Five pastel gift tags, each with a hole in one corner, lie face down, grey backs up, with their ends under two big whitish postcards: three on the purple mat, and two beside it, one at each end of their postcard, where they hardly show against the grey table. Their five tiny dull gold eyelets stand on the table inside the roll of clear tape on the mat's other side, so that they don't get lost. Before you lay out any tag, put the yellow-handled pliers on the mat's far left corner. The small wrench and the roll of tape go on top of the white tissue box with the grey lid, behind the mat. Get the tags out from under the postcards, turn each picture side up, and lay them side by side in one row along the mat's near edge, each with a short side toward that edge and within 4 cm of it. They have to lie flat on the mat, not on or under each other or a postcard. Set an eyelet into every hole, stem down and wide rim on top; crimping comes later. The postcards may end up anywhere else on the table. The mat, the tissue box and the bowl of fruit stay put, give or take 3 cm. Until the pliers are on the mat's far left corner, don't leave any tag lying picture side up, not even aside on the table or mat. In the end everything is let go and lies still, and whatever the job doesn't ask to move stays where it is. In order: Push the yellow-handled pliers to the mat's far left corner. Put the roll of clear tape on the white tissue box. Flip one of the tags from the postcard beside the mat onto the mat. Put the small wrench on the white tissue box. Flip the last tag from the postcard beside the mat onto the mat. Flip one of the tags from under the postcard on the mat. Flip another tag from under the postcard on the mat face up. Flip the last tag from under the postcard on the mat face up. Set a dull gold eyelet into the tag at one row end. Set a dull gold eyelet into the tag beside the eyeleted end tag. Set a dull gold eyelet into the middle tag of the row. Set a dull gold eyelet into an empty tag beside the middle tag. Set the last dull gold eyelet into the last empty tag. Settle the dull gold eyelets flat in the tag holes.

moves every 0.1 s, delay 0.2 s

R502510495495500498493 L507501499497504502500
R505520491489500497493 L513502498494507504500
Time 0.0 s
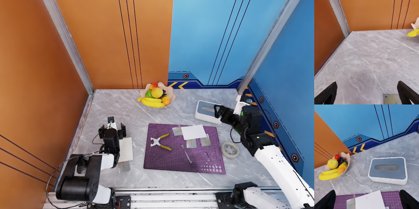C550 R579655371487541590592539496095 L432692370472529591596511526095

R508532485482499495486 L523502497490513507500
R509539481478499494490 L531499497487517509500
R507529485483499495494 L525497499490514508500
R507528484483498494490 L526501498489515508500
R508529483482498494490 L527507495486516510500
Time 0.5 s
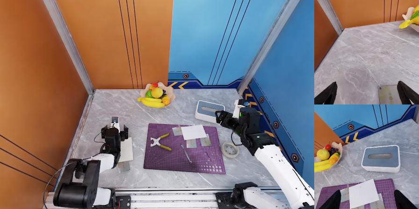C550 R580663368488554583593535490079 L437694369478536591597517517095

R507521487486498495495 L523505496488514508500
R507526485483498495490 L525501497489515508500
R507529483481498494490 L527501496487516509500
R509535480478498493485 L533502495485519511500
R511540478475498493490 L536502493484521511500
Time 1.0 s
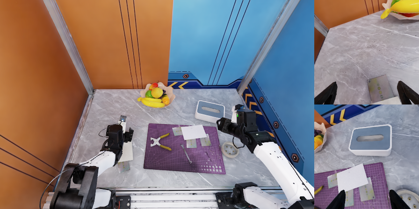C550 R583676361492573568595526484063 L447695368490549587596527496095

R509527483482499495494 L524502493488515508500
R510527482482499494490 L523504491487515509500
R510528481481499494490 L525506491486517510500
R509522485485499494495 L522503494489514508500
R510527484483499494490 L523505494488515508500
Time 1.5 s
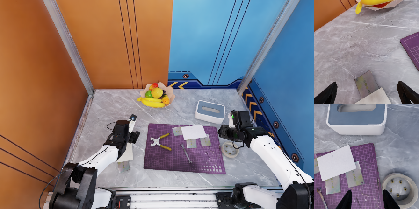C550 R585689355495587549597516480046 L457696368501561580591533474095

R511530483482499493490 L524510491485516509500
R510526485484499494494 L521509492487513508500
R509525487486500495500 L524507492487515508500
R508522489490500495500 L525508490485517510500
R507518491492500496500 L530509490482519511500
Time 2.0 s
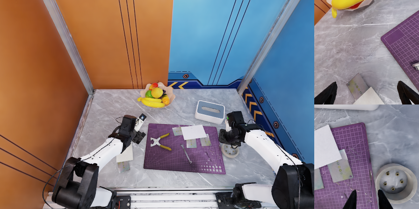C550 R588701350500596528598506480032 L467696367509572569580536452095

R506513492494500497500 L533509488481521511500
R505508493496499497500 L531510485481521512500
R504507493497500498500 L530512482480521512500
R504507492496500498500 L529512482479521513500
R504507492496500498500 L528512482479521513500
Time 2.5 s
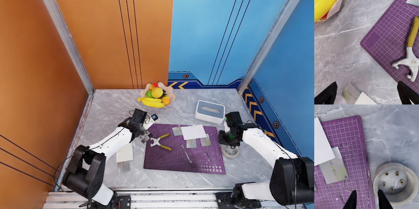C550 R588704350502597524598503479032 L478697367514583555565534432095

R504506493497500498500 L527512481479521513500
R503505494497500499500 L526512479478521513500
R502503495 L525512478478521513500
R501501497 L522512477479520513500
R500500498 L513511477482516511500
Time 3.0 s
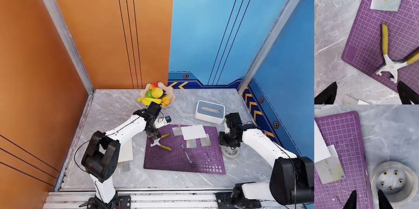C550 R589705349503597523598501480032 L492699366513593534541526413095

L507512477483514510500
L503513479484512509500
L504513482485512508500
L504512483486511508500
L502509483488509506500
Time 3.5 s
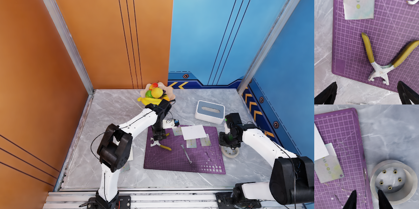C550 R589706348504598521598501479032 L501702363507599516520514403095

L500509484490507506500
L498511484490506505500
L498513486490506505500
L498514487490506505500
L498510487492505504500
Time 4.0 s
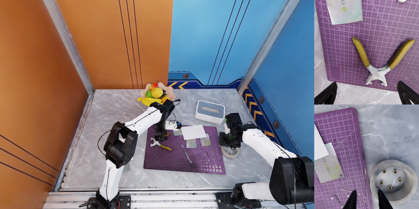C550 R589706348504598521598501479032 L503704362504600508512508401095

L498507487493504504500
L498504487494503503500
L498504488494503503500
L497504489494502503500
L497504489494502503500
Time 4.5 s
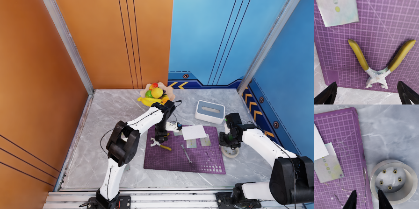C550 R589706348504598521598501479032 L504706362503600506509505401095

L497504490495502502500
L498503492496501501500
L499502495
L499502497
L499501499
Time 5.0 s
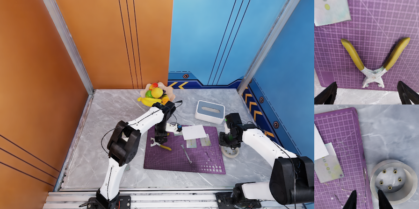C550 R589706348504598521598501479032 L503707360501600502507502400095

hold
hold
R503509499 L501511497
R505518497 L502518494
R505519496 L502519494
R503520495499498500500 L504518496
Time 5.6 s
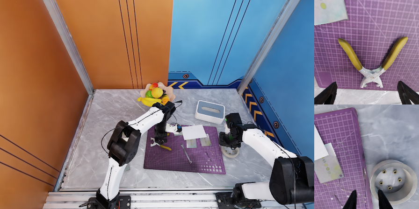C550 R590706348504598521598501479032 L503707359501600501507500400095

R502516498 L506515501503498499500
R501515499 L505516501502498499500
R501514497 L505514501502498499500
R500513497 L503513501502497499500
R500510498 L502510501502497499500
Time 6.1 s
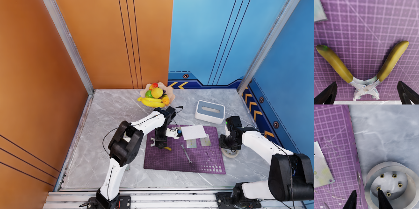C550 R592712347505598520598500479032 L504715355499600498505498400095

R500511498 L502510501502497499500
R499512497 L503510502502498499500
R499514497 L502511502
R499511496 L502509502
R499508497 L501506502
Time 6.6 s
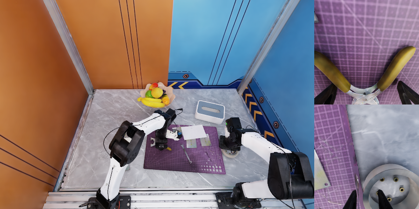C550 R592714347505598521598500479032 L504718355500600499505499400095

R499506498 L501505502
R499505497 L501505502
R499506496 L501505502
R499506496 L501505502
R499504496 L501505502
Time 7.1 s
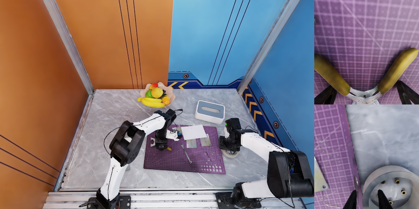C550 R592715347505598521598500480032 L504719355500600499505499400095

R499502498 L501505502
L501505502
L501505502
L501505502
L501505502
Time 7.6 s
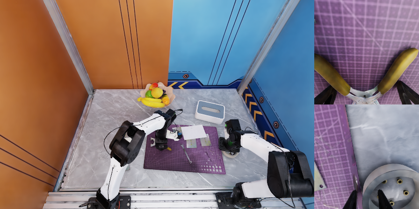C550 R592717346504598521598500480032 L504719355500600499505499400095

R500500500501500500468 L501502502
R500500500501500500468 L501498502
R500494501500500500488 L501499502501498500460
R500489502500500500491 L501499502501498500460
R500478502500500500491 L502494502501498500460
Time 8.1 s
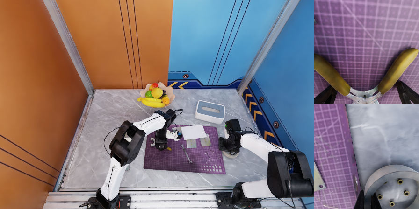C550 R592717346504598521598500480010 L504719355500600499505499400085

R500467502501500500491 L501490503501498500460
R500458504 L501482504502498500460
R500456503 L501476504502497500460
R498457512499495499491 L497468514502499500460
R496457521498490499491 L494461523502501500460
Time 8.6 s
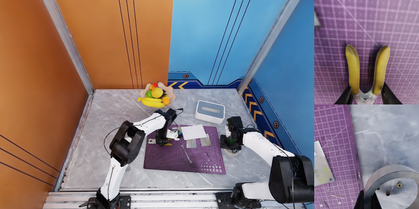C550 R592709347504597522598501480010 L505717355500600499505499400044

R494466533498487499491 L490467533502503500490
R492480536497487500491 L484482537501504501490
R491491536496487500491 L478495535498504503490
R492494526496490500491 L482500524497504503490
R492490530499490500491 L487505518499504502490
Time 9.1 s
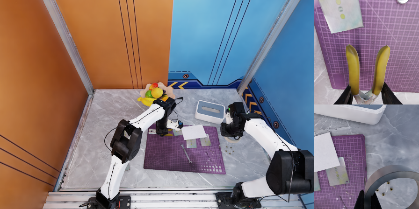C550 R591696358502597524599500490010 L506706365503600503503503400044

R491488534500489500491 L490508513500504501490
R490487542500488500491 L492513515501504501490
R491491533499490500491 L493512516
R491491531499490500491 L495510515
R490491531498490500491 L498506512504500499490
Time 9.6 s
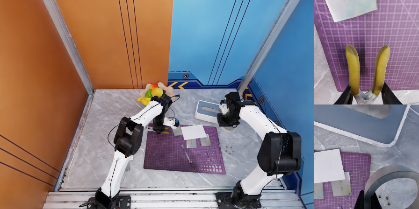C550 R589695371500597522600500501010 L501711371500600498499498400044

R488489539499488501491 L499505511504500499490
R489491531499490501491 L499505509504500499490
R488493528498489501491 L497507506
R488493529497489500491 L496508505
R487492536498488500491 L497507506
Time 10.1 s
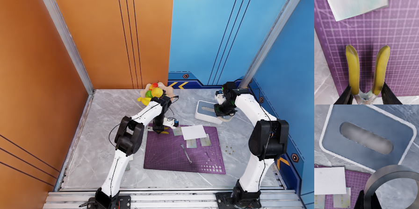C550 R587692388497597523599500513010 L501715374501600499497499400044

R487502532498488500491 L497504507
R487511521497489500491 L497502506
R488516513496490501491 L497502505
R488513509496492501491 L496501505
R489510506498494501491 L496501505
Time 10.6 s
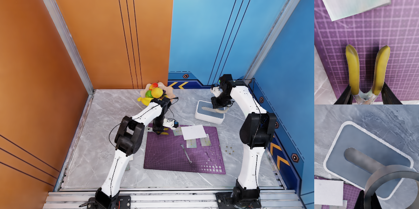C550 R586693401495597522597499524010 L500717374501600499497499400044

R491508502499496501491 L496501504
R491508500500497501491 L496501504
R491510500500497501491 L497500503
R491510500 L498498503
R491507502 L499499502
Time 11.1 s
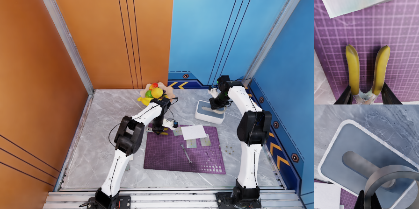C550 R585697403494598520596500528010 L500717374501600499497499400044

R492507503
R492506502
R492504501
R492501501
R492500501
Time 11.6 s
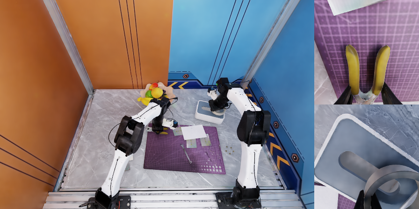C550 R585701402494598519596500529010 L499717375500600500497500400044

R492499501
R492499501
R492499500
R494499500
R497499501
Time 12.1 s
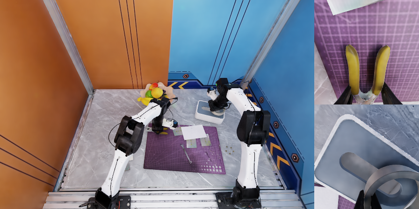C550 R584701403493598520595501530010 L499717375500600500497500400044

hold
hold
hold
hold
hold
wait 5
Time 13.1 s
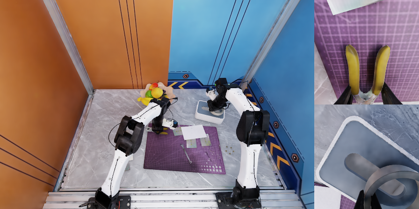C550 R583701403492598520595501531010 L499717375500600500497500400044

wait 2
R501501499
R501501499
R501501499
R501501499
hold
R501501499499500500522 L501499500500500500540
R500501499499500500522 L501499500500500500540
R500501499499500500518 L501499500500500500540
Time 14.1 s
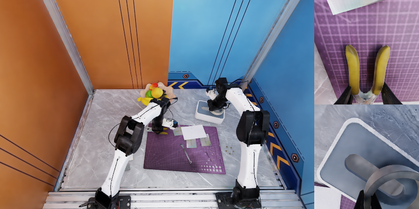C550 R583701403492598520595501531011 L499717375500600500497500400046

L501499501500500500513
L501499501500500500509
L501499501
L501499501
hold
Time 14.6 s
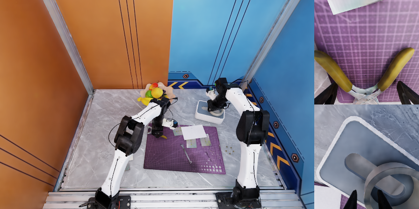C550 R583701403493598519595501531031 L499717375500600500497500400093

hold
R500495501 L501495501
R500490503 L501491501
R500480503 L501485500499499500500
R500472500 L499483498498497501500
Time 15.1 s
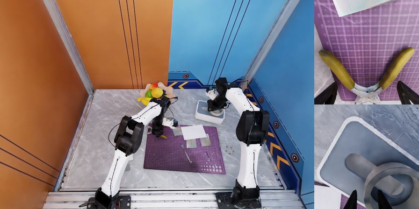C550 R583701403493598519595501531031 L500716375501600501497501400093

R500465497500500500500 L496483492497489501500
R500461494 L494483489497481501500
R491475480500499501500 L487488482497475501496
R483490466500499501500 L483488478498472501500
R484501465 L485488481499478500500
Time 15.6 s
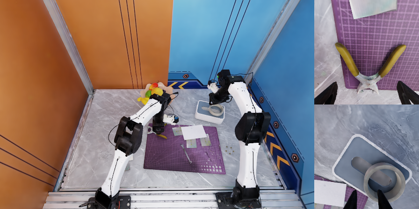C550 R583687406492597524595500531031 L500710376501600502506502400093

R478492472505500502500 L487490486501479499500
R475485480512500502500 L487496487502480499500
R475490473512501502500 L484500482501479499500
R473491472512501502500 L485499483502479499500
R473493475513501502500 L487497486503479499500
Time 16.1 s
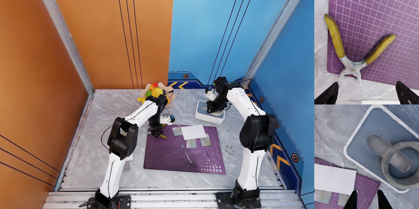C550 R577692390491598517594503533031 L494707368499600499530499405090

R475495475512502502500 L488497488503479498500
R482494483511503502500 L491498491503483499500
R482494483511503502500 L489499489502483499500
R481496481511503502500 L489500488502482499495
R477499472511503501500 L486500484502481499495
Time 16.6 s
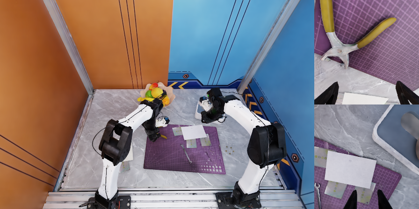C550 R567694377489597521594503535031 L488707362498600498548499412090

R481497479510502501500 L489499488502484499500
R481496480510503502500 L489499489502483499500
R482497480511504502500 L489500489502483499500
R481501473510504502500 L486502484501481499500
R482499478509503502500 L488501487501484499500
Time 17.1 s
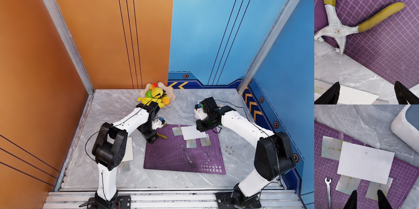C550 R558697366487596526593502537031 L484706357499600499563500422086

R482498481510504503500 L489501487502483499500
R482500480510505503500 L489501487502483499500
R479503472510504503500 L486503483501481499500
R483500479509504503500 L489502487501484499500
R484500481510505503500 L489502487501483499500
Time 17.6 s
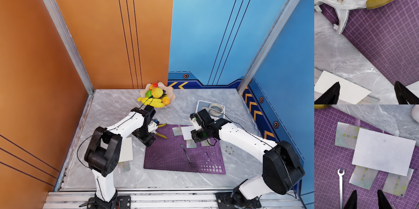C550 R550700354487594530593501537031 L479706351499600499576501435086

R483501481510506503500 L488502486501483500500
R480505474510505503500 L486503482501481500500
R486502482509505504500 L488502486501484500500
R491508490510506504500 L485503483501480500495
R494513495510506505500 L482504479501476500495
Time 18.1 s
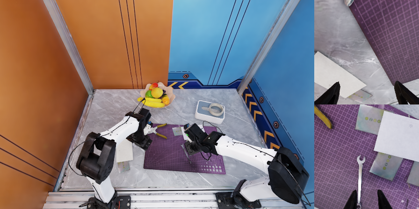C550 R541705340486593534592500540031 L474706345499600500587501450086

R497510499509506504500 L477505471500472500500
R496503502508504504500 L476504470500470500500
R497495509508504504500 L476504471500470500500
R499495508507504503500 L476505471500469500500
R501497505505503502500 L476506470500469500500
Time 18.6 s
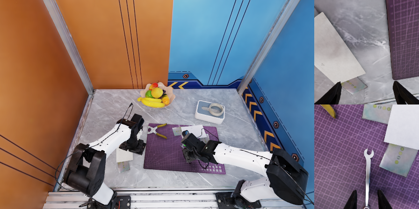C550 R538710335485591538593500538031 L465706335499600500598501478081

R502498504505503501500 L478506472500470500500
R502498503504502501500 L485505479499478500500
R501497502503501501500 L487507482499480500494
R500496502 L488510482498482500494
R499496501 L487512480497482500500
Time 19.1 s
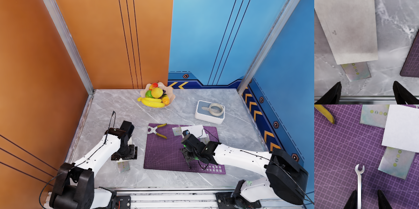C550 R538710336485590541594499535031 L457706326499600502599501510080

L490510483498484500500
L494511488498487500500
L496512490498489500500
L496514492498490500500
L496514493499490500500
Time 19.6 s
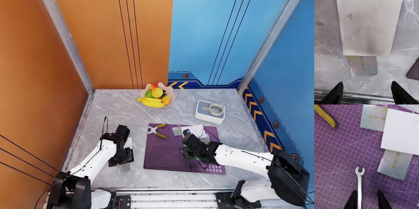C550 R538709337484589543594500535031 L453707321499600501596501526076

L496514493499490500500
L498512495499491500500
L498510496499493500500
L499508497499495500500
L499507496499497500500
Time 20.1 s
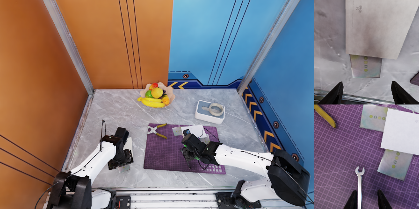C550 R538709337484589543594500535031 L452710319499600500594501535076

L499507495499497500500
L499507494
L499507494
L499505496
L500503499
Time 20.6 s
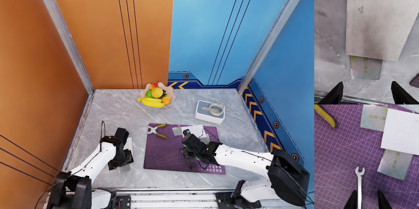C550 R538709337484589543594500535031 L452711319499600501593501538076

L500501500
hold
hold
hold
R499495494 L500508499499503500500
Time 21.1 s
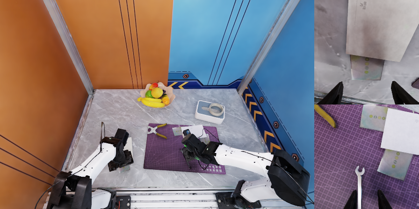C550 R538709337484589543594500535031 L452712319499600500592501539076

R498490490 L500515499499505500500
R498487487 L500519499499506500500
R499487492500500500500 L501515500499506500500
R500493496 L501511503500505500500
R499499498 L501507504501504500500
R497500498 L501508502500503500500
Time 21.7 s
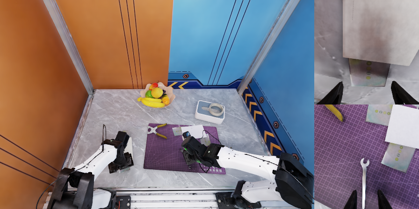C550 R538707332483590541593500538031 L452717318499600499593501537076

R498502498 L500508501500503501500
R500505499502502500500 L500508500499503501500
R500506499502502500500 L500507500499503501500
R499503502503502501500 L500506500499503501500
R498500504503502502500 L500504500499503501500
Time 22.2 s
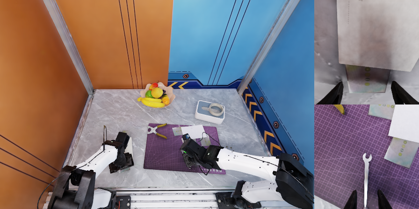C550 R538709329484590540592500539031 L452719318499600500593501537076

R498498506503502502500 L500504500499503501500
R498497506503502501500 L500504500499503501500
R498497506503502501500 L500504500499503501500
R498497506503502501500 L500504500499503501500
R498497505503502501500 L500504500499503501500
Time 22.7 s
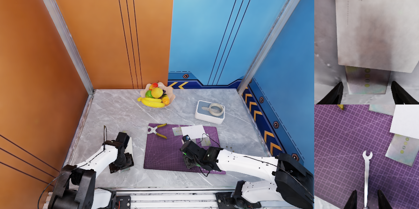C550 R538710328484590540592500539031 L452719318499600500593501537076

R498498504 L500504500499503501500
R499499503 L500504500499503501500
L500504500499503501500
L500504500499503501500
L500504500499503501500
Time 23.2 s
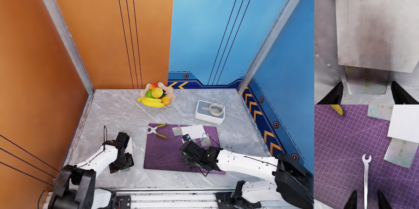C550 R537709330483589543593500537031 L452719318499600500593501537076

L500504500499503501500
R499509501 L500504500499503501475
R498517502 L500504500499503501475
R499525502 L501500500499503500486
R500529502 L501497499499503500493
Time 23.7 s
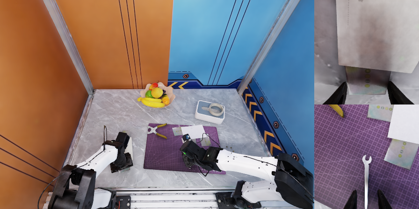C550 R537709330483589543593500537031 L452719319499600500593501537064

R499523502 L501493498496503499493
R498515503 L502489496494503498493
R498509502 L504486494489502496490
R499507501 L504485491484502495490
R501507500 L507488479482502495490
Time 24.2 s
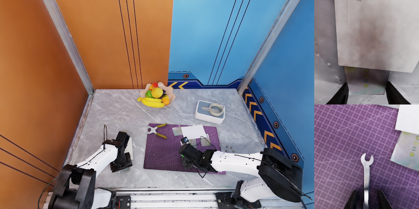C550 R536718331484589543593499537031 L452718318500600498593501536058

R502506499 L509489468482502495490
R503505499 L510484462484502495490
R504505499 L510478463485502496490
R504505499 L509468473491502491490
R504505498 L508461483497501487490
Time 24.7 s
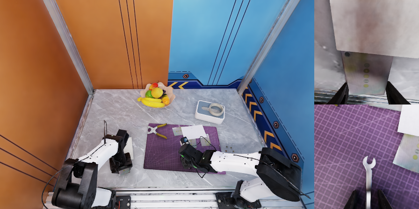C550 R536718331482588544593500537031 L454715313505598482593502535058

R503504498 L515462495501501481490
R503504498 L523466501503502477490
R503504498 L533473505503504474490
R503504499 L539475509505504472490
R503504499 L543474514507503470490
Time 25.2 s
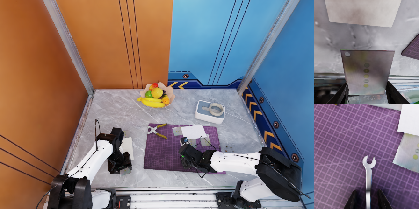C550 R536719331483588544593500537031 L459705310522596484592484535058

R503504499 L545473519509502470490
R503504498 L546472523511502469490
R503504498 L547471524512502469490
R503504498 L548471525512501468490
R503504498 L548471524512501468490
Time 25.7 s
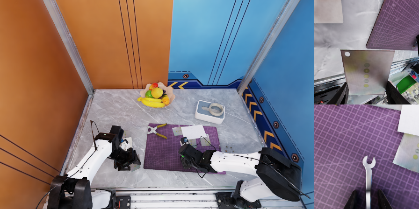C550 R536719331483588544593500537031 L472699315551585489583454533058

R503504498 L548471523511501468490
R503504499 L547472522510501468490
R503504499 L546471522510501468490
R503504499 L545470523510501468490
R503504498 L542470522510501469490
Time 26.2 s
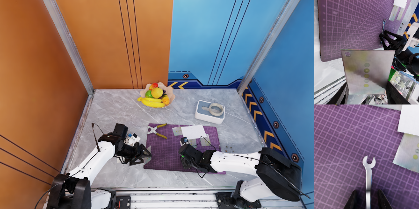C550 R536719331483588544593500537031 L487693322576565499563427525058

R503504498 L539470522510501471490
R503504498 L535469521511502473490
R503504498 L533468520511502475490
R503504498 L530467519512502477490
R503504498 L528467517512503478490
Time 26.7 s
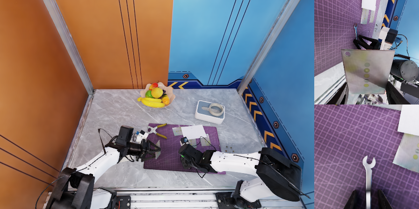C550 R536719331483588544593500537031 L500689328591541505539410521058

R503504499 L526467515512503479490
R503504499 L524468513513503480490
R503504498 L519470509512503484490
R503504498 L516470507512502485490
R503504498 L513471505512502487490
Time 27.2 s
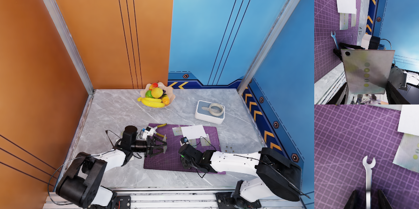C550 R536719331483588544593500537031 L508686334597523507522404518058

R503504499 L512476504511502488490
R503504499 L512479504510502490490
R503504499 L510481503510502491490
R503504498 L509481503510501491490
R503504498 L510481504510501491490
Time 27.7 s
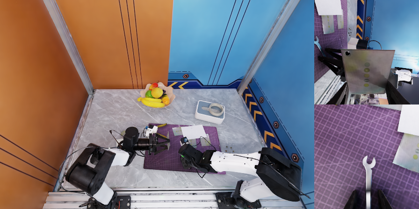C550 R536719331483588544593500537031 L512682336599511507510401513058

R503504498 L509482504509500492490
R503504498 L507483503509500494490
R503504498 L504482503509500495490
R503504498 L504484503508500496490
R503504499 L503485503508500496490
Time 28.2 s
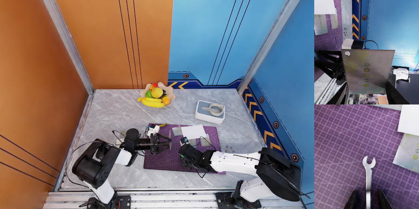C550 R536719331483588544593500537031 L514681336600506507505401511058

R503504499 L503486503508500496490
R503504499 L503487502507500497490
R503504498 L503490502505500498490
R503504498 L502494502503500499490
R503504498 L501497501
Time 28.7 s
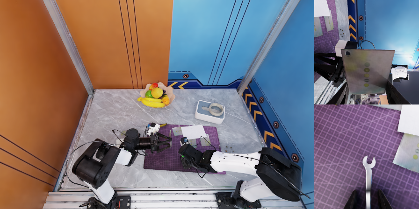C550 R536719331483588544593500537031 L515678337600503507502400507058

R503504499
R503504499
R503504498
R503502498
R503500498
R503500499499500499469
R503500498499500499469
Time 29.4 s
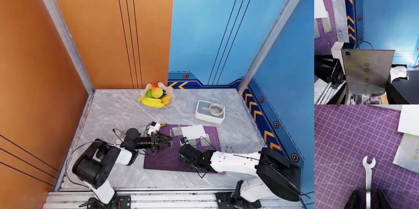C550 R536719331483588544593500537031 L515677337600502507502400505058

R503500498499500499488
R502501498498500499493
R503501498499500499493
R502500498499499499493
R501496498
R501491499
R501481499
R500471499
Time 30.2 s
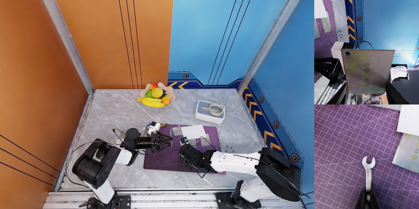C550 R536719331483588544593500537008 L515677337600502507502400504058

R500459507500505501493
R500452515500510502493
R508462527500513501493
R517474535500514500493
R524484538500514499493
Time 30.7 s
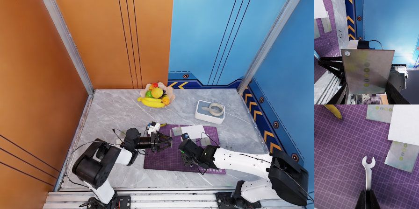C550 R536708333485589543594500533008 L515677337600502507502400504058

R516491526500509499493
R511490528500507500493
R510488533500507500493
R512486542501508501493
R508488534501506501493
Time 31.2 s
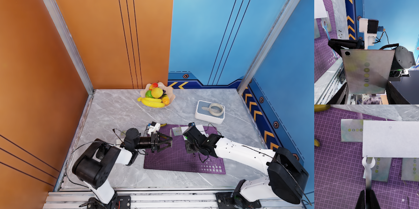C550 R543704344493589544598499517008 L515677337600502507502400504058

R507489531501505501493
R508489533500506501493
R511487541501508502493
R509488534501506502493
R509489532501506502493
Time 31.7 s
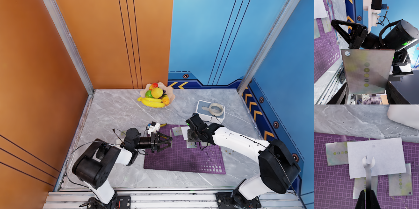C550 R549702360500589545600498504008 L515677337600502507502400504058

R509489533500506501493
R511488541500508501493
R510489533500507501493
R511489532500507501493
R512489532500507501493
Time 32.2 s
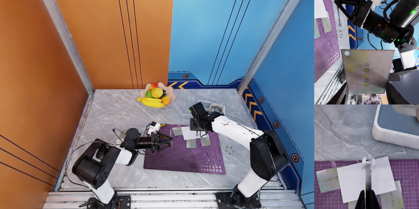C550 R554699374505589545600499491008 L515677337600502507502400504058

R515488541501509501493
R513490532501508501493
R513491531500508501493
R514490532500509501493
R517489541501511501493
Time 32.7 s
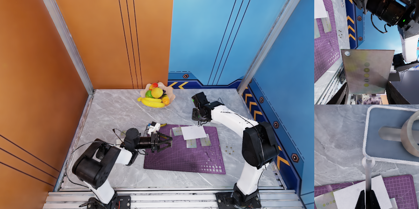C550 R559697387509589545598499482008 L515677337600502507502400504058

R515491531501509501493
R517492530500510500493
R517492531499510499493
R519490539500512499493
R518493528500510499493
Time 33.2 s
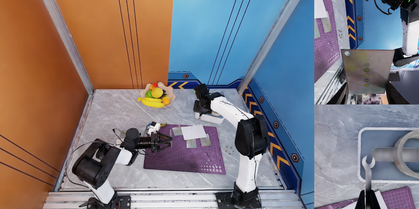C550 R564694401513589543596500471008 L515677337600502507502400504058

R516505517500509499493
R512514509499508499493
R509517512500508499493
R509515514501507499493
R508510513502506500493
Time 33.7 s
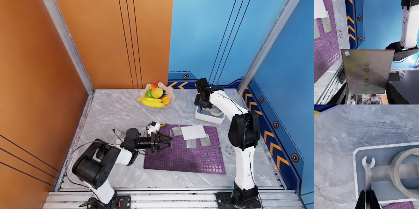C550 R568696410517590541592499462008 L515677337600502507502400504058

R507504511504505500493
R505501511505504500493
R503503510505503500493
R503505508503503500493
R504508506502502499493
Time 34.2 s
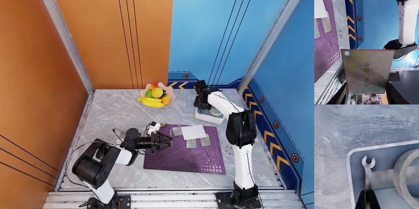C550 R569701412519590539591499458008 L515677337600502507502400504058

R504510505502502499493
R504510505
R504508504
R503504505
R504502505
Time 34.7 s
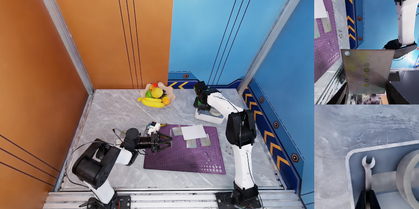C550 R569704412519590539591499458008 L515677337600502507502400504058

R504503505
R504503504
R503503504
R503502502
R502501501
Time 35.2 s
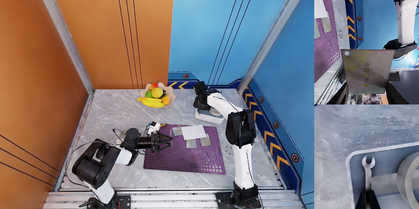C550 R569704413520589541590499457008 L515677337600502507502400504058

R502499501
hold
hold
hold
hold
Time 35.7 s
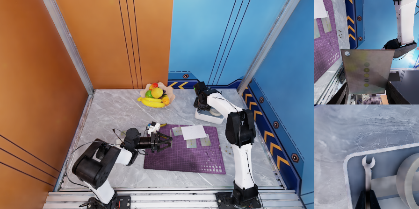C550 R570705413521589541590499456008 L515677337600502507502400504058

R499499500500500500523
R499499500500500500523
R499499500500500500518
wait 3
R499494502
R499489503
R499478503500500500507
R499469501500500500507
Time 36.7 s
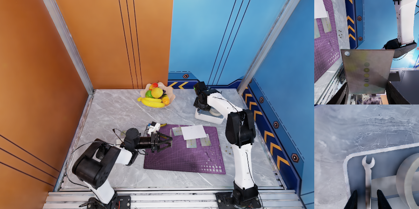C550 R570704414521589541590499456029 L515677337600502507502400504058

R500465499499499501507
R501465496498499502500
R498470490496495510506
R494476485495491517500
R485483474495487523506
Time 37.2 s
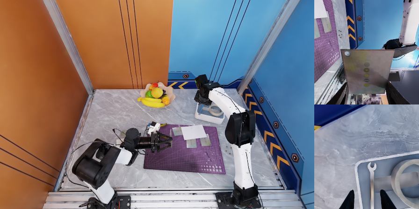C550 R569692416519588544590502456040 L515677337600502507502400504058

R476478465497485527500
R465473459501483529506
R457468464505483531500
R465471478506486524500
R466474479506486524500
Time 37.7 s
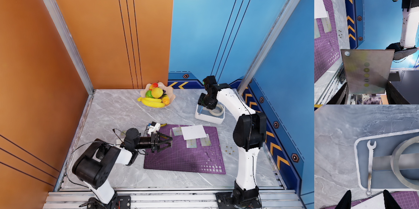C550 R567691404494594534591519463048 L515677337600502507502400504058

R465478476505486526500
R472481476504488521500
R469475475506487523508
R466472474507486526508
R472475477506488522500
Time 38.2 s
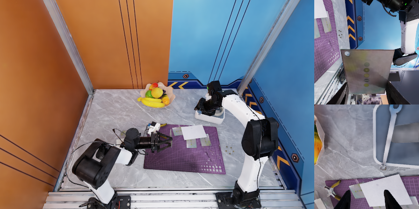C550 R558689394469590531587540471051 L515677337600502507502400504058

R470473475506487524500
R467473473507486526500
R472476475506488522500
R469473472505487524507
R466471471506487527507
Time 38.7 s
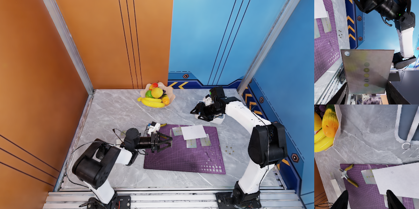C550 R551687385449581528579557479057 L515677337600502507502400504058

R471474474505488524500
R469473470505487525500
R466470469506486528500
R471472472506488524500
R468471468505487526508
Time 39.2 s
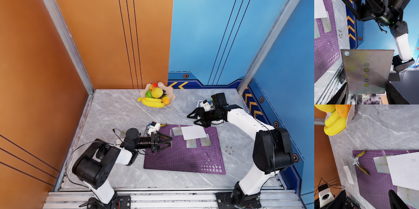C550 R544686374428567521565575485063 L515677337600502507502400504058

R464469466506485528508
R470471469506486524500
R469470466506485525500
R468467465507485528500
R467469459506484529506
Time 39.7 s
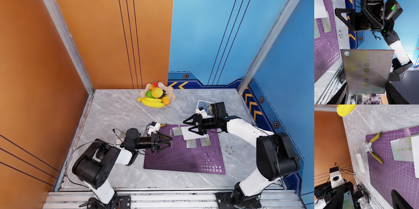C550 R537684364414548514547587488070 L515677337600502507502400504058

R469468460506484528506
R478466473508487522500
R481465477509488521500
R483469477509488519500
R485475476507488516500
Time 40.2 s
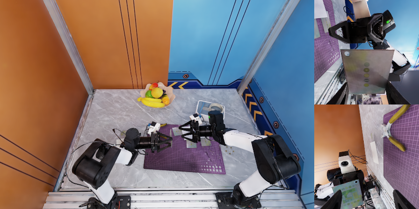C550 R529683354404528506527596488076 L515677337600502507502400504058

R487481476506488514505
R489483479505490512505
R491486478505490511500
R491487478505491509500
R493488481506492508500
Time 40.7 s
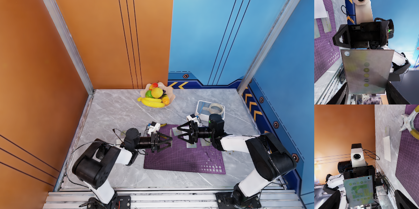C550 R525678350401511501511599493080 L515677337600502507502400504058

R494489481505492507500
R494490481505492507500
R494492481504492506500
R496492483505492505500
R498493485505493504500
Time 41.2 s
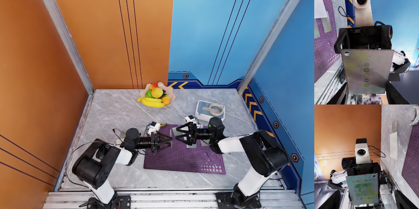C550 R523676347400504499504600493080 L515677337600502507502400504058

R499494486505494503500
R499496487504494502500
R499497487504495501500
R499498489503495501500
R499498492502497501500
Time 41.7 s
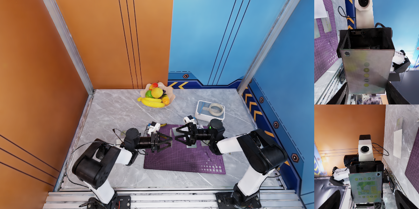C550 R522675346400501496501600495080 L515677337600502507502400504058

R500498496
hold
hold
hold
hold
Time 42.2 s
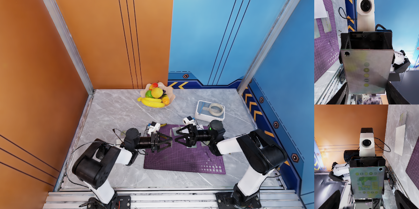C550 R522674343400500492500600498080 L515677337600502507502400504058

R493500502500501499500
R488500502501500499500
R485500503502501499500
R489499507503502500500
R491499510503503500500
R491499511503503500500
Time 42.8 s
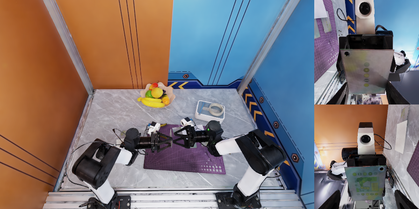C550 R520675340401500489500600498080 L515677337600502507502400504058

R489498511503503500500
R488498510503503500500
R488499510503503500500
R491500510502503500500
R494500510502503500500
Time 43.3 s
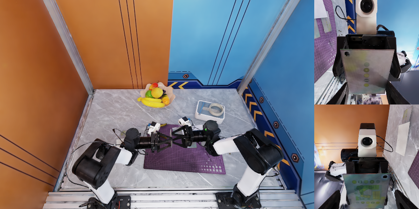C550 R516674341401500489500600500080 L515677337600502507502400504058

R496499510502503500500
R497498510502503500500
R497497509502503500500
R497498509
R498499507
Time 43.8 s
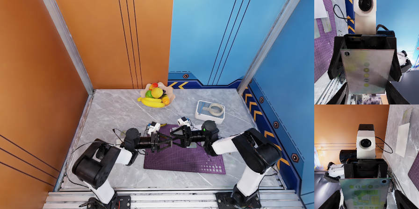C550 R515675341401500490500600501080 L515677337600502507502400504058

R499500504
R499501502
hold
hold
hold
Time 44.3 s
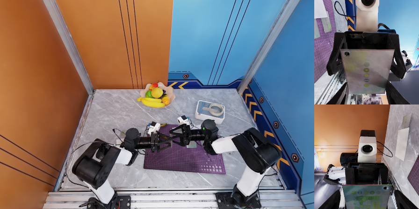C550 R514675343400500492500600502080 L515677337600502507502400504058

hold
R500500500500499500470
R500500499500499500470
R500500499500499500484
R501501499499499500493
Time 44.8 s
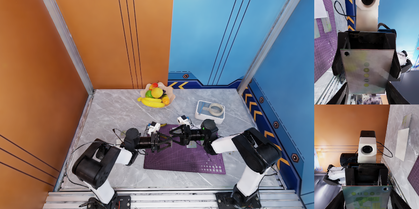C550 R514674343400500492500600502063 L515677337600502507502400505058

R501501499499499500493
R500501499500500500493
L500499500500500499522
L500499500500500499522
L500499500500500500515
hold
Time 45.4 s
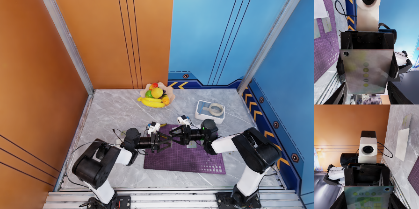C550 R514675343400501492500600502058 L515677337600502507502400504071

hold
hold
R511500499500500499490 L490503501
R522501499500500498490 L480503501
R527504497500500493490 L475506503499500506500
R528504495500500490490 L474508504499500510500
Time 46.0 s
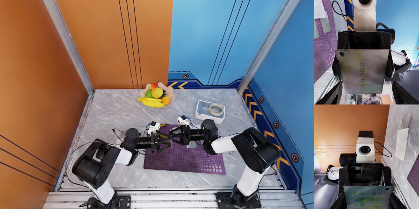C550 R515675343400501492501600502058 L514677337600502507501400504078

R523504492501500488490 L479510503499502512500
R521511489499499486490 L482514504497503513500
R521517490497499484490 L483520506495502514500
R521517491496500483490 L483522504494502514500
R523515491497500482490 L482521502494502514500
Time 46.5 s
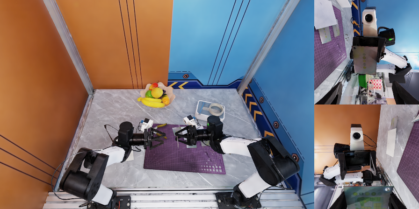C550 R523676342401513494513599504058 L506676341599511510511401502078

R526515489498501480490 L481519501495503514500
R531518488498501477490 L478519501495502515500
R535521485497501474490 L476519502495502517500
R538523483497501471490 L471524504493501520500
R540523481496501470490 L467529506492501523500
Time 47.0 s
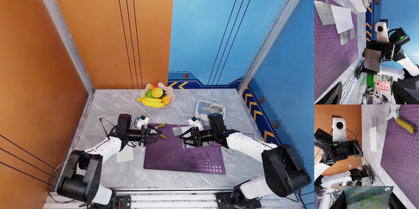C550 R530681341406535495535594503058 L499680346596528510528404503078

R541522479496501469490 L463534505490501526500
R542521480497502469490 L460535503490501528500
R543520481497502469490 L459534503490501529500
R543519482497502469490 L458533503490501529500
R544517484497503469490 L457532504489501529500
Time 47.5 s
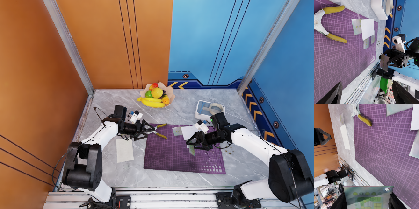C550 R541690337424565496565576501058 L487686354584553512553415505078

R544517484497503469490 L457531504489501529500
R544516483497503469490 L456530505489500529500
R543515484497503469490 L456529505490500529500
R543515484498503469490 L455529505490499529500
R542515483498502469490 L454528506490499529500
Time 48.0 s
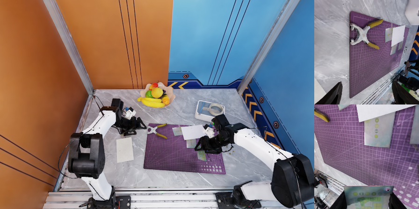C550 R553698334450586497586550498058 L474693361563577511576436509078

R542518483497503470490 L453528506489499529500
R541522481496504470490 L454527506489499529500
R533519482496505477490 L464522500490499522500
R524523484495504482490 L468521496490499520500
R517524487495504487490 L471519495490499518500
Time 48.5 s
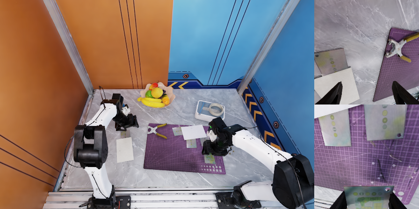C550 R566706331484599500599516499058 L459701370531595509594468512078

R513526488495504489490 L473519497491499517500
R510522490496504492490 L477518496491499514500
R508515492498504494490 L482518493491499512500
R507511493498503496490 L486518492492499510500
R507509492497503497490 L489518491492499509500
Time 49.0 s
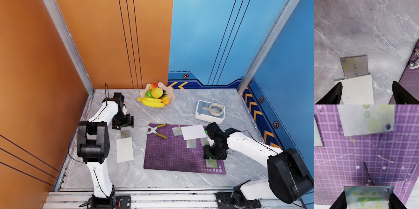C550 R569714329497600498600503497058 L451705373512599507598487514078

R508508490496503497490 L490517491493499508500
R508508489496502497490 L492518492493499507500
R508508488495502497490 L493519492493499507500
R508508488495502497490 L494519491492498506500
R508507489495503497490 L495517490492498505500
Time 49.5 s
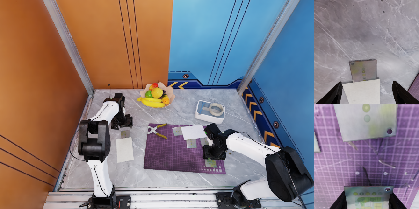C550 R569716330497600499600503497058 L447708373504600506599495515078

R508506488495503497490 L496514489493498504500
R508505488495503497490 L496511490493498503500
R509504487495502496490 L497510489494499502500
R509504487495502496490 L497510489493499502500
R508504489496502497490 L498510489493499502500
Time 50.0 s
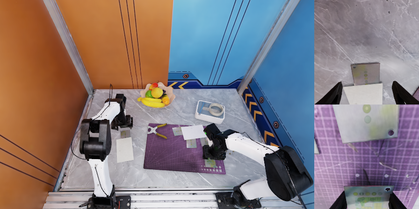C550 R569717330497600500600503497058 L447710374500600505599499515078

R506502491496502498490 L498510489493499502500
R504501494497501498490 L499507490494499501500
R502500497 L499503493496499500500
L499500495
L500500498
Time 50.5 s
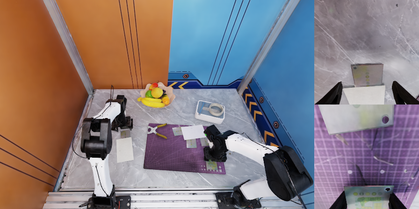C550 R570718328499600496600500495058 L446712372499600501599501516078

hold
R499499502
R499499502
R499499502
R499499502
R499499502
R499499502
R499499502
R499499502
R499499502
R499499502
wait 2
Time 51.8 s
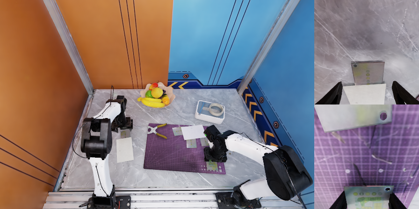C550 R571718327500600495600500495058 L446712371499600499599501516078

hold
hold
R500500500500500500514 L501505499501499500500
R500500500500500500510 L501511497501498500500
R500500500500500500507 L501512496
R500497500 L501514494
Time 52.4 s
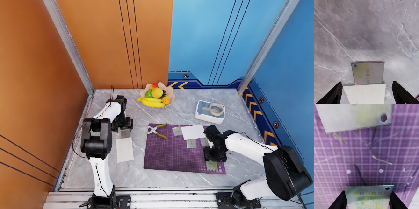C550 R571718328500600495600500495065 L446713371499600500599501516078

R500494501 L502513497500498500500
R500493501 L502514497
R500493500 L502514496
R500492498 L502514496
R501491497 L502513496
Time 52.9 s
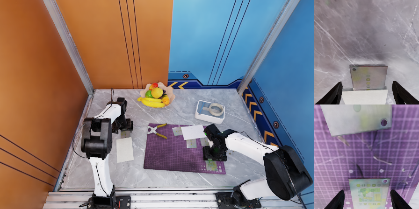C550 R570717328500600496600500495068 L446716371499600500598501519078

R501489498 L502512497
R501491498 L502510496
R501492498 L501508496
R501494498 L501507496
R500495499 L501506496
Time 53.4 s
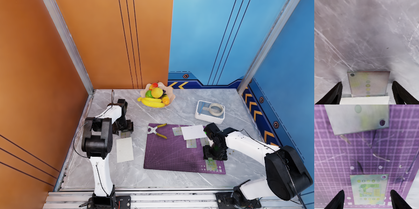C550 R570715328500600495600499495068 L446719371499600500598501519078

R500495499 L501506495
R500495500 L501506495
R500496500 L501505496
L501503497
L501503497
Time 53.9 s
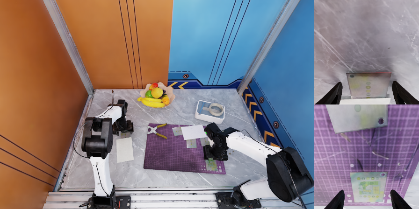C550 R570714328500600495600500495068 L446720370499600500598501519078

L501503497
L501503497
R499492500501500505500 L501503497500500500473
R497484501501500510500 L501503497500500500473
R489476501500499518500 L501500497500500500485
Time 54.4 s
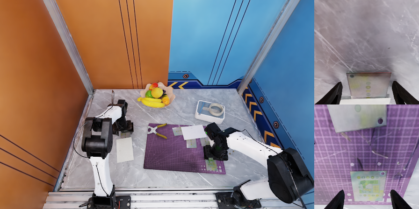C550 R570713328500600495600500495068 L446720370499600500598501519073

R481472501499498524500 L501496497499500500494
R472475499498496528500 L501493498502500501494
R465478498498495530500 L501490499504500501494
R461480498498495531504 L500488501509500502504
R458480500499495532500 L500486503512500502500
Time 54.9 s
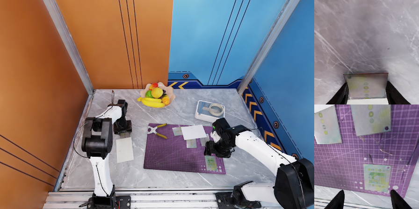C550 R568704330483598499598517493068 L446720370499600500598501519058

R457478503500496534500 L499484508515499503500
R456476506501496535500 L498483513518499503500
R456475507502496535500 L496482525520499504500
R456475507502496535500 L494481535523500504500
R456476506502496535505 L493473544523500504500
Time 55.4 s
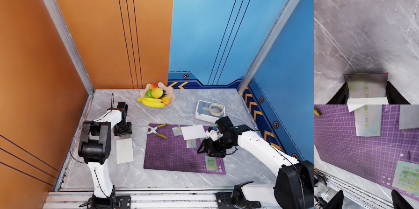C550 R556696329449586494586551494071 L447718368497599510598501519058

R457477505500497536505 L492466546522500504500
R458478503499497536500 L492454540517500499500
R458477504499497536500 L494443535513501495500
R459476503500496535500 L504444521510503487500
R460476503500495534500 L513452503506505480500
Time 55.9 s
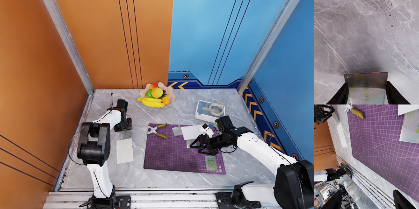C550 R544688332422562496562578496076 L446713378496597525598499520058

R464476504501495531500 L527462486502507476500
R468476504502495529500 L537465481502508474500
R477479502503496522500 L531471486503507480500
R481480501503496520500 L533473484503507479500
R482480501504495519500 L536474483503506477500
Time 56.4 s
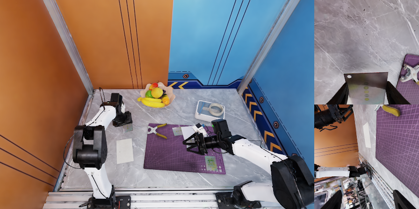C550 R533684334407537496537593494076 L451703380516594528596478517058

R485485498503495515500 L530475486503505481500
R486486497503495515505 L533472487504505479500
R486483496504495515505 L538469487505505477500
R488487495504495513500 L532473489505504480500
R488487495505495513500 L536470489505505478500
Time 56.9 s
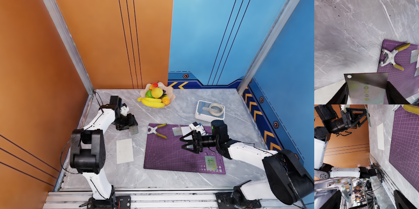C550 R528679336402519496520598493079 L462699372541588524588455513058

R488484495506495514500 L538468490506505476500
R491487494506495512500 L532470492506505480500
R492488492506496510500 L535469489506505478500
R494487492506496510500 L538466490507505475500
R495491492506496508500 L532469491507504479500
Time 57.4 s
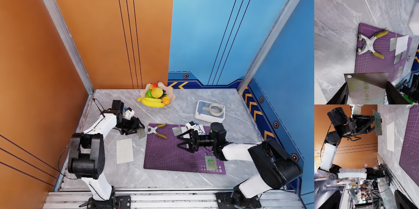C550 R524677337400508495508599492080 L474696365561577519576437512058

R497495492504497505500 L535467490507505477500
R499496491505497504500 L538464491507505475500
R500497491505497503500 L531467492507504478500
R500498492504497502500 L534465491507505476500
R500500492504498502500 L536463490508505474500
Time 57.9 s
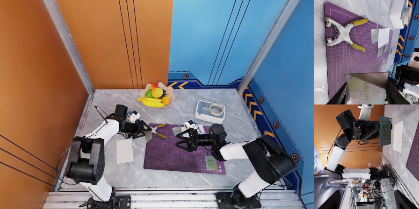C550 R522675337400502494502600494080 L484694359576563517562423512058

R500501493503498502500 L530465493508505478500
R500500495503498501500 L531463492508505477500
R500499498 L530460495510505476500
R500498499 L531462491509505476500
L531460490509506476500
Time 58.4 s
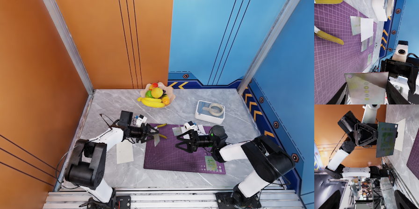C550 R523675335400501492501600496080 L497691353589543513542410513058

L529458493511505477500
L525459495511504479500
L518465498511504483500
L514469499510503485500
L512472499510503487500
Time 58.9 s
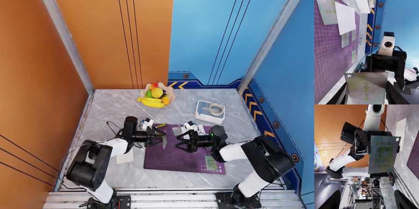C550 R523675335400500492501600497080 L507687348596524511523404513058

L512474496509503488500
L511476495509503489500
L508478497509503491500
L507479497509502491500
L507480497509502492500
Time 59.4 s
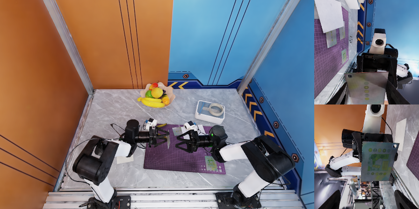C550 R523675335400500492501600498080 L512683347599512509511401512058

L508481496509502491500
L505482497509501493500
L503483499509500494500
L500483501509500496500
L500484501509500496500
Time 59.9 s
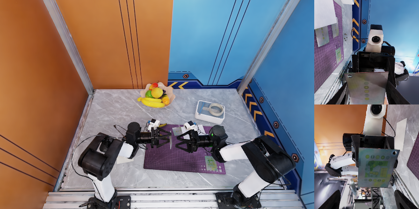C550 R523674335400500492501600498080 L515681345600506506505401512058

L500486501508500497500
L500486502508500497500
L500488502507499497500
L500489501506500498500
L500491501505500498500
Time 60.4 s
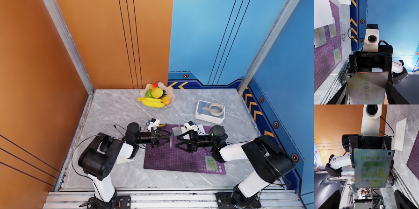C550 R523674335400501492501600498080 L515680345600504506503401510058

L500494501503500499500
L500495501
L500496501
L500496501
L500497501
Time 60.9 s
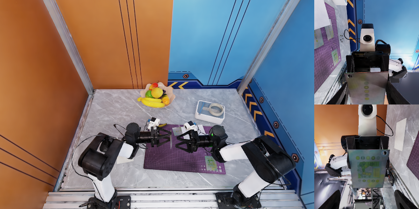C550 R523674335400501492501600498080 L515678345600502507502400505058

L501498501
hold
hold
hold
hold
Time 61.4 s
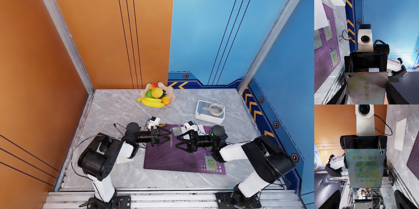C550 R523674335400501492501600498080 L515677345600501507501400504058

R494499501
R489499501
R486499502
R491502504
R493505506498503499500
R493508506497503499500
R491508505497502499500
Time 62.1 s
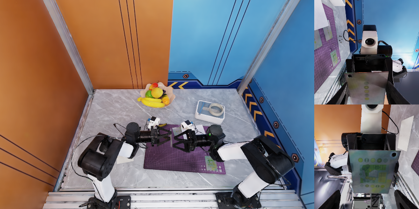C550 R519672334401499489499600500080 L515677345600501507501400504058

R490508506497502499500
R490507506497502499500
R493507506497502499500
R496508506497502499500
R499509506496502498500
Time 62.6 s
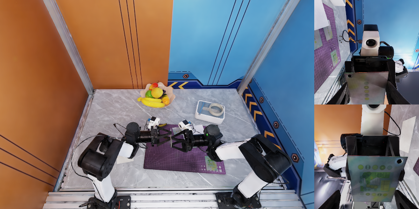C550 R516672334401499490499600501080 L515677345600502507501400504058

R499509505496502498500
R499508505497502498500
R499508504497502499500
R499507504498502499500
R500506502
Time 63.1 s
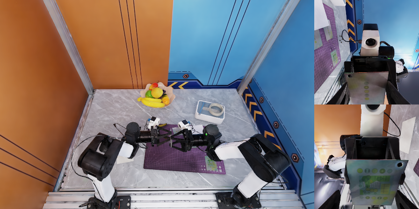C550 R515672335400500490500600500080 L515677345600502507501400504058

hold
hold
hold
hold
R500500499500499500471
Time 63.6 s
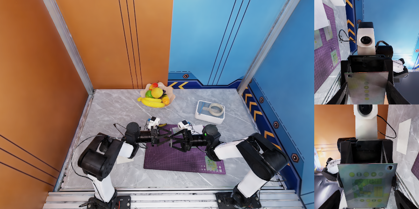C550 R515674336400501492501600498080 L515677345600502507501400504058

R500500499500500500471
R500501499500500500484
R500501499500499500494
R500501499500500500494
R500500499500500500494
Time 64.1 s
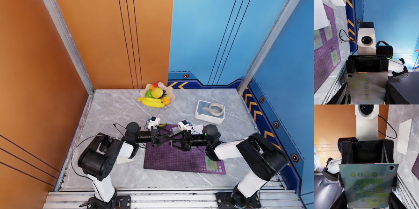C550 R515674336400500492501600498058 L515677345600502507501400504058

R501500499500500500504 L500499500500500500522
L500500500500500500522
L500500500500500500514
hold
hold
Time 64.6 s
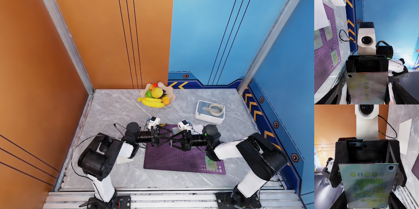C550 R515674336400500492500600498058 L515677345600502507501400504079

hold
R509501499500500499500 L489500499500499501500
R518502499 L478500498
R522504498500500494500 L473502496501497506500
R522502498501500490500 L470506494500495511500
R518503495502499487500 L474509491500494514500
R515510493500498484500 L475516490498493516500
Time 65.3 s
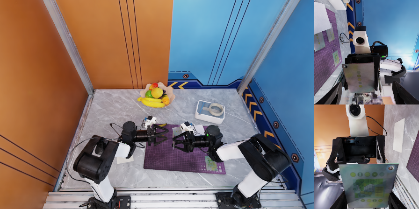C550 R519676335400503493504600496058 L510675346599503510503400502079

R514518494498499482500 L473526491495491519500
R514519495497499481500 L470531492494490521500
R517519493497500479500 L466530492495488523500
R520519493497501477500 L463526492496487525500
R523520491498501474500 L460524491497487527500
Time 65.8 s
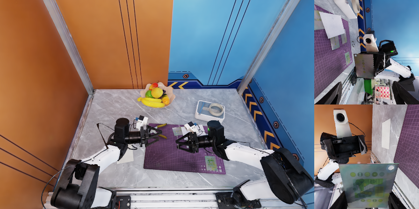C550 R523678333402521493521598499058 L500675343596520520521402498079

R526522489498501472500 L459524490497486528500
R527524488497501470500 L462524490496488526500
R529524486497502469500 L466524489496489523500
R529522485497501469500 L476520492495493516500
R530520485498501469500 L485516494496496510500
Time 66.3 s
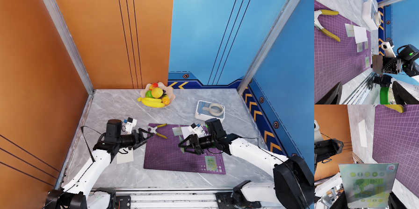C550 R528684331411546494546589499058 L488677342583543536546411501079

R528518484498500469500 L492511497496498506500
R529517485499501469500 L495506498498499503500
R529516485499501470500 L496504499
R530515486499502470500 L497502500
R531513487499502470500 L498502500
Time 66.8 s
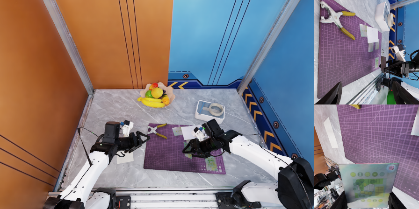C550 R535694328434575495575566497058 L482681340575554539557418506079

R531513488498502470500
R531514489498503469500
R532517488497504468500
R532521488497505468500
R531521489497505470500
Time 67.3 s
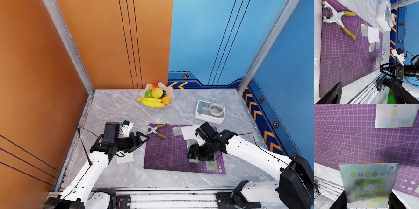C550 R543701324463593497593537499058 L482682339574555539557418507079

R525514493498505477500
R519513495498505484500
R514512497499504489500
R512513496498503491500
R511514494497503491500
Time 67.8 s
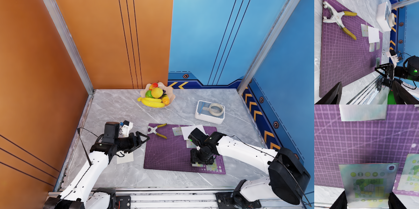C550 R549709322490599498599510497058 L482682339574555539557418507079

R511514493497502492500
R510512492497502493500
R511511492497502494500
R510511493496502494500
R510511493496502495500
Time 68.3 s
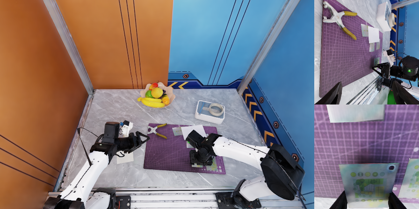C550 R549714322496600499600504496058 L482682339574555539557418507079

R510509492496502495500
R511505492496502495500
R510503492496502495500
R510502492496502495500
R511502492496502495500
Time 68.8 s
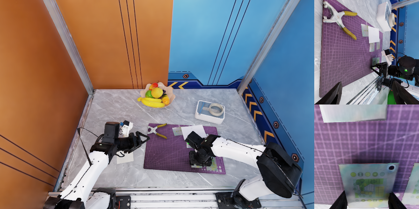C550 R549717323496600499600504496058 L482682340574555539557418507079

R511502492496502495500
R510502492497501495500
R509502493497501496500
R507501494498501497500
R504501496
R502500498
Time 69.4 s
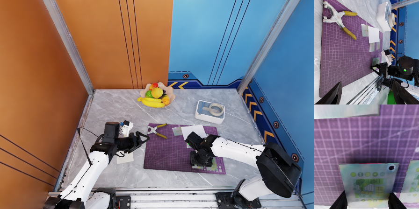C550 R551717322498600498600502495058 L482682340574555539557418507079

hold
hold
hold
hold
R499500501500499500514
R499500500500499500510
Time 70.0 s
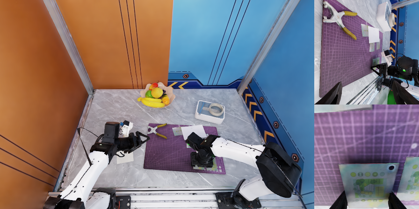C550 R552718321500600496600500494058 L482682340574555539557418507079

R499500500500499500506
hold
hold
hold
hold
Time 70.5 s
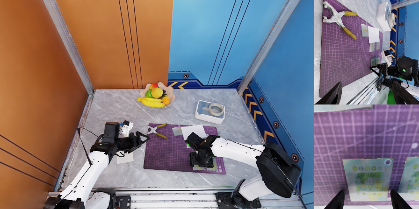C550 R552718321500600496600499494068 L482682340574555539557418507079

R499494501
R498489502
R498481502500496501500
R496473504501493502500
R494472509501485502500
R492473514501478502500
R490479521501473502500
R489486525501471501500
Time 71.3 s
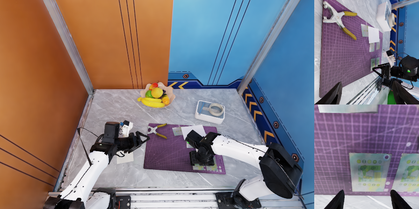C550 R551712321501600495600499503068 L482682340574555539557418507079

R490493529500470500500
R489495531500470500500
R487494533500469501500
R486493534501469502500
R486493534501469502500
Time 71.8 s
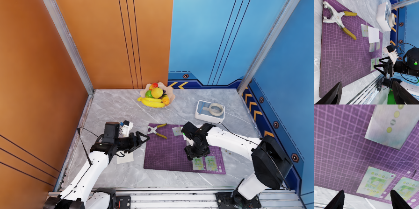C550 R547709328502600495594499533068 L482682340574555539557418507079

R487494534500469501500
R487494533500469501504
R488495533500469501500
R489494532500469501500
R489494532500469501500
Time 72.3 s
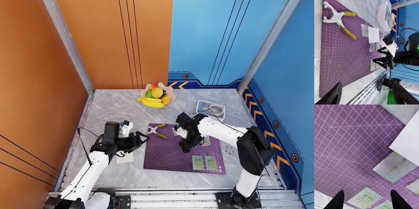C550 R542708340503600496576500565069 L482682340574555539557418507079

R488494532500469501500
R489495532499469501500
R489495532499469500500
R490495531499469500500
R491495530499469500500
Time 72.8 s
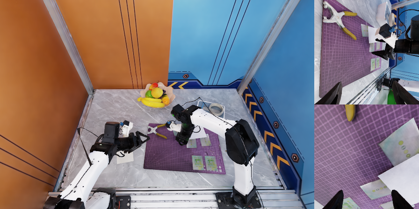C550 R536708354504600498544500590071 L482682340574555539557418507079

R492496528498470500500
R496496519498478500500
R498499516498480500500
R499500513498481500500
R498500516498482500500
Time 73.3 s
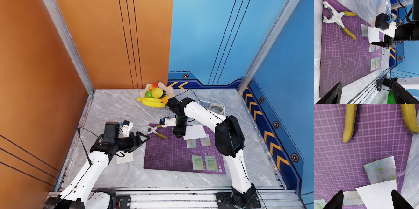C550 R532707365504600500514499599071 L482682340574555539557418507079

R499500513499486501500
R501502509498489501500
R503503506498491500500
R502505507499491501500
R501507507499492501500
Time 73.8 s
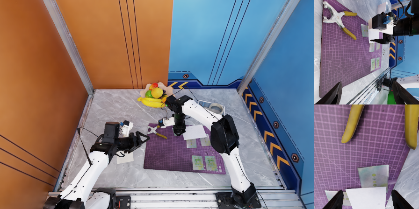C550 R531708370505600500493501600071 L482682340574555539557418507079

R501507508499492501500
R501506508500493501500
R501504509500496502500
R501500508501498502500
R501498508
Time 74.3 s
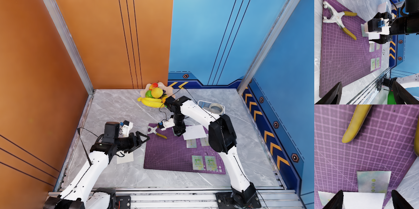C550 R531711370507600498483503598071 L482682340574555539557418507079

R501498507
R501498507
R500499506
R499499504
R498500501
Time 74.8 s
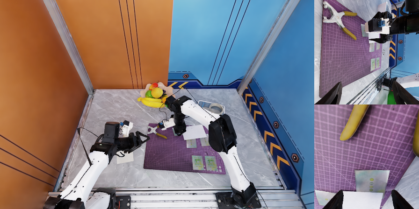C550 R532711371506600499481502598071 L482682340574555539557418507079

R498500500
R498500499
R498500499
R499500498
hold
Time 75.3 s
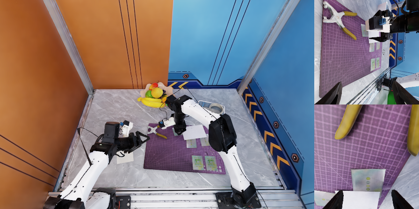C550 R531711373505600500482501598071 L482682340574555539557418507079

hold
hold
R501507500
R502512501
R503515501
R504518500
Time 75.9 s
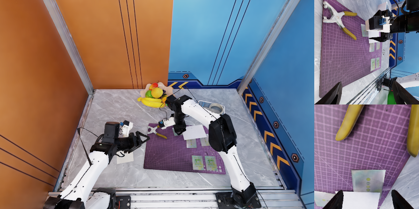C550 R531711372504600500482501598071 L482682340574555539557418507079

R505517500
R505516500
R504515499
R504515499
R503514499
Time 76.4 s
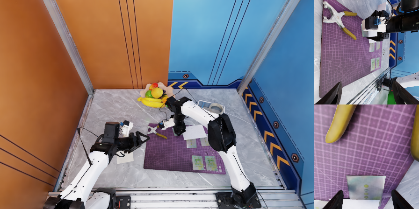C550 R531715373504600500482500598071 L482682340574555539557418507079

R504512498
R504509498
R504507497
R504506498
R504506497
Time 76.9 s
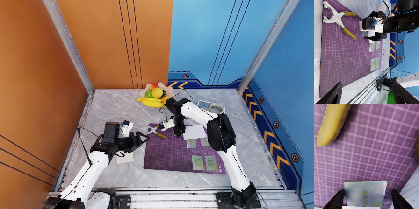C550 R531718374504600501482500598071 L482682340574555539557418507079

R504506497
R504505497
R503503499
R502502499
R502502499
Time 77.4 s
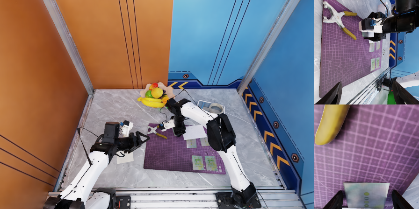C550 R531719373504600500482501598071 L482682340574555539557418507079

R502502499499500500480
R502502499499500500480
R502502499499500500488
R501502498499500499494
R501502498499500499494
R501502498499500499494
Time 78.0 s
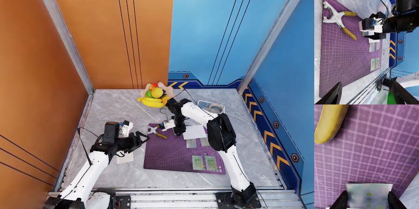C550 R532719373504600500482501598058 L482682340574555539557418507079

R501499499499500499504
R501495499
R501491498 L508498499499503495500
R501487498 L517497498498506489500
R499485498499500505500 L527495497497509483500
R496483498498500510500 L533494495497512478500
R492482500498500515500 L538491493498514476500
R489480499498500518500 L538487494499514475500
R480479498498500521500 L536484495500513476500
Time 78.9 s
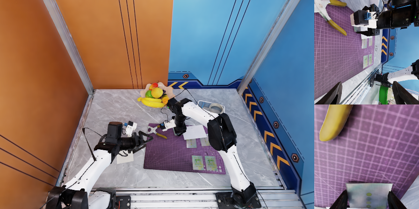C550 R532718373501600497482503598058 L488683339584545530545411507079

R471478496498500522500 L532481497501512477500
R463472494498500522500 L528481497502510479500
R456465493499499523500 L525480497503509480500
R458456493495502522500 L523480497504508482500
R461446492491505523500 L521480497504508483500
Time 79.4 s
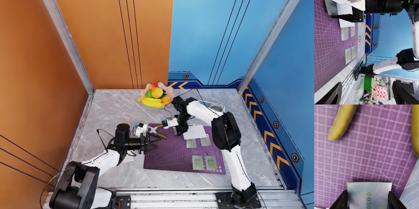C550 R532718373487599493484505599058 L501682338596522516521402508079

R470445492488510520500 L516480497505506486500
R480453489484513518500 L513482497505505488500
R487464482480515516500 L507484497505502492500
R491467482478517515500 L504488497504501495500
R490466483479517516500 L502491498503500497500
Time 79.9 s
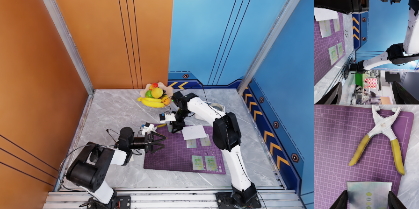C550 R522707370466593483490514598058 L508680338600505507505400507079

R488466481478517516500 L502495498
R488465479478517516500 L502497499
R488460479479517517500 L502498499
R488456481481517518500
R486451485483517519500
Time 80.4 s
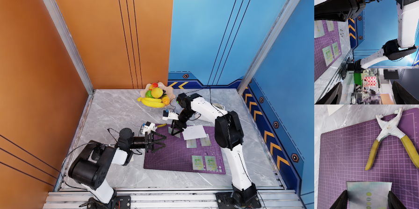C550 R522705363451580467507542590058 L508677337600502506502400505079

R485449488484517519500
R484450489484517519500 L500500502
R485452489484518519500
R486452490484518520500
R486452492485518520500
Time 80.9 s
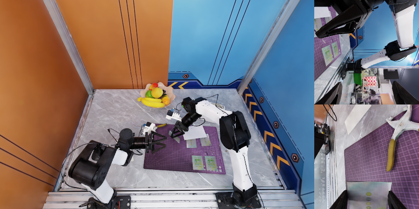C550 R520699355434563459519567572058 L508677337600502506501400505079

R486451494485517520500
R486451495486517520500
R486451496486516520500
R487452497488515520500
R487452501490513520500
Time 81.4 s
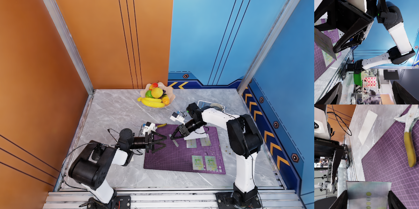C550 R519694348418544463525585546058 L508677337600502507501400504079

R488452502493511519500
R488452503495509518500
R488452503496507517500
R488452502498506516500
R489453501498506516500
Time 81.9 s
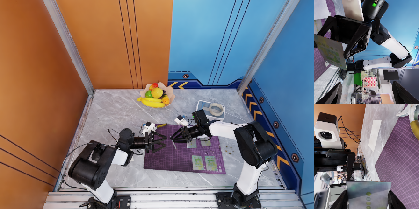C550 R518691345408528474523595521058 L508677337600502507501400504079

R490452498499506516500
R489452496499506516500
R489451496501506515500
R489451498503507514500
R491454502506505512500
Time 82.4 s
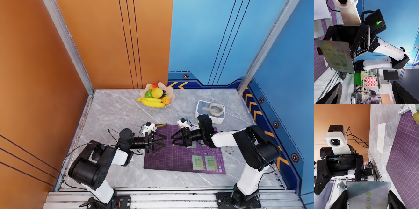C550 R518688344403515482515599501058 L508677337600502507501400504079

R491456501506506512500
R492457500505507512500
R493461498505506511500
R493463500507504510500
R493463504510503509500
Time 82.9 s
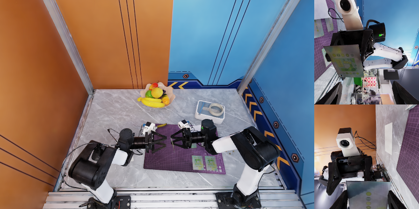C550 R517684342401508489509599490058 L508677337600502507501400504079

R494466503511502508500
R494469502511501507500
R494470501511500506500
R495473501511500506500
R497479502509500504500
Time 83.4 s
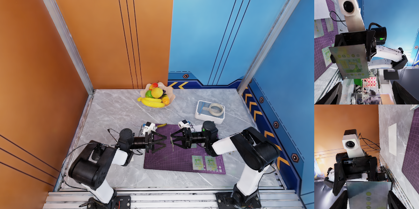C550 R516680342400504492505599489058 L508677337600502507501400504079

R498487503506500503500
R498494503503500501500
R499498502
hold
hold
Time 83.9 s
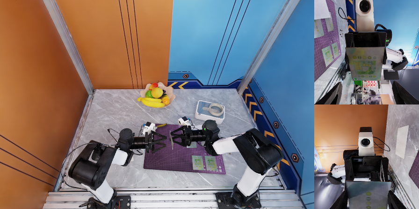C550 R516674342400500491501600497058 L508677337600502507501400504079

R500502500
R500502500
R500502500
hold
hold
hold
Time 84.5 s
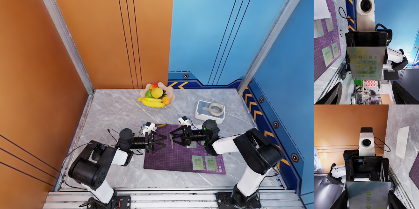C550 R515674342400500491501600498058 L508677337600502507501400504079

hold
hold
hold
L507500499
L512501499
L515501500
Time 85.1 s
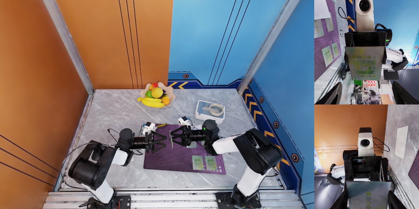C550 R515675342400501491501600497058 L509677337600502506501400504079

L510501504
L508498506501497500500
L508496507502497499500
L510496506502498499500
L511496507
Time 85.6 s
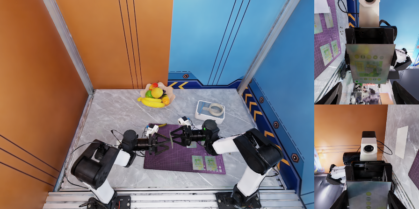C550 R515675342400501491501600497058 L513679335600502505502400506079

L510495508502498499500
L509494508503498499500
L506494507502498499500
L504494507502498499500
L502495507
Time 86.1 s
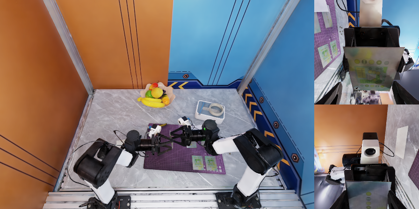C550 R515675342400501491501600497058 L516679334600503505502400506079

L502495507
L502495506
L502496505
L501497503
hold
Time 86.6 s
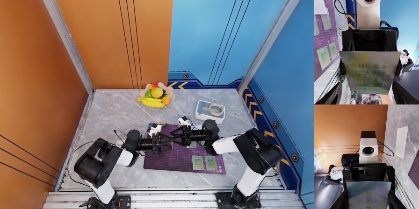C550 R515675342400501491501600497058 L517678336600502506502400505079

hold
hold
hold
L500500500500500500473
L500501500500500500473
L500500500500500500485
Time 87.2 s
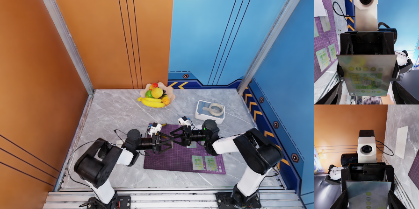C550 R515675342400501491501600497058 L517678336600502506501400504079

L500501500500500500494
L500501500500500500494
L500501500500500500494
R500500500500500500522 L500501500500500500504
R500500500500500500522
R500500500500500500514
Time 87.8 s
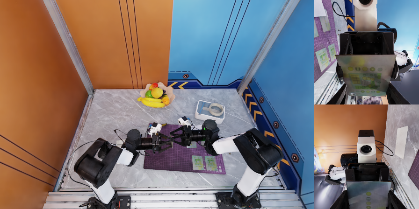C550 R515675342400501491501600497061 L517678336600502506501400504058

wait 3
R509501501 L491500499500500501500
R519502502500500498500 L483501498500500502500
R522505502500501494500 L482504496500501507500
R522509501499501489500 L482507493500501511500
R517517499498500486500 L487510490499502515500
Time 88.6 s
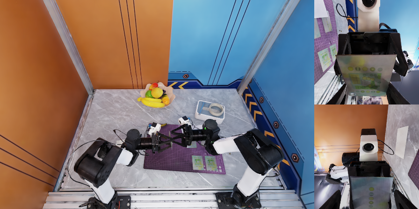C550 R517674343400501492501600499079 L515678337600503507502400504058

R514523499496499484500 L490516490497503517500
R514527501495499483500 L491521492495503519500
R515529499494500481500 L491524493495502520500
R517529498494500479500 L489526491495501523500
R518529498494501478500 L487526490495501525500
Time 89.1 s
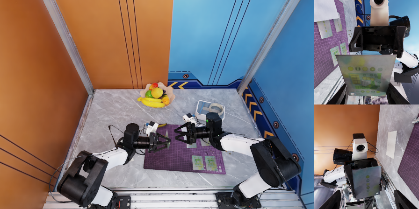C550 R521674345401515493515599503079 L512679336598518507518402500058

R521531499495501475500 L487526487495501527500
R524534498494501472500 L485527486495502529500
R527535497494501470500 L485529482495502530500
R528537496494501468500 L484528482495502531500
R529540495493502467500 L483527482495502531500
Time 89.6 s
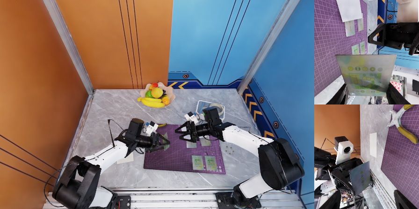C550 R525679347408539495539592504079 L510685336589545507545411501058

R530542495492502467500 L482526483495501531500
R530542495491502467500 L481527485495501532500
R530540495491501467500 L479529485495500532500
R528538494492501467500 L478529485495500533500
R528536493492501467500 L477527485495500532500
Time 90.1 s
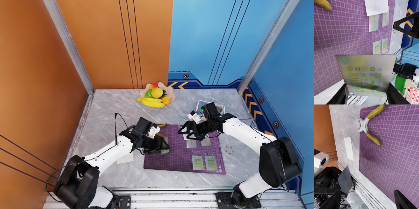C550 R532686350427568499568573503079 L508692333569573505573431498058

R529536493492501467500 L478525486495499532500
R530535494492502467500 L477525486495499532500
R531535494492502467500 L476525486495499533500
R531534493493502467500 L474525486495498533500
R531536493493503467500 L474526487496497533500
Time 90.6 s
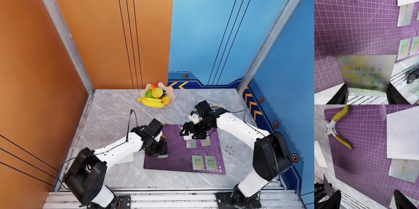C550 R537695352455589500589545502079 L505700331540592504592461496058

R531536493493503467500 L473527487496496532500
R527529492492503474500 L475519489496495524500
R523525491493503480500 L477517490496495518500
R519521490493504484500 L480514492497495513500
R516521489493503486500 L483516492496496511500
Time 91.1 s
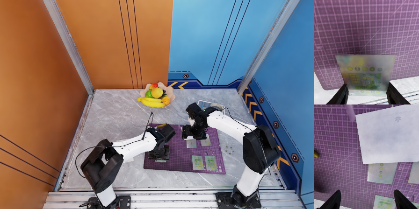C550 R543704354484599501599516502079 L503709328511599503599490494058

R514521489492503488500 L485517491496496510500
R514520489493503489500 L486516490496496509500
R513517489493503490500 L486513490496496508500
R511515489493502492500 L485514489496497507500
R511514488492502493500 L484515489495497507500
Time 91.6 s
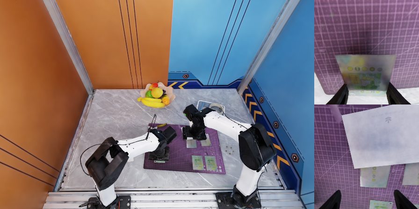C550 R545707354493600502600506501079 L502713329504600504600496495058

R511513488492502494500 L484516488495497507500
R510513488493502494500 L485513488495497507500
R510512489493502494500 L485510488495497506500
R509511489493501495500 L485508488495497506500
R507507491495501496500 L484507488495497506500
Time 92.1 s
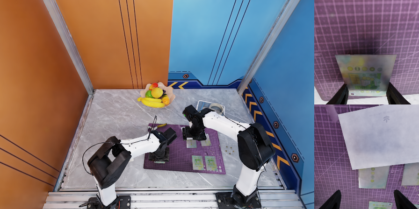C550 R545709354496600501600504500079 L502716330504600505600496495058

R505503494497501498500 L484507487495497507500
R503501497 L484507487494497507500
R502501498 L485505488495497506500
L489504491496498505500
L492502493497498504500
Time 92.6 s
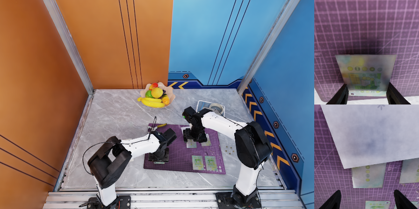C550 R547711352500600496600500499079 L501717329503600504600497496058

L496500497
hold
hold
hold
L502499502
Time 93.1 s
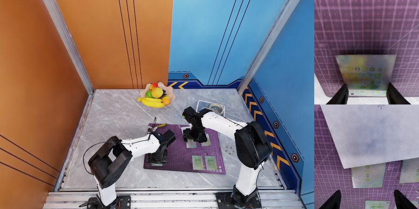C550 R547711352500600496600500499079 L498718326498600500600502498058

L502499502
L502499502
L502499502
L502499502
L502499502
L502499502
L501499501
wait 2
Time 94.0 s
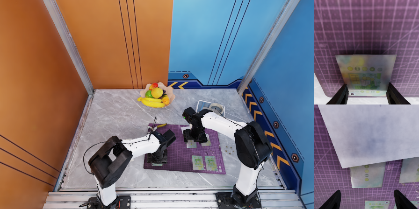C550 R547711351500600495600500499079 L498718326498600500600502498058

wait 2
R500507501 L501500501501501499514
R500514500 L501500501501501499510
R500518500 L501500501500500499505
R500515501
R499514503 L500496500
R499514502 L501494500
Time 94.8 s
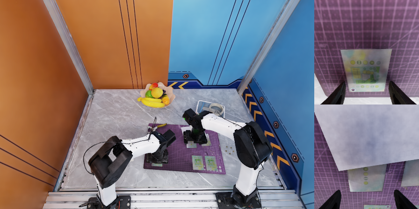C550 R548714351500600496600500499079 L498718327498600500600502498068

R499516501 L502491500
R500513500 L502491501
R500510500 L501489500
R499507500 L499488499
R499506500 L499486498
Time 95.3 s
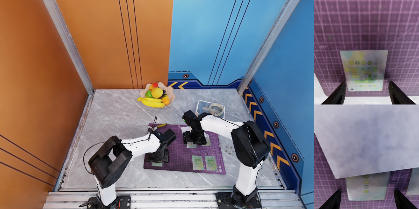C550 R548717351499600497600501498079 L499717327499600501600501498067

R500506499 L499488498
R501506499 L499489498
R500505499 L500490499
R500503499 L500491499
L500491499
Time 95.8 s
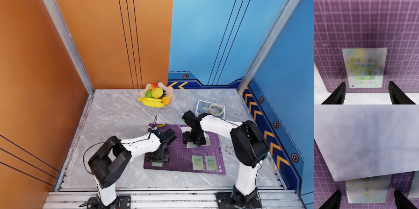C550 R547718351499600497600501498079 L498716327498600500600502498067

L500492499
L500493499
L501495500
L501498499
hold
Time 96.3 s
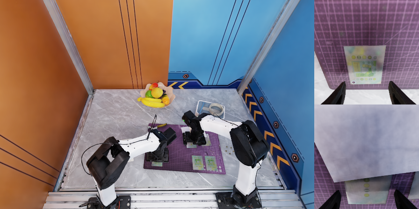C550 R547719351500600496600500498079 L498714327499600501600501498067

hold
hold
R500502500499500499473 L501495500500500496500
R500502500499500499473 L501489500500500493500
R502498499499500499485 L503480502500500485500
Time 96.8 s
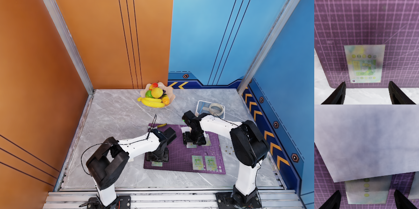C550 R547719351500600496600500498079 L498713327499600500600501498067

R502495500499500499494 L502477505500499480500
R502491497495499499494 L502479506499499476500
R501488494490499499494 L506482506499500474500
R500486489485499499504 L511485507499501473504
R500485485482500500500 L514486508500502472500
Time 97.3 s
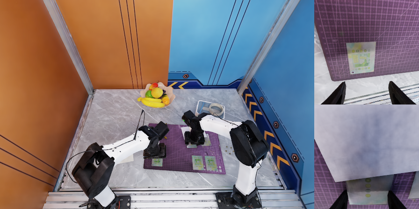C550 R547718351500600495600500499058 L498704329519598502598481501067

R501486472481500501500 L516485510500502470500
R502487460481500501500 L516484511501502469500
R502478460484499501500 L517482512502502469500
R501469466487499501500 L518480513503502468500
R498461476493500510500 L518478513503502468505
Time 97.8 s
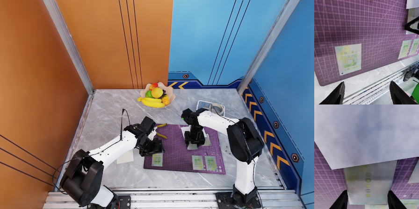C550 R547715347501598479600499498058 L499699331545589501589455504071

R493454484498501519500 L517477514503502467505
R485455490502502527500 L517475514504502467500
R483462490502502529500 L517474514504502466500
R478471491501501530500 L517472513504501466500
R472474493502501532500 L515470514504501466500
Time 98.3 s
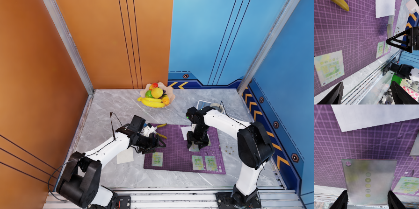C550 R546704340487595472599513496058 L502693336574567502567426507075

R469473496504501533500 L514470514504501467500
R468470498506502535500 L513470514504501468500
R467468500507502535500 L511473512504502471500
R466467501507502536500 L509476511504502474500
R466466502507502536500 L507477510504502477505
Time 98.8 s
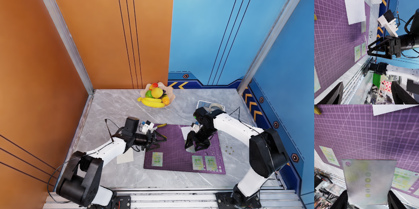C550 R540698336457586474590543492058 L505686340592538506537408508075

R466465502507502537500 L506476509505502478505
R466463503508503537500 L505477507505502480500
R466461504508503537500 L503478505506502482500
R467459505508503537500 L502479503507501485500
R467457505509502537500 L500481502507501487500
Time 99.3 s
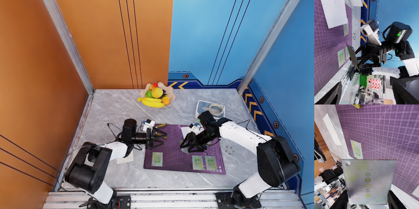C550 R532693334429567479570571490058 L508682344599515507514402510080

R470457505510501535500 L499485500507501491500
R472456505510500534500 L498490498506501494500
R473455504511499531500 L498494497505501496500
R475454503512498530500 L498497497504501497500
R477454502512498528500 L498500497503501498500
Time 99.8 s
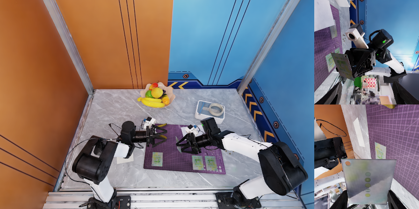C550 R525689335410541488543589486058 L509678345600504507504400507080

R480457502512498526500 L498501498503500498500
R484463501511497520500 L498499499503500499500
R487467500510497518500 L499497500503500499500
R488467499510497517500 L500497500
R489471497510497517500 L500498500
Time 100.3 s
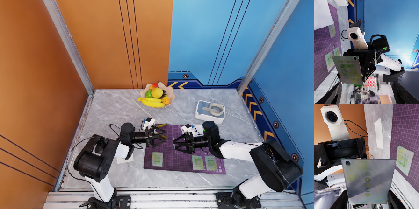C550 R520684335403521492522597488058 L508678344600502506502400506080

R489473495509498516500
R490471496510498515500
R493472497511499513500
R496474499511499510500
R498479499509500507500
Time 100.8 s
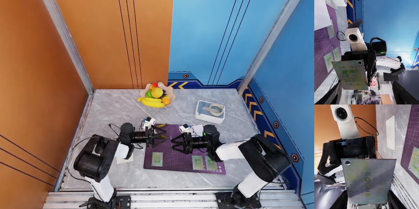C550 R517681335401509492509599488058 L508677344600502506501400504080

R498483499508499506500
R498485499507499505500
R498486498507499505500
R498488498506499504500
R498491499505500503500
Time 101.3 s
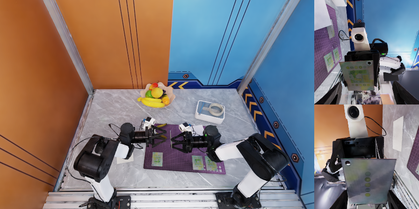C550 R516677335400503492503600493058 L508677344600502506501400504080

R499495499503500501500
R500497500
hold
hold
hold
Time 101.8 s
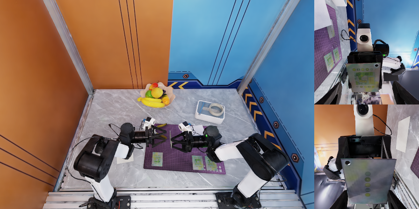C550 R516675334400500492501600497058 L508677344600502506501400504080

hold
L506501500
L511501500
L514502500
L512502502
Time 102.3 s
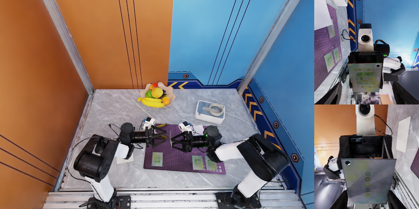C550 R516675334400501492501600498058 L508677344600502506502400505080

L511503504
L510502506
L512502505
L513502504
L513502505
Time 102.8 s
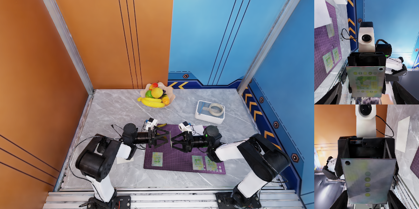C550 R516675334400501492501600497058 L512678344600502506502400505080

L510502505
L507501505
L504500504
L504500504
L504500503
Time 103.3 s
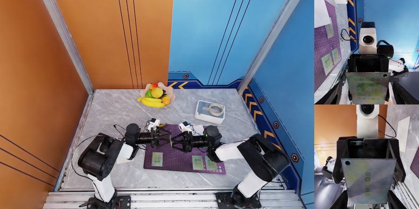C550 R516675334400501492501600497058 L515679344600502506502400506080

L503500503
L502499502
hold
hold
hold
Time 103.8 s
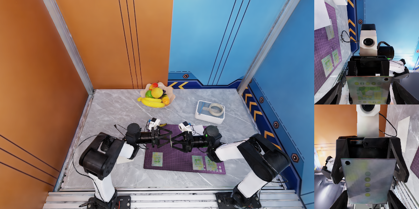C550 R516675334400501492501600497058 L515679345600502507502400505080

hold
L500500499500500500472
L500500499500500500472
L500500499500500500485
L500501499500500500494
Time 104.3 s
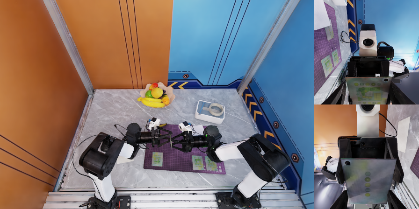C550 R516675334400501492501600497058 L516679345600502507502400505067

L500501499500500500494
L500501499500500500494
R500499500501500501522 L500501499500500500504
R500499500501500501522
R500499500500500501515
hold
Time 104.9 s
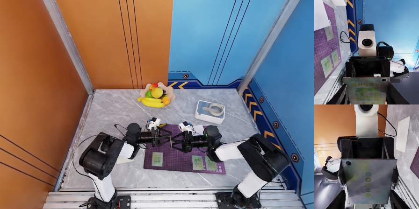C550 R516675334400501492501600497065 L516678345600502507501400504058

R500503500
R500504500
R510505501498500498500 L491502499500500501500
R520506502499500497500 L484503498500500503500
R524509503499500492500 L485505496500501507500
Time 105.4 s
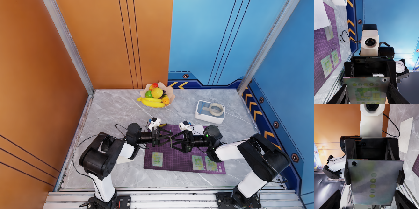C550 R516673334400500492500600499079 L516679345600502507502400504058

R525512500499499488500 L488504496500501511500
R520516496498497486500 L495503493500503513500
R517520497497496485500 L498507493499503515500
R516523499496496484500 L500512494498503518500
R517524497495497483500 L500515493497502520500
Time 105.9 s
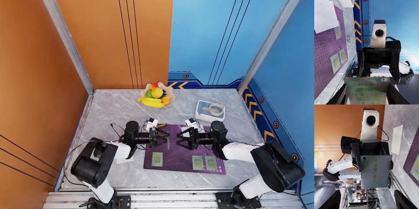C550 R523673338400508495508600502079 L512680344599511508511401502058

R519523495495496483500 L501517491497502523500
R521523494495496482500 L501518488497502525500
R524524495495497479500 L500520487497502527500
R528526495495498477500 L498520486497502529500
R532530495495498473500 L497519487497501529500
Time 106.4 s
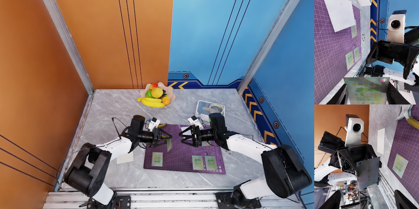C550 R528677342404526495526597504079 L514686344593535506535406502058

R535535495493498471500 L496517487498501530500
R537538494492498469500 L495518487497501530500
R539537493492498468500 L495520488497501530500
R540535492492497468500 L494522488496500531500
R540532494493497468500 L492524487496499531500
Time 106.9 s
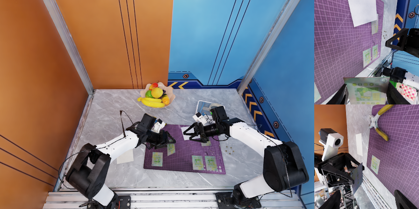C550 R537683347416554498554584506079 L516691341577564504564423499058

R540531494493498468500 L491522488496499531500
R541530494493499468500 L490520489497499531500
R542529495493499468500 L490519490497499531500
R542529497492499468500 L490519489497498532500
R543528497492500468500 L488519488496498532500
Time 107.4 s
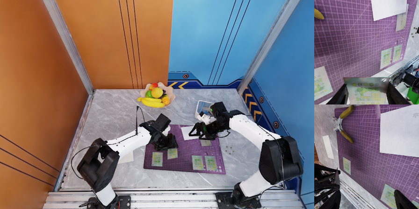C550 R549692351441581499581559507079 L519699338551586503586450497058

R543527497493500468500 L487519488496497532500
R542527495493500468500 L485521488496496531500
R538526494493499470500 L483521489497495530500
R530522492493499476500 L482516490497495524500
R522521489493499481500 L481514492497495518500
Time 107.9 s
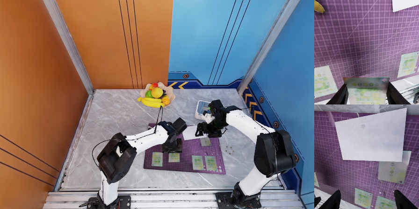C550 R561700356470595501595530506079 L521706336523597502597477494058

R515518488493499485500 L482511493497495513500
R512518487493499488500 L485511494497495511500
R509518487493500490500 L487511494497496509500
R508517487493500491500 L488510494497496508500
R508517485492500492500 L490507494498496507500
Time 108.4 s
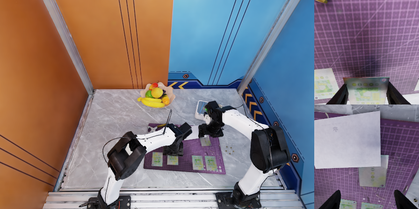C550 R568707358492600502600508506079 L519714335505600502600495495058

R507515483491500494500 L490507494498496506500
R506513482491501495500 L490509494497496506500
R505511481491501496500 L490510493497497505500
R504511481491500496500 L489509492497497506500
R504511481491500497500 L488506492497497506500
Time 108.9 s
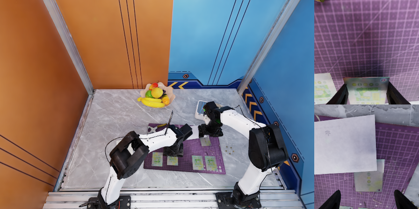C550 R569709359497600503600503506079 L520716336503600503600497495058

R503511481491500497500 L488504492497497506500
R503510482492500497500 L488503492496496505500
R503507484493500498500 L488503492496496505500
R503503489495500499500 L488503492496496506500
R502500495 L488503492496497505500
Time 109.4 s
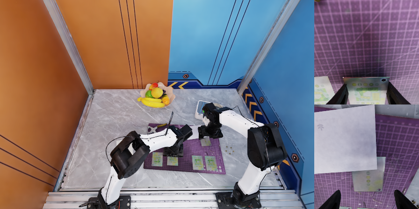C550 R569710358499600500600501506079 L520717336503600504600497495058

R501500498 L490502493497498504500
L493501495498499503500
L496500497
L498499500
hold
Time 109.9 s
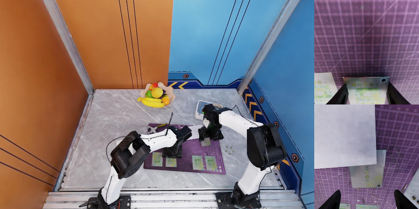C550 R570711355500600495600500506079 L517718334499600501600501498058

hold
L502499501
L502499501
L502499501
L501499501
hold
L501499501
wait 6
R500507501 L501499501500500500514
R500514501 L501499501500500500510
R500518500 L501499501500500500505
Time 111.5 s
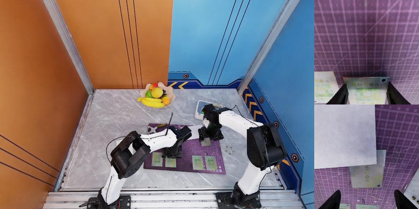C550 R570711355500600495600500506079 L517718334498600500600502498060

R500517498
R501515497 L501497500
R500513498 L501494500
R501514497 L501492500
R501512497 L499494500
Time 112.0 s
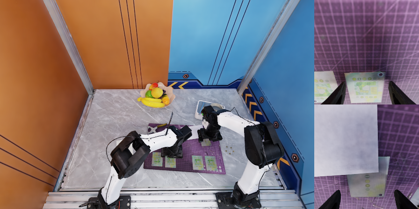C550 R569716355500600496600500506079 L517717334499600501600501498068

R501509497 L498494499
R501505497 L498493498
R501504496 L499491499
R501504495 L499492499
R501503496 L499494499
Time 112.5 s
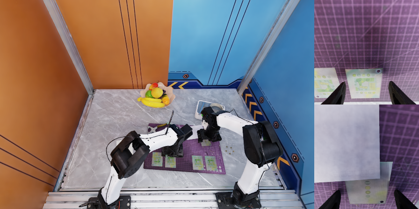C550 R569718356500600496600500506079 L518716334498600500600502498068

R501501498 L498495499
L499495499
R500501498 L499496500
R500501498 L500495500
R500501498 L500495500
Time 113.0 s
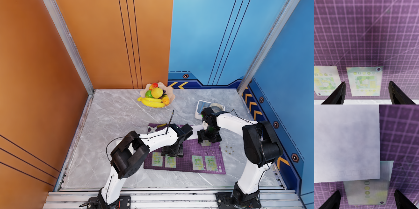C550 R570719355500600496600500506079 L517715334498600500600502498068

R501501498 L500496500
R501501498 L500496500
R501501498 L501496501
R501501498 L501496500
R500501498 L501496501
R500501498 L501497501
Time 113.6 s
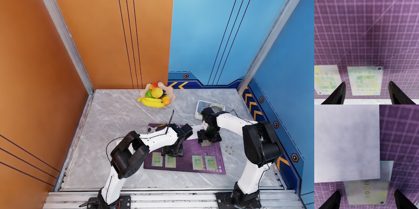C550 R570719355500600496600500506079 L517714334497600500600503498068

R500501498
R501501498
R501501498
R501501498
R501501498500500500472 L500495500500500496500
R500501498500500500472 L500490500500500493500
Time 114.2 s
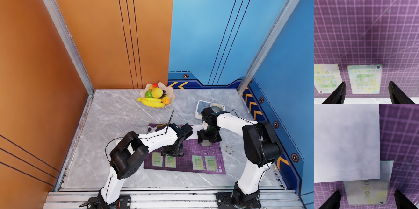C550 R570719355500600496600500506079 L517714334498600500600502498068

R501498498500500499484 L500482500500499486500
R501495497499500499494 L499479501499499480500
R502491495495500499494 L498480503498499475500
R502488493491500498494 L501482505498500473500
R502485489486500498504 L504485505499501471500
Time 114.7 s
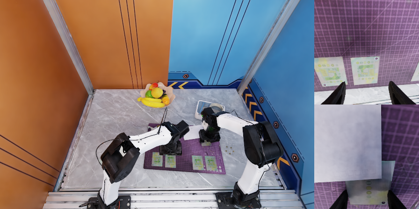C550 R569718355499600496600501506058 L516707334507600502600493499068

R501484489483500499500 L507486505499502470500
R502487477483500499500 L508486506500503469505
R502488465484500500500 L510484507501503468505
R503489456485500500500 L510483508501503467505
R503489453487500500500 L511481508502504467500
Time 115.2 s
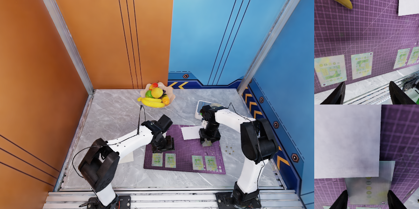C550 R569715352502598482600499506058 L511700336539592502592461505070

R502474462490500502500 L511479509502504466500
R501461471492500503500 L510477508503504466500
R492456484497501512500 L509476508503504466500
R487456491500502520500 L509474507504504465500
R477461494501503526500 L508472508504504465500
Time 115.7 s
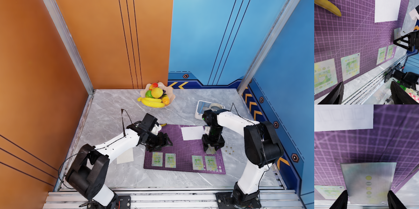C550 R571711340501595470600500505058 L510695339567574503574433508073

R470465495501503528500 L507471507504503465500
R462469495501502530500 L506468507504503465505
R457470495502502531500 L505467506505504465505
R456471495503503532500 L504466506506504467500
R456472496503504533500 L503467505507504470500
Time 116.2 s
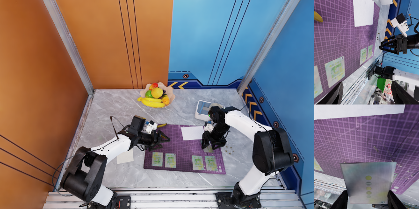C550 R564701338474592471596527501058 L509690341588548506547412510077

R455471498504504533500 L503471504506505473500
R454470501505504534500 L501476503505505476500
R453469502505504534500 L500480501505505479500
R453467502505504534500 L498480499506504481500
R452466502506504534500 L498480498507504484500
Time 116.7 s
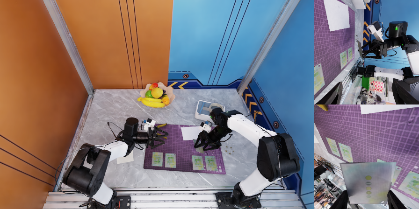C550 R551695336444579475582557496058 L509683345598520509519402510078

R452464502506504535500 L497483497507504487500
R453463503506504535500 L498487495507504491500
R455462505507504535500 L498492493506504494500
R459462507507503533500 L498497493504504496500
R462460508508502531500 L498501493503503498500
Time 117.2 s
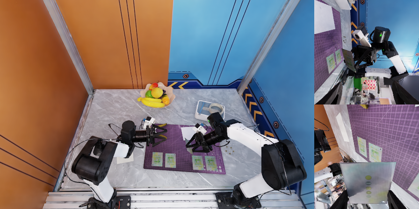C550 R538690334420557481559580492058 L509677346599505509504400508078

R466459509508501528500 L497504494503503498500
R469460508509500526500 L498504495503502499500
R472460507509500524500 L499501497503501499500
R474460506510500523500 L499497498504501499500
R475460506510499522500 L500497500503500499500
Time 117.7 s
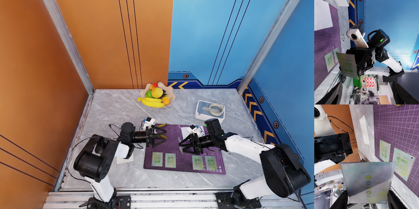C550 R528687334407535487536592488058 L508678345600503507502400507078

R477462505510499521500 L500498500
R482468505509499517500
R485470503509499516500
R486471503510499514500
R486473502510499514500
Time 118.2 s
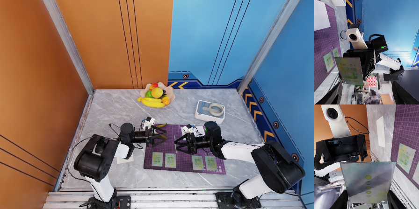C550 R521682334402518491519598489058 L508677344600501506501400504078

R488475502510499512500
R488476502509501512500
R489476503509501512500
R490478502509501510500
R493479503509501508500
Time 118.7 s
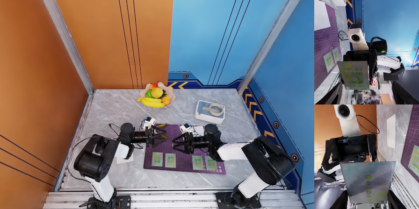C550 R518679334401508491509599490058 L508677344600501506501400504078

R496480503509501507500
R497483503508501506500
R497485502508500505500
R497487502507500504500
R497489502506500504500
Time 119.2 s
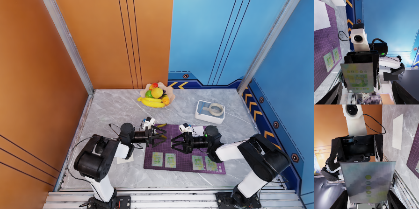C550 R517677334400503491504600492058 L508677344600501506501400504078

R497491502505500503500
R498493502503500502500
R499495502
R499496502
R499497502
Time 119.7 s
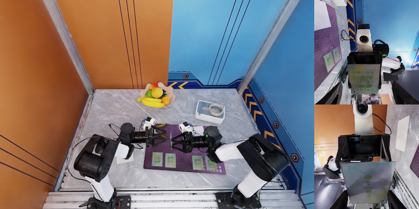C550 R516675334400501491501600497058 L508677344600501506501400505078

R499498501
hold
hold
hold
L506500500
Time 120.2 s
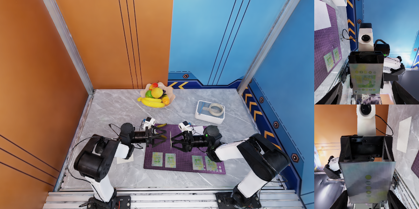C550 R516674334400500491500600498058 L508677344600502506501400505078

L511501500
L514501500
L511501501
L509500503
L509499504
L511499504
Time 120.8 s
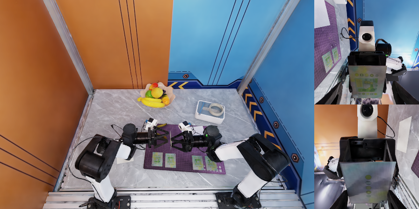C550 R516674334400500491500600498058 L511678343600502506501400505078

L512499504
L512498505
L509498505
L506497504
L504497505
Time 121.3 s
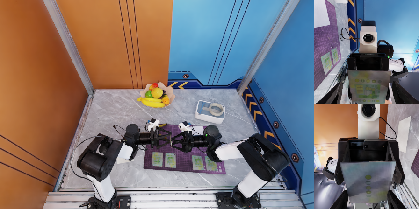C550 R516674334400501491501600497058 L514678343600502506502400507078

L503497504
L503497504
L503497504
L503497503
L502498501
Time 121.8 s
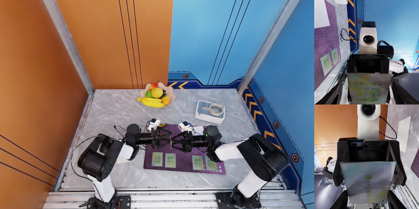C550 R516674334400501491501600497058 L515678344600502507502400507078

hold
hold
hold
hold
L500499500501500500474
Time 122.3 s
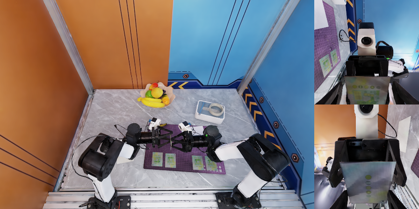C550 R516674334400501491501600497058 L516678344600502507501400505078

L500499500501500500474
L500499500500500500485
L500500500500500500494
L500500500500500500494
L500499500500500500494
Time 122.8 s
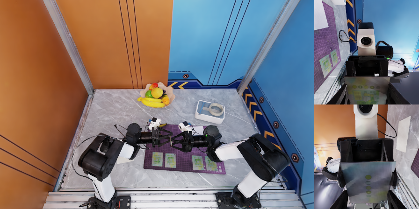C550 R516674334400501491501600497058 L516678344600502507501400504058

R500500500501500500522 L500500500500500500504
R500500500501500500522
R501500500501500500515
hold
hold
hold
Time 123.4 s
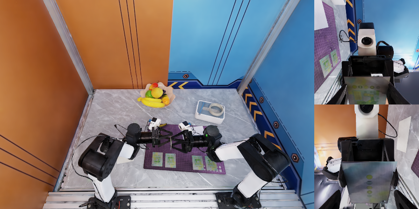C550 R516674334400500491501600497079 L516678344600502507501400504058

R511501501 L493501499500500502500
R522502501500501499500 L486503498500500504500
R529506501500502494495 L488505496500501508500
R533512499499503489495 L492504494501501511500
R530517495497502486494 L499508491500503515500
R528525494494502484500 L504513491499503518500
R527532494491502483495 L508519491498502522500
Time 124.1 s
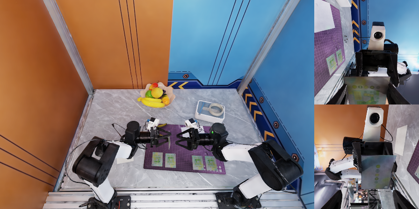C550 R523671336400504497503600504075 L514679344599509508509400504058

R528532495491502483500 L510525488497502525500
R529527496493503483495 L510528487497501528500
R531524495494503483500 L508528488497501530500
R536526494494504480494 L506527487498500531500
R540528494493505478495 L505527487498500531500
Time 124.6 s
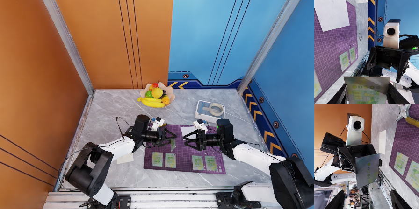C550 R533676337402522503522598502067 L520683343594534505534406502058

R545530493493507476492 L504528487498500531500
R547531490493507475494 L503530489497500531500
R536526487493504480500 L498527492497499525500
R536525488493504481495 L497527492496498525500
R538523490493505480495 L498526491497498526500
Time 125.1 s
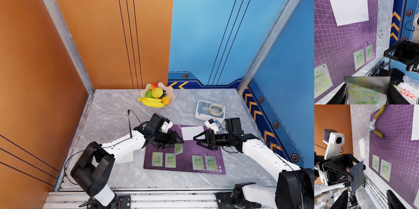C550 R546681340411543513544590500057 L526688340579561504561421499058

R533519492494505483500 L499520494497499521500
R535518492495505482494 L501520492498500522500
R538519492495505481494 L498522492497499525500
R533516493494505484500 L497519494497498521500
R535516494494506483494 L499519491497499523500
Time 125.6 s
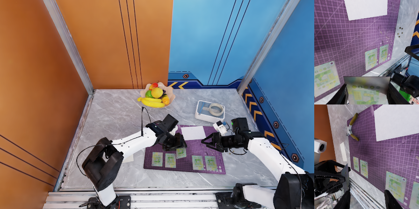C550 R560688339426565519565576494049 L530695338558581503581442499058

R538517494495506481494 L496521489497498525500
R533515494495506484500 L496518492497497522500
R536516494495507483495 L496520490496497523500
R539517494495507482495 L493522490496496526500
R533514494495507485500 L493519492497496523500
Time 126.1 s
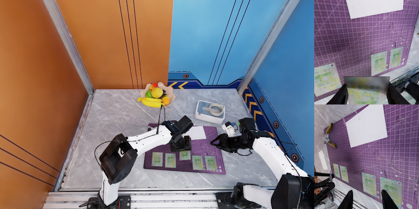C550 R573694340445580524580559488041 L535700336538592503592462495058

R536515494495507483494 L491523490497496524500
R538517495496507482494 L488525488496496527500
R534515494496507485500 L489521492497496523500
R537517495496508483494 L486529492497496520500
R538519495496508482494 L479533491496496518500
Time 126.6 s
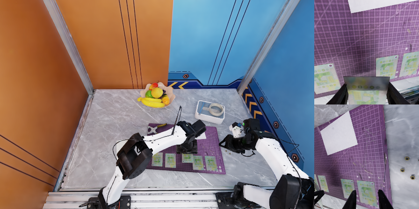C550 R586698341466590528590540481033 L540706335516599503599484494058

R533519494496507485500 L481529494497495515500
R532521493495507485495 L484523496497495511500
R528521493495507486495 L487515496498496507500
R526522493495507487500 L490510496499496505500
R524522492495506489500 L489510496498496505500
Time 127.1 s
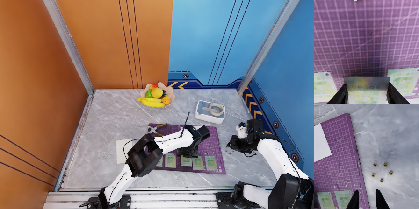C550 R597701343486594531594522475025 L538715334503600502600497495058

R517519492495505493500 L488511495498496506500
R513520492495505495500 L487511494498497506500
R509521492495504496500 L487511494497497506500
R507522491495505496500 L487511493497497506500
R506522491495505496500 L487510493497497506500
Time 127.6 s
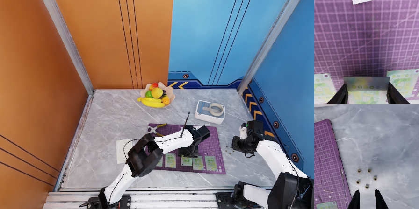C550 R604705343501595532595509471023 L539715334503600503600497495058

R506521492495505496500 L487510493497497506500
R505521492495505496500 L488509494497497506500
R503520492495504498500 L491507495498498504500
R501517492496504499500 L493504497499498503500
R500515492496504500500 L495501498
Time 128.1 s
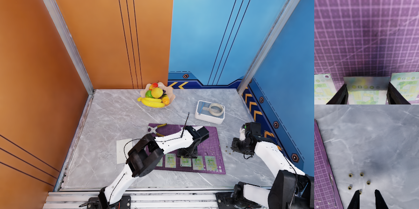C550 R607709343509594532595502468023 L537717334501600502600499497058

R499514491495503501500 L498498499
R499513491495503502500 L500498500
R498513490495503502500 L500498500
R498513490495503502500 L501498500
R499512491495502502500 L501498500
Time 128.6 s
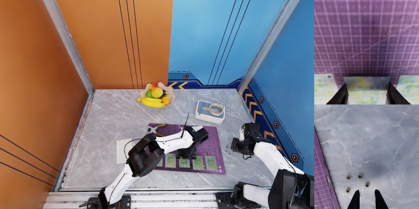C550 R607710343511594532595500468023 L535719333498600501600502499058

R499508494497502501500 L501498500
R499503497 L501498501
R500501498 L501498501
L501498501
L501498501
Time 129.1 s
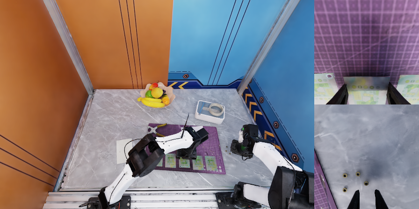C550 R607713341510595528594500465023 L535719333498600501600502498058

L501498501
L501498501
L501498501
L501498501
L501498501
L501498501
L501498501
L501498501
L501498501
L501498501
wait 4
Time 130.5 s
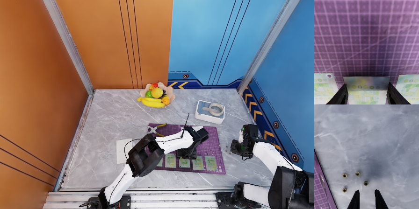C550 R607713341510595528594500465023 L536718333498600501600502498058

R499505500 L500499500500500500514
R498510500 L500500500500500500510
R499513500 L501495500500500500506
R500513502 L501491500
R501510504 L502490501
R501508505 L500491500
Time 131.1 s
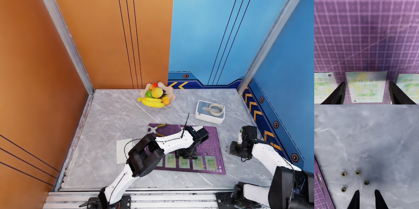C550 R606715340510596528594500466023 L536718333498600501600502498068

R501506505 L498492499
R501506504 L498492499
R501507503 L498491499
R500508502 L499492500
R500508502 L499495499
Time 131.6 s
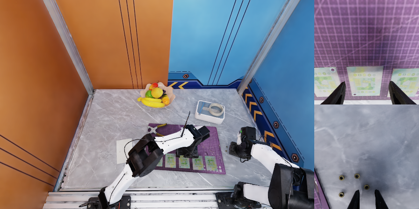C550 R606717341510595528594500466023 L536714333498600501600502498068

R500507502 L499496499
R501505502 L500496500
R501503503 L500497500
R501503502 L500497500
R501503502 L500497500
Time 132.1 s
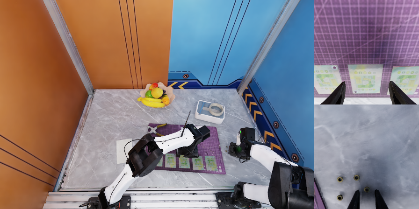C550 R606719341510595528594500466023 L536714333498600500600502498068

R501503502 L500497500
R501502501 L500497500
L500497500
L500498500
hold
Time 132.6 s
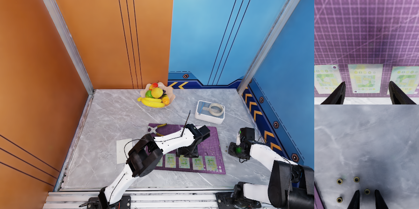C550 R606719341510595529594500466023 L536713333498600501600502498068

hold
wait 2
R500501500499500500495 L497493500502499500500
R500501500499500500495 L494484501505498501500
R500498499499500500494 L480480501507498501500
R501495499499500500494 L467479501508497501500
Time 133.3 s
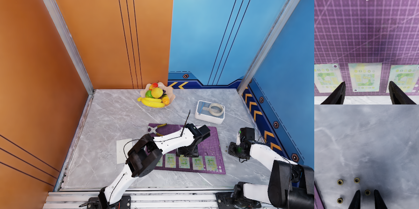C550 R606719341510595529594501465020 L536712333499600502600501499068

R501493499499500500494 L460484502508496502500
R501487500498499500495 L461488506508496500500
R501481501498498500495 L461493512509496500500
R501475503499497500495 L458496512509496500500
R500477502500496500495 L470498511508498500500
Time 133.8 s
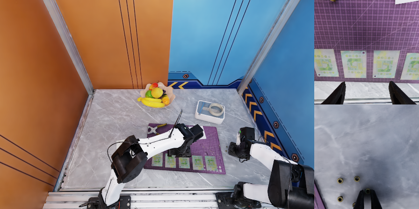C550 R606719341509596527594501465009 L522702331497599510600503501068

R494479499498493500500 L471497511508499500500
R488482496496490500500 L469497511508499500500
R483481495495487500500 L460498510508498500500
R484483496496488500500 L468497510507499500500
R482486495496488501500 L470496511508499500500
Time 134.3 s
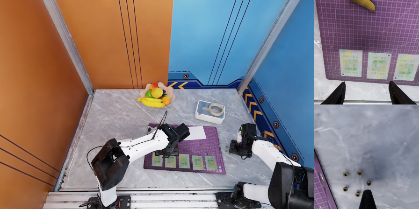C550 R605714341508597523595499470000 L507699332496598517600503507068

R479488493495487501500 L469497511508500501500
R475489493494485501500 L460498510508499502500
R479490495495487501500 L468498510507500502500
R480491494495488501500 L469496510507500501500
R479493493494487501500 L468497510507501501500
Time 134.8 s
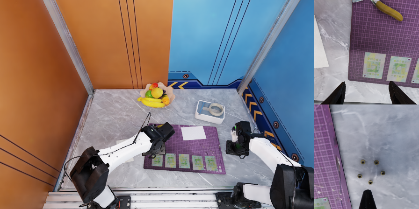C550 R598712338506598517599497484000 L491696333495597525599503511068

R475494491493486501500 L460497510508500502500
R479494493494488501500 L468498509507500502500
R479494492494488502500 L469497510507501502500
R478494492493488502500 L467498511507501502500
R475494491492486502500 L460497511507500502500
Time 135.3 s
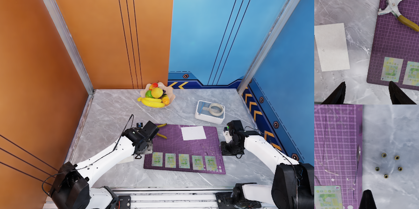C550 R591711336504599511600496498000 L477692334494594532599501514068

R479494492493488502500 L469497510507501502500
R480497491493488502500 L470496511507501502500
R480499491492487502500 L468497511507502502500
R477501490491485502500 L461496511507501502500
R481500492493488503500 L471497510506502502500
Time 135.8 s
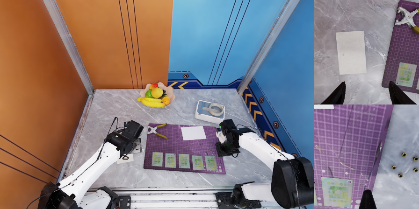C550 R584711334503600504599496512000 L462689335492592539598501518068

R486502493495491503500 L474496511506504501500
R490505494496494503500 L472497512506504501500
R491509495496494502500 L465496513507502500500
R491508495497495502500 L474496513507504500500
R493505495498496502500 L478496514507505500500
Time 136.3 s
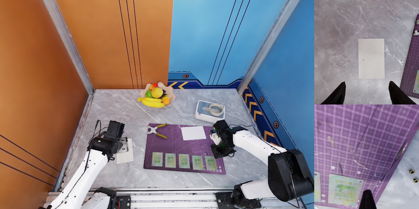C550 R580714332503600498597498523000 L445686335487589545597502524068

R495501494498497502500 L481497514507506500500
R496500493498497502500 L480496514507505499500
R496500493498497502500 L483495515507505500500
R496500493498497502500 L487496516506506500500
R497499493498498502500 L491497516506505500500
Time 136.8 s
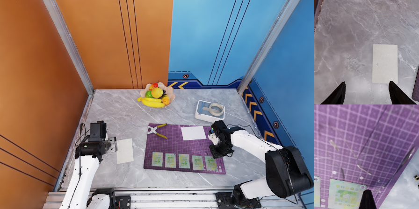C550 R579715333503600498597498525000 L434684335486586549596501526068

R498499495 L492497515506505500500
R499498496 L493497515506504500500
R500498497 L493497515506504500500
R500498498 L492497515506503500500
L492497515506503500500
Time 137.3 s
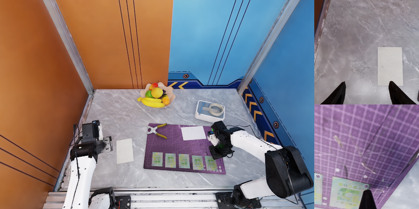C550 R578716331501600496596500527000 L429683336486585551597501525068

L494497515505503500500
L497498515505503500500
L499498515505503500500
L499498515505503500500
L498498514505503500500
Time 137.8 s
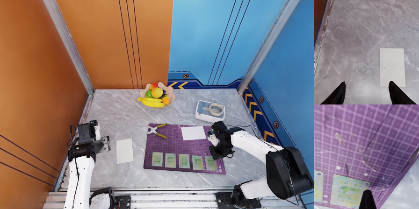C550 R578715331501600496596500527000 L427682336486584552597501525068

L498498514504502500500
L499499512504502500500
L500500510503501500500
L500499506
L500499503
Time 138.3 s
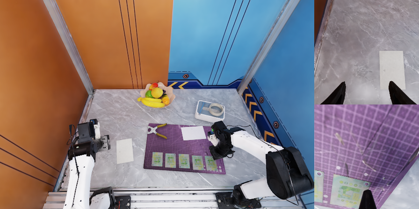C550 R578715331501600496596500527000 L426682338487583554597500524068

hold
hold
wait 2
R501491501501501500506
R502482501502503500506
R510475504505508500508
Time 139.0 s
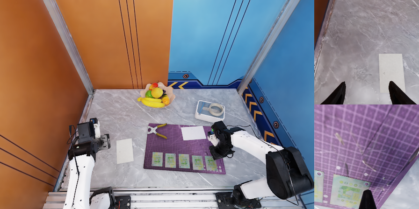C550 R578715331501600496596500527000 L426682340487582556597500523068

R516471508507513500506
R526477513510518499506
R533484515511521499505
R538492517512522498507
R541498516512522498500
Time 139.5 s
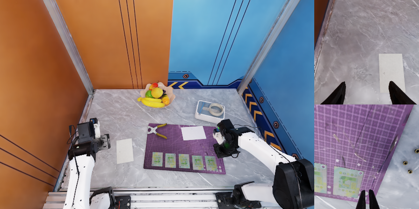C550 R581708331499600502598500518006 L426682340487582556597500523068

R542502517513522498506
R540501519513521498500
R529499519512515497500
R525499519512513497500
R523501518511512497500
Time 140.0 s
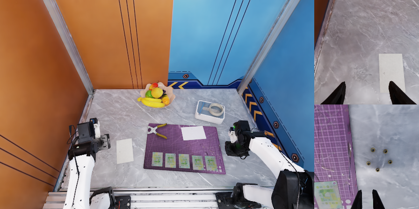C550 R596708335502599514599499487016 L426682340487582556597500523068

R524501517511513498500
R522500516510512498500
R517501515509509498505
R514503514508507498505
R512504512507506498500
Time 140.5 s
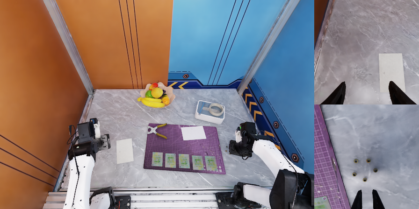C550 R602710338505598521597500475016 L426682339487582556597500523068

R512505512506506498500
R512505512506506498500
R512505512506506498500
R511503510505505498500
R509501509504504498500
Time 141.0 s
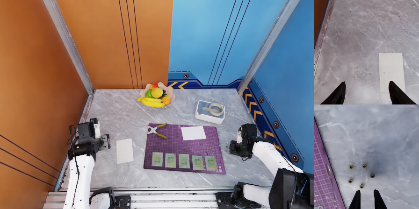C550 R604712339507597525595501470020 L426682339487582556597500523068

R508500509503503498500
R508500509503503498500
R508500508502503498500
R507499507502502498500
R505498505
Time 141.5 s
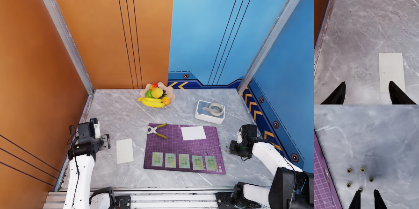C550 R605713340508596527595501468020 L426682339487582556597500523068

R503498504
R501498503
R501499502
R500499501
hold
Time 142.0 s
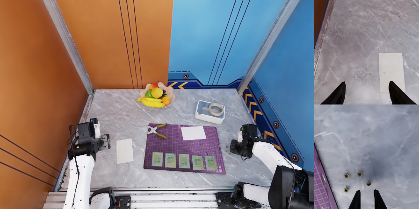C550 R606713342510596528594500467020 L426682339487582556597500523068

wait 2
R501503500
R501508500
R501508500
R500511498
R500513496
R500514495
R499514495
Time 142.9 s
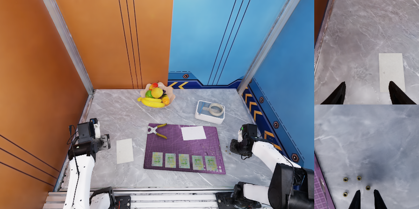C550 R607714343510595529594500466020 L426682339487582556597500523068

R499513496
R498513496
R498512496
R498510496
R498507496
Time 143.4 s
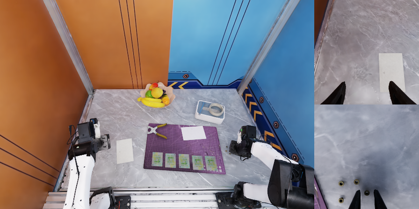C550 R607718343510595529594500465020 L426682339487582556597500523068

R498506495
R498506494
R498506494
R498505495
R498502497
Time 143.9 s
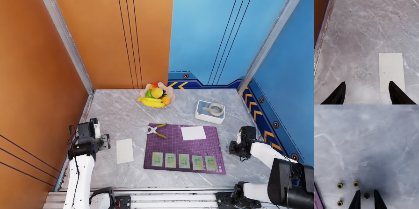C550 R607719343510595529594500466020 L426682339487582556597500523068

R499501499
R499501499
R499501499
R499501498
R499501498
R499501499
R500501498500500500495
R499501498500500500495
R500501498500501500494
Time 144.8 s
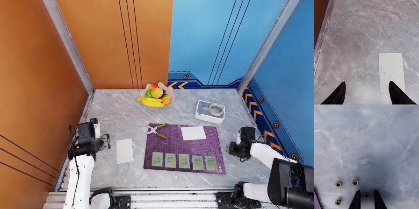C550 R607719342510595528594500467020 L426682339487582556597500523068

R500501498499501500494
R501501498499501500495
R501501497499501500495
R501501497499501499495
R501501497498501499495
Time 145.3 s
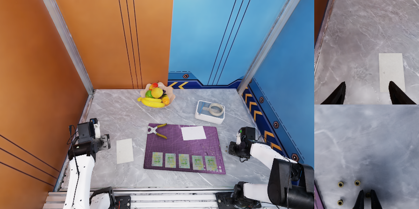C550 R607719342509595529594501467009 L426682339487582556597500523068

R501501497498501499495
R501501497499501499495
R501501497499501499495
R501497498499500499507
R501493499
R501484500498499500500
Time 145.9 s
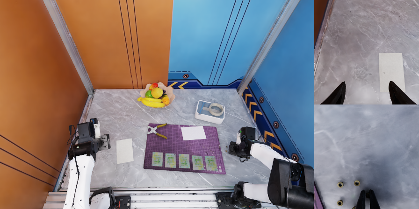C550 R607719342509595529594501467007 L426682339487582556597500523068

R501475502498497500500
R491469503496491501500
R482465505496485501500
R469473500493480501500
R460482495491477502500
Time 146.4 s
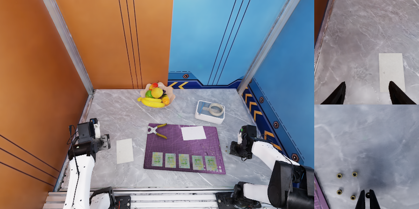C550 R607715340510597523595498468007 L426682339487582556597500523068

R456489491489476502500
R457490491489477502500
R456491493489477503500
R459492494490479503500
R469493497493484503500
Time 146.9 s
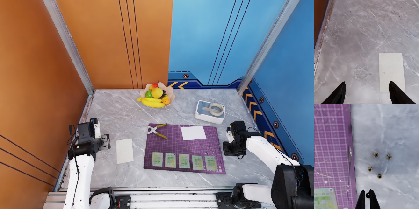C550 R593711335505599511600496496007 L426682339487582556597500523068

R473496498494486503500
R475498499494487504500
R474499500494487504500
R476498501495488505500
R480499503497491505500
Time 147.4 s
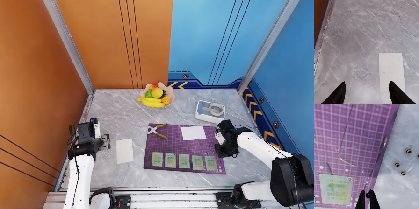C550 R584712332505600500599495516007 L426682339487582556597500523068

R484500503499493505500
R486502504499495505500
R486503505500495505500
R486505504500495505500
R486505504500495505500
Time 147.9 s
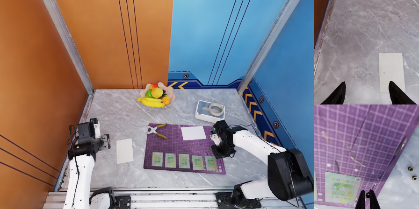C550 R581713331505600496597496523007 L426682339487582556597500523068

R488503503500496505500
R489502502500497505500
R489500502500497505500
R490500501500497504500
R490500501500497504500
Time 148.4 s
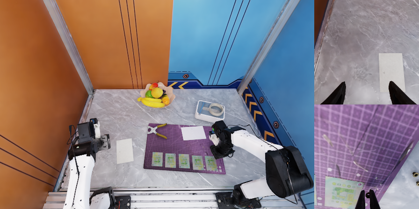C550 R580715331505600496597496524007 L426682339487582556597500523068

R490500501500497504500
R491499501500498504500
R494499501500499503500
R497499501
R498499502
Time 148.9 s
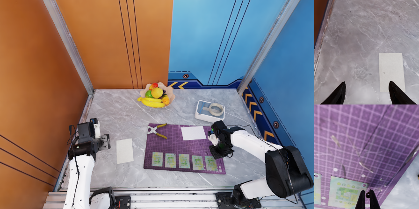C550 R578715331502600496596499526007 L426682339487582556597500523068

R499499502
hold
R500499502
R500499502
R500499502
R500499502
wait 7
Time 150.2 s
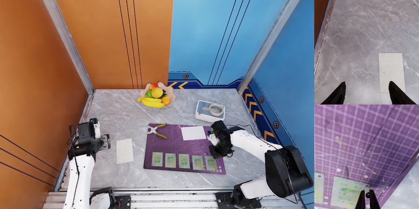C550 R578715331501600496596500527007 L426682339487582556597500523068

hold
R500501499500500500490
R499501498
R499503498
R499504497
R500506497
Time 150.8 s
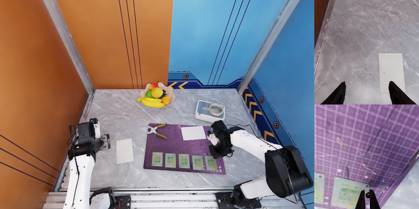C550 R577715332501600497596500527007 L426682339487582556597500523068

R501508496
R501510495
R502511493
R502509492
R502507492
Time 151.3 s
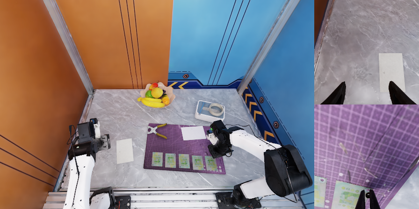C550 R577716333500600498596500528007 L426682339487582556597500523068

R502506493
R502506492
R503506492497501499494
R502505493
R501503495
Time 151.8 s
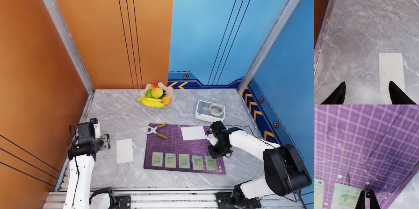C550 R577717332500600498596500528007 L426682339487582556597500523068

R501501497
R501501497
R501500498
R501500498
R501500498
R501500498
R501500498
R501500498
R501500498
R501500498
R501500498
R501500498
R501500498
R501500498
R501500498
R501500498
R501500498
hold
R500501500
R500501501
R500501501500518500494
R500501501500536500494
R500501501500515500494
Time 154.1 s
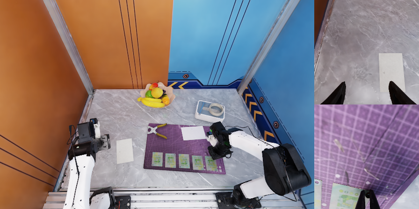C550 R577718332501600497597500526007 L426682339487582556597500523068

R500501501500487500494
R499501502500461500494
R499501502500447500494
R499501502500476500494
R499501503501509500494
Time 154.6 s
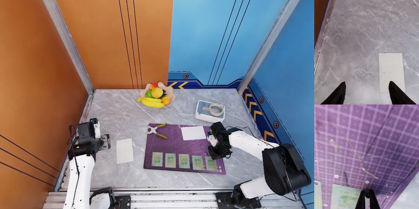C550 R577718331501600496598500522007 L426682339487582556597500523068

R499501503501518500494
R499501503501515500494
R499501503501508500494
R499501503501504500494
R499501503
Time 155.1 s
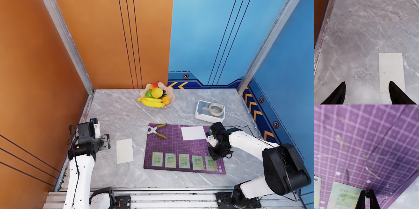C550 R577718331501600496595500530007 L426682339487582556597500523068

R499501503
R499501503
R499501503
R499500502
R500499501
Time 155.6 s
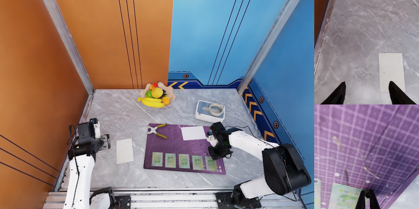C550 R577718331501600495596500527007 L426682339487582556597500523068

R500499501501500501515
R500499501501499501515
R500499501501499501512
R497500501
R497500501
R497499501
R497494502
R497489502
R499478503502500502500
R501466504504500502500
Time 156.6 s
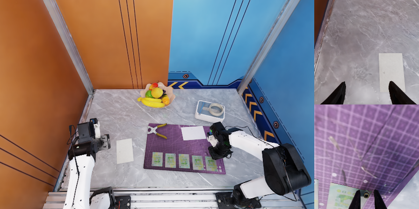C550 R578718331502600496596499527020 L426682339487582556597500523068

R515465510511502503500
R529470516518504504500
R537479515519504503500
R537489512518502502500
R532493515517499502500
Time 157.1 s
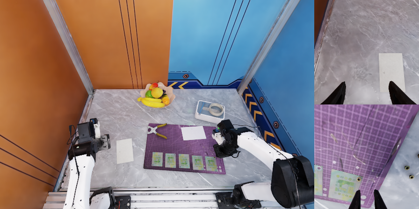C550 R583710331499600502598501521020 L426682339487582556597500523068

R528493519517499502500
R523492521517498502500
R517491521517497501500
R513494519515497500500
R509496518513497500500
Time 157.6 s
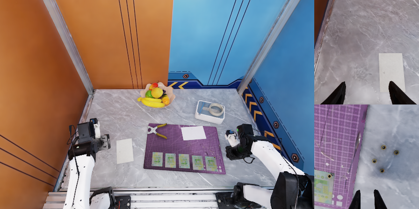C550 R595711331496599513599502514020 L426682339487582556597500523068

R508497518512497499500
R508497517511498499500
R508497517511498499500
R508497517511499499500
R507496517510499499500
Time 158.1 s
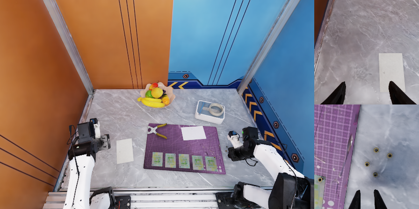C550 R599713332494598520599503515020 L426682339487582556597500523068

R506494516509499499500
R505492516508499499500
R504493514507499498500
R504493513507499498500
R504493513507499498500
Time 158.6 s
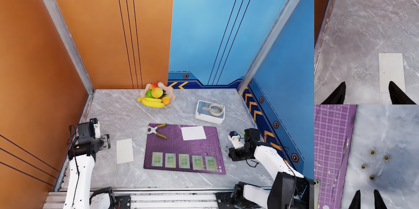C550 R600714333493597523599503515020 L426682339487582556597500523068

R503494511506499499500
R502494508504500499500
R501496505
R501496504
R501496503
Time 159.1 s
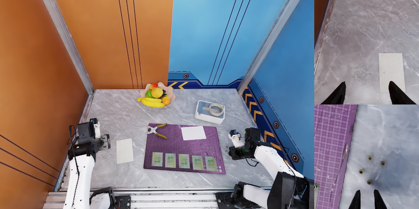C550 R601714335494596527599501516020 L426682339487582556597500523068

R501497502
R501497502
R500498502
R500498502
R500498502
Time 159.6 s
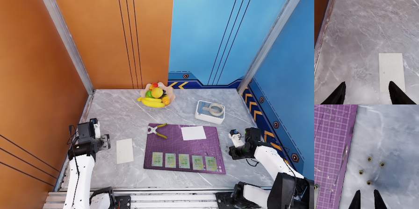C550 R601713336494596529599501516020 L426682339487582556597500523068

R501498501
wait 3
R501505500
R501510500
R501510500
R501514498
R500516496
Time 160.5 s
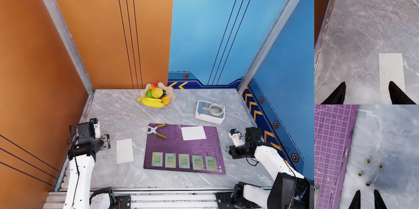C550 R601713337495595530599500516020 L426682339487582556597500523068

R500518494
R500519493
R500519494
R500518494
R500517494
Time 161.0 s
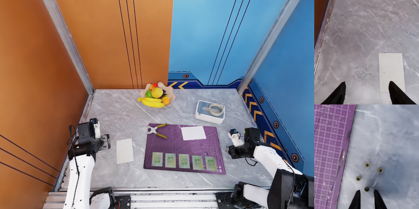C550 R601715338495595531599500516020 L426682339487582556597500523068

R499514494
R499512493
R499511493
R499511492
R499511492
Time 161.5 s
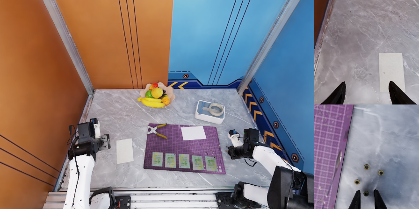C550 R601717338495595531599500516020 L426682339487582556597500523068

R499511491497500501500
R499509492
R500505496
hold
hold
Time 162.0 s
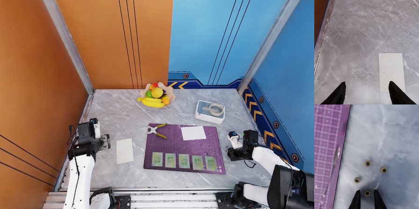C550 R601719336495595529599501516020 L426682339487582556597500523068

hold
R499502499
R499503499
R499503498
R499503498
R499503497
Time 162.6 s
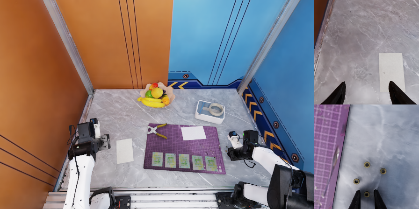C550 R601719337495595530599501516020 L426682339487582556597500523068

R499503497
R499503497
R499503497
R499503497
R499503497
R499503497499499500495
R499503497499499500495
R499503497499500500494
R501503497498500499494
R501503497498500499495
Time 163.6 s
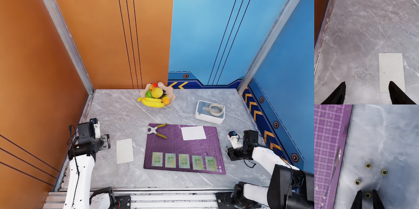C550 R601719337494595531599501517016 L426682339487582556597500523068

R502503496498500499495
R502503496498500499495
R502503496498501499495
R502503495498501498495
R502503496498501498495
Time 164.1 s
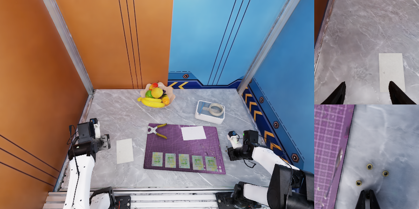C550 R601719337493595531598502517007 L426682339487582556597500523068

R502503496498501499495
R502499497498501499507
R503495498
R503486499497500498500
R504477500497500498500
R490471500494496497500
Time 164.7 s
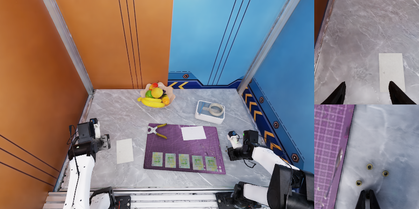C550 R601719337493595531598502517007 L426682339487582556597500523068

R477467501494491496500
R473472498494491496500
R468480493492492496500
R466487491491494496500
R460489493491493495500
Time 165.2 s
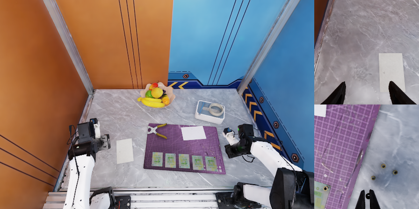C550 R595713337493597524596501526007 L426682339487582556597500523068

R471491496494497496500
R472492496494498496500
R469491496494497496500
R460490497493494495500
R468490499495496497500
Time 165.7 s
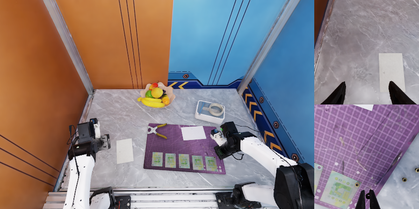C550 R582712333495599512592500539007 L426682339487582556597500523068

R473493498495498497500
R476495498495498496500
R475496498494496496500
R476495498495496497500
R481494499497498498500
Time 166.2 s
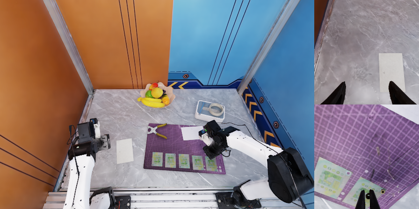C550 R568712332499600502587500549007 L426682339487582556597500523068

R487493498
R491496499499500498500
R494498500
R495500501499500499500
R494500502
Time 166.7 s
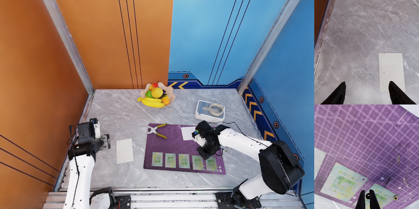C550 R562714331501600497585501552007 L426682339487582556597500523068

R493501502501499500500
R493502502
R494500501
R496499500
R498498499
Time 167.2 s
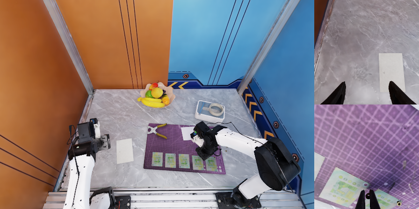C550 R561716331501600496585501553007 L426682339487582556597500523068

R498498498
R499498498
R499497498
R499497498
R500498498
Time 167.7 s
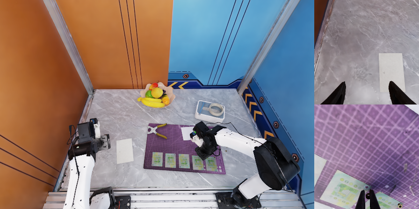C550 R560716331501600497585501553007 L426682339487582556597500523068

R500498499
R501498500
R500498501
R500498502
R499498502
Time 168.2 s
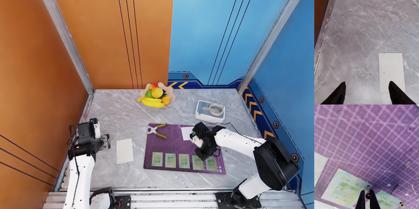C550 R560716330502600496585501553007 L426682339487582556597500523068

R499498502
R499498503
R499498502
R499498502
R500499501
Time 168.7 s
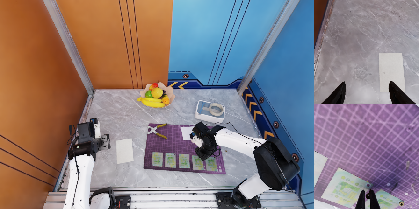C550 R560716331502600496585500553007 L426682339487582556597500523068

hold
hold
R500501500499500500490
hold
R500503500
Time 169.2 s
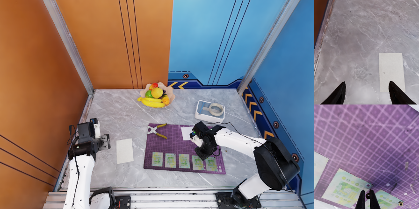C550 R560715331502600497585500553007 L426682339487582556597500523068

R500505500
R500507500
R500508500
R500509500
R500510500
R500510499
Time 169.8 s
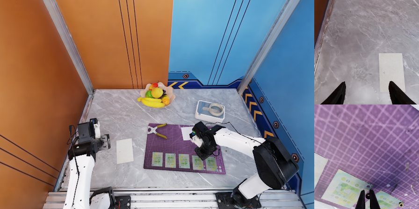C550 R560716331502600496585500553007 L426682339487582556597500523068

R501509498
R502508497
R502508496
R502508496
R502508496
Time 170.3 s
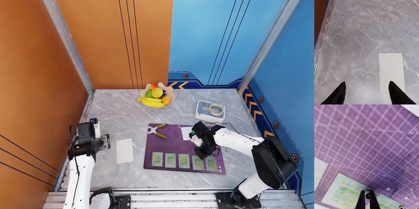C550 R559716332501600497585500553007 L426682339487582556597500523068

R502506496
R501504498
R501502499
R501502499
R501502498
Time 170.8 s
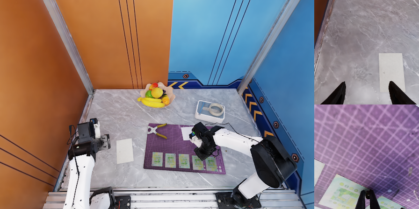C550 R560718331502600496585500553007 L426682339487582556597500523068

R501502498
R500502500
R498503503
R497503505
R497503505500518500494
R498502503500536500494
R499501502500515499494
R499501502500487500494
R499501502500462500494
R499501502500447500494
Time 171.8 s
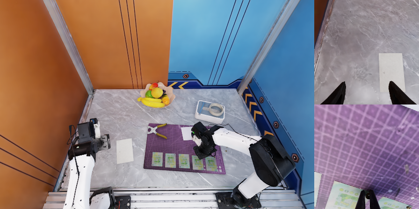C550 R559718332501600496592500539007 L426682339487582556597500523068

R499501502500476500494
R499501502500508500494
R499501502500517500494
R499501502500515499494
R499501502500508499494
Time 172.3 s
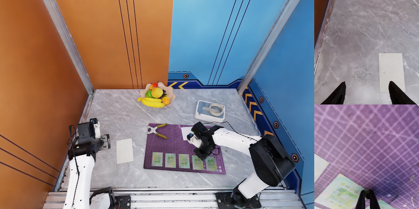C550 R559718332502600496579501562007 L426682339487582556597500523068

R500501502500505500494
R499501502
R499501502
R499501501
R499501502
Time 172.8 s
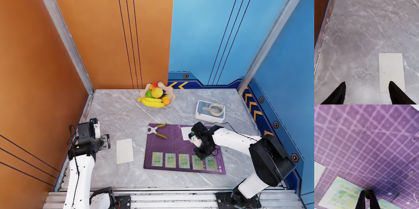C550 R559718332502600496584501555007 L426682339487582556597500523068

R499500501
R499499501
R500499501500501500515
R500499501500501500515
R499499501500500500512
hold
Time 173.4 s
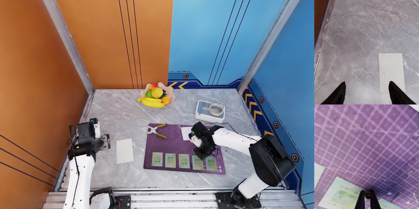C550 R559718332502600497584500554014 L426682339487582556597500523068

R498500500
R498499501
R498494501
R497489502
R499477502501503501500
R502466503503507501500
R517467505507513502500
R532470507511517503500
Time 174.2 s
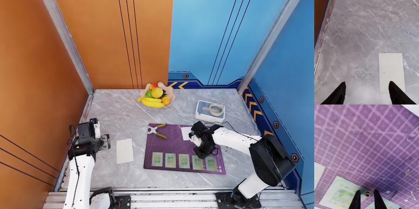C550 R559717333503600496585500553020 L426682339487582556597500523068

R534479507510516502500
R539488504510516501500
R540493506510516501500
R537493506511515501500
R540490512513516501500
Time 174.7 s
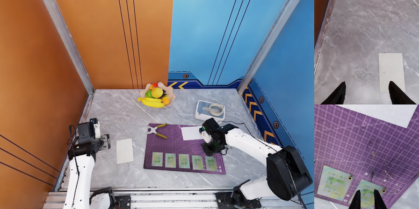C550 R569710334499600504594500535020 L426682339487582556597500523068

R540490515515515501500
R537491514513514500500
R535492513513513500500
R529492513513510500500
R527493512512509500500
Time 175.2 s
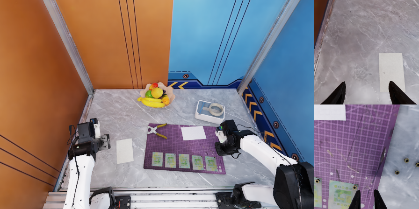C550 R584710336499599514599500511020 L426682339487582556597500523068

R524493512512508500500
R517492512510505499500
R511495510509503499500
R508497510509502499500
R508499509508502499500
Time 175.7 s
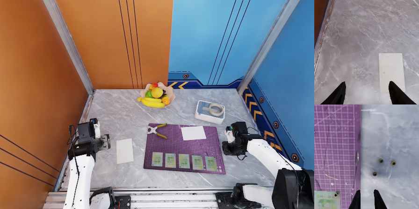C550 R593711338501598521600500497020 L426682339487582556597500523068

R508499509508502500500
R508497510509502500500
R508499510509502500500
R506497509508502499500
R504494510507501499500
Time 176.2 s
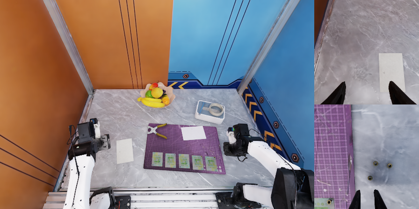C550 R595714338501597523600500493020 L426682339487582556597500523068

R503492510507500499500
R503492509506500499500
R503492508506500499500
R503492507505500499500
R503493506505500499500
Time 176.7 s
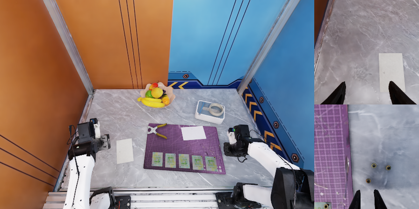C550 R596715339501597525600501492020 L426682339487582556597500523068

R502495505504500499500
R501497503
hold
hold
hold
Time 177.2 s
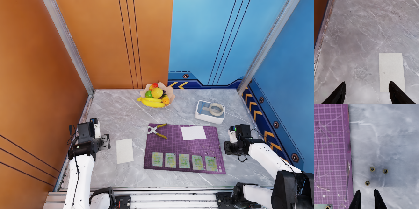C550 R596713341502595530600501492020 L426682339487582556597500523068

R500505499
R500509499
R500509499
R500509501
R500509502
R500510502
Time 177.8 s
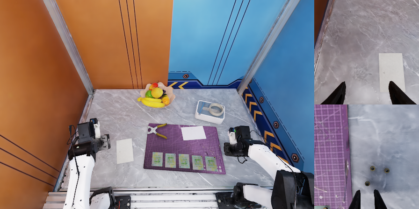C550 R596715340502595530600501492020 L426682339487582556597500523068

R500511500
R500511501
R500510501
R500510501
R500507501
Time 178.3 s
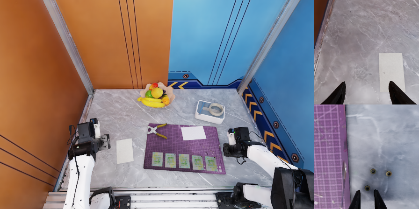C550 R596718341502595531600501492020 L426682339487582556597500523068

R500505501
R500503500
R500503499
R500504499
R500504499
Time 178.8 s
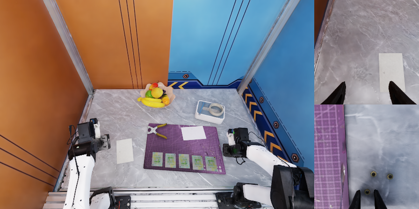C550 R597719341502595531600501492020 L426682339487582556597500523068

R500503499
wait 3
R500496499
R500491499
R500485499
R500480499
R500480502
R500484504
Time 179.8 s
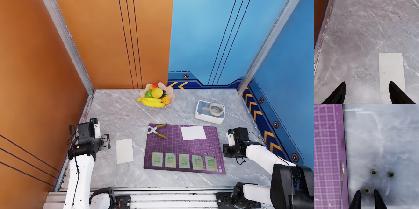C550 R596719340502596529600501492020 L426682339487582556597500523068

R500489502
R500491502
R500490503
R500490504
R500491505
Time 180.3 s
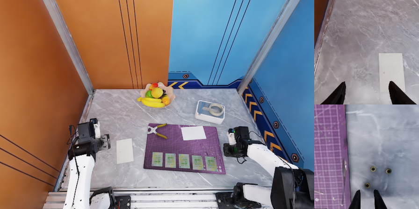C550 R596717340502596528600501492020 L426682339487582556597500523068

R500493504
R500497502
hold
hold
hold
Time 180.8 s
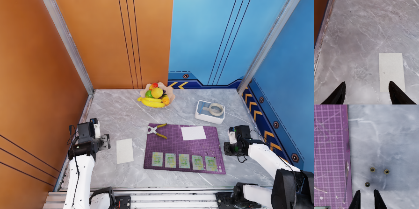C550 R596714341502595530600501492020 L426682339487582556597500523068

hold
R501503500
R501507501
R500507501
R500510500
R500514499
R500514497
R500516495
R500516495
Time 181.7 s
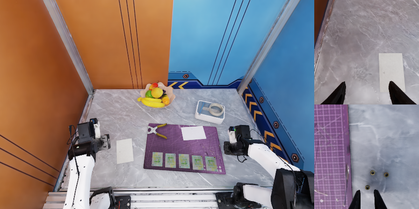C550 R597714342502595532600501492020 L426682339487582556597500523068

R500516495
R500516495
R500513496
R500512496
R500511495
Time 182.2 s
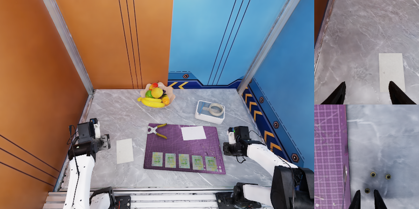C550 R597717342502595531600501492020 L426682339487582556597500523068

R500511494
R500511494
R500511493
R500509494
R500504497
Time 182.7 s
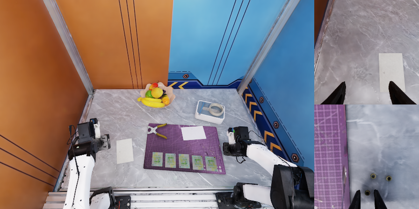C550 R597718342502595532600501492020 L426682339487582556597500523068

hold
hold
hold
R500502499
R500503499
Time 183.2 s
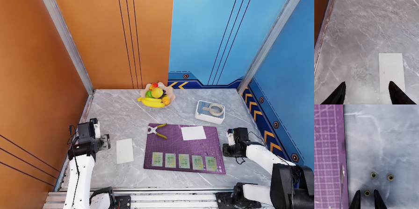C550 R597719341502595530600501492020 L426682339487582556597500523068

R500503499
R500503498
R500503497
R500503497
R500503497
R500503497
R500503497
R500503497
R500503497498500500495
R500503497498500500495
R500503497498500500494
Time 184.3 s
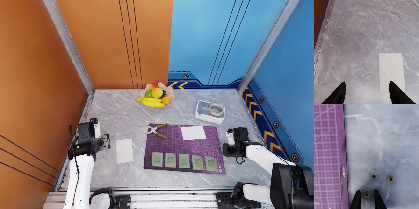C550 R597719342502595531600501492020 L426682339487582556597500523068

R501503497498500499494
R501503496498500499495
R501503496498500499495
R501503495498500499495
R502503495497500499495
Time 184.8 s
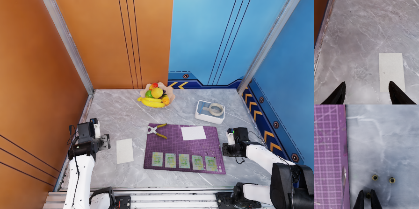C550 R596719342501595532600502493010 L426682339487582556597500523068

R502503495497500499495
R502503495497500499495
R502503495497501499495
R502499496497501499507
R502495497
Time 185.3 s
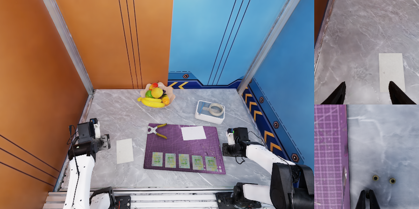C550 R596719342501595532600502493007 L426682339487582556597500523068

R502489498
R502482499497500499500
R493472498496492498500
R485463499496484497500
R472466496497480497500
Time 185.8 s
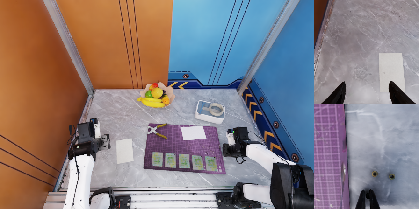C550 R596719341501596529600501493007 L426682339487582556597500523068

R461475491496478497500
R462486486496482497500
R463489486496484497500
R463487489497485497500
R464485492498487498500
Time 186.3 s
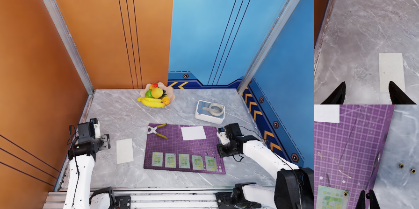C550 R585713336498598520598498519007 L426682339487582556597500523068

R462486493499487498500
R461488492498487498500
R463490491497488498500
R462489492497488498500
R460489491497488498500
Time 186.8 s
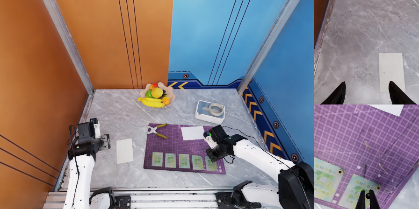C550 R571712330498599514591496542007 L426682339487582556597500523068

R461489491498488498500
R460489490497488498500
R460489490497487498500
R462489490497488498500
R461490489497487499500
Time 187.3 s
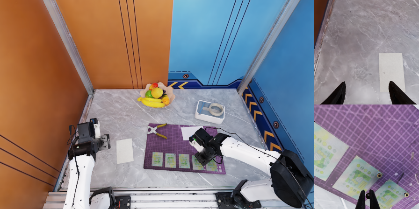C550 R556712325499600508580496559007 L426682339487582556597500523068

R460490487496486499500
R461490487496487499500
R464492487495487499500
R469494488495488499500
R474496488495489499500
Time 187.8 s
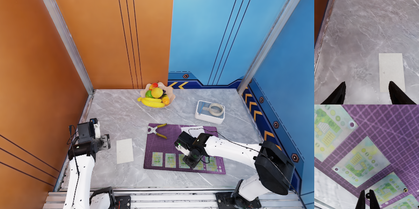C550 R541712321501600504567496574007 L426682339487582556597500523068

R478496489496490499500
R482494490497491500500
R487495492497493501500
R490497494498494501500
R491499495498495501500
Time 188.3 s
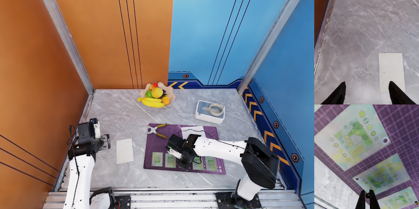C550 R534714319504600500558498581007 L426682339487582556597500523068

R490500495498495501500
R489501495498495501500
R489500495498496502500
R490497496499497502500
R491494497499497503500
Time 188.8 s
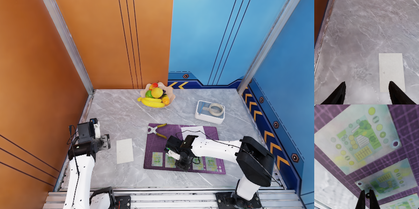C550 R534717318506600498555498584007 L426682339487582556597500523068

R492493496499498502500
R492493496499498502500
R493493496
R493493496
R493493497
R495494498
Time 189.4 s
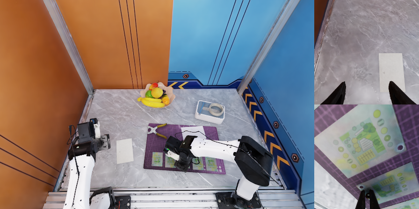C550 R533717318505600498553499585007 L426682339487582556597500523068

R499496499
R502498499
R502499499
hold
hold
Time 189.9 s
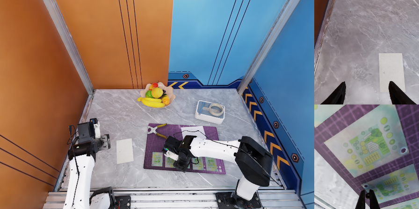C550 R531716317504600497552500585007 L426682339487582556597500523068

hold
R499499500501500501490
R498500499
R497502498
R496503498
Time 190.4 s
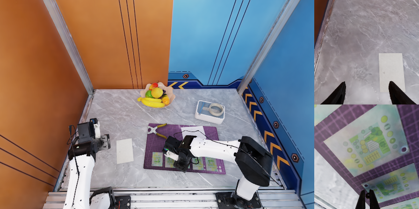C550 R531716317504600497552500585007 L426682339487582556597500523068

R497505499
R498506500
R499508501
R500510500
R501510499
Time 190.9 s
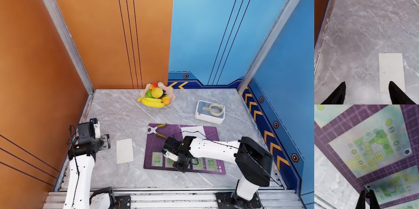C550 R530716316503600498551500586007 L426682339487582556597500523068

R503510499
R503509498
R504509498
R504509498
R504509498
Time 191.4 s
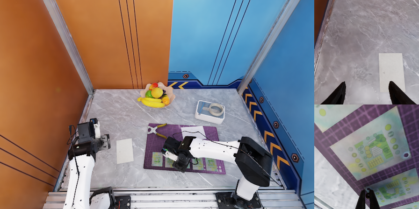C550 R529716317502600499551500586007 L426682339487582556597500523068

R503508498
R502505499
R501503500
R501503499
R501503499
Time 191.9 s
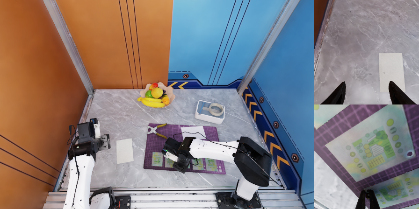C550 R530718316503600498552500585007 L426682339487582556597500523068

R502503499
R502503499
R499503501
R496503502
R494503503
R495503503499518499494
R496503502499536499494
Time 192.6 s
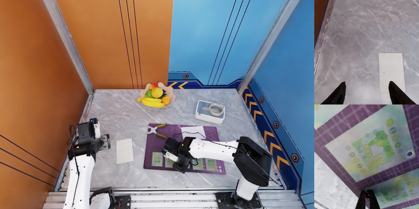C550 R530718316503600498552500585007 L426682339487582556597500523068

R498501501500515500494
R498501501500486500494
R498501501500461500494
R498501501500446500494
R499501501500475500494
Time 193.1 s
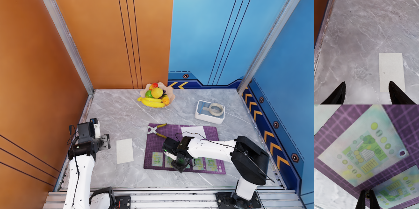C550 R529718317503600498561500579007 L426682339487582556597500523068

R499501501500507500494
R498501501500517500494
R498501501500514500494
R498501501500507500494
R499501501500504500494
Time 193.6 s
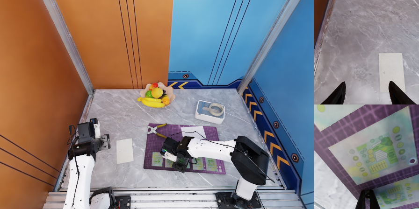C550 R529718317504600498546500589007 L426682339487582556597500523068

R498501501
R498501501
R498501501
R499501501
R499500501
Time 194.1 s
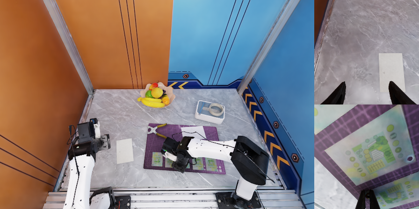C550 R529718317504600498552500585007 L426682339487582556597500523068

R499499501
R499499501500500500515
R499499501500500500515
R498499501500500500512
hold
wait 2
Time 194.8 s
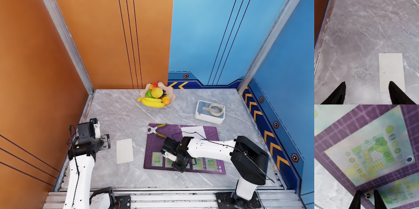C550 R529718317504600498552500585020 L426682339487582556597500523068

R498494501
R497489501
R499478502501501501500
R501466502502503503500
R514466507503505505500
R526467513505506507500
R536473516506507507500
R544482517505506505500
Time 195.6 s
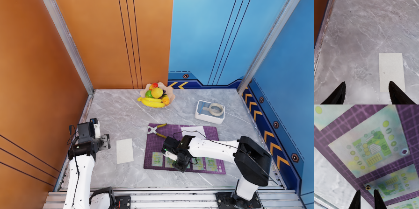C550 R531714317503600498554500584020 L426682339487582556597500523068

R542487517505504505500
R540488518506503506500
R528488516506501506500
R526487516507500507500
R528488517507500507500
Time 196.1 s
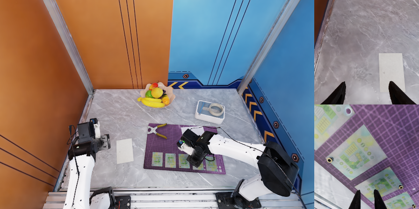C550 R549711322500600501564499577020 L426682339487582556597500523068

R536489518507501507500
R528489516506500506500
R526489515507499506500
R528490516507499507500
R536490517507500507500
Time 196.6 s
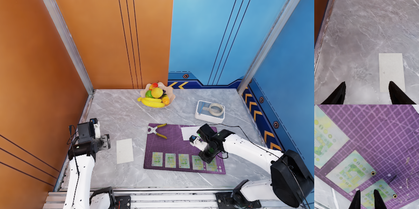C550 R562710327496600504569499573020 L426682339487582556597500523068

R528489515507500506500
R526489515508498505500
R528490516508498506500
R536490518508500506500
R528490515508499505500
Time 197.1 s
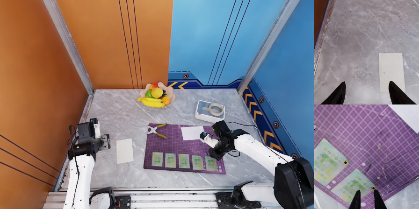C550 R575710332492599508573501568020 L426682339487582556597500523068

R526490515508497505500
R528490516508497505500
R536490518508500505500
R528491517508499504500
R525490519509498504500
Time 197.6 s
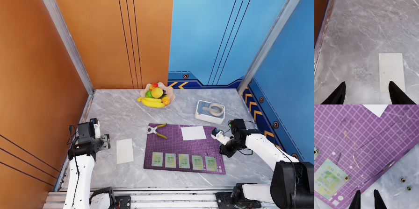C550 R589710336488599512577502563020 L426682339487582556597500523068

R524488522510497504500
R525487523510499504500
R524487522510499503500
R518487519509498502500
R512487516508498501500
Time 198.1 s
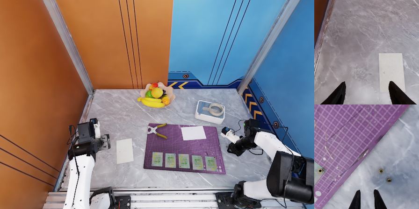C550 R600712339484598514580505560020 L426682339487582556597500523068

R509490514508498501500
R507493513508498501500
R508495513507499501500
R507497511506500502500
R507498510506500502500
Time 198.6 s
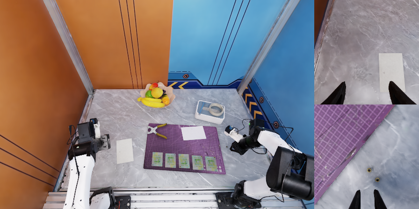C550 R604712342482597518580504560020 L426682339487582556597500523068

R507498509506500502500
R505497508506500501500
R503496506505499501500
R501494505505499501500
R501494504504499501500
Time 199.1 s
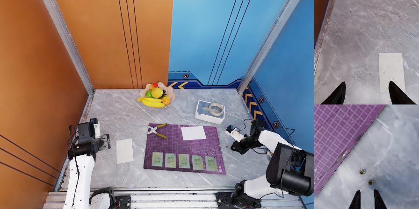C550 R607714343482596520581503559020 L426682339487582556597500523068

R501494504504499501500
R501494503503499501500
R501494503503500501500
R500495502
R500495502
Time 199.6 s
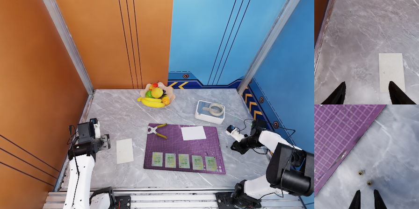C550 R607714344481596521580503559020 L426682339487582556597500523068

R500495502
R501496502
R501497501
hold
hold
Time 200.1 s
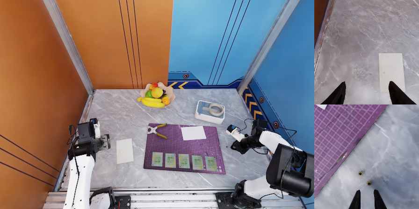C550 R607713344480595523580502560020 L426682339487582556597500523068

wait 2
R501505501
R501509501
R501509501
R500513499
R499515498
R499517498
R499517498
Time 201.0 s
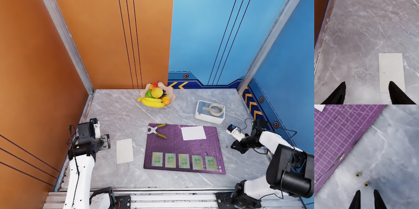C550 R607713345481595525580500559020 L426682339487582556597500523068

R499517498
R499516498
R499516497
R499513497
R499511497
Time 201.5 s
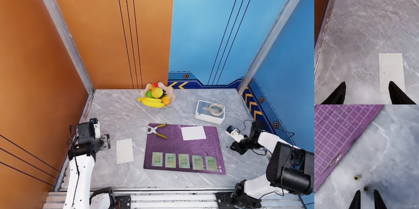C550 R607717345481595525580500559020 L426682339487582556597500523068

R499509497
R498509497
R498509496
R498509496
R498508496
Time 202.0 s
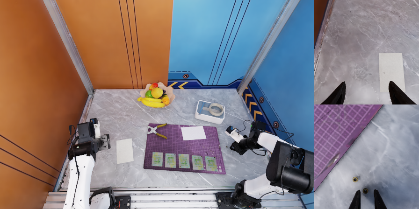C550 R607718346481595525580500559020 L426682339487582556597500523068

R499504498
hold
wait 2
R500501500500500500495
R500501500500500500495
R500501500500500500494
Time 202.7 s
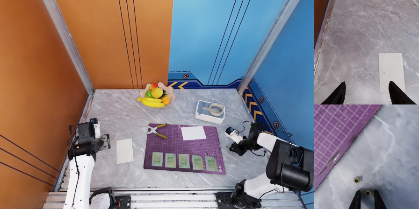C550 R607719345481595523580502559019 L426682339487582556597500523068

R499501499499500500494
R500501499499500500495
R500501499499500500495
R500501499499500499495
R500501499499500499495
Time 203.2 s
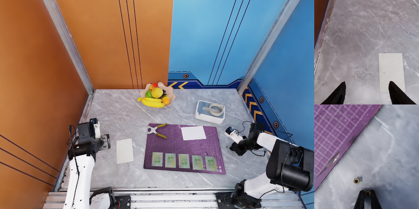C550 R607719345480595524580502559010 L426682339487582556597500523068

R501501499499500499495
R502501499499500499495
R502501499499500499507
R501496500
R502492500
R501479500499499498500
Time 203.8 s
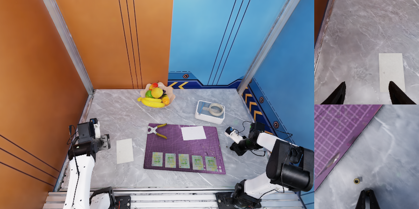C550 R607719345480595524580502559007 L426682339487582556597500523068

R499466502498498497500
R484466502499497496500
R469470501499496496500
R458480495498496496500
R457487492496498497500
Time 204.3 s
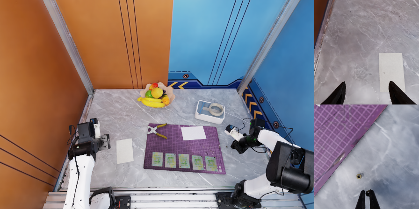C550 R605714345482596520579501562007 L426682339487582556597500523068

R459490492497500496500
R459492492497501496500
R470493494499502497500
R470494494499503497500
R468493495499503497500
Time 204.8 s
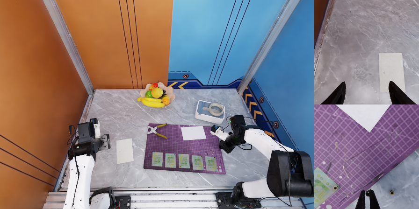C550 R588711343485598514573501569007 L426682339487582556597500523068

R460493495499501497500
R467492498
R468491501500503498500
R465491503500503497500
R457491502500501497500
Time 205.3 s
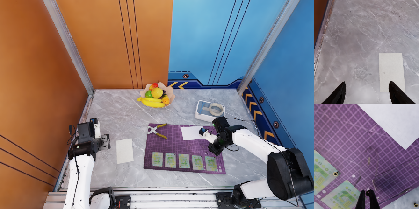C550 R573712338490599508570502571007 L426682339487582556597500523068

R465491502500501498500
R467491501500502498500
R464491501499502498500
R457492500499500497500
R463492500
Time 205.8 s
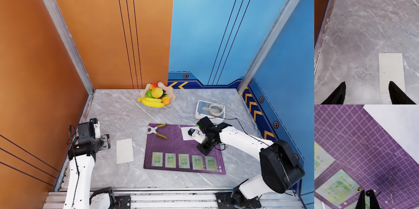C550 R559711337494600505568501573007 L426682339487582556597500523068

R465492499500501498500
R465491498499501498500
R457491497498500497500
R464492498
R467494497499500498500
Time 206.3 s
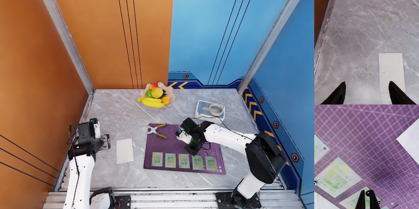C550 R543711336498600502565500576007 L426682339487582556597500523068

R472496496498500498500
R471496497498499498500
R473496497
R479495497499500499500
R487494498
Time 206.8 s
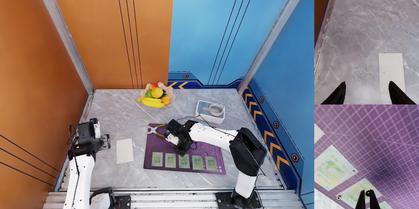C550 R530712335501600499563501578007 L426682339487582556597500523068

R490497499
R493499499500500499500
R492501499
R492501500
R492501501
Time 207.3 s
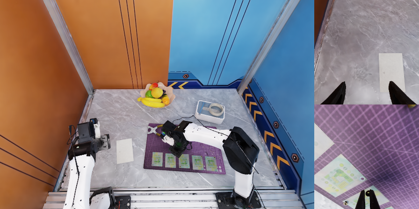C550 R526714334503600497563501578007 L426682339487582556597500523068

R491501502501499501500
R491500503
R491498503
R491494503502499503500
R490492504502499503500
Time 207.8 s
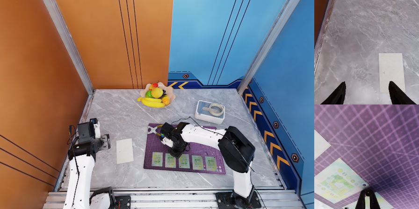C550 R526717333506600495563501578007 L426682339487582556597500523068

R491492503502499503500
R491492503502499503500
R493494502
R496495501
R498496501
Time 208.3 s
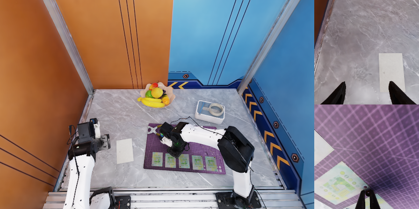C550 R524717334504600496562501578007 L426682339487582556597500523068

R499497501
R499497501
R499497501
R500498500
hold
hold
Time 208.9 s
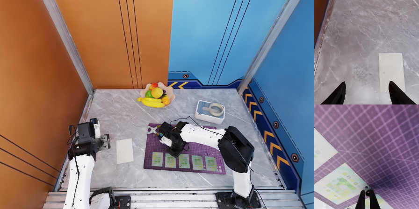C550 R524716334503600497562501578007 L426682339487582556597500523068

hold
R501499498501500500490
R501500497
R500501497
R501502496
R503504496
R503505497
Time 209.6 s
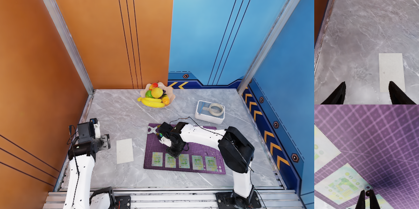C550 R523716334503600497562501579007 L426682339487582556597500523068

R503505498
R502505498
R503505498
R503505497
R503504498
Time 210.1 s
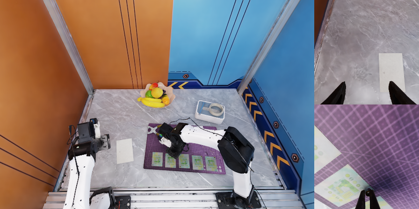C550 R523717334503600497562501579007 L426682339487582556597500523068

R503504498
R504504497
R504504497
R503503498
R503502498
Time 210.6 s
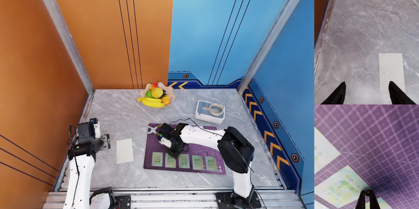C550 R523717334502600497562501579007 L426682339487582556597500523068

R503502498
R503502498
R502502498
R502502498
R502502498
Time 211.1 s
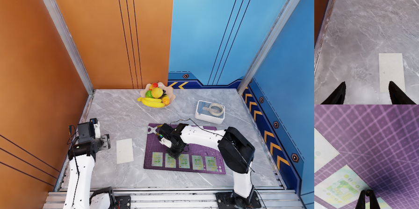C550 R523717334502600498562500578007 L426682339487582556597500523068

R502502498
R502502498
R502501498
R502501498
R502501498
R502501498
R502501498
R502501498
R502501498
R502501499
R502501498
R502501499
R500502501
R497502503
R497502503499518499494
R497502503499536499494
R497502503499515499494
R497502503499487499494
R496503504499462500494
R496503504499448500494
R496503504500476500494
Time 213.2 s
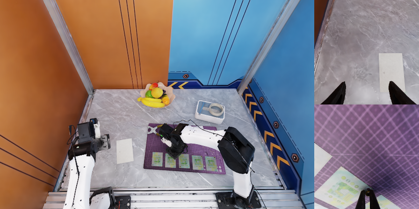C550 R523717333503600497570500572007 L426682339487582556597500523068

R495503504500509500494
R495503505500518501494
R495503505500515501494
R495503505500508501494
R495503505500505501494
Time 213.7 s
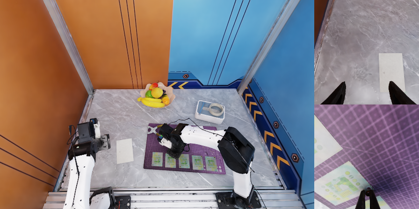C550 R524717333504600498558500582007 L426682339487582556597500523068

R495503505500503501494
R495503505
R495503505
R495503504
R495503504
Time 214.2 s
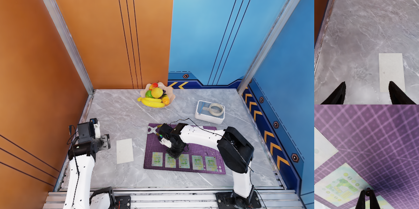C550 R524717333505600497562500578007 L426682339487582556597500523068

R495503504
R495503505
R495503504
R495503504501518502494
R494503504501535502494
R495503504501514502494
R496503504501486502494
R496503504501461502494
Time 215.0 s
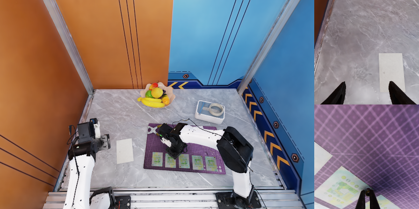C550 R523717333504600496573499568007 L426682339487582556597500523068

R496503503500447501494
R497502502500475501494
R498501502500507501494
R498501502500516501494
R498501502500514501494
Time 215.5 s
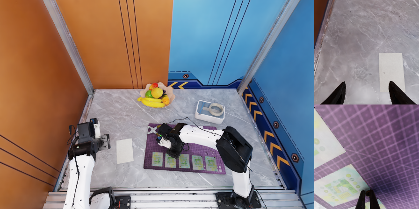C550 R523718334505600497552500586007 L426682339487582556597500523068

R497501502500507501494
R497501502500503501494
R498501502
R498501502
R497501502
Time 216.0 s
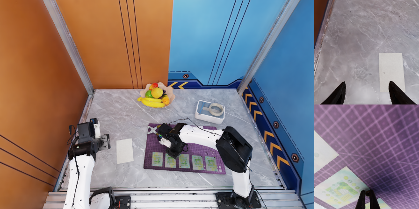C550 R523718334504600497562500579007 L426682339487582556597500523068

R497501501
R498500501
R499499501
R499499501501500501515
R499499501501500501515
R499499501501500501512
R499499501
R498499501
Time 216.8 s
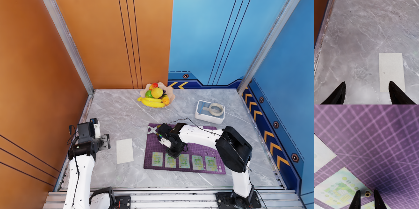C550 R523718334505600497562499578020 L426682339487582556597500523068

R498499500
R498494501
R498489501
R498480501501502502500
R497470502502504502500
R512467504505510503500
R525465507507516505500
R529468506508515504500
R535475511509516504500
R537483513509515504500
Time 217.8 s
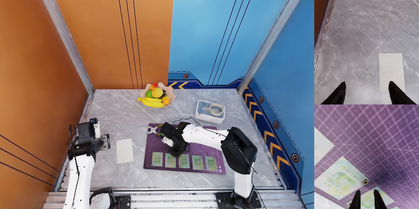C550 R527714333504600497569500572020 L426682339487582556597500523068

R544488512509516503500
R531487513509512503500
R528485515510511503500
R530486516511511504500
R540487515511514503500
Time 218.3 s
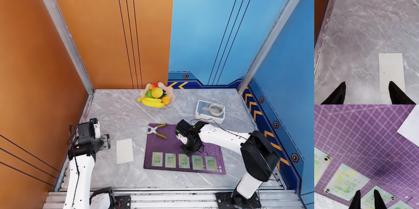C550 R541712334502600499581499558020 L426682339487582556597500523068

R533487514510511502500
R531486515511511502500
R532488515511511502500
R541489514511513502500
R533488514510511501500
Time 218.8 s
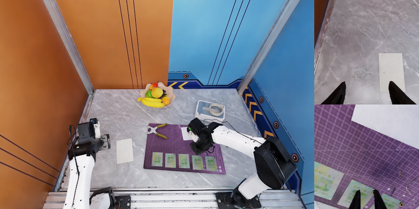C550 R554711337499600506590498544020 L426682339487582556597500523068

R532488515510510501500
R534489515511510501500
R542490514511512501500
R533489512510509501500
R531488514510508501500
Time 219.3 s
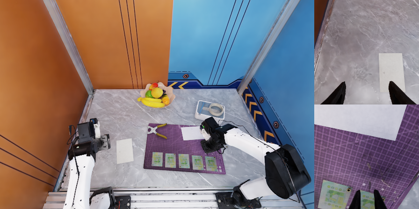C550 R566711340499599511596498529020 L426682339487582556597500523068

R534489514510508501500
R542490514511511501500
R532489512510508500500
R528490513510506500500
R526490514510506501500
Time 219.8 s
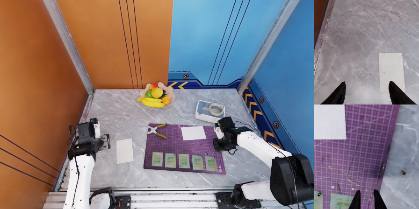C550 R584710343501599517600498508020 L426682339487582556597500523068

R529492513509507501500
R527491512509507500500
R520490512509504500500
R514493511509503500500
R511496510508502499500
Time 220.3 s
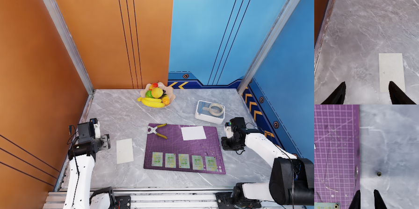C550 R593711345501598521600499497020 L426682339487582556597500523068

R508497509508502499500
R508497510508502499500
R508497510508503499500
R509497511507503499500
R508497511507503499500
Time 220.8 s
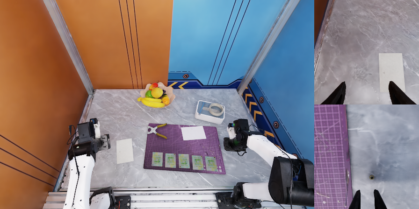C550 R597713345502597523600500492020 L426682339487582556597500523068

R506496510506502499500
R504496508505501499500
R504495507505501499500
R504494507504501499500
R503494507504501499500
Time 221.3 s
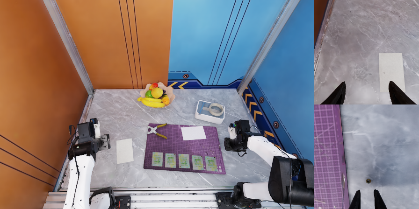C550 R599714346502597526599500490020 L426682339487582556597500523068

R503493507504501499500
R503494507504501499500
R503494506504501499500
R502495505503501499500
R501495503
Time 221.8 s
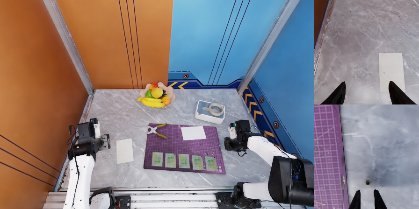C550 R599714347502596527599500490020 L426682339487582556597500523068

R501496502
R501497502
R501498501
hold
hold
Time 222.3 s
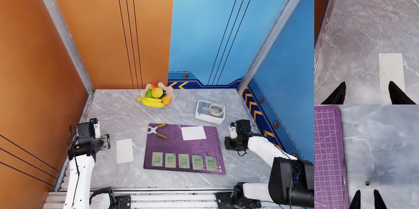C550 R599713348503596529599501489020 L426682339487582556597500523068

R500504501
R501508500
R501508500
R500513497
R500516495
R500518494497499500500
R500518494497499500500
R500518495497499500500
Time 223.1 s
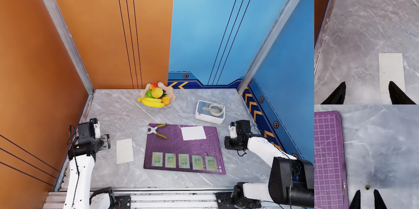C550 R599714349503595532599501489020 L426682339487582556597500523068

R500517495497500500500
R500516495497500501500
R500514494
R500512494497499500500
R499511494497499500500
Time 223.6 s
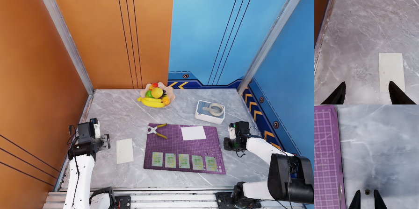C550 R599717349503595532599501489020 L426682339487582556597500523068

R499510493496499500500
R499511493496499501500
R499511492496499501500
R499509493497499500500
R499505495
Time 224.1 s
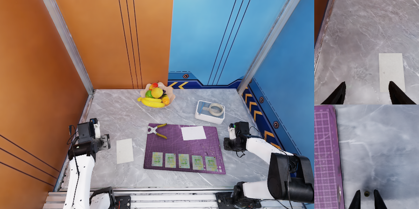C550 R600718349503595532599501488020 L426682339487582556597500523068

hold
hold
hold
hold
R500501499499500500495
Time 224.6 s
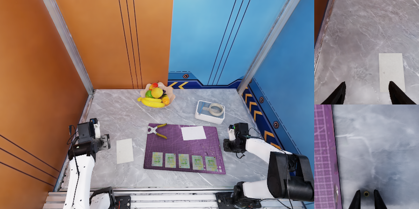C550 R600719348503595530599500489020 L426682339487582556597500523068

R500501499499500500495
R500501499499500500494
R500501498499500500494
R500501498499501500495
R501501498499501500495
R501501498499501500495
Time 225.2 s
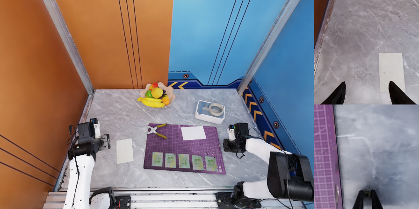C550 R599719348503595531599501489012 L426682339487582556597500523068

R501501498499501500495
R501501498499501500495
R501501498499501500495
R501501498499500500495
R501497499499500500507
R501493500
R501483501498498499500
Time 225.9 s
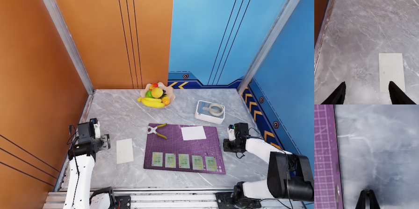C550 R599719348502595531599501489007 L426682339487582556597500523068

R501475502498495499500
R488468501498488498500
R474464502499482498500
R476471501500484498500
R468480498500485499500
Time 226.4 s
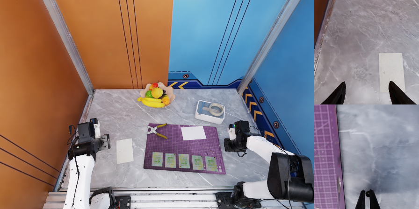C550 R599716346503597525600499494007 L426682339487582556597500523068

R465487495499487499500
R456488495500486499500
R466487499502490500500
R468486500503492500500
R465485501503492500500
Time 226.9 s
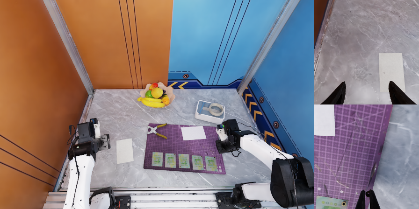C550 R585713341500598519599496517007 L426682339487582556597500523068

R456484500502489500500
R464485503503492501500
R466487502502493501500
R464491498500493500500
R455491496499490500500
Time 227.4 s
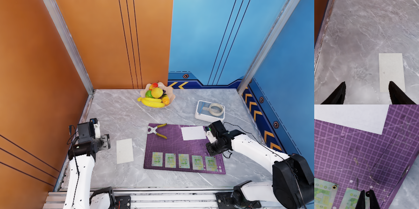C550 R572712338500598518595495531007 L426682339487582556597500523068

R463490499500492501500
R464490500500493501500
R462490498500492501500
R454491496499489500500
R462491497500492501500
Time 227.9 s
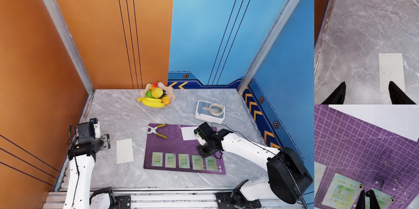C550 R560711335500599514590494543007 L426682339487582556597500523068

R464491497499493501500
R462491496499492501500
R453491494498489501500
R461492495499491501500
R462492494498491501500
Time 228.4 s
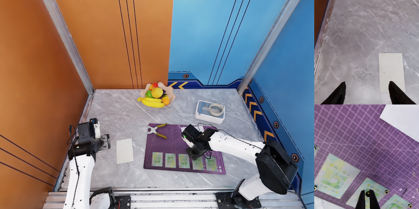C550 R546711332500599511582493556007 L426682339487582556597500523068

R461492492498491501500
R453492490497488501500
R461492492498491501500
R462492491497491501500
R461492489496490501500
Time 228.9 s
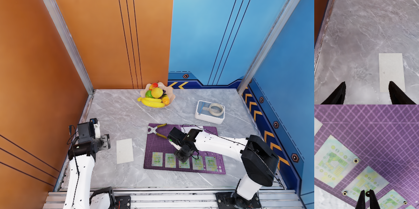C550 R532711329501600510574493567007 L426682339487582556597500523068

R453493487495487500500
R462493488496489501500
R464493487495489501500
R464493486495488500500
R454493486494486500500
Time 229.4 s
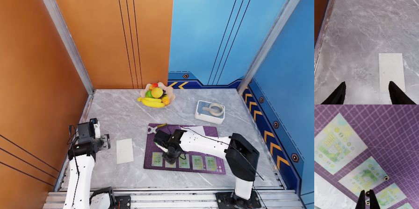C550 R517711326501600507564494576007 L426682339487582556597500523068

R462494486495488500500
R468496485495488499500
R475497485494488499500
R472498487495488499500
R474498487495489500500
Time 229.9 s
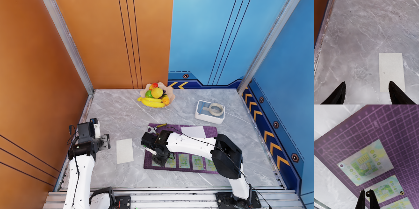C550 R504711324503600504554495584007 L426682339487582556597500523068

R478497487495490500500
R486495489495493500500
R490498490496494500500
R493500491496495500500
R492503491496494501500
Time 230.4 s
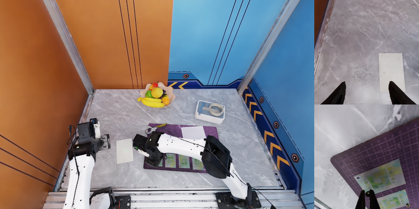C550 R496713322504600502545496589007 L426682339487582556597500523068

R491504492496494501500
R490503492497494502500
R488503492497494502500
R488500493497495503500
R488498494498496504500
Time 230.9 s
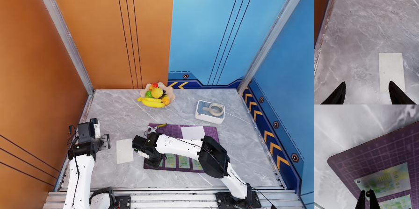C550 R497716321507600500541497591007 L426682339487582556597500523068

R488496494498497504500
R489495495498498504500
R490495494498498504500
R490495494498498503500
R491495495498498503500
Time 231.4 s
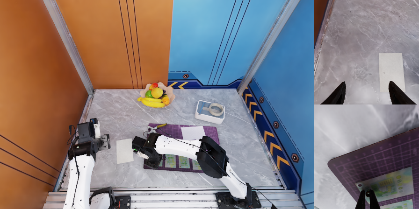C550 R496717321507600500540497592007 L426682339487582556597500523068

R493496497499498502500
R498499498
hold
hold
hold
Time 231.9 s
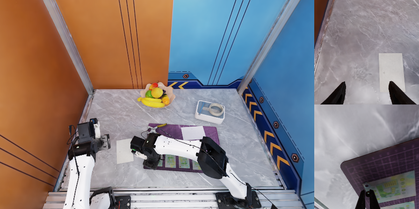C550 R493715319504600499538500593007 L426682339487582556597500523068

hold
hold
hold
R502500499500500500490
R502501498
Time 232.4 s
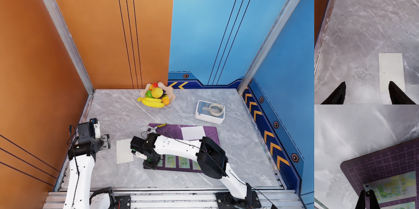C550 R494716319504600498538500593007 L426682339487582556597500523068

R502502498
R502504497
R502505497
R502507498
R502507499
R501508499
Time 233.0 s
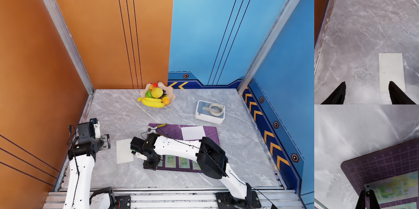C550 R494716319504600498537500593007 L426682339487582556597500523068

R501507499
R501505499
R502505499
R502505499
R503505499
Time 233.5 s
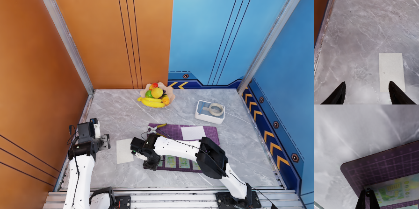C550 R494717319504600498537500593007 L426682339487582556597500523068

R502505499
R502503499
R502503499
R503503499
R500503500
R498503501
R495503502
R495503502500519499494
R496502502500537499494
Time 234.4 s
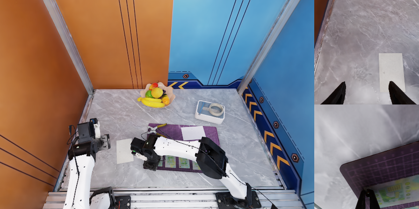C550 R493717319504600498537500593007 L426682339487582556597500523068

R498501501500516499494
R498501501500487500494
R498501501500462500494
R498501501500448500494
R498501501500477500494
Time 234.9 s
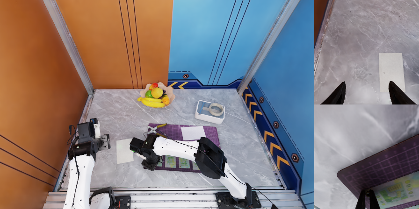C550 R492718319504600498547500589007 L426682339487582556597500523068

R498501501500509500494
R498501501500518500494
R498501501500515500494
R498501501500509500494
R498501501500505500494
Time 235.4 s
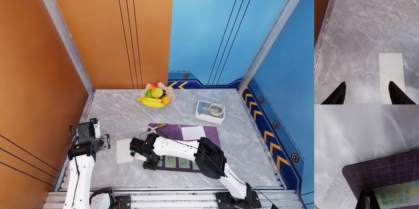C550 R493718319504600498532500595007 L426682339487582556597500523068

R498501501500503500494
R498501501
R498501501
R498501501
R499501501
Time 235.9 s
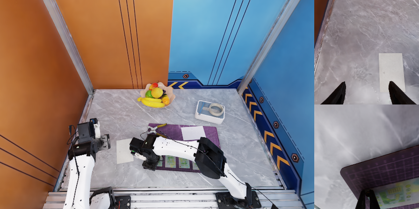C550 R493718319504600498538500593007 L426682339487582556597500523068

R499501501
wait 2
R499501501
R499500500
R499500501500500500515
R499500500500500500515
R499500500500500500512
hold
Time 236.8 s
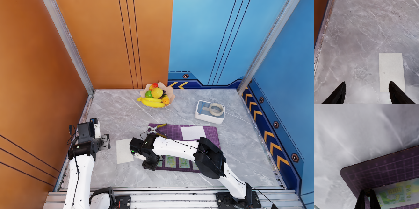C550 R492718319504600498538500593014 L426682339487582556597500523068

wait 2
R500494501
R499489501
R498481501501501500500
R501473500501502500500
R512467502504509502500
R524463503507516503500
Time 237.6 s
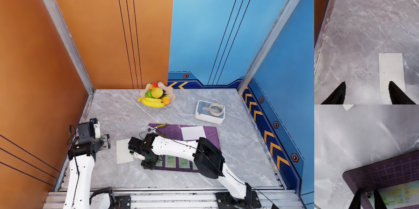C550 R491717320503600498538500593020 L426682339487582556597500523068

R538462506509519504500
R540458511511519508500
R539461515511518510500
R529470517509514509500
R530476519509514508500
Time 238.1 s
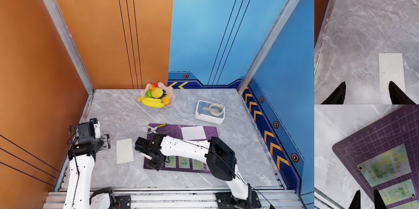C550 R500711318505600502549496587020 L426682339487582556597500523068

R532478517510514507500
R541477516510515507500
R532475515509512507500
R532474517510513508500
R534477516510513508500
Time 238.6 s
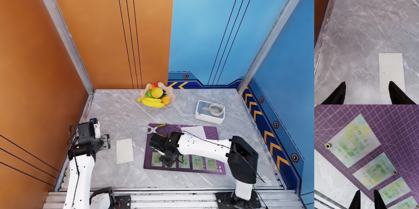C550 R515706322501600509564492576020 L426682339487582556597500523068

R543479515510515507500
R535479514509513506500
R533478515510513506500
R536480514510513506500
R545482514510514506500
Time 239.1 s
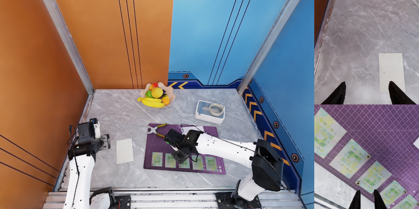C550 R528702326498599516575491565020 L426682339487582556597500523068

R537482513509512505500
R535481514510512505500
R537483513510512505500
R546484513510515505500
R538484512509512504500
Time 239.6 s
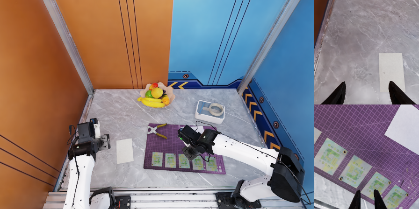C550 R541698330496597523584491553020 L426682339487582556597500523068

R536483512510511504500
R538485511509511504500
R546486511510513504500
R537486510509510503500
R535486509509509503500
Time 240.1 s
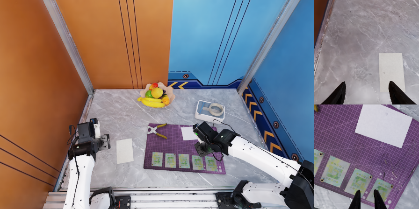C550 R556694334496595531593492537020 L426682339487582556597500523068

R537487510509510503500
R545486510510512503500
R534486508509508504500
R532486508509507504500
R533487509509507504500
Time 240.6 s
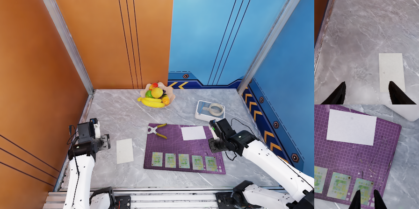C550 R570691338499593537597492521020 L426682339487582556597500523068

R540487510510510504500
R530487508509507504500
R526487509510505504500
R524488509509505504500
R525487509510505503500
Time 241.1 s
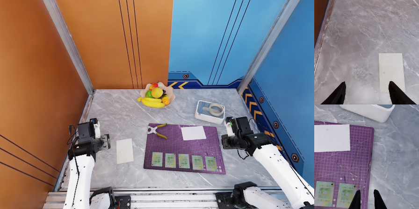C550 R585688342503590543600494505020 L426682339487582556597500523068

R522487509510504502500
R516487508510502502500
R511488507509501502500
R510488507508501501500
R508488506508501501500
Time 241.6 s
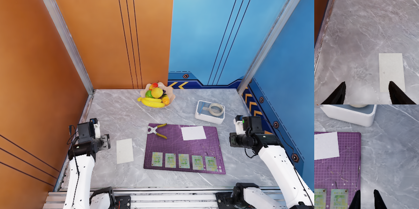C550 R595687344504589546600498495020 L426682339487582556597500523068

R509488507508502501500
R509488507509502501500
R509487508509502501500
R509487508509501500500
R506488507508500500500
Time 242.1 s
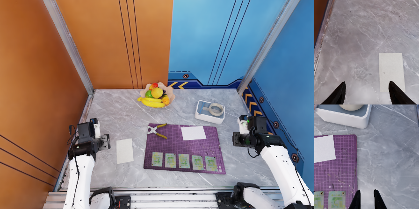C550 R599686345504588547600500491020 L426682339487582556597500523068

R503489506507500500500
R501489506507499500500
R501489506507500500500
R501489505507500500500
R502489505507500499500
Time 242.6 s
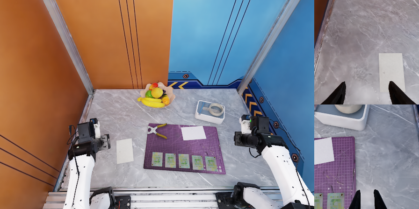C550 R600686345504588548600500490020 L426682339487582556597500523068

R502490505506500499500
R501492503505500499500
R501496502
hold
hold
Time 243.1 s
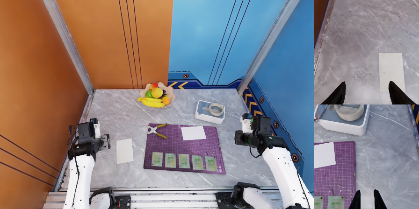C550 R600683347505585553600500491020 L426682339487582556597500523068

R500502499
R499502499
R499502499
R500502499
R500502499
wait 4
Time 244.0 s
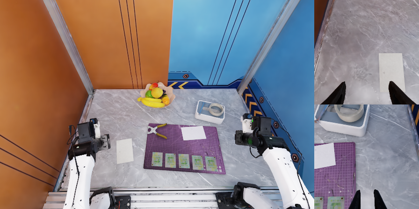C550 R601683347505584553600500491020 L426682339487582556597500523068

R492508495495497500500 L509504498497504500495
R485516491490494499500 L518508496495508501495
R479525486484491499493 L531513492492513502488
R476532481479490498493 L537518488489515503490
R480531480480492498500 L533520485488513504495
R481530479480492497500 L531523483486512504491
R482530478480493497500 L531525482485512505491
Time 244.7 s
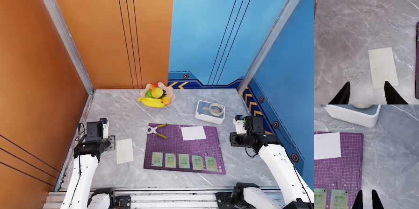C550 R594689344500590544600500501014 L437684339494584554600502507054

R483529479480493497500 L528523483486511504494
R483530477480493496494 L529523482487511505490
R482530476479493496494 L530522482487511505491
R484527477480494496500 L528521483487511505495
R485529477480494496500 L528522483487511506490
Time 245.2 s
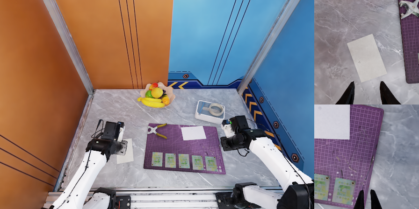C550 R585698339497597525599499515008 L452690336501590543599505486039

R486530477480494496500 L529520484487511506491
R487528479481494496500 L528516486489510506495
R492526482484495497500 L529514487489511505491
R496523485488497497500 L530512489490511505491
R498519488491498498500 L528512489491511505495
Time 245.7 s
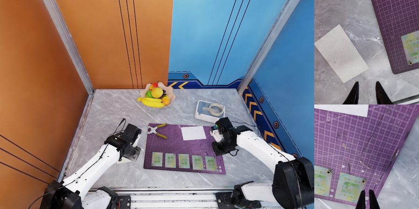C550 R578708334499600505597500525006 L467699330503596528594507465026

R498514489493499499500 L530513488489512505490
R499508490494499499500 L531514487489513505490
R500504490495500499500 L530513488489512504495
R500504489494500499500 L526514486489512504500
R500504489494500499500 L520513487490510503500
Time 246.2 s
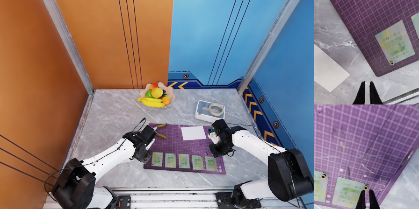C550 R578713333500600501596500527006 L481704328503599517585507448009

R500504488494499499500 L517512489491510503500
R500503489494500499500 L514511490492509503500
R501503491495500499500 L512509491493508503500
R502502493496500499500 L507506492494506503500
R501501496 L503506493495505502500
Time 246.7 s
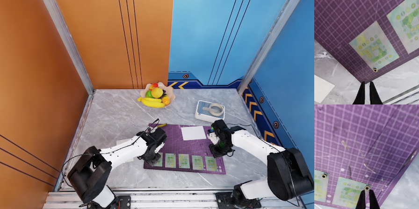C550 R577713332500600499596500528006 L490709325502600508578503438009

R501500498 L501507494495504502500
L500509494495505503500
L501511494495505503500
L501511494496505503500
L501508494496505502500
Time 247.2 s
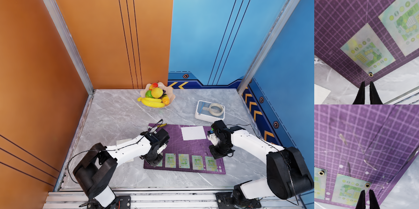C550 R578714331501600496596500528006 L492712325501600504576502435009

L500506494497504502500
L498504494497503502500
L498503494497502502500
L497503493496502502500
L496503493496502503500
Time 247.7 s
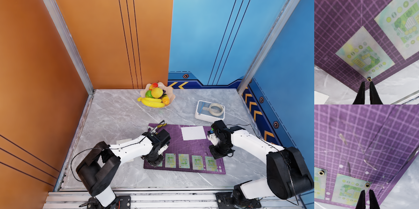C550 R578714331501600496596500528006 L493713325501600504574502433009

L496503493496502503500
L496502495497501502500
L498500496
L498499498
hold
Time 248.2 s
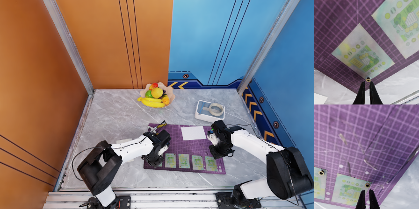C550 R578714331501600496596500528006 L493714324500600502573501431009

hold
hold
hold
hold
R500501500501500500494 L501501501501500500491
R500503499501500500494 L501503500501500500491
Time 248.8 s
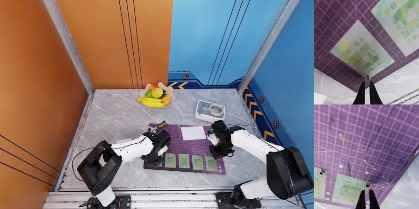C550 R578714331501600496596500528006 L492714323499600501572501431009

R501505499 L501505500
R501507498 L501507499
R501507499 L500509498
R500507500 L499511497
R500506501 L498513497
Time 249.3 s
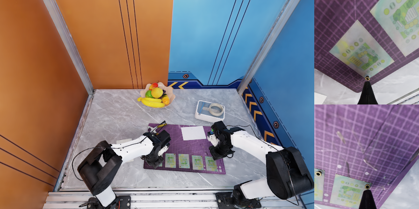C550 R578715330501600496596500528000 L493714323500600501572501431000

R500506502 L498513497
R500505501 L498511498
R500503501 L499509498
L498508498
L498508497
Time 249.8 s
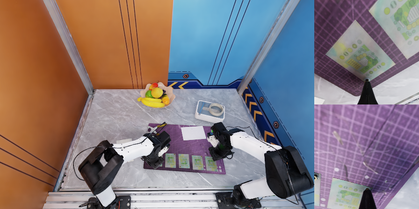C550 R578717330501600496596500528000 L493716323500600501572501431000

L498508497
L497507497
L498506498
L499503499
L500502500
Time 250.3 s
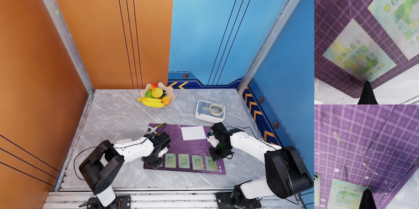C550 R578717330501600496596500528000 L493717323499600501572501430000

L499502500
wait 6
R501496500 L500497500
R500491500 L500492501
R500480501501502500500 L501482501501497500500
R501468502504503500500 L501472501503495499500
R509456508511507501500 L489463506508489497500
R517449517519510502500 L476456510512483496500
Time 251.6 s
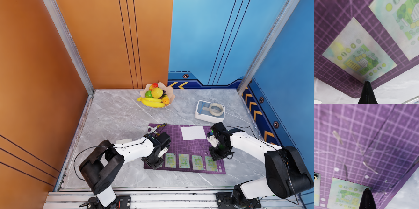C550 R578716330501600496596500527000 L493717322499600501573501432000

R523452519520512502500 L463459513514480496500
R527458520519512501500 L453469513513479498500
R523465519517510500500 L455479510510482500500
R522465520518509500500 L457480510510484499500
R523463522519508500500 L458478512511484499500
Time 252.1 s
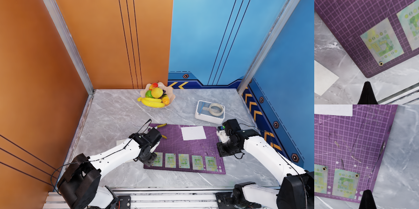C550 R583704333498599512599500516000 L485706325504599513584504446000

R522463523520507500500 L460478511511485498500
R522460526521507500500 L459478511511485499500
R522458528523507500500 L458479511511485499500
R521457528523507500500 L460480510510487499500
R519458527523506500500 L460479510511487499500
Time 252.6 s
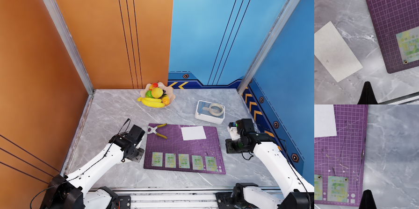C550 R593696337501596529600499501000 L467699329503596526595506469000

R517458527522505500500 L459479510511488499500
R515460526521505500500 L462480510511489499500
R510465522517502500500 L462479511512489499500
R504469519514500499500 L464478512512490498500
R502472517512499499500 L466478513513490498500
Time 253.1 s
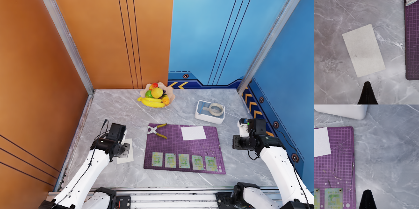C550 R600690342504590543600500490000 L451693333497593537600506493000

R501473516511499499500 L468477515513491498500
R501474515511499499500 L473477515513493499500
R501474515511499499500 L475477515513494499500
R501478513510499499500 L480477515513496500500
R501486508506500499500 L483477515513497500500
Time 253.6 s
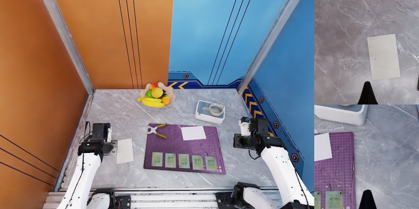C550 R600688344504588547600500490000 L436690334492590543599503512000

R501494504 L487477515512498500500
L488477514511499501500
L489477513511499501500
L489477514511499502500
L489476514511499502500
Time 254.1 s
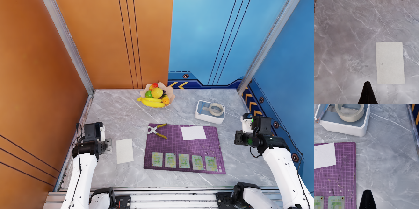C550 R600683347505585553600500491000 L430688336490588547598500520000

L489476514511499502500
L490476514511499502500
L492476513510501502500
L495477513510502503500
L495478512509502503500
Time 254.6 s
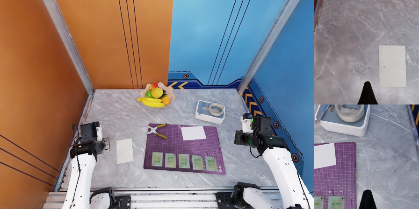C550 R600683347505585553600500491000 L428688336489587549597499524000

L496478512509502503500
L496478512509502503500
L496480511508501503500
L497486507506501502500
L499493503503501501500
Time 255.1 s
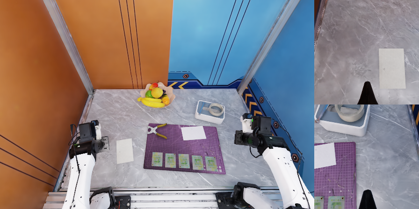C550 R600683347505585553600500491000 L427685338488584552597499523000

hold
hold
hold
R500500499500500500540 L500500500500499500540
R500500499500500500540 L500500500500499500540
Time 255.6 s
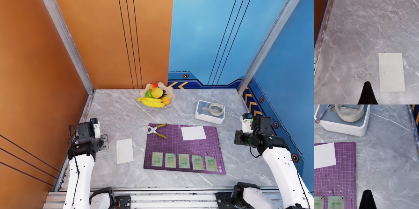C550 R600683347505585553600500491000 L426682339488582556597499522000

R500501499500500500540 L500500500500499500540
R500500499500500500521 L500500500500499500521
R500501499500500500514 L499500500500499500513
hold
hold
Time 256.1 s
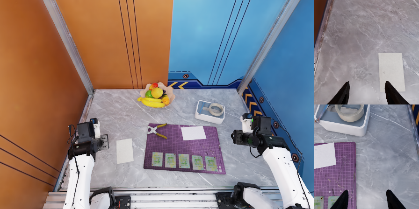C550 R600683347505585553600500491058 L426682339488582556597499522057

hold
hold
hold
hold
hold
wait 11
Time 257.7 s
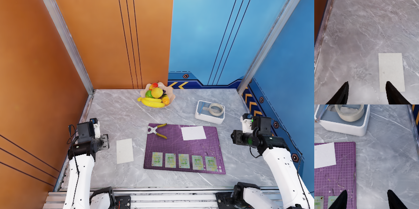C550 R600683346505585553600500491060 L426682339488582556597499523059

hold
hold
hold
hold
hold
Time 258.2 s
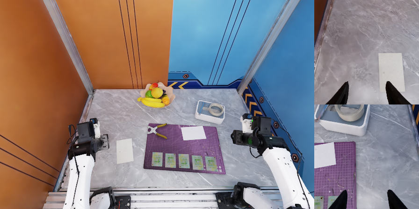C550 R600683346505585553600500491060 L426682339488582556597499523059

done
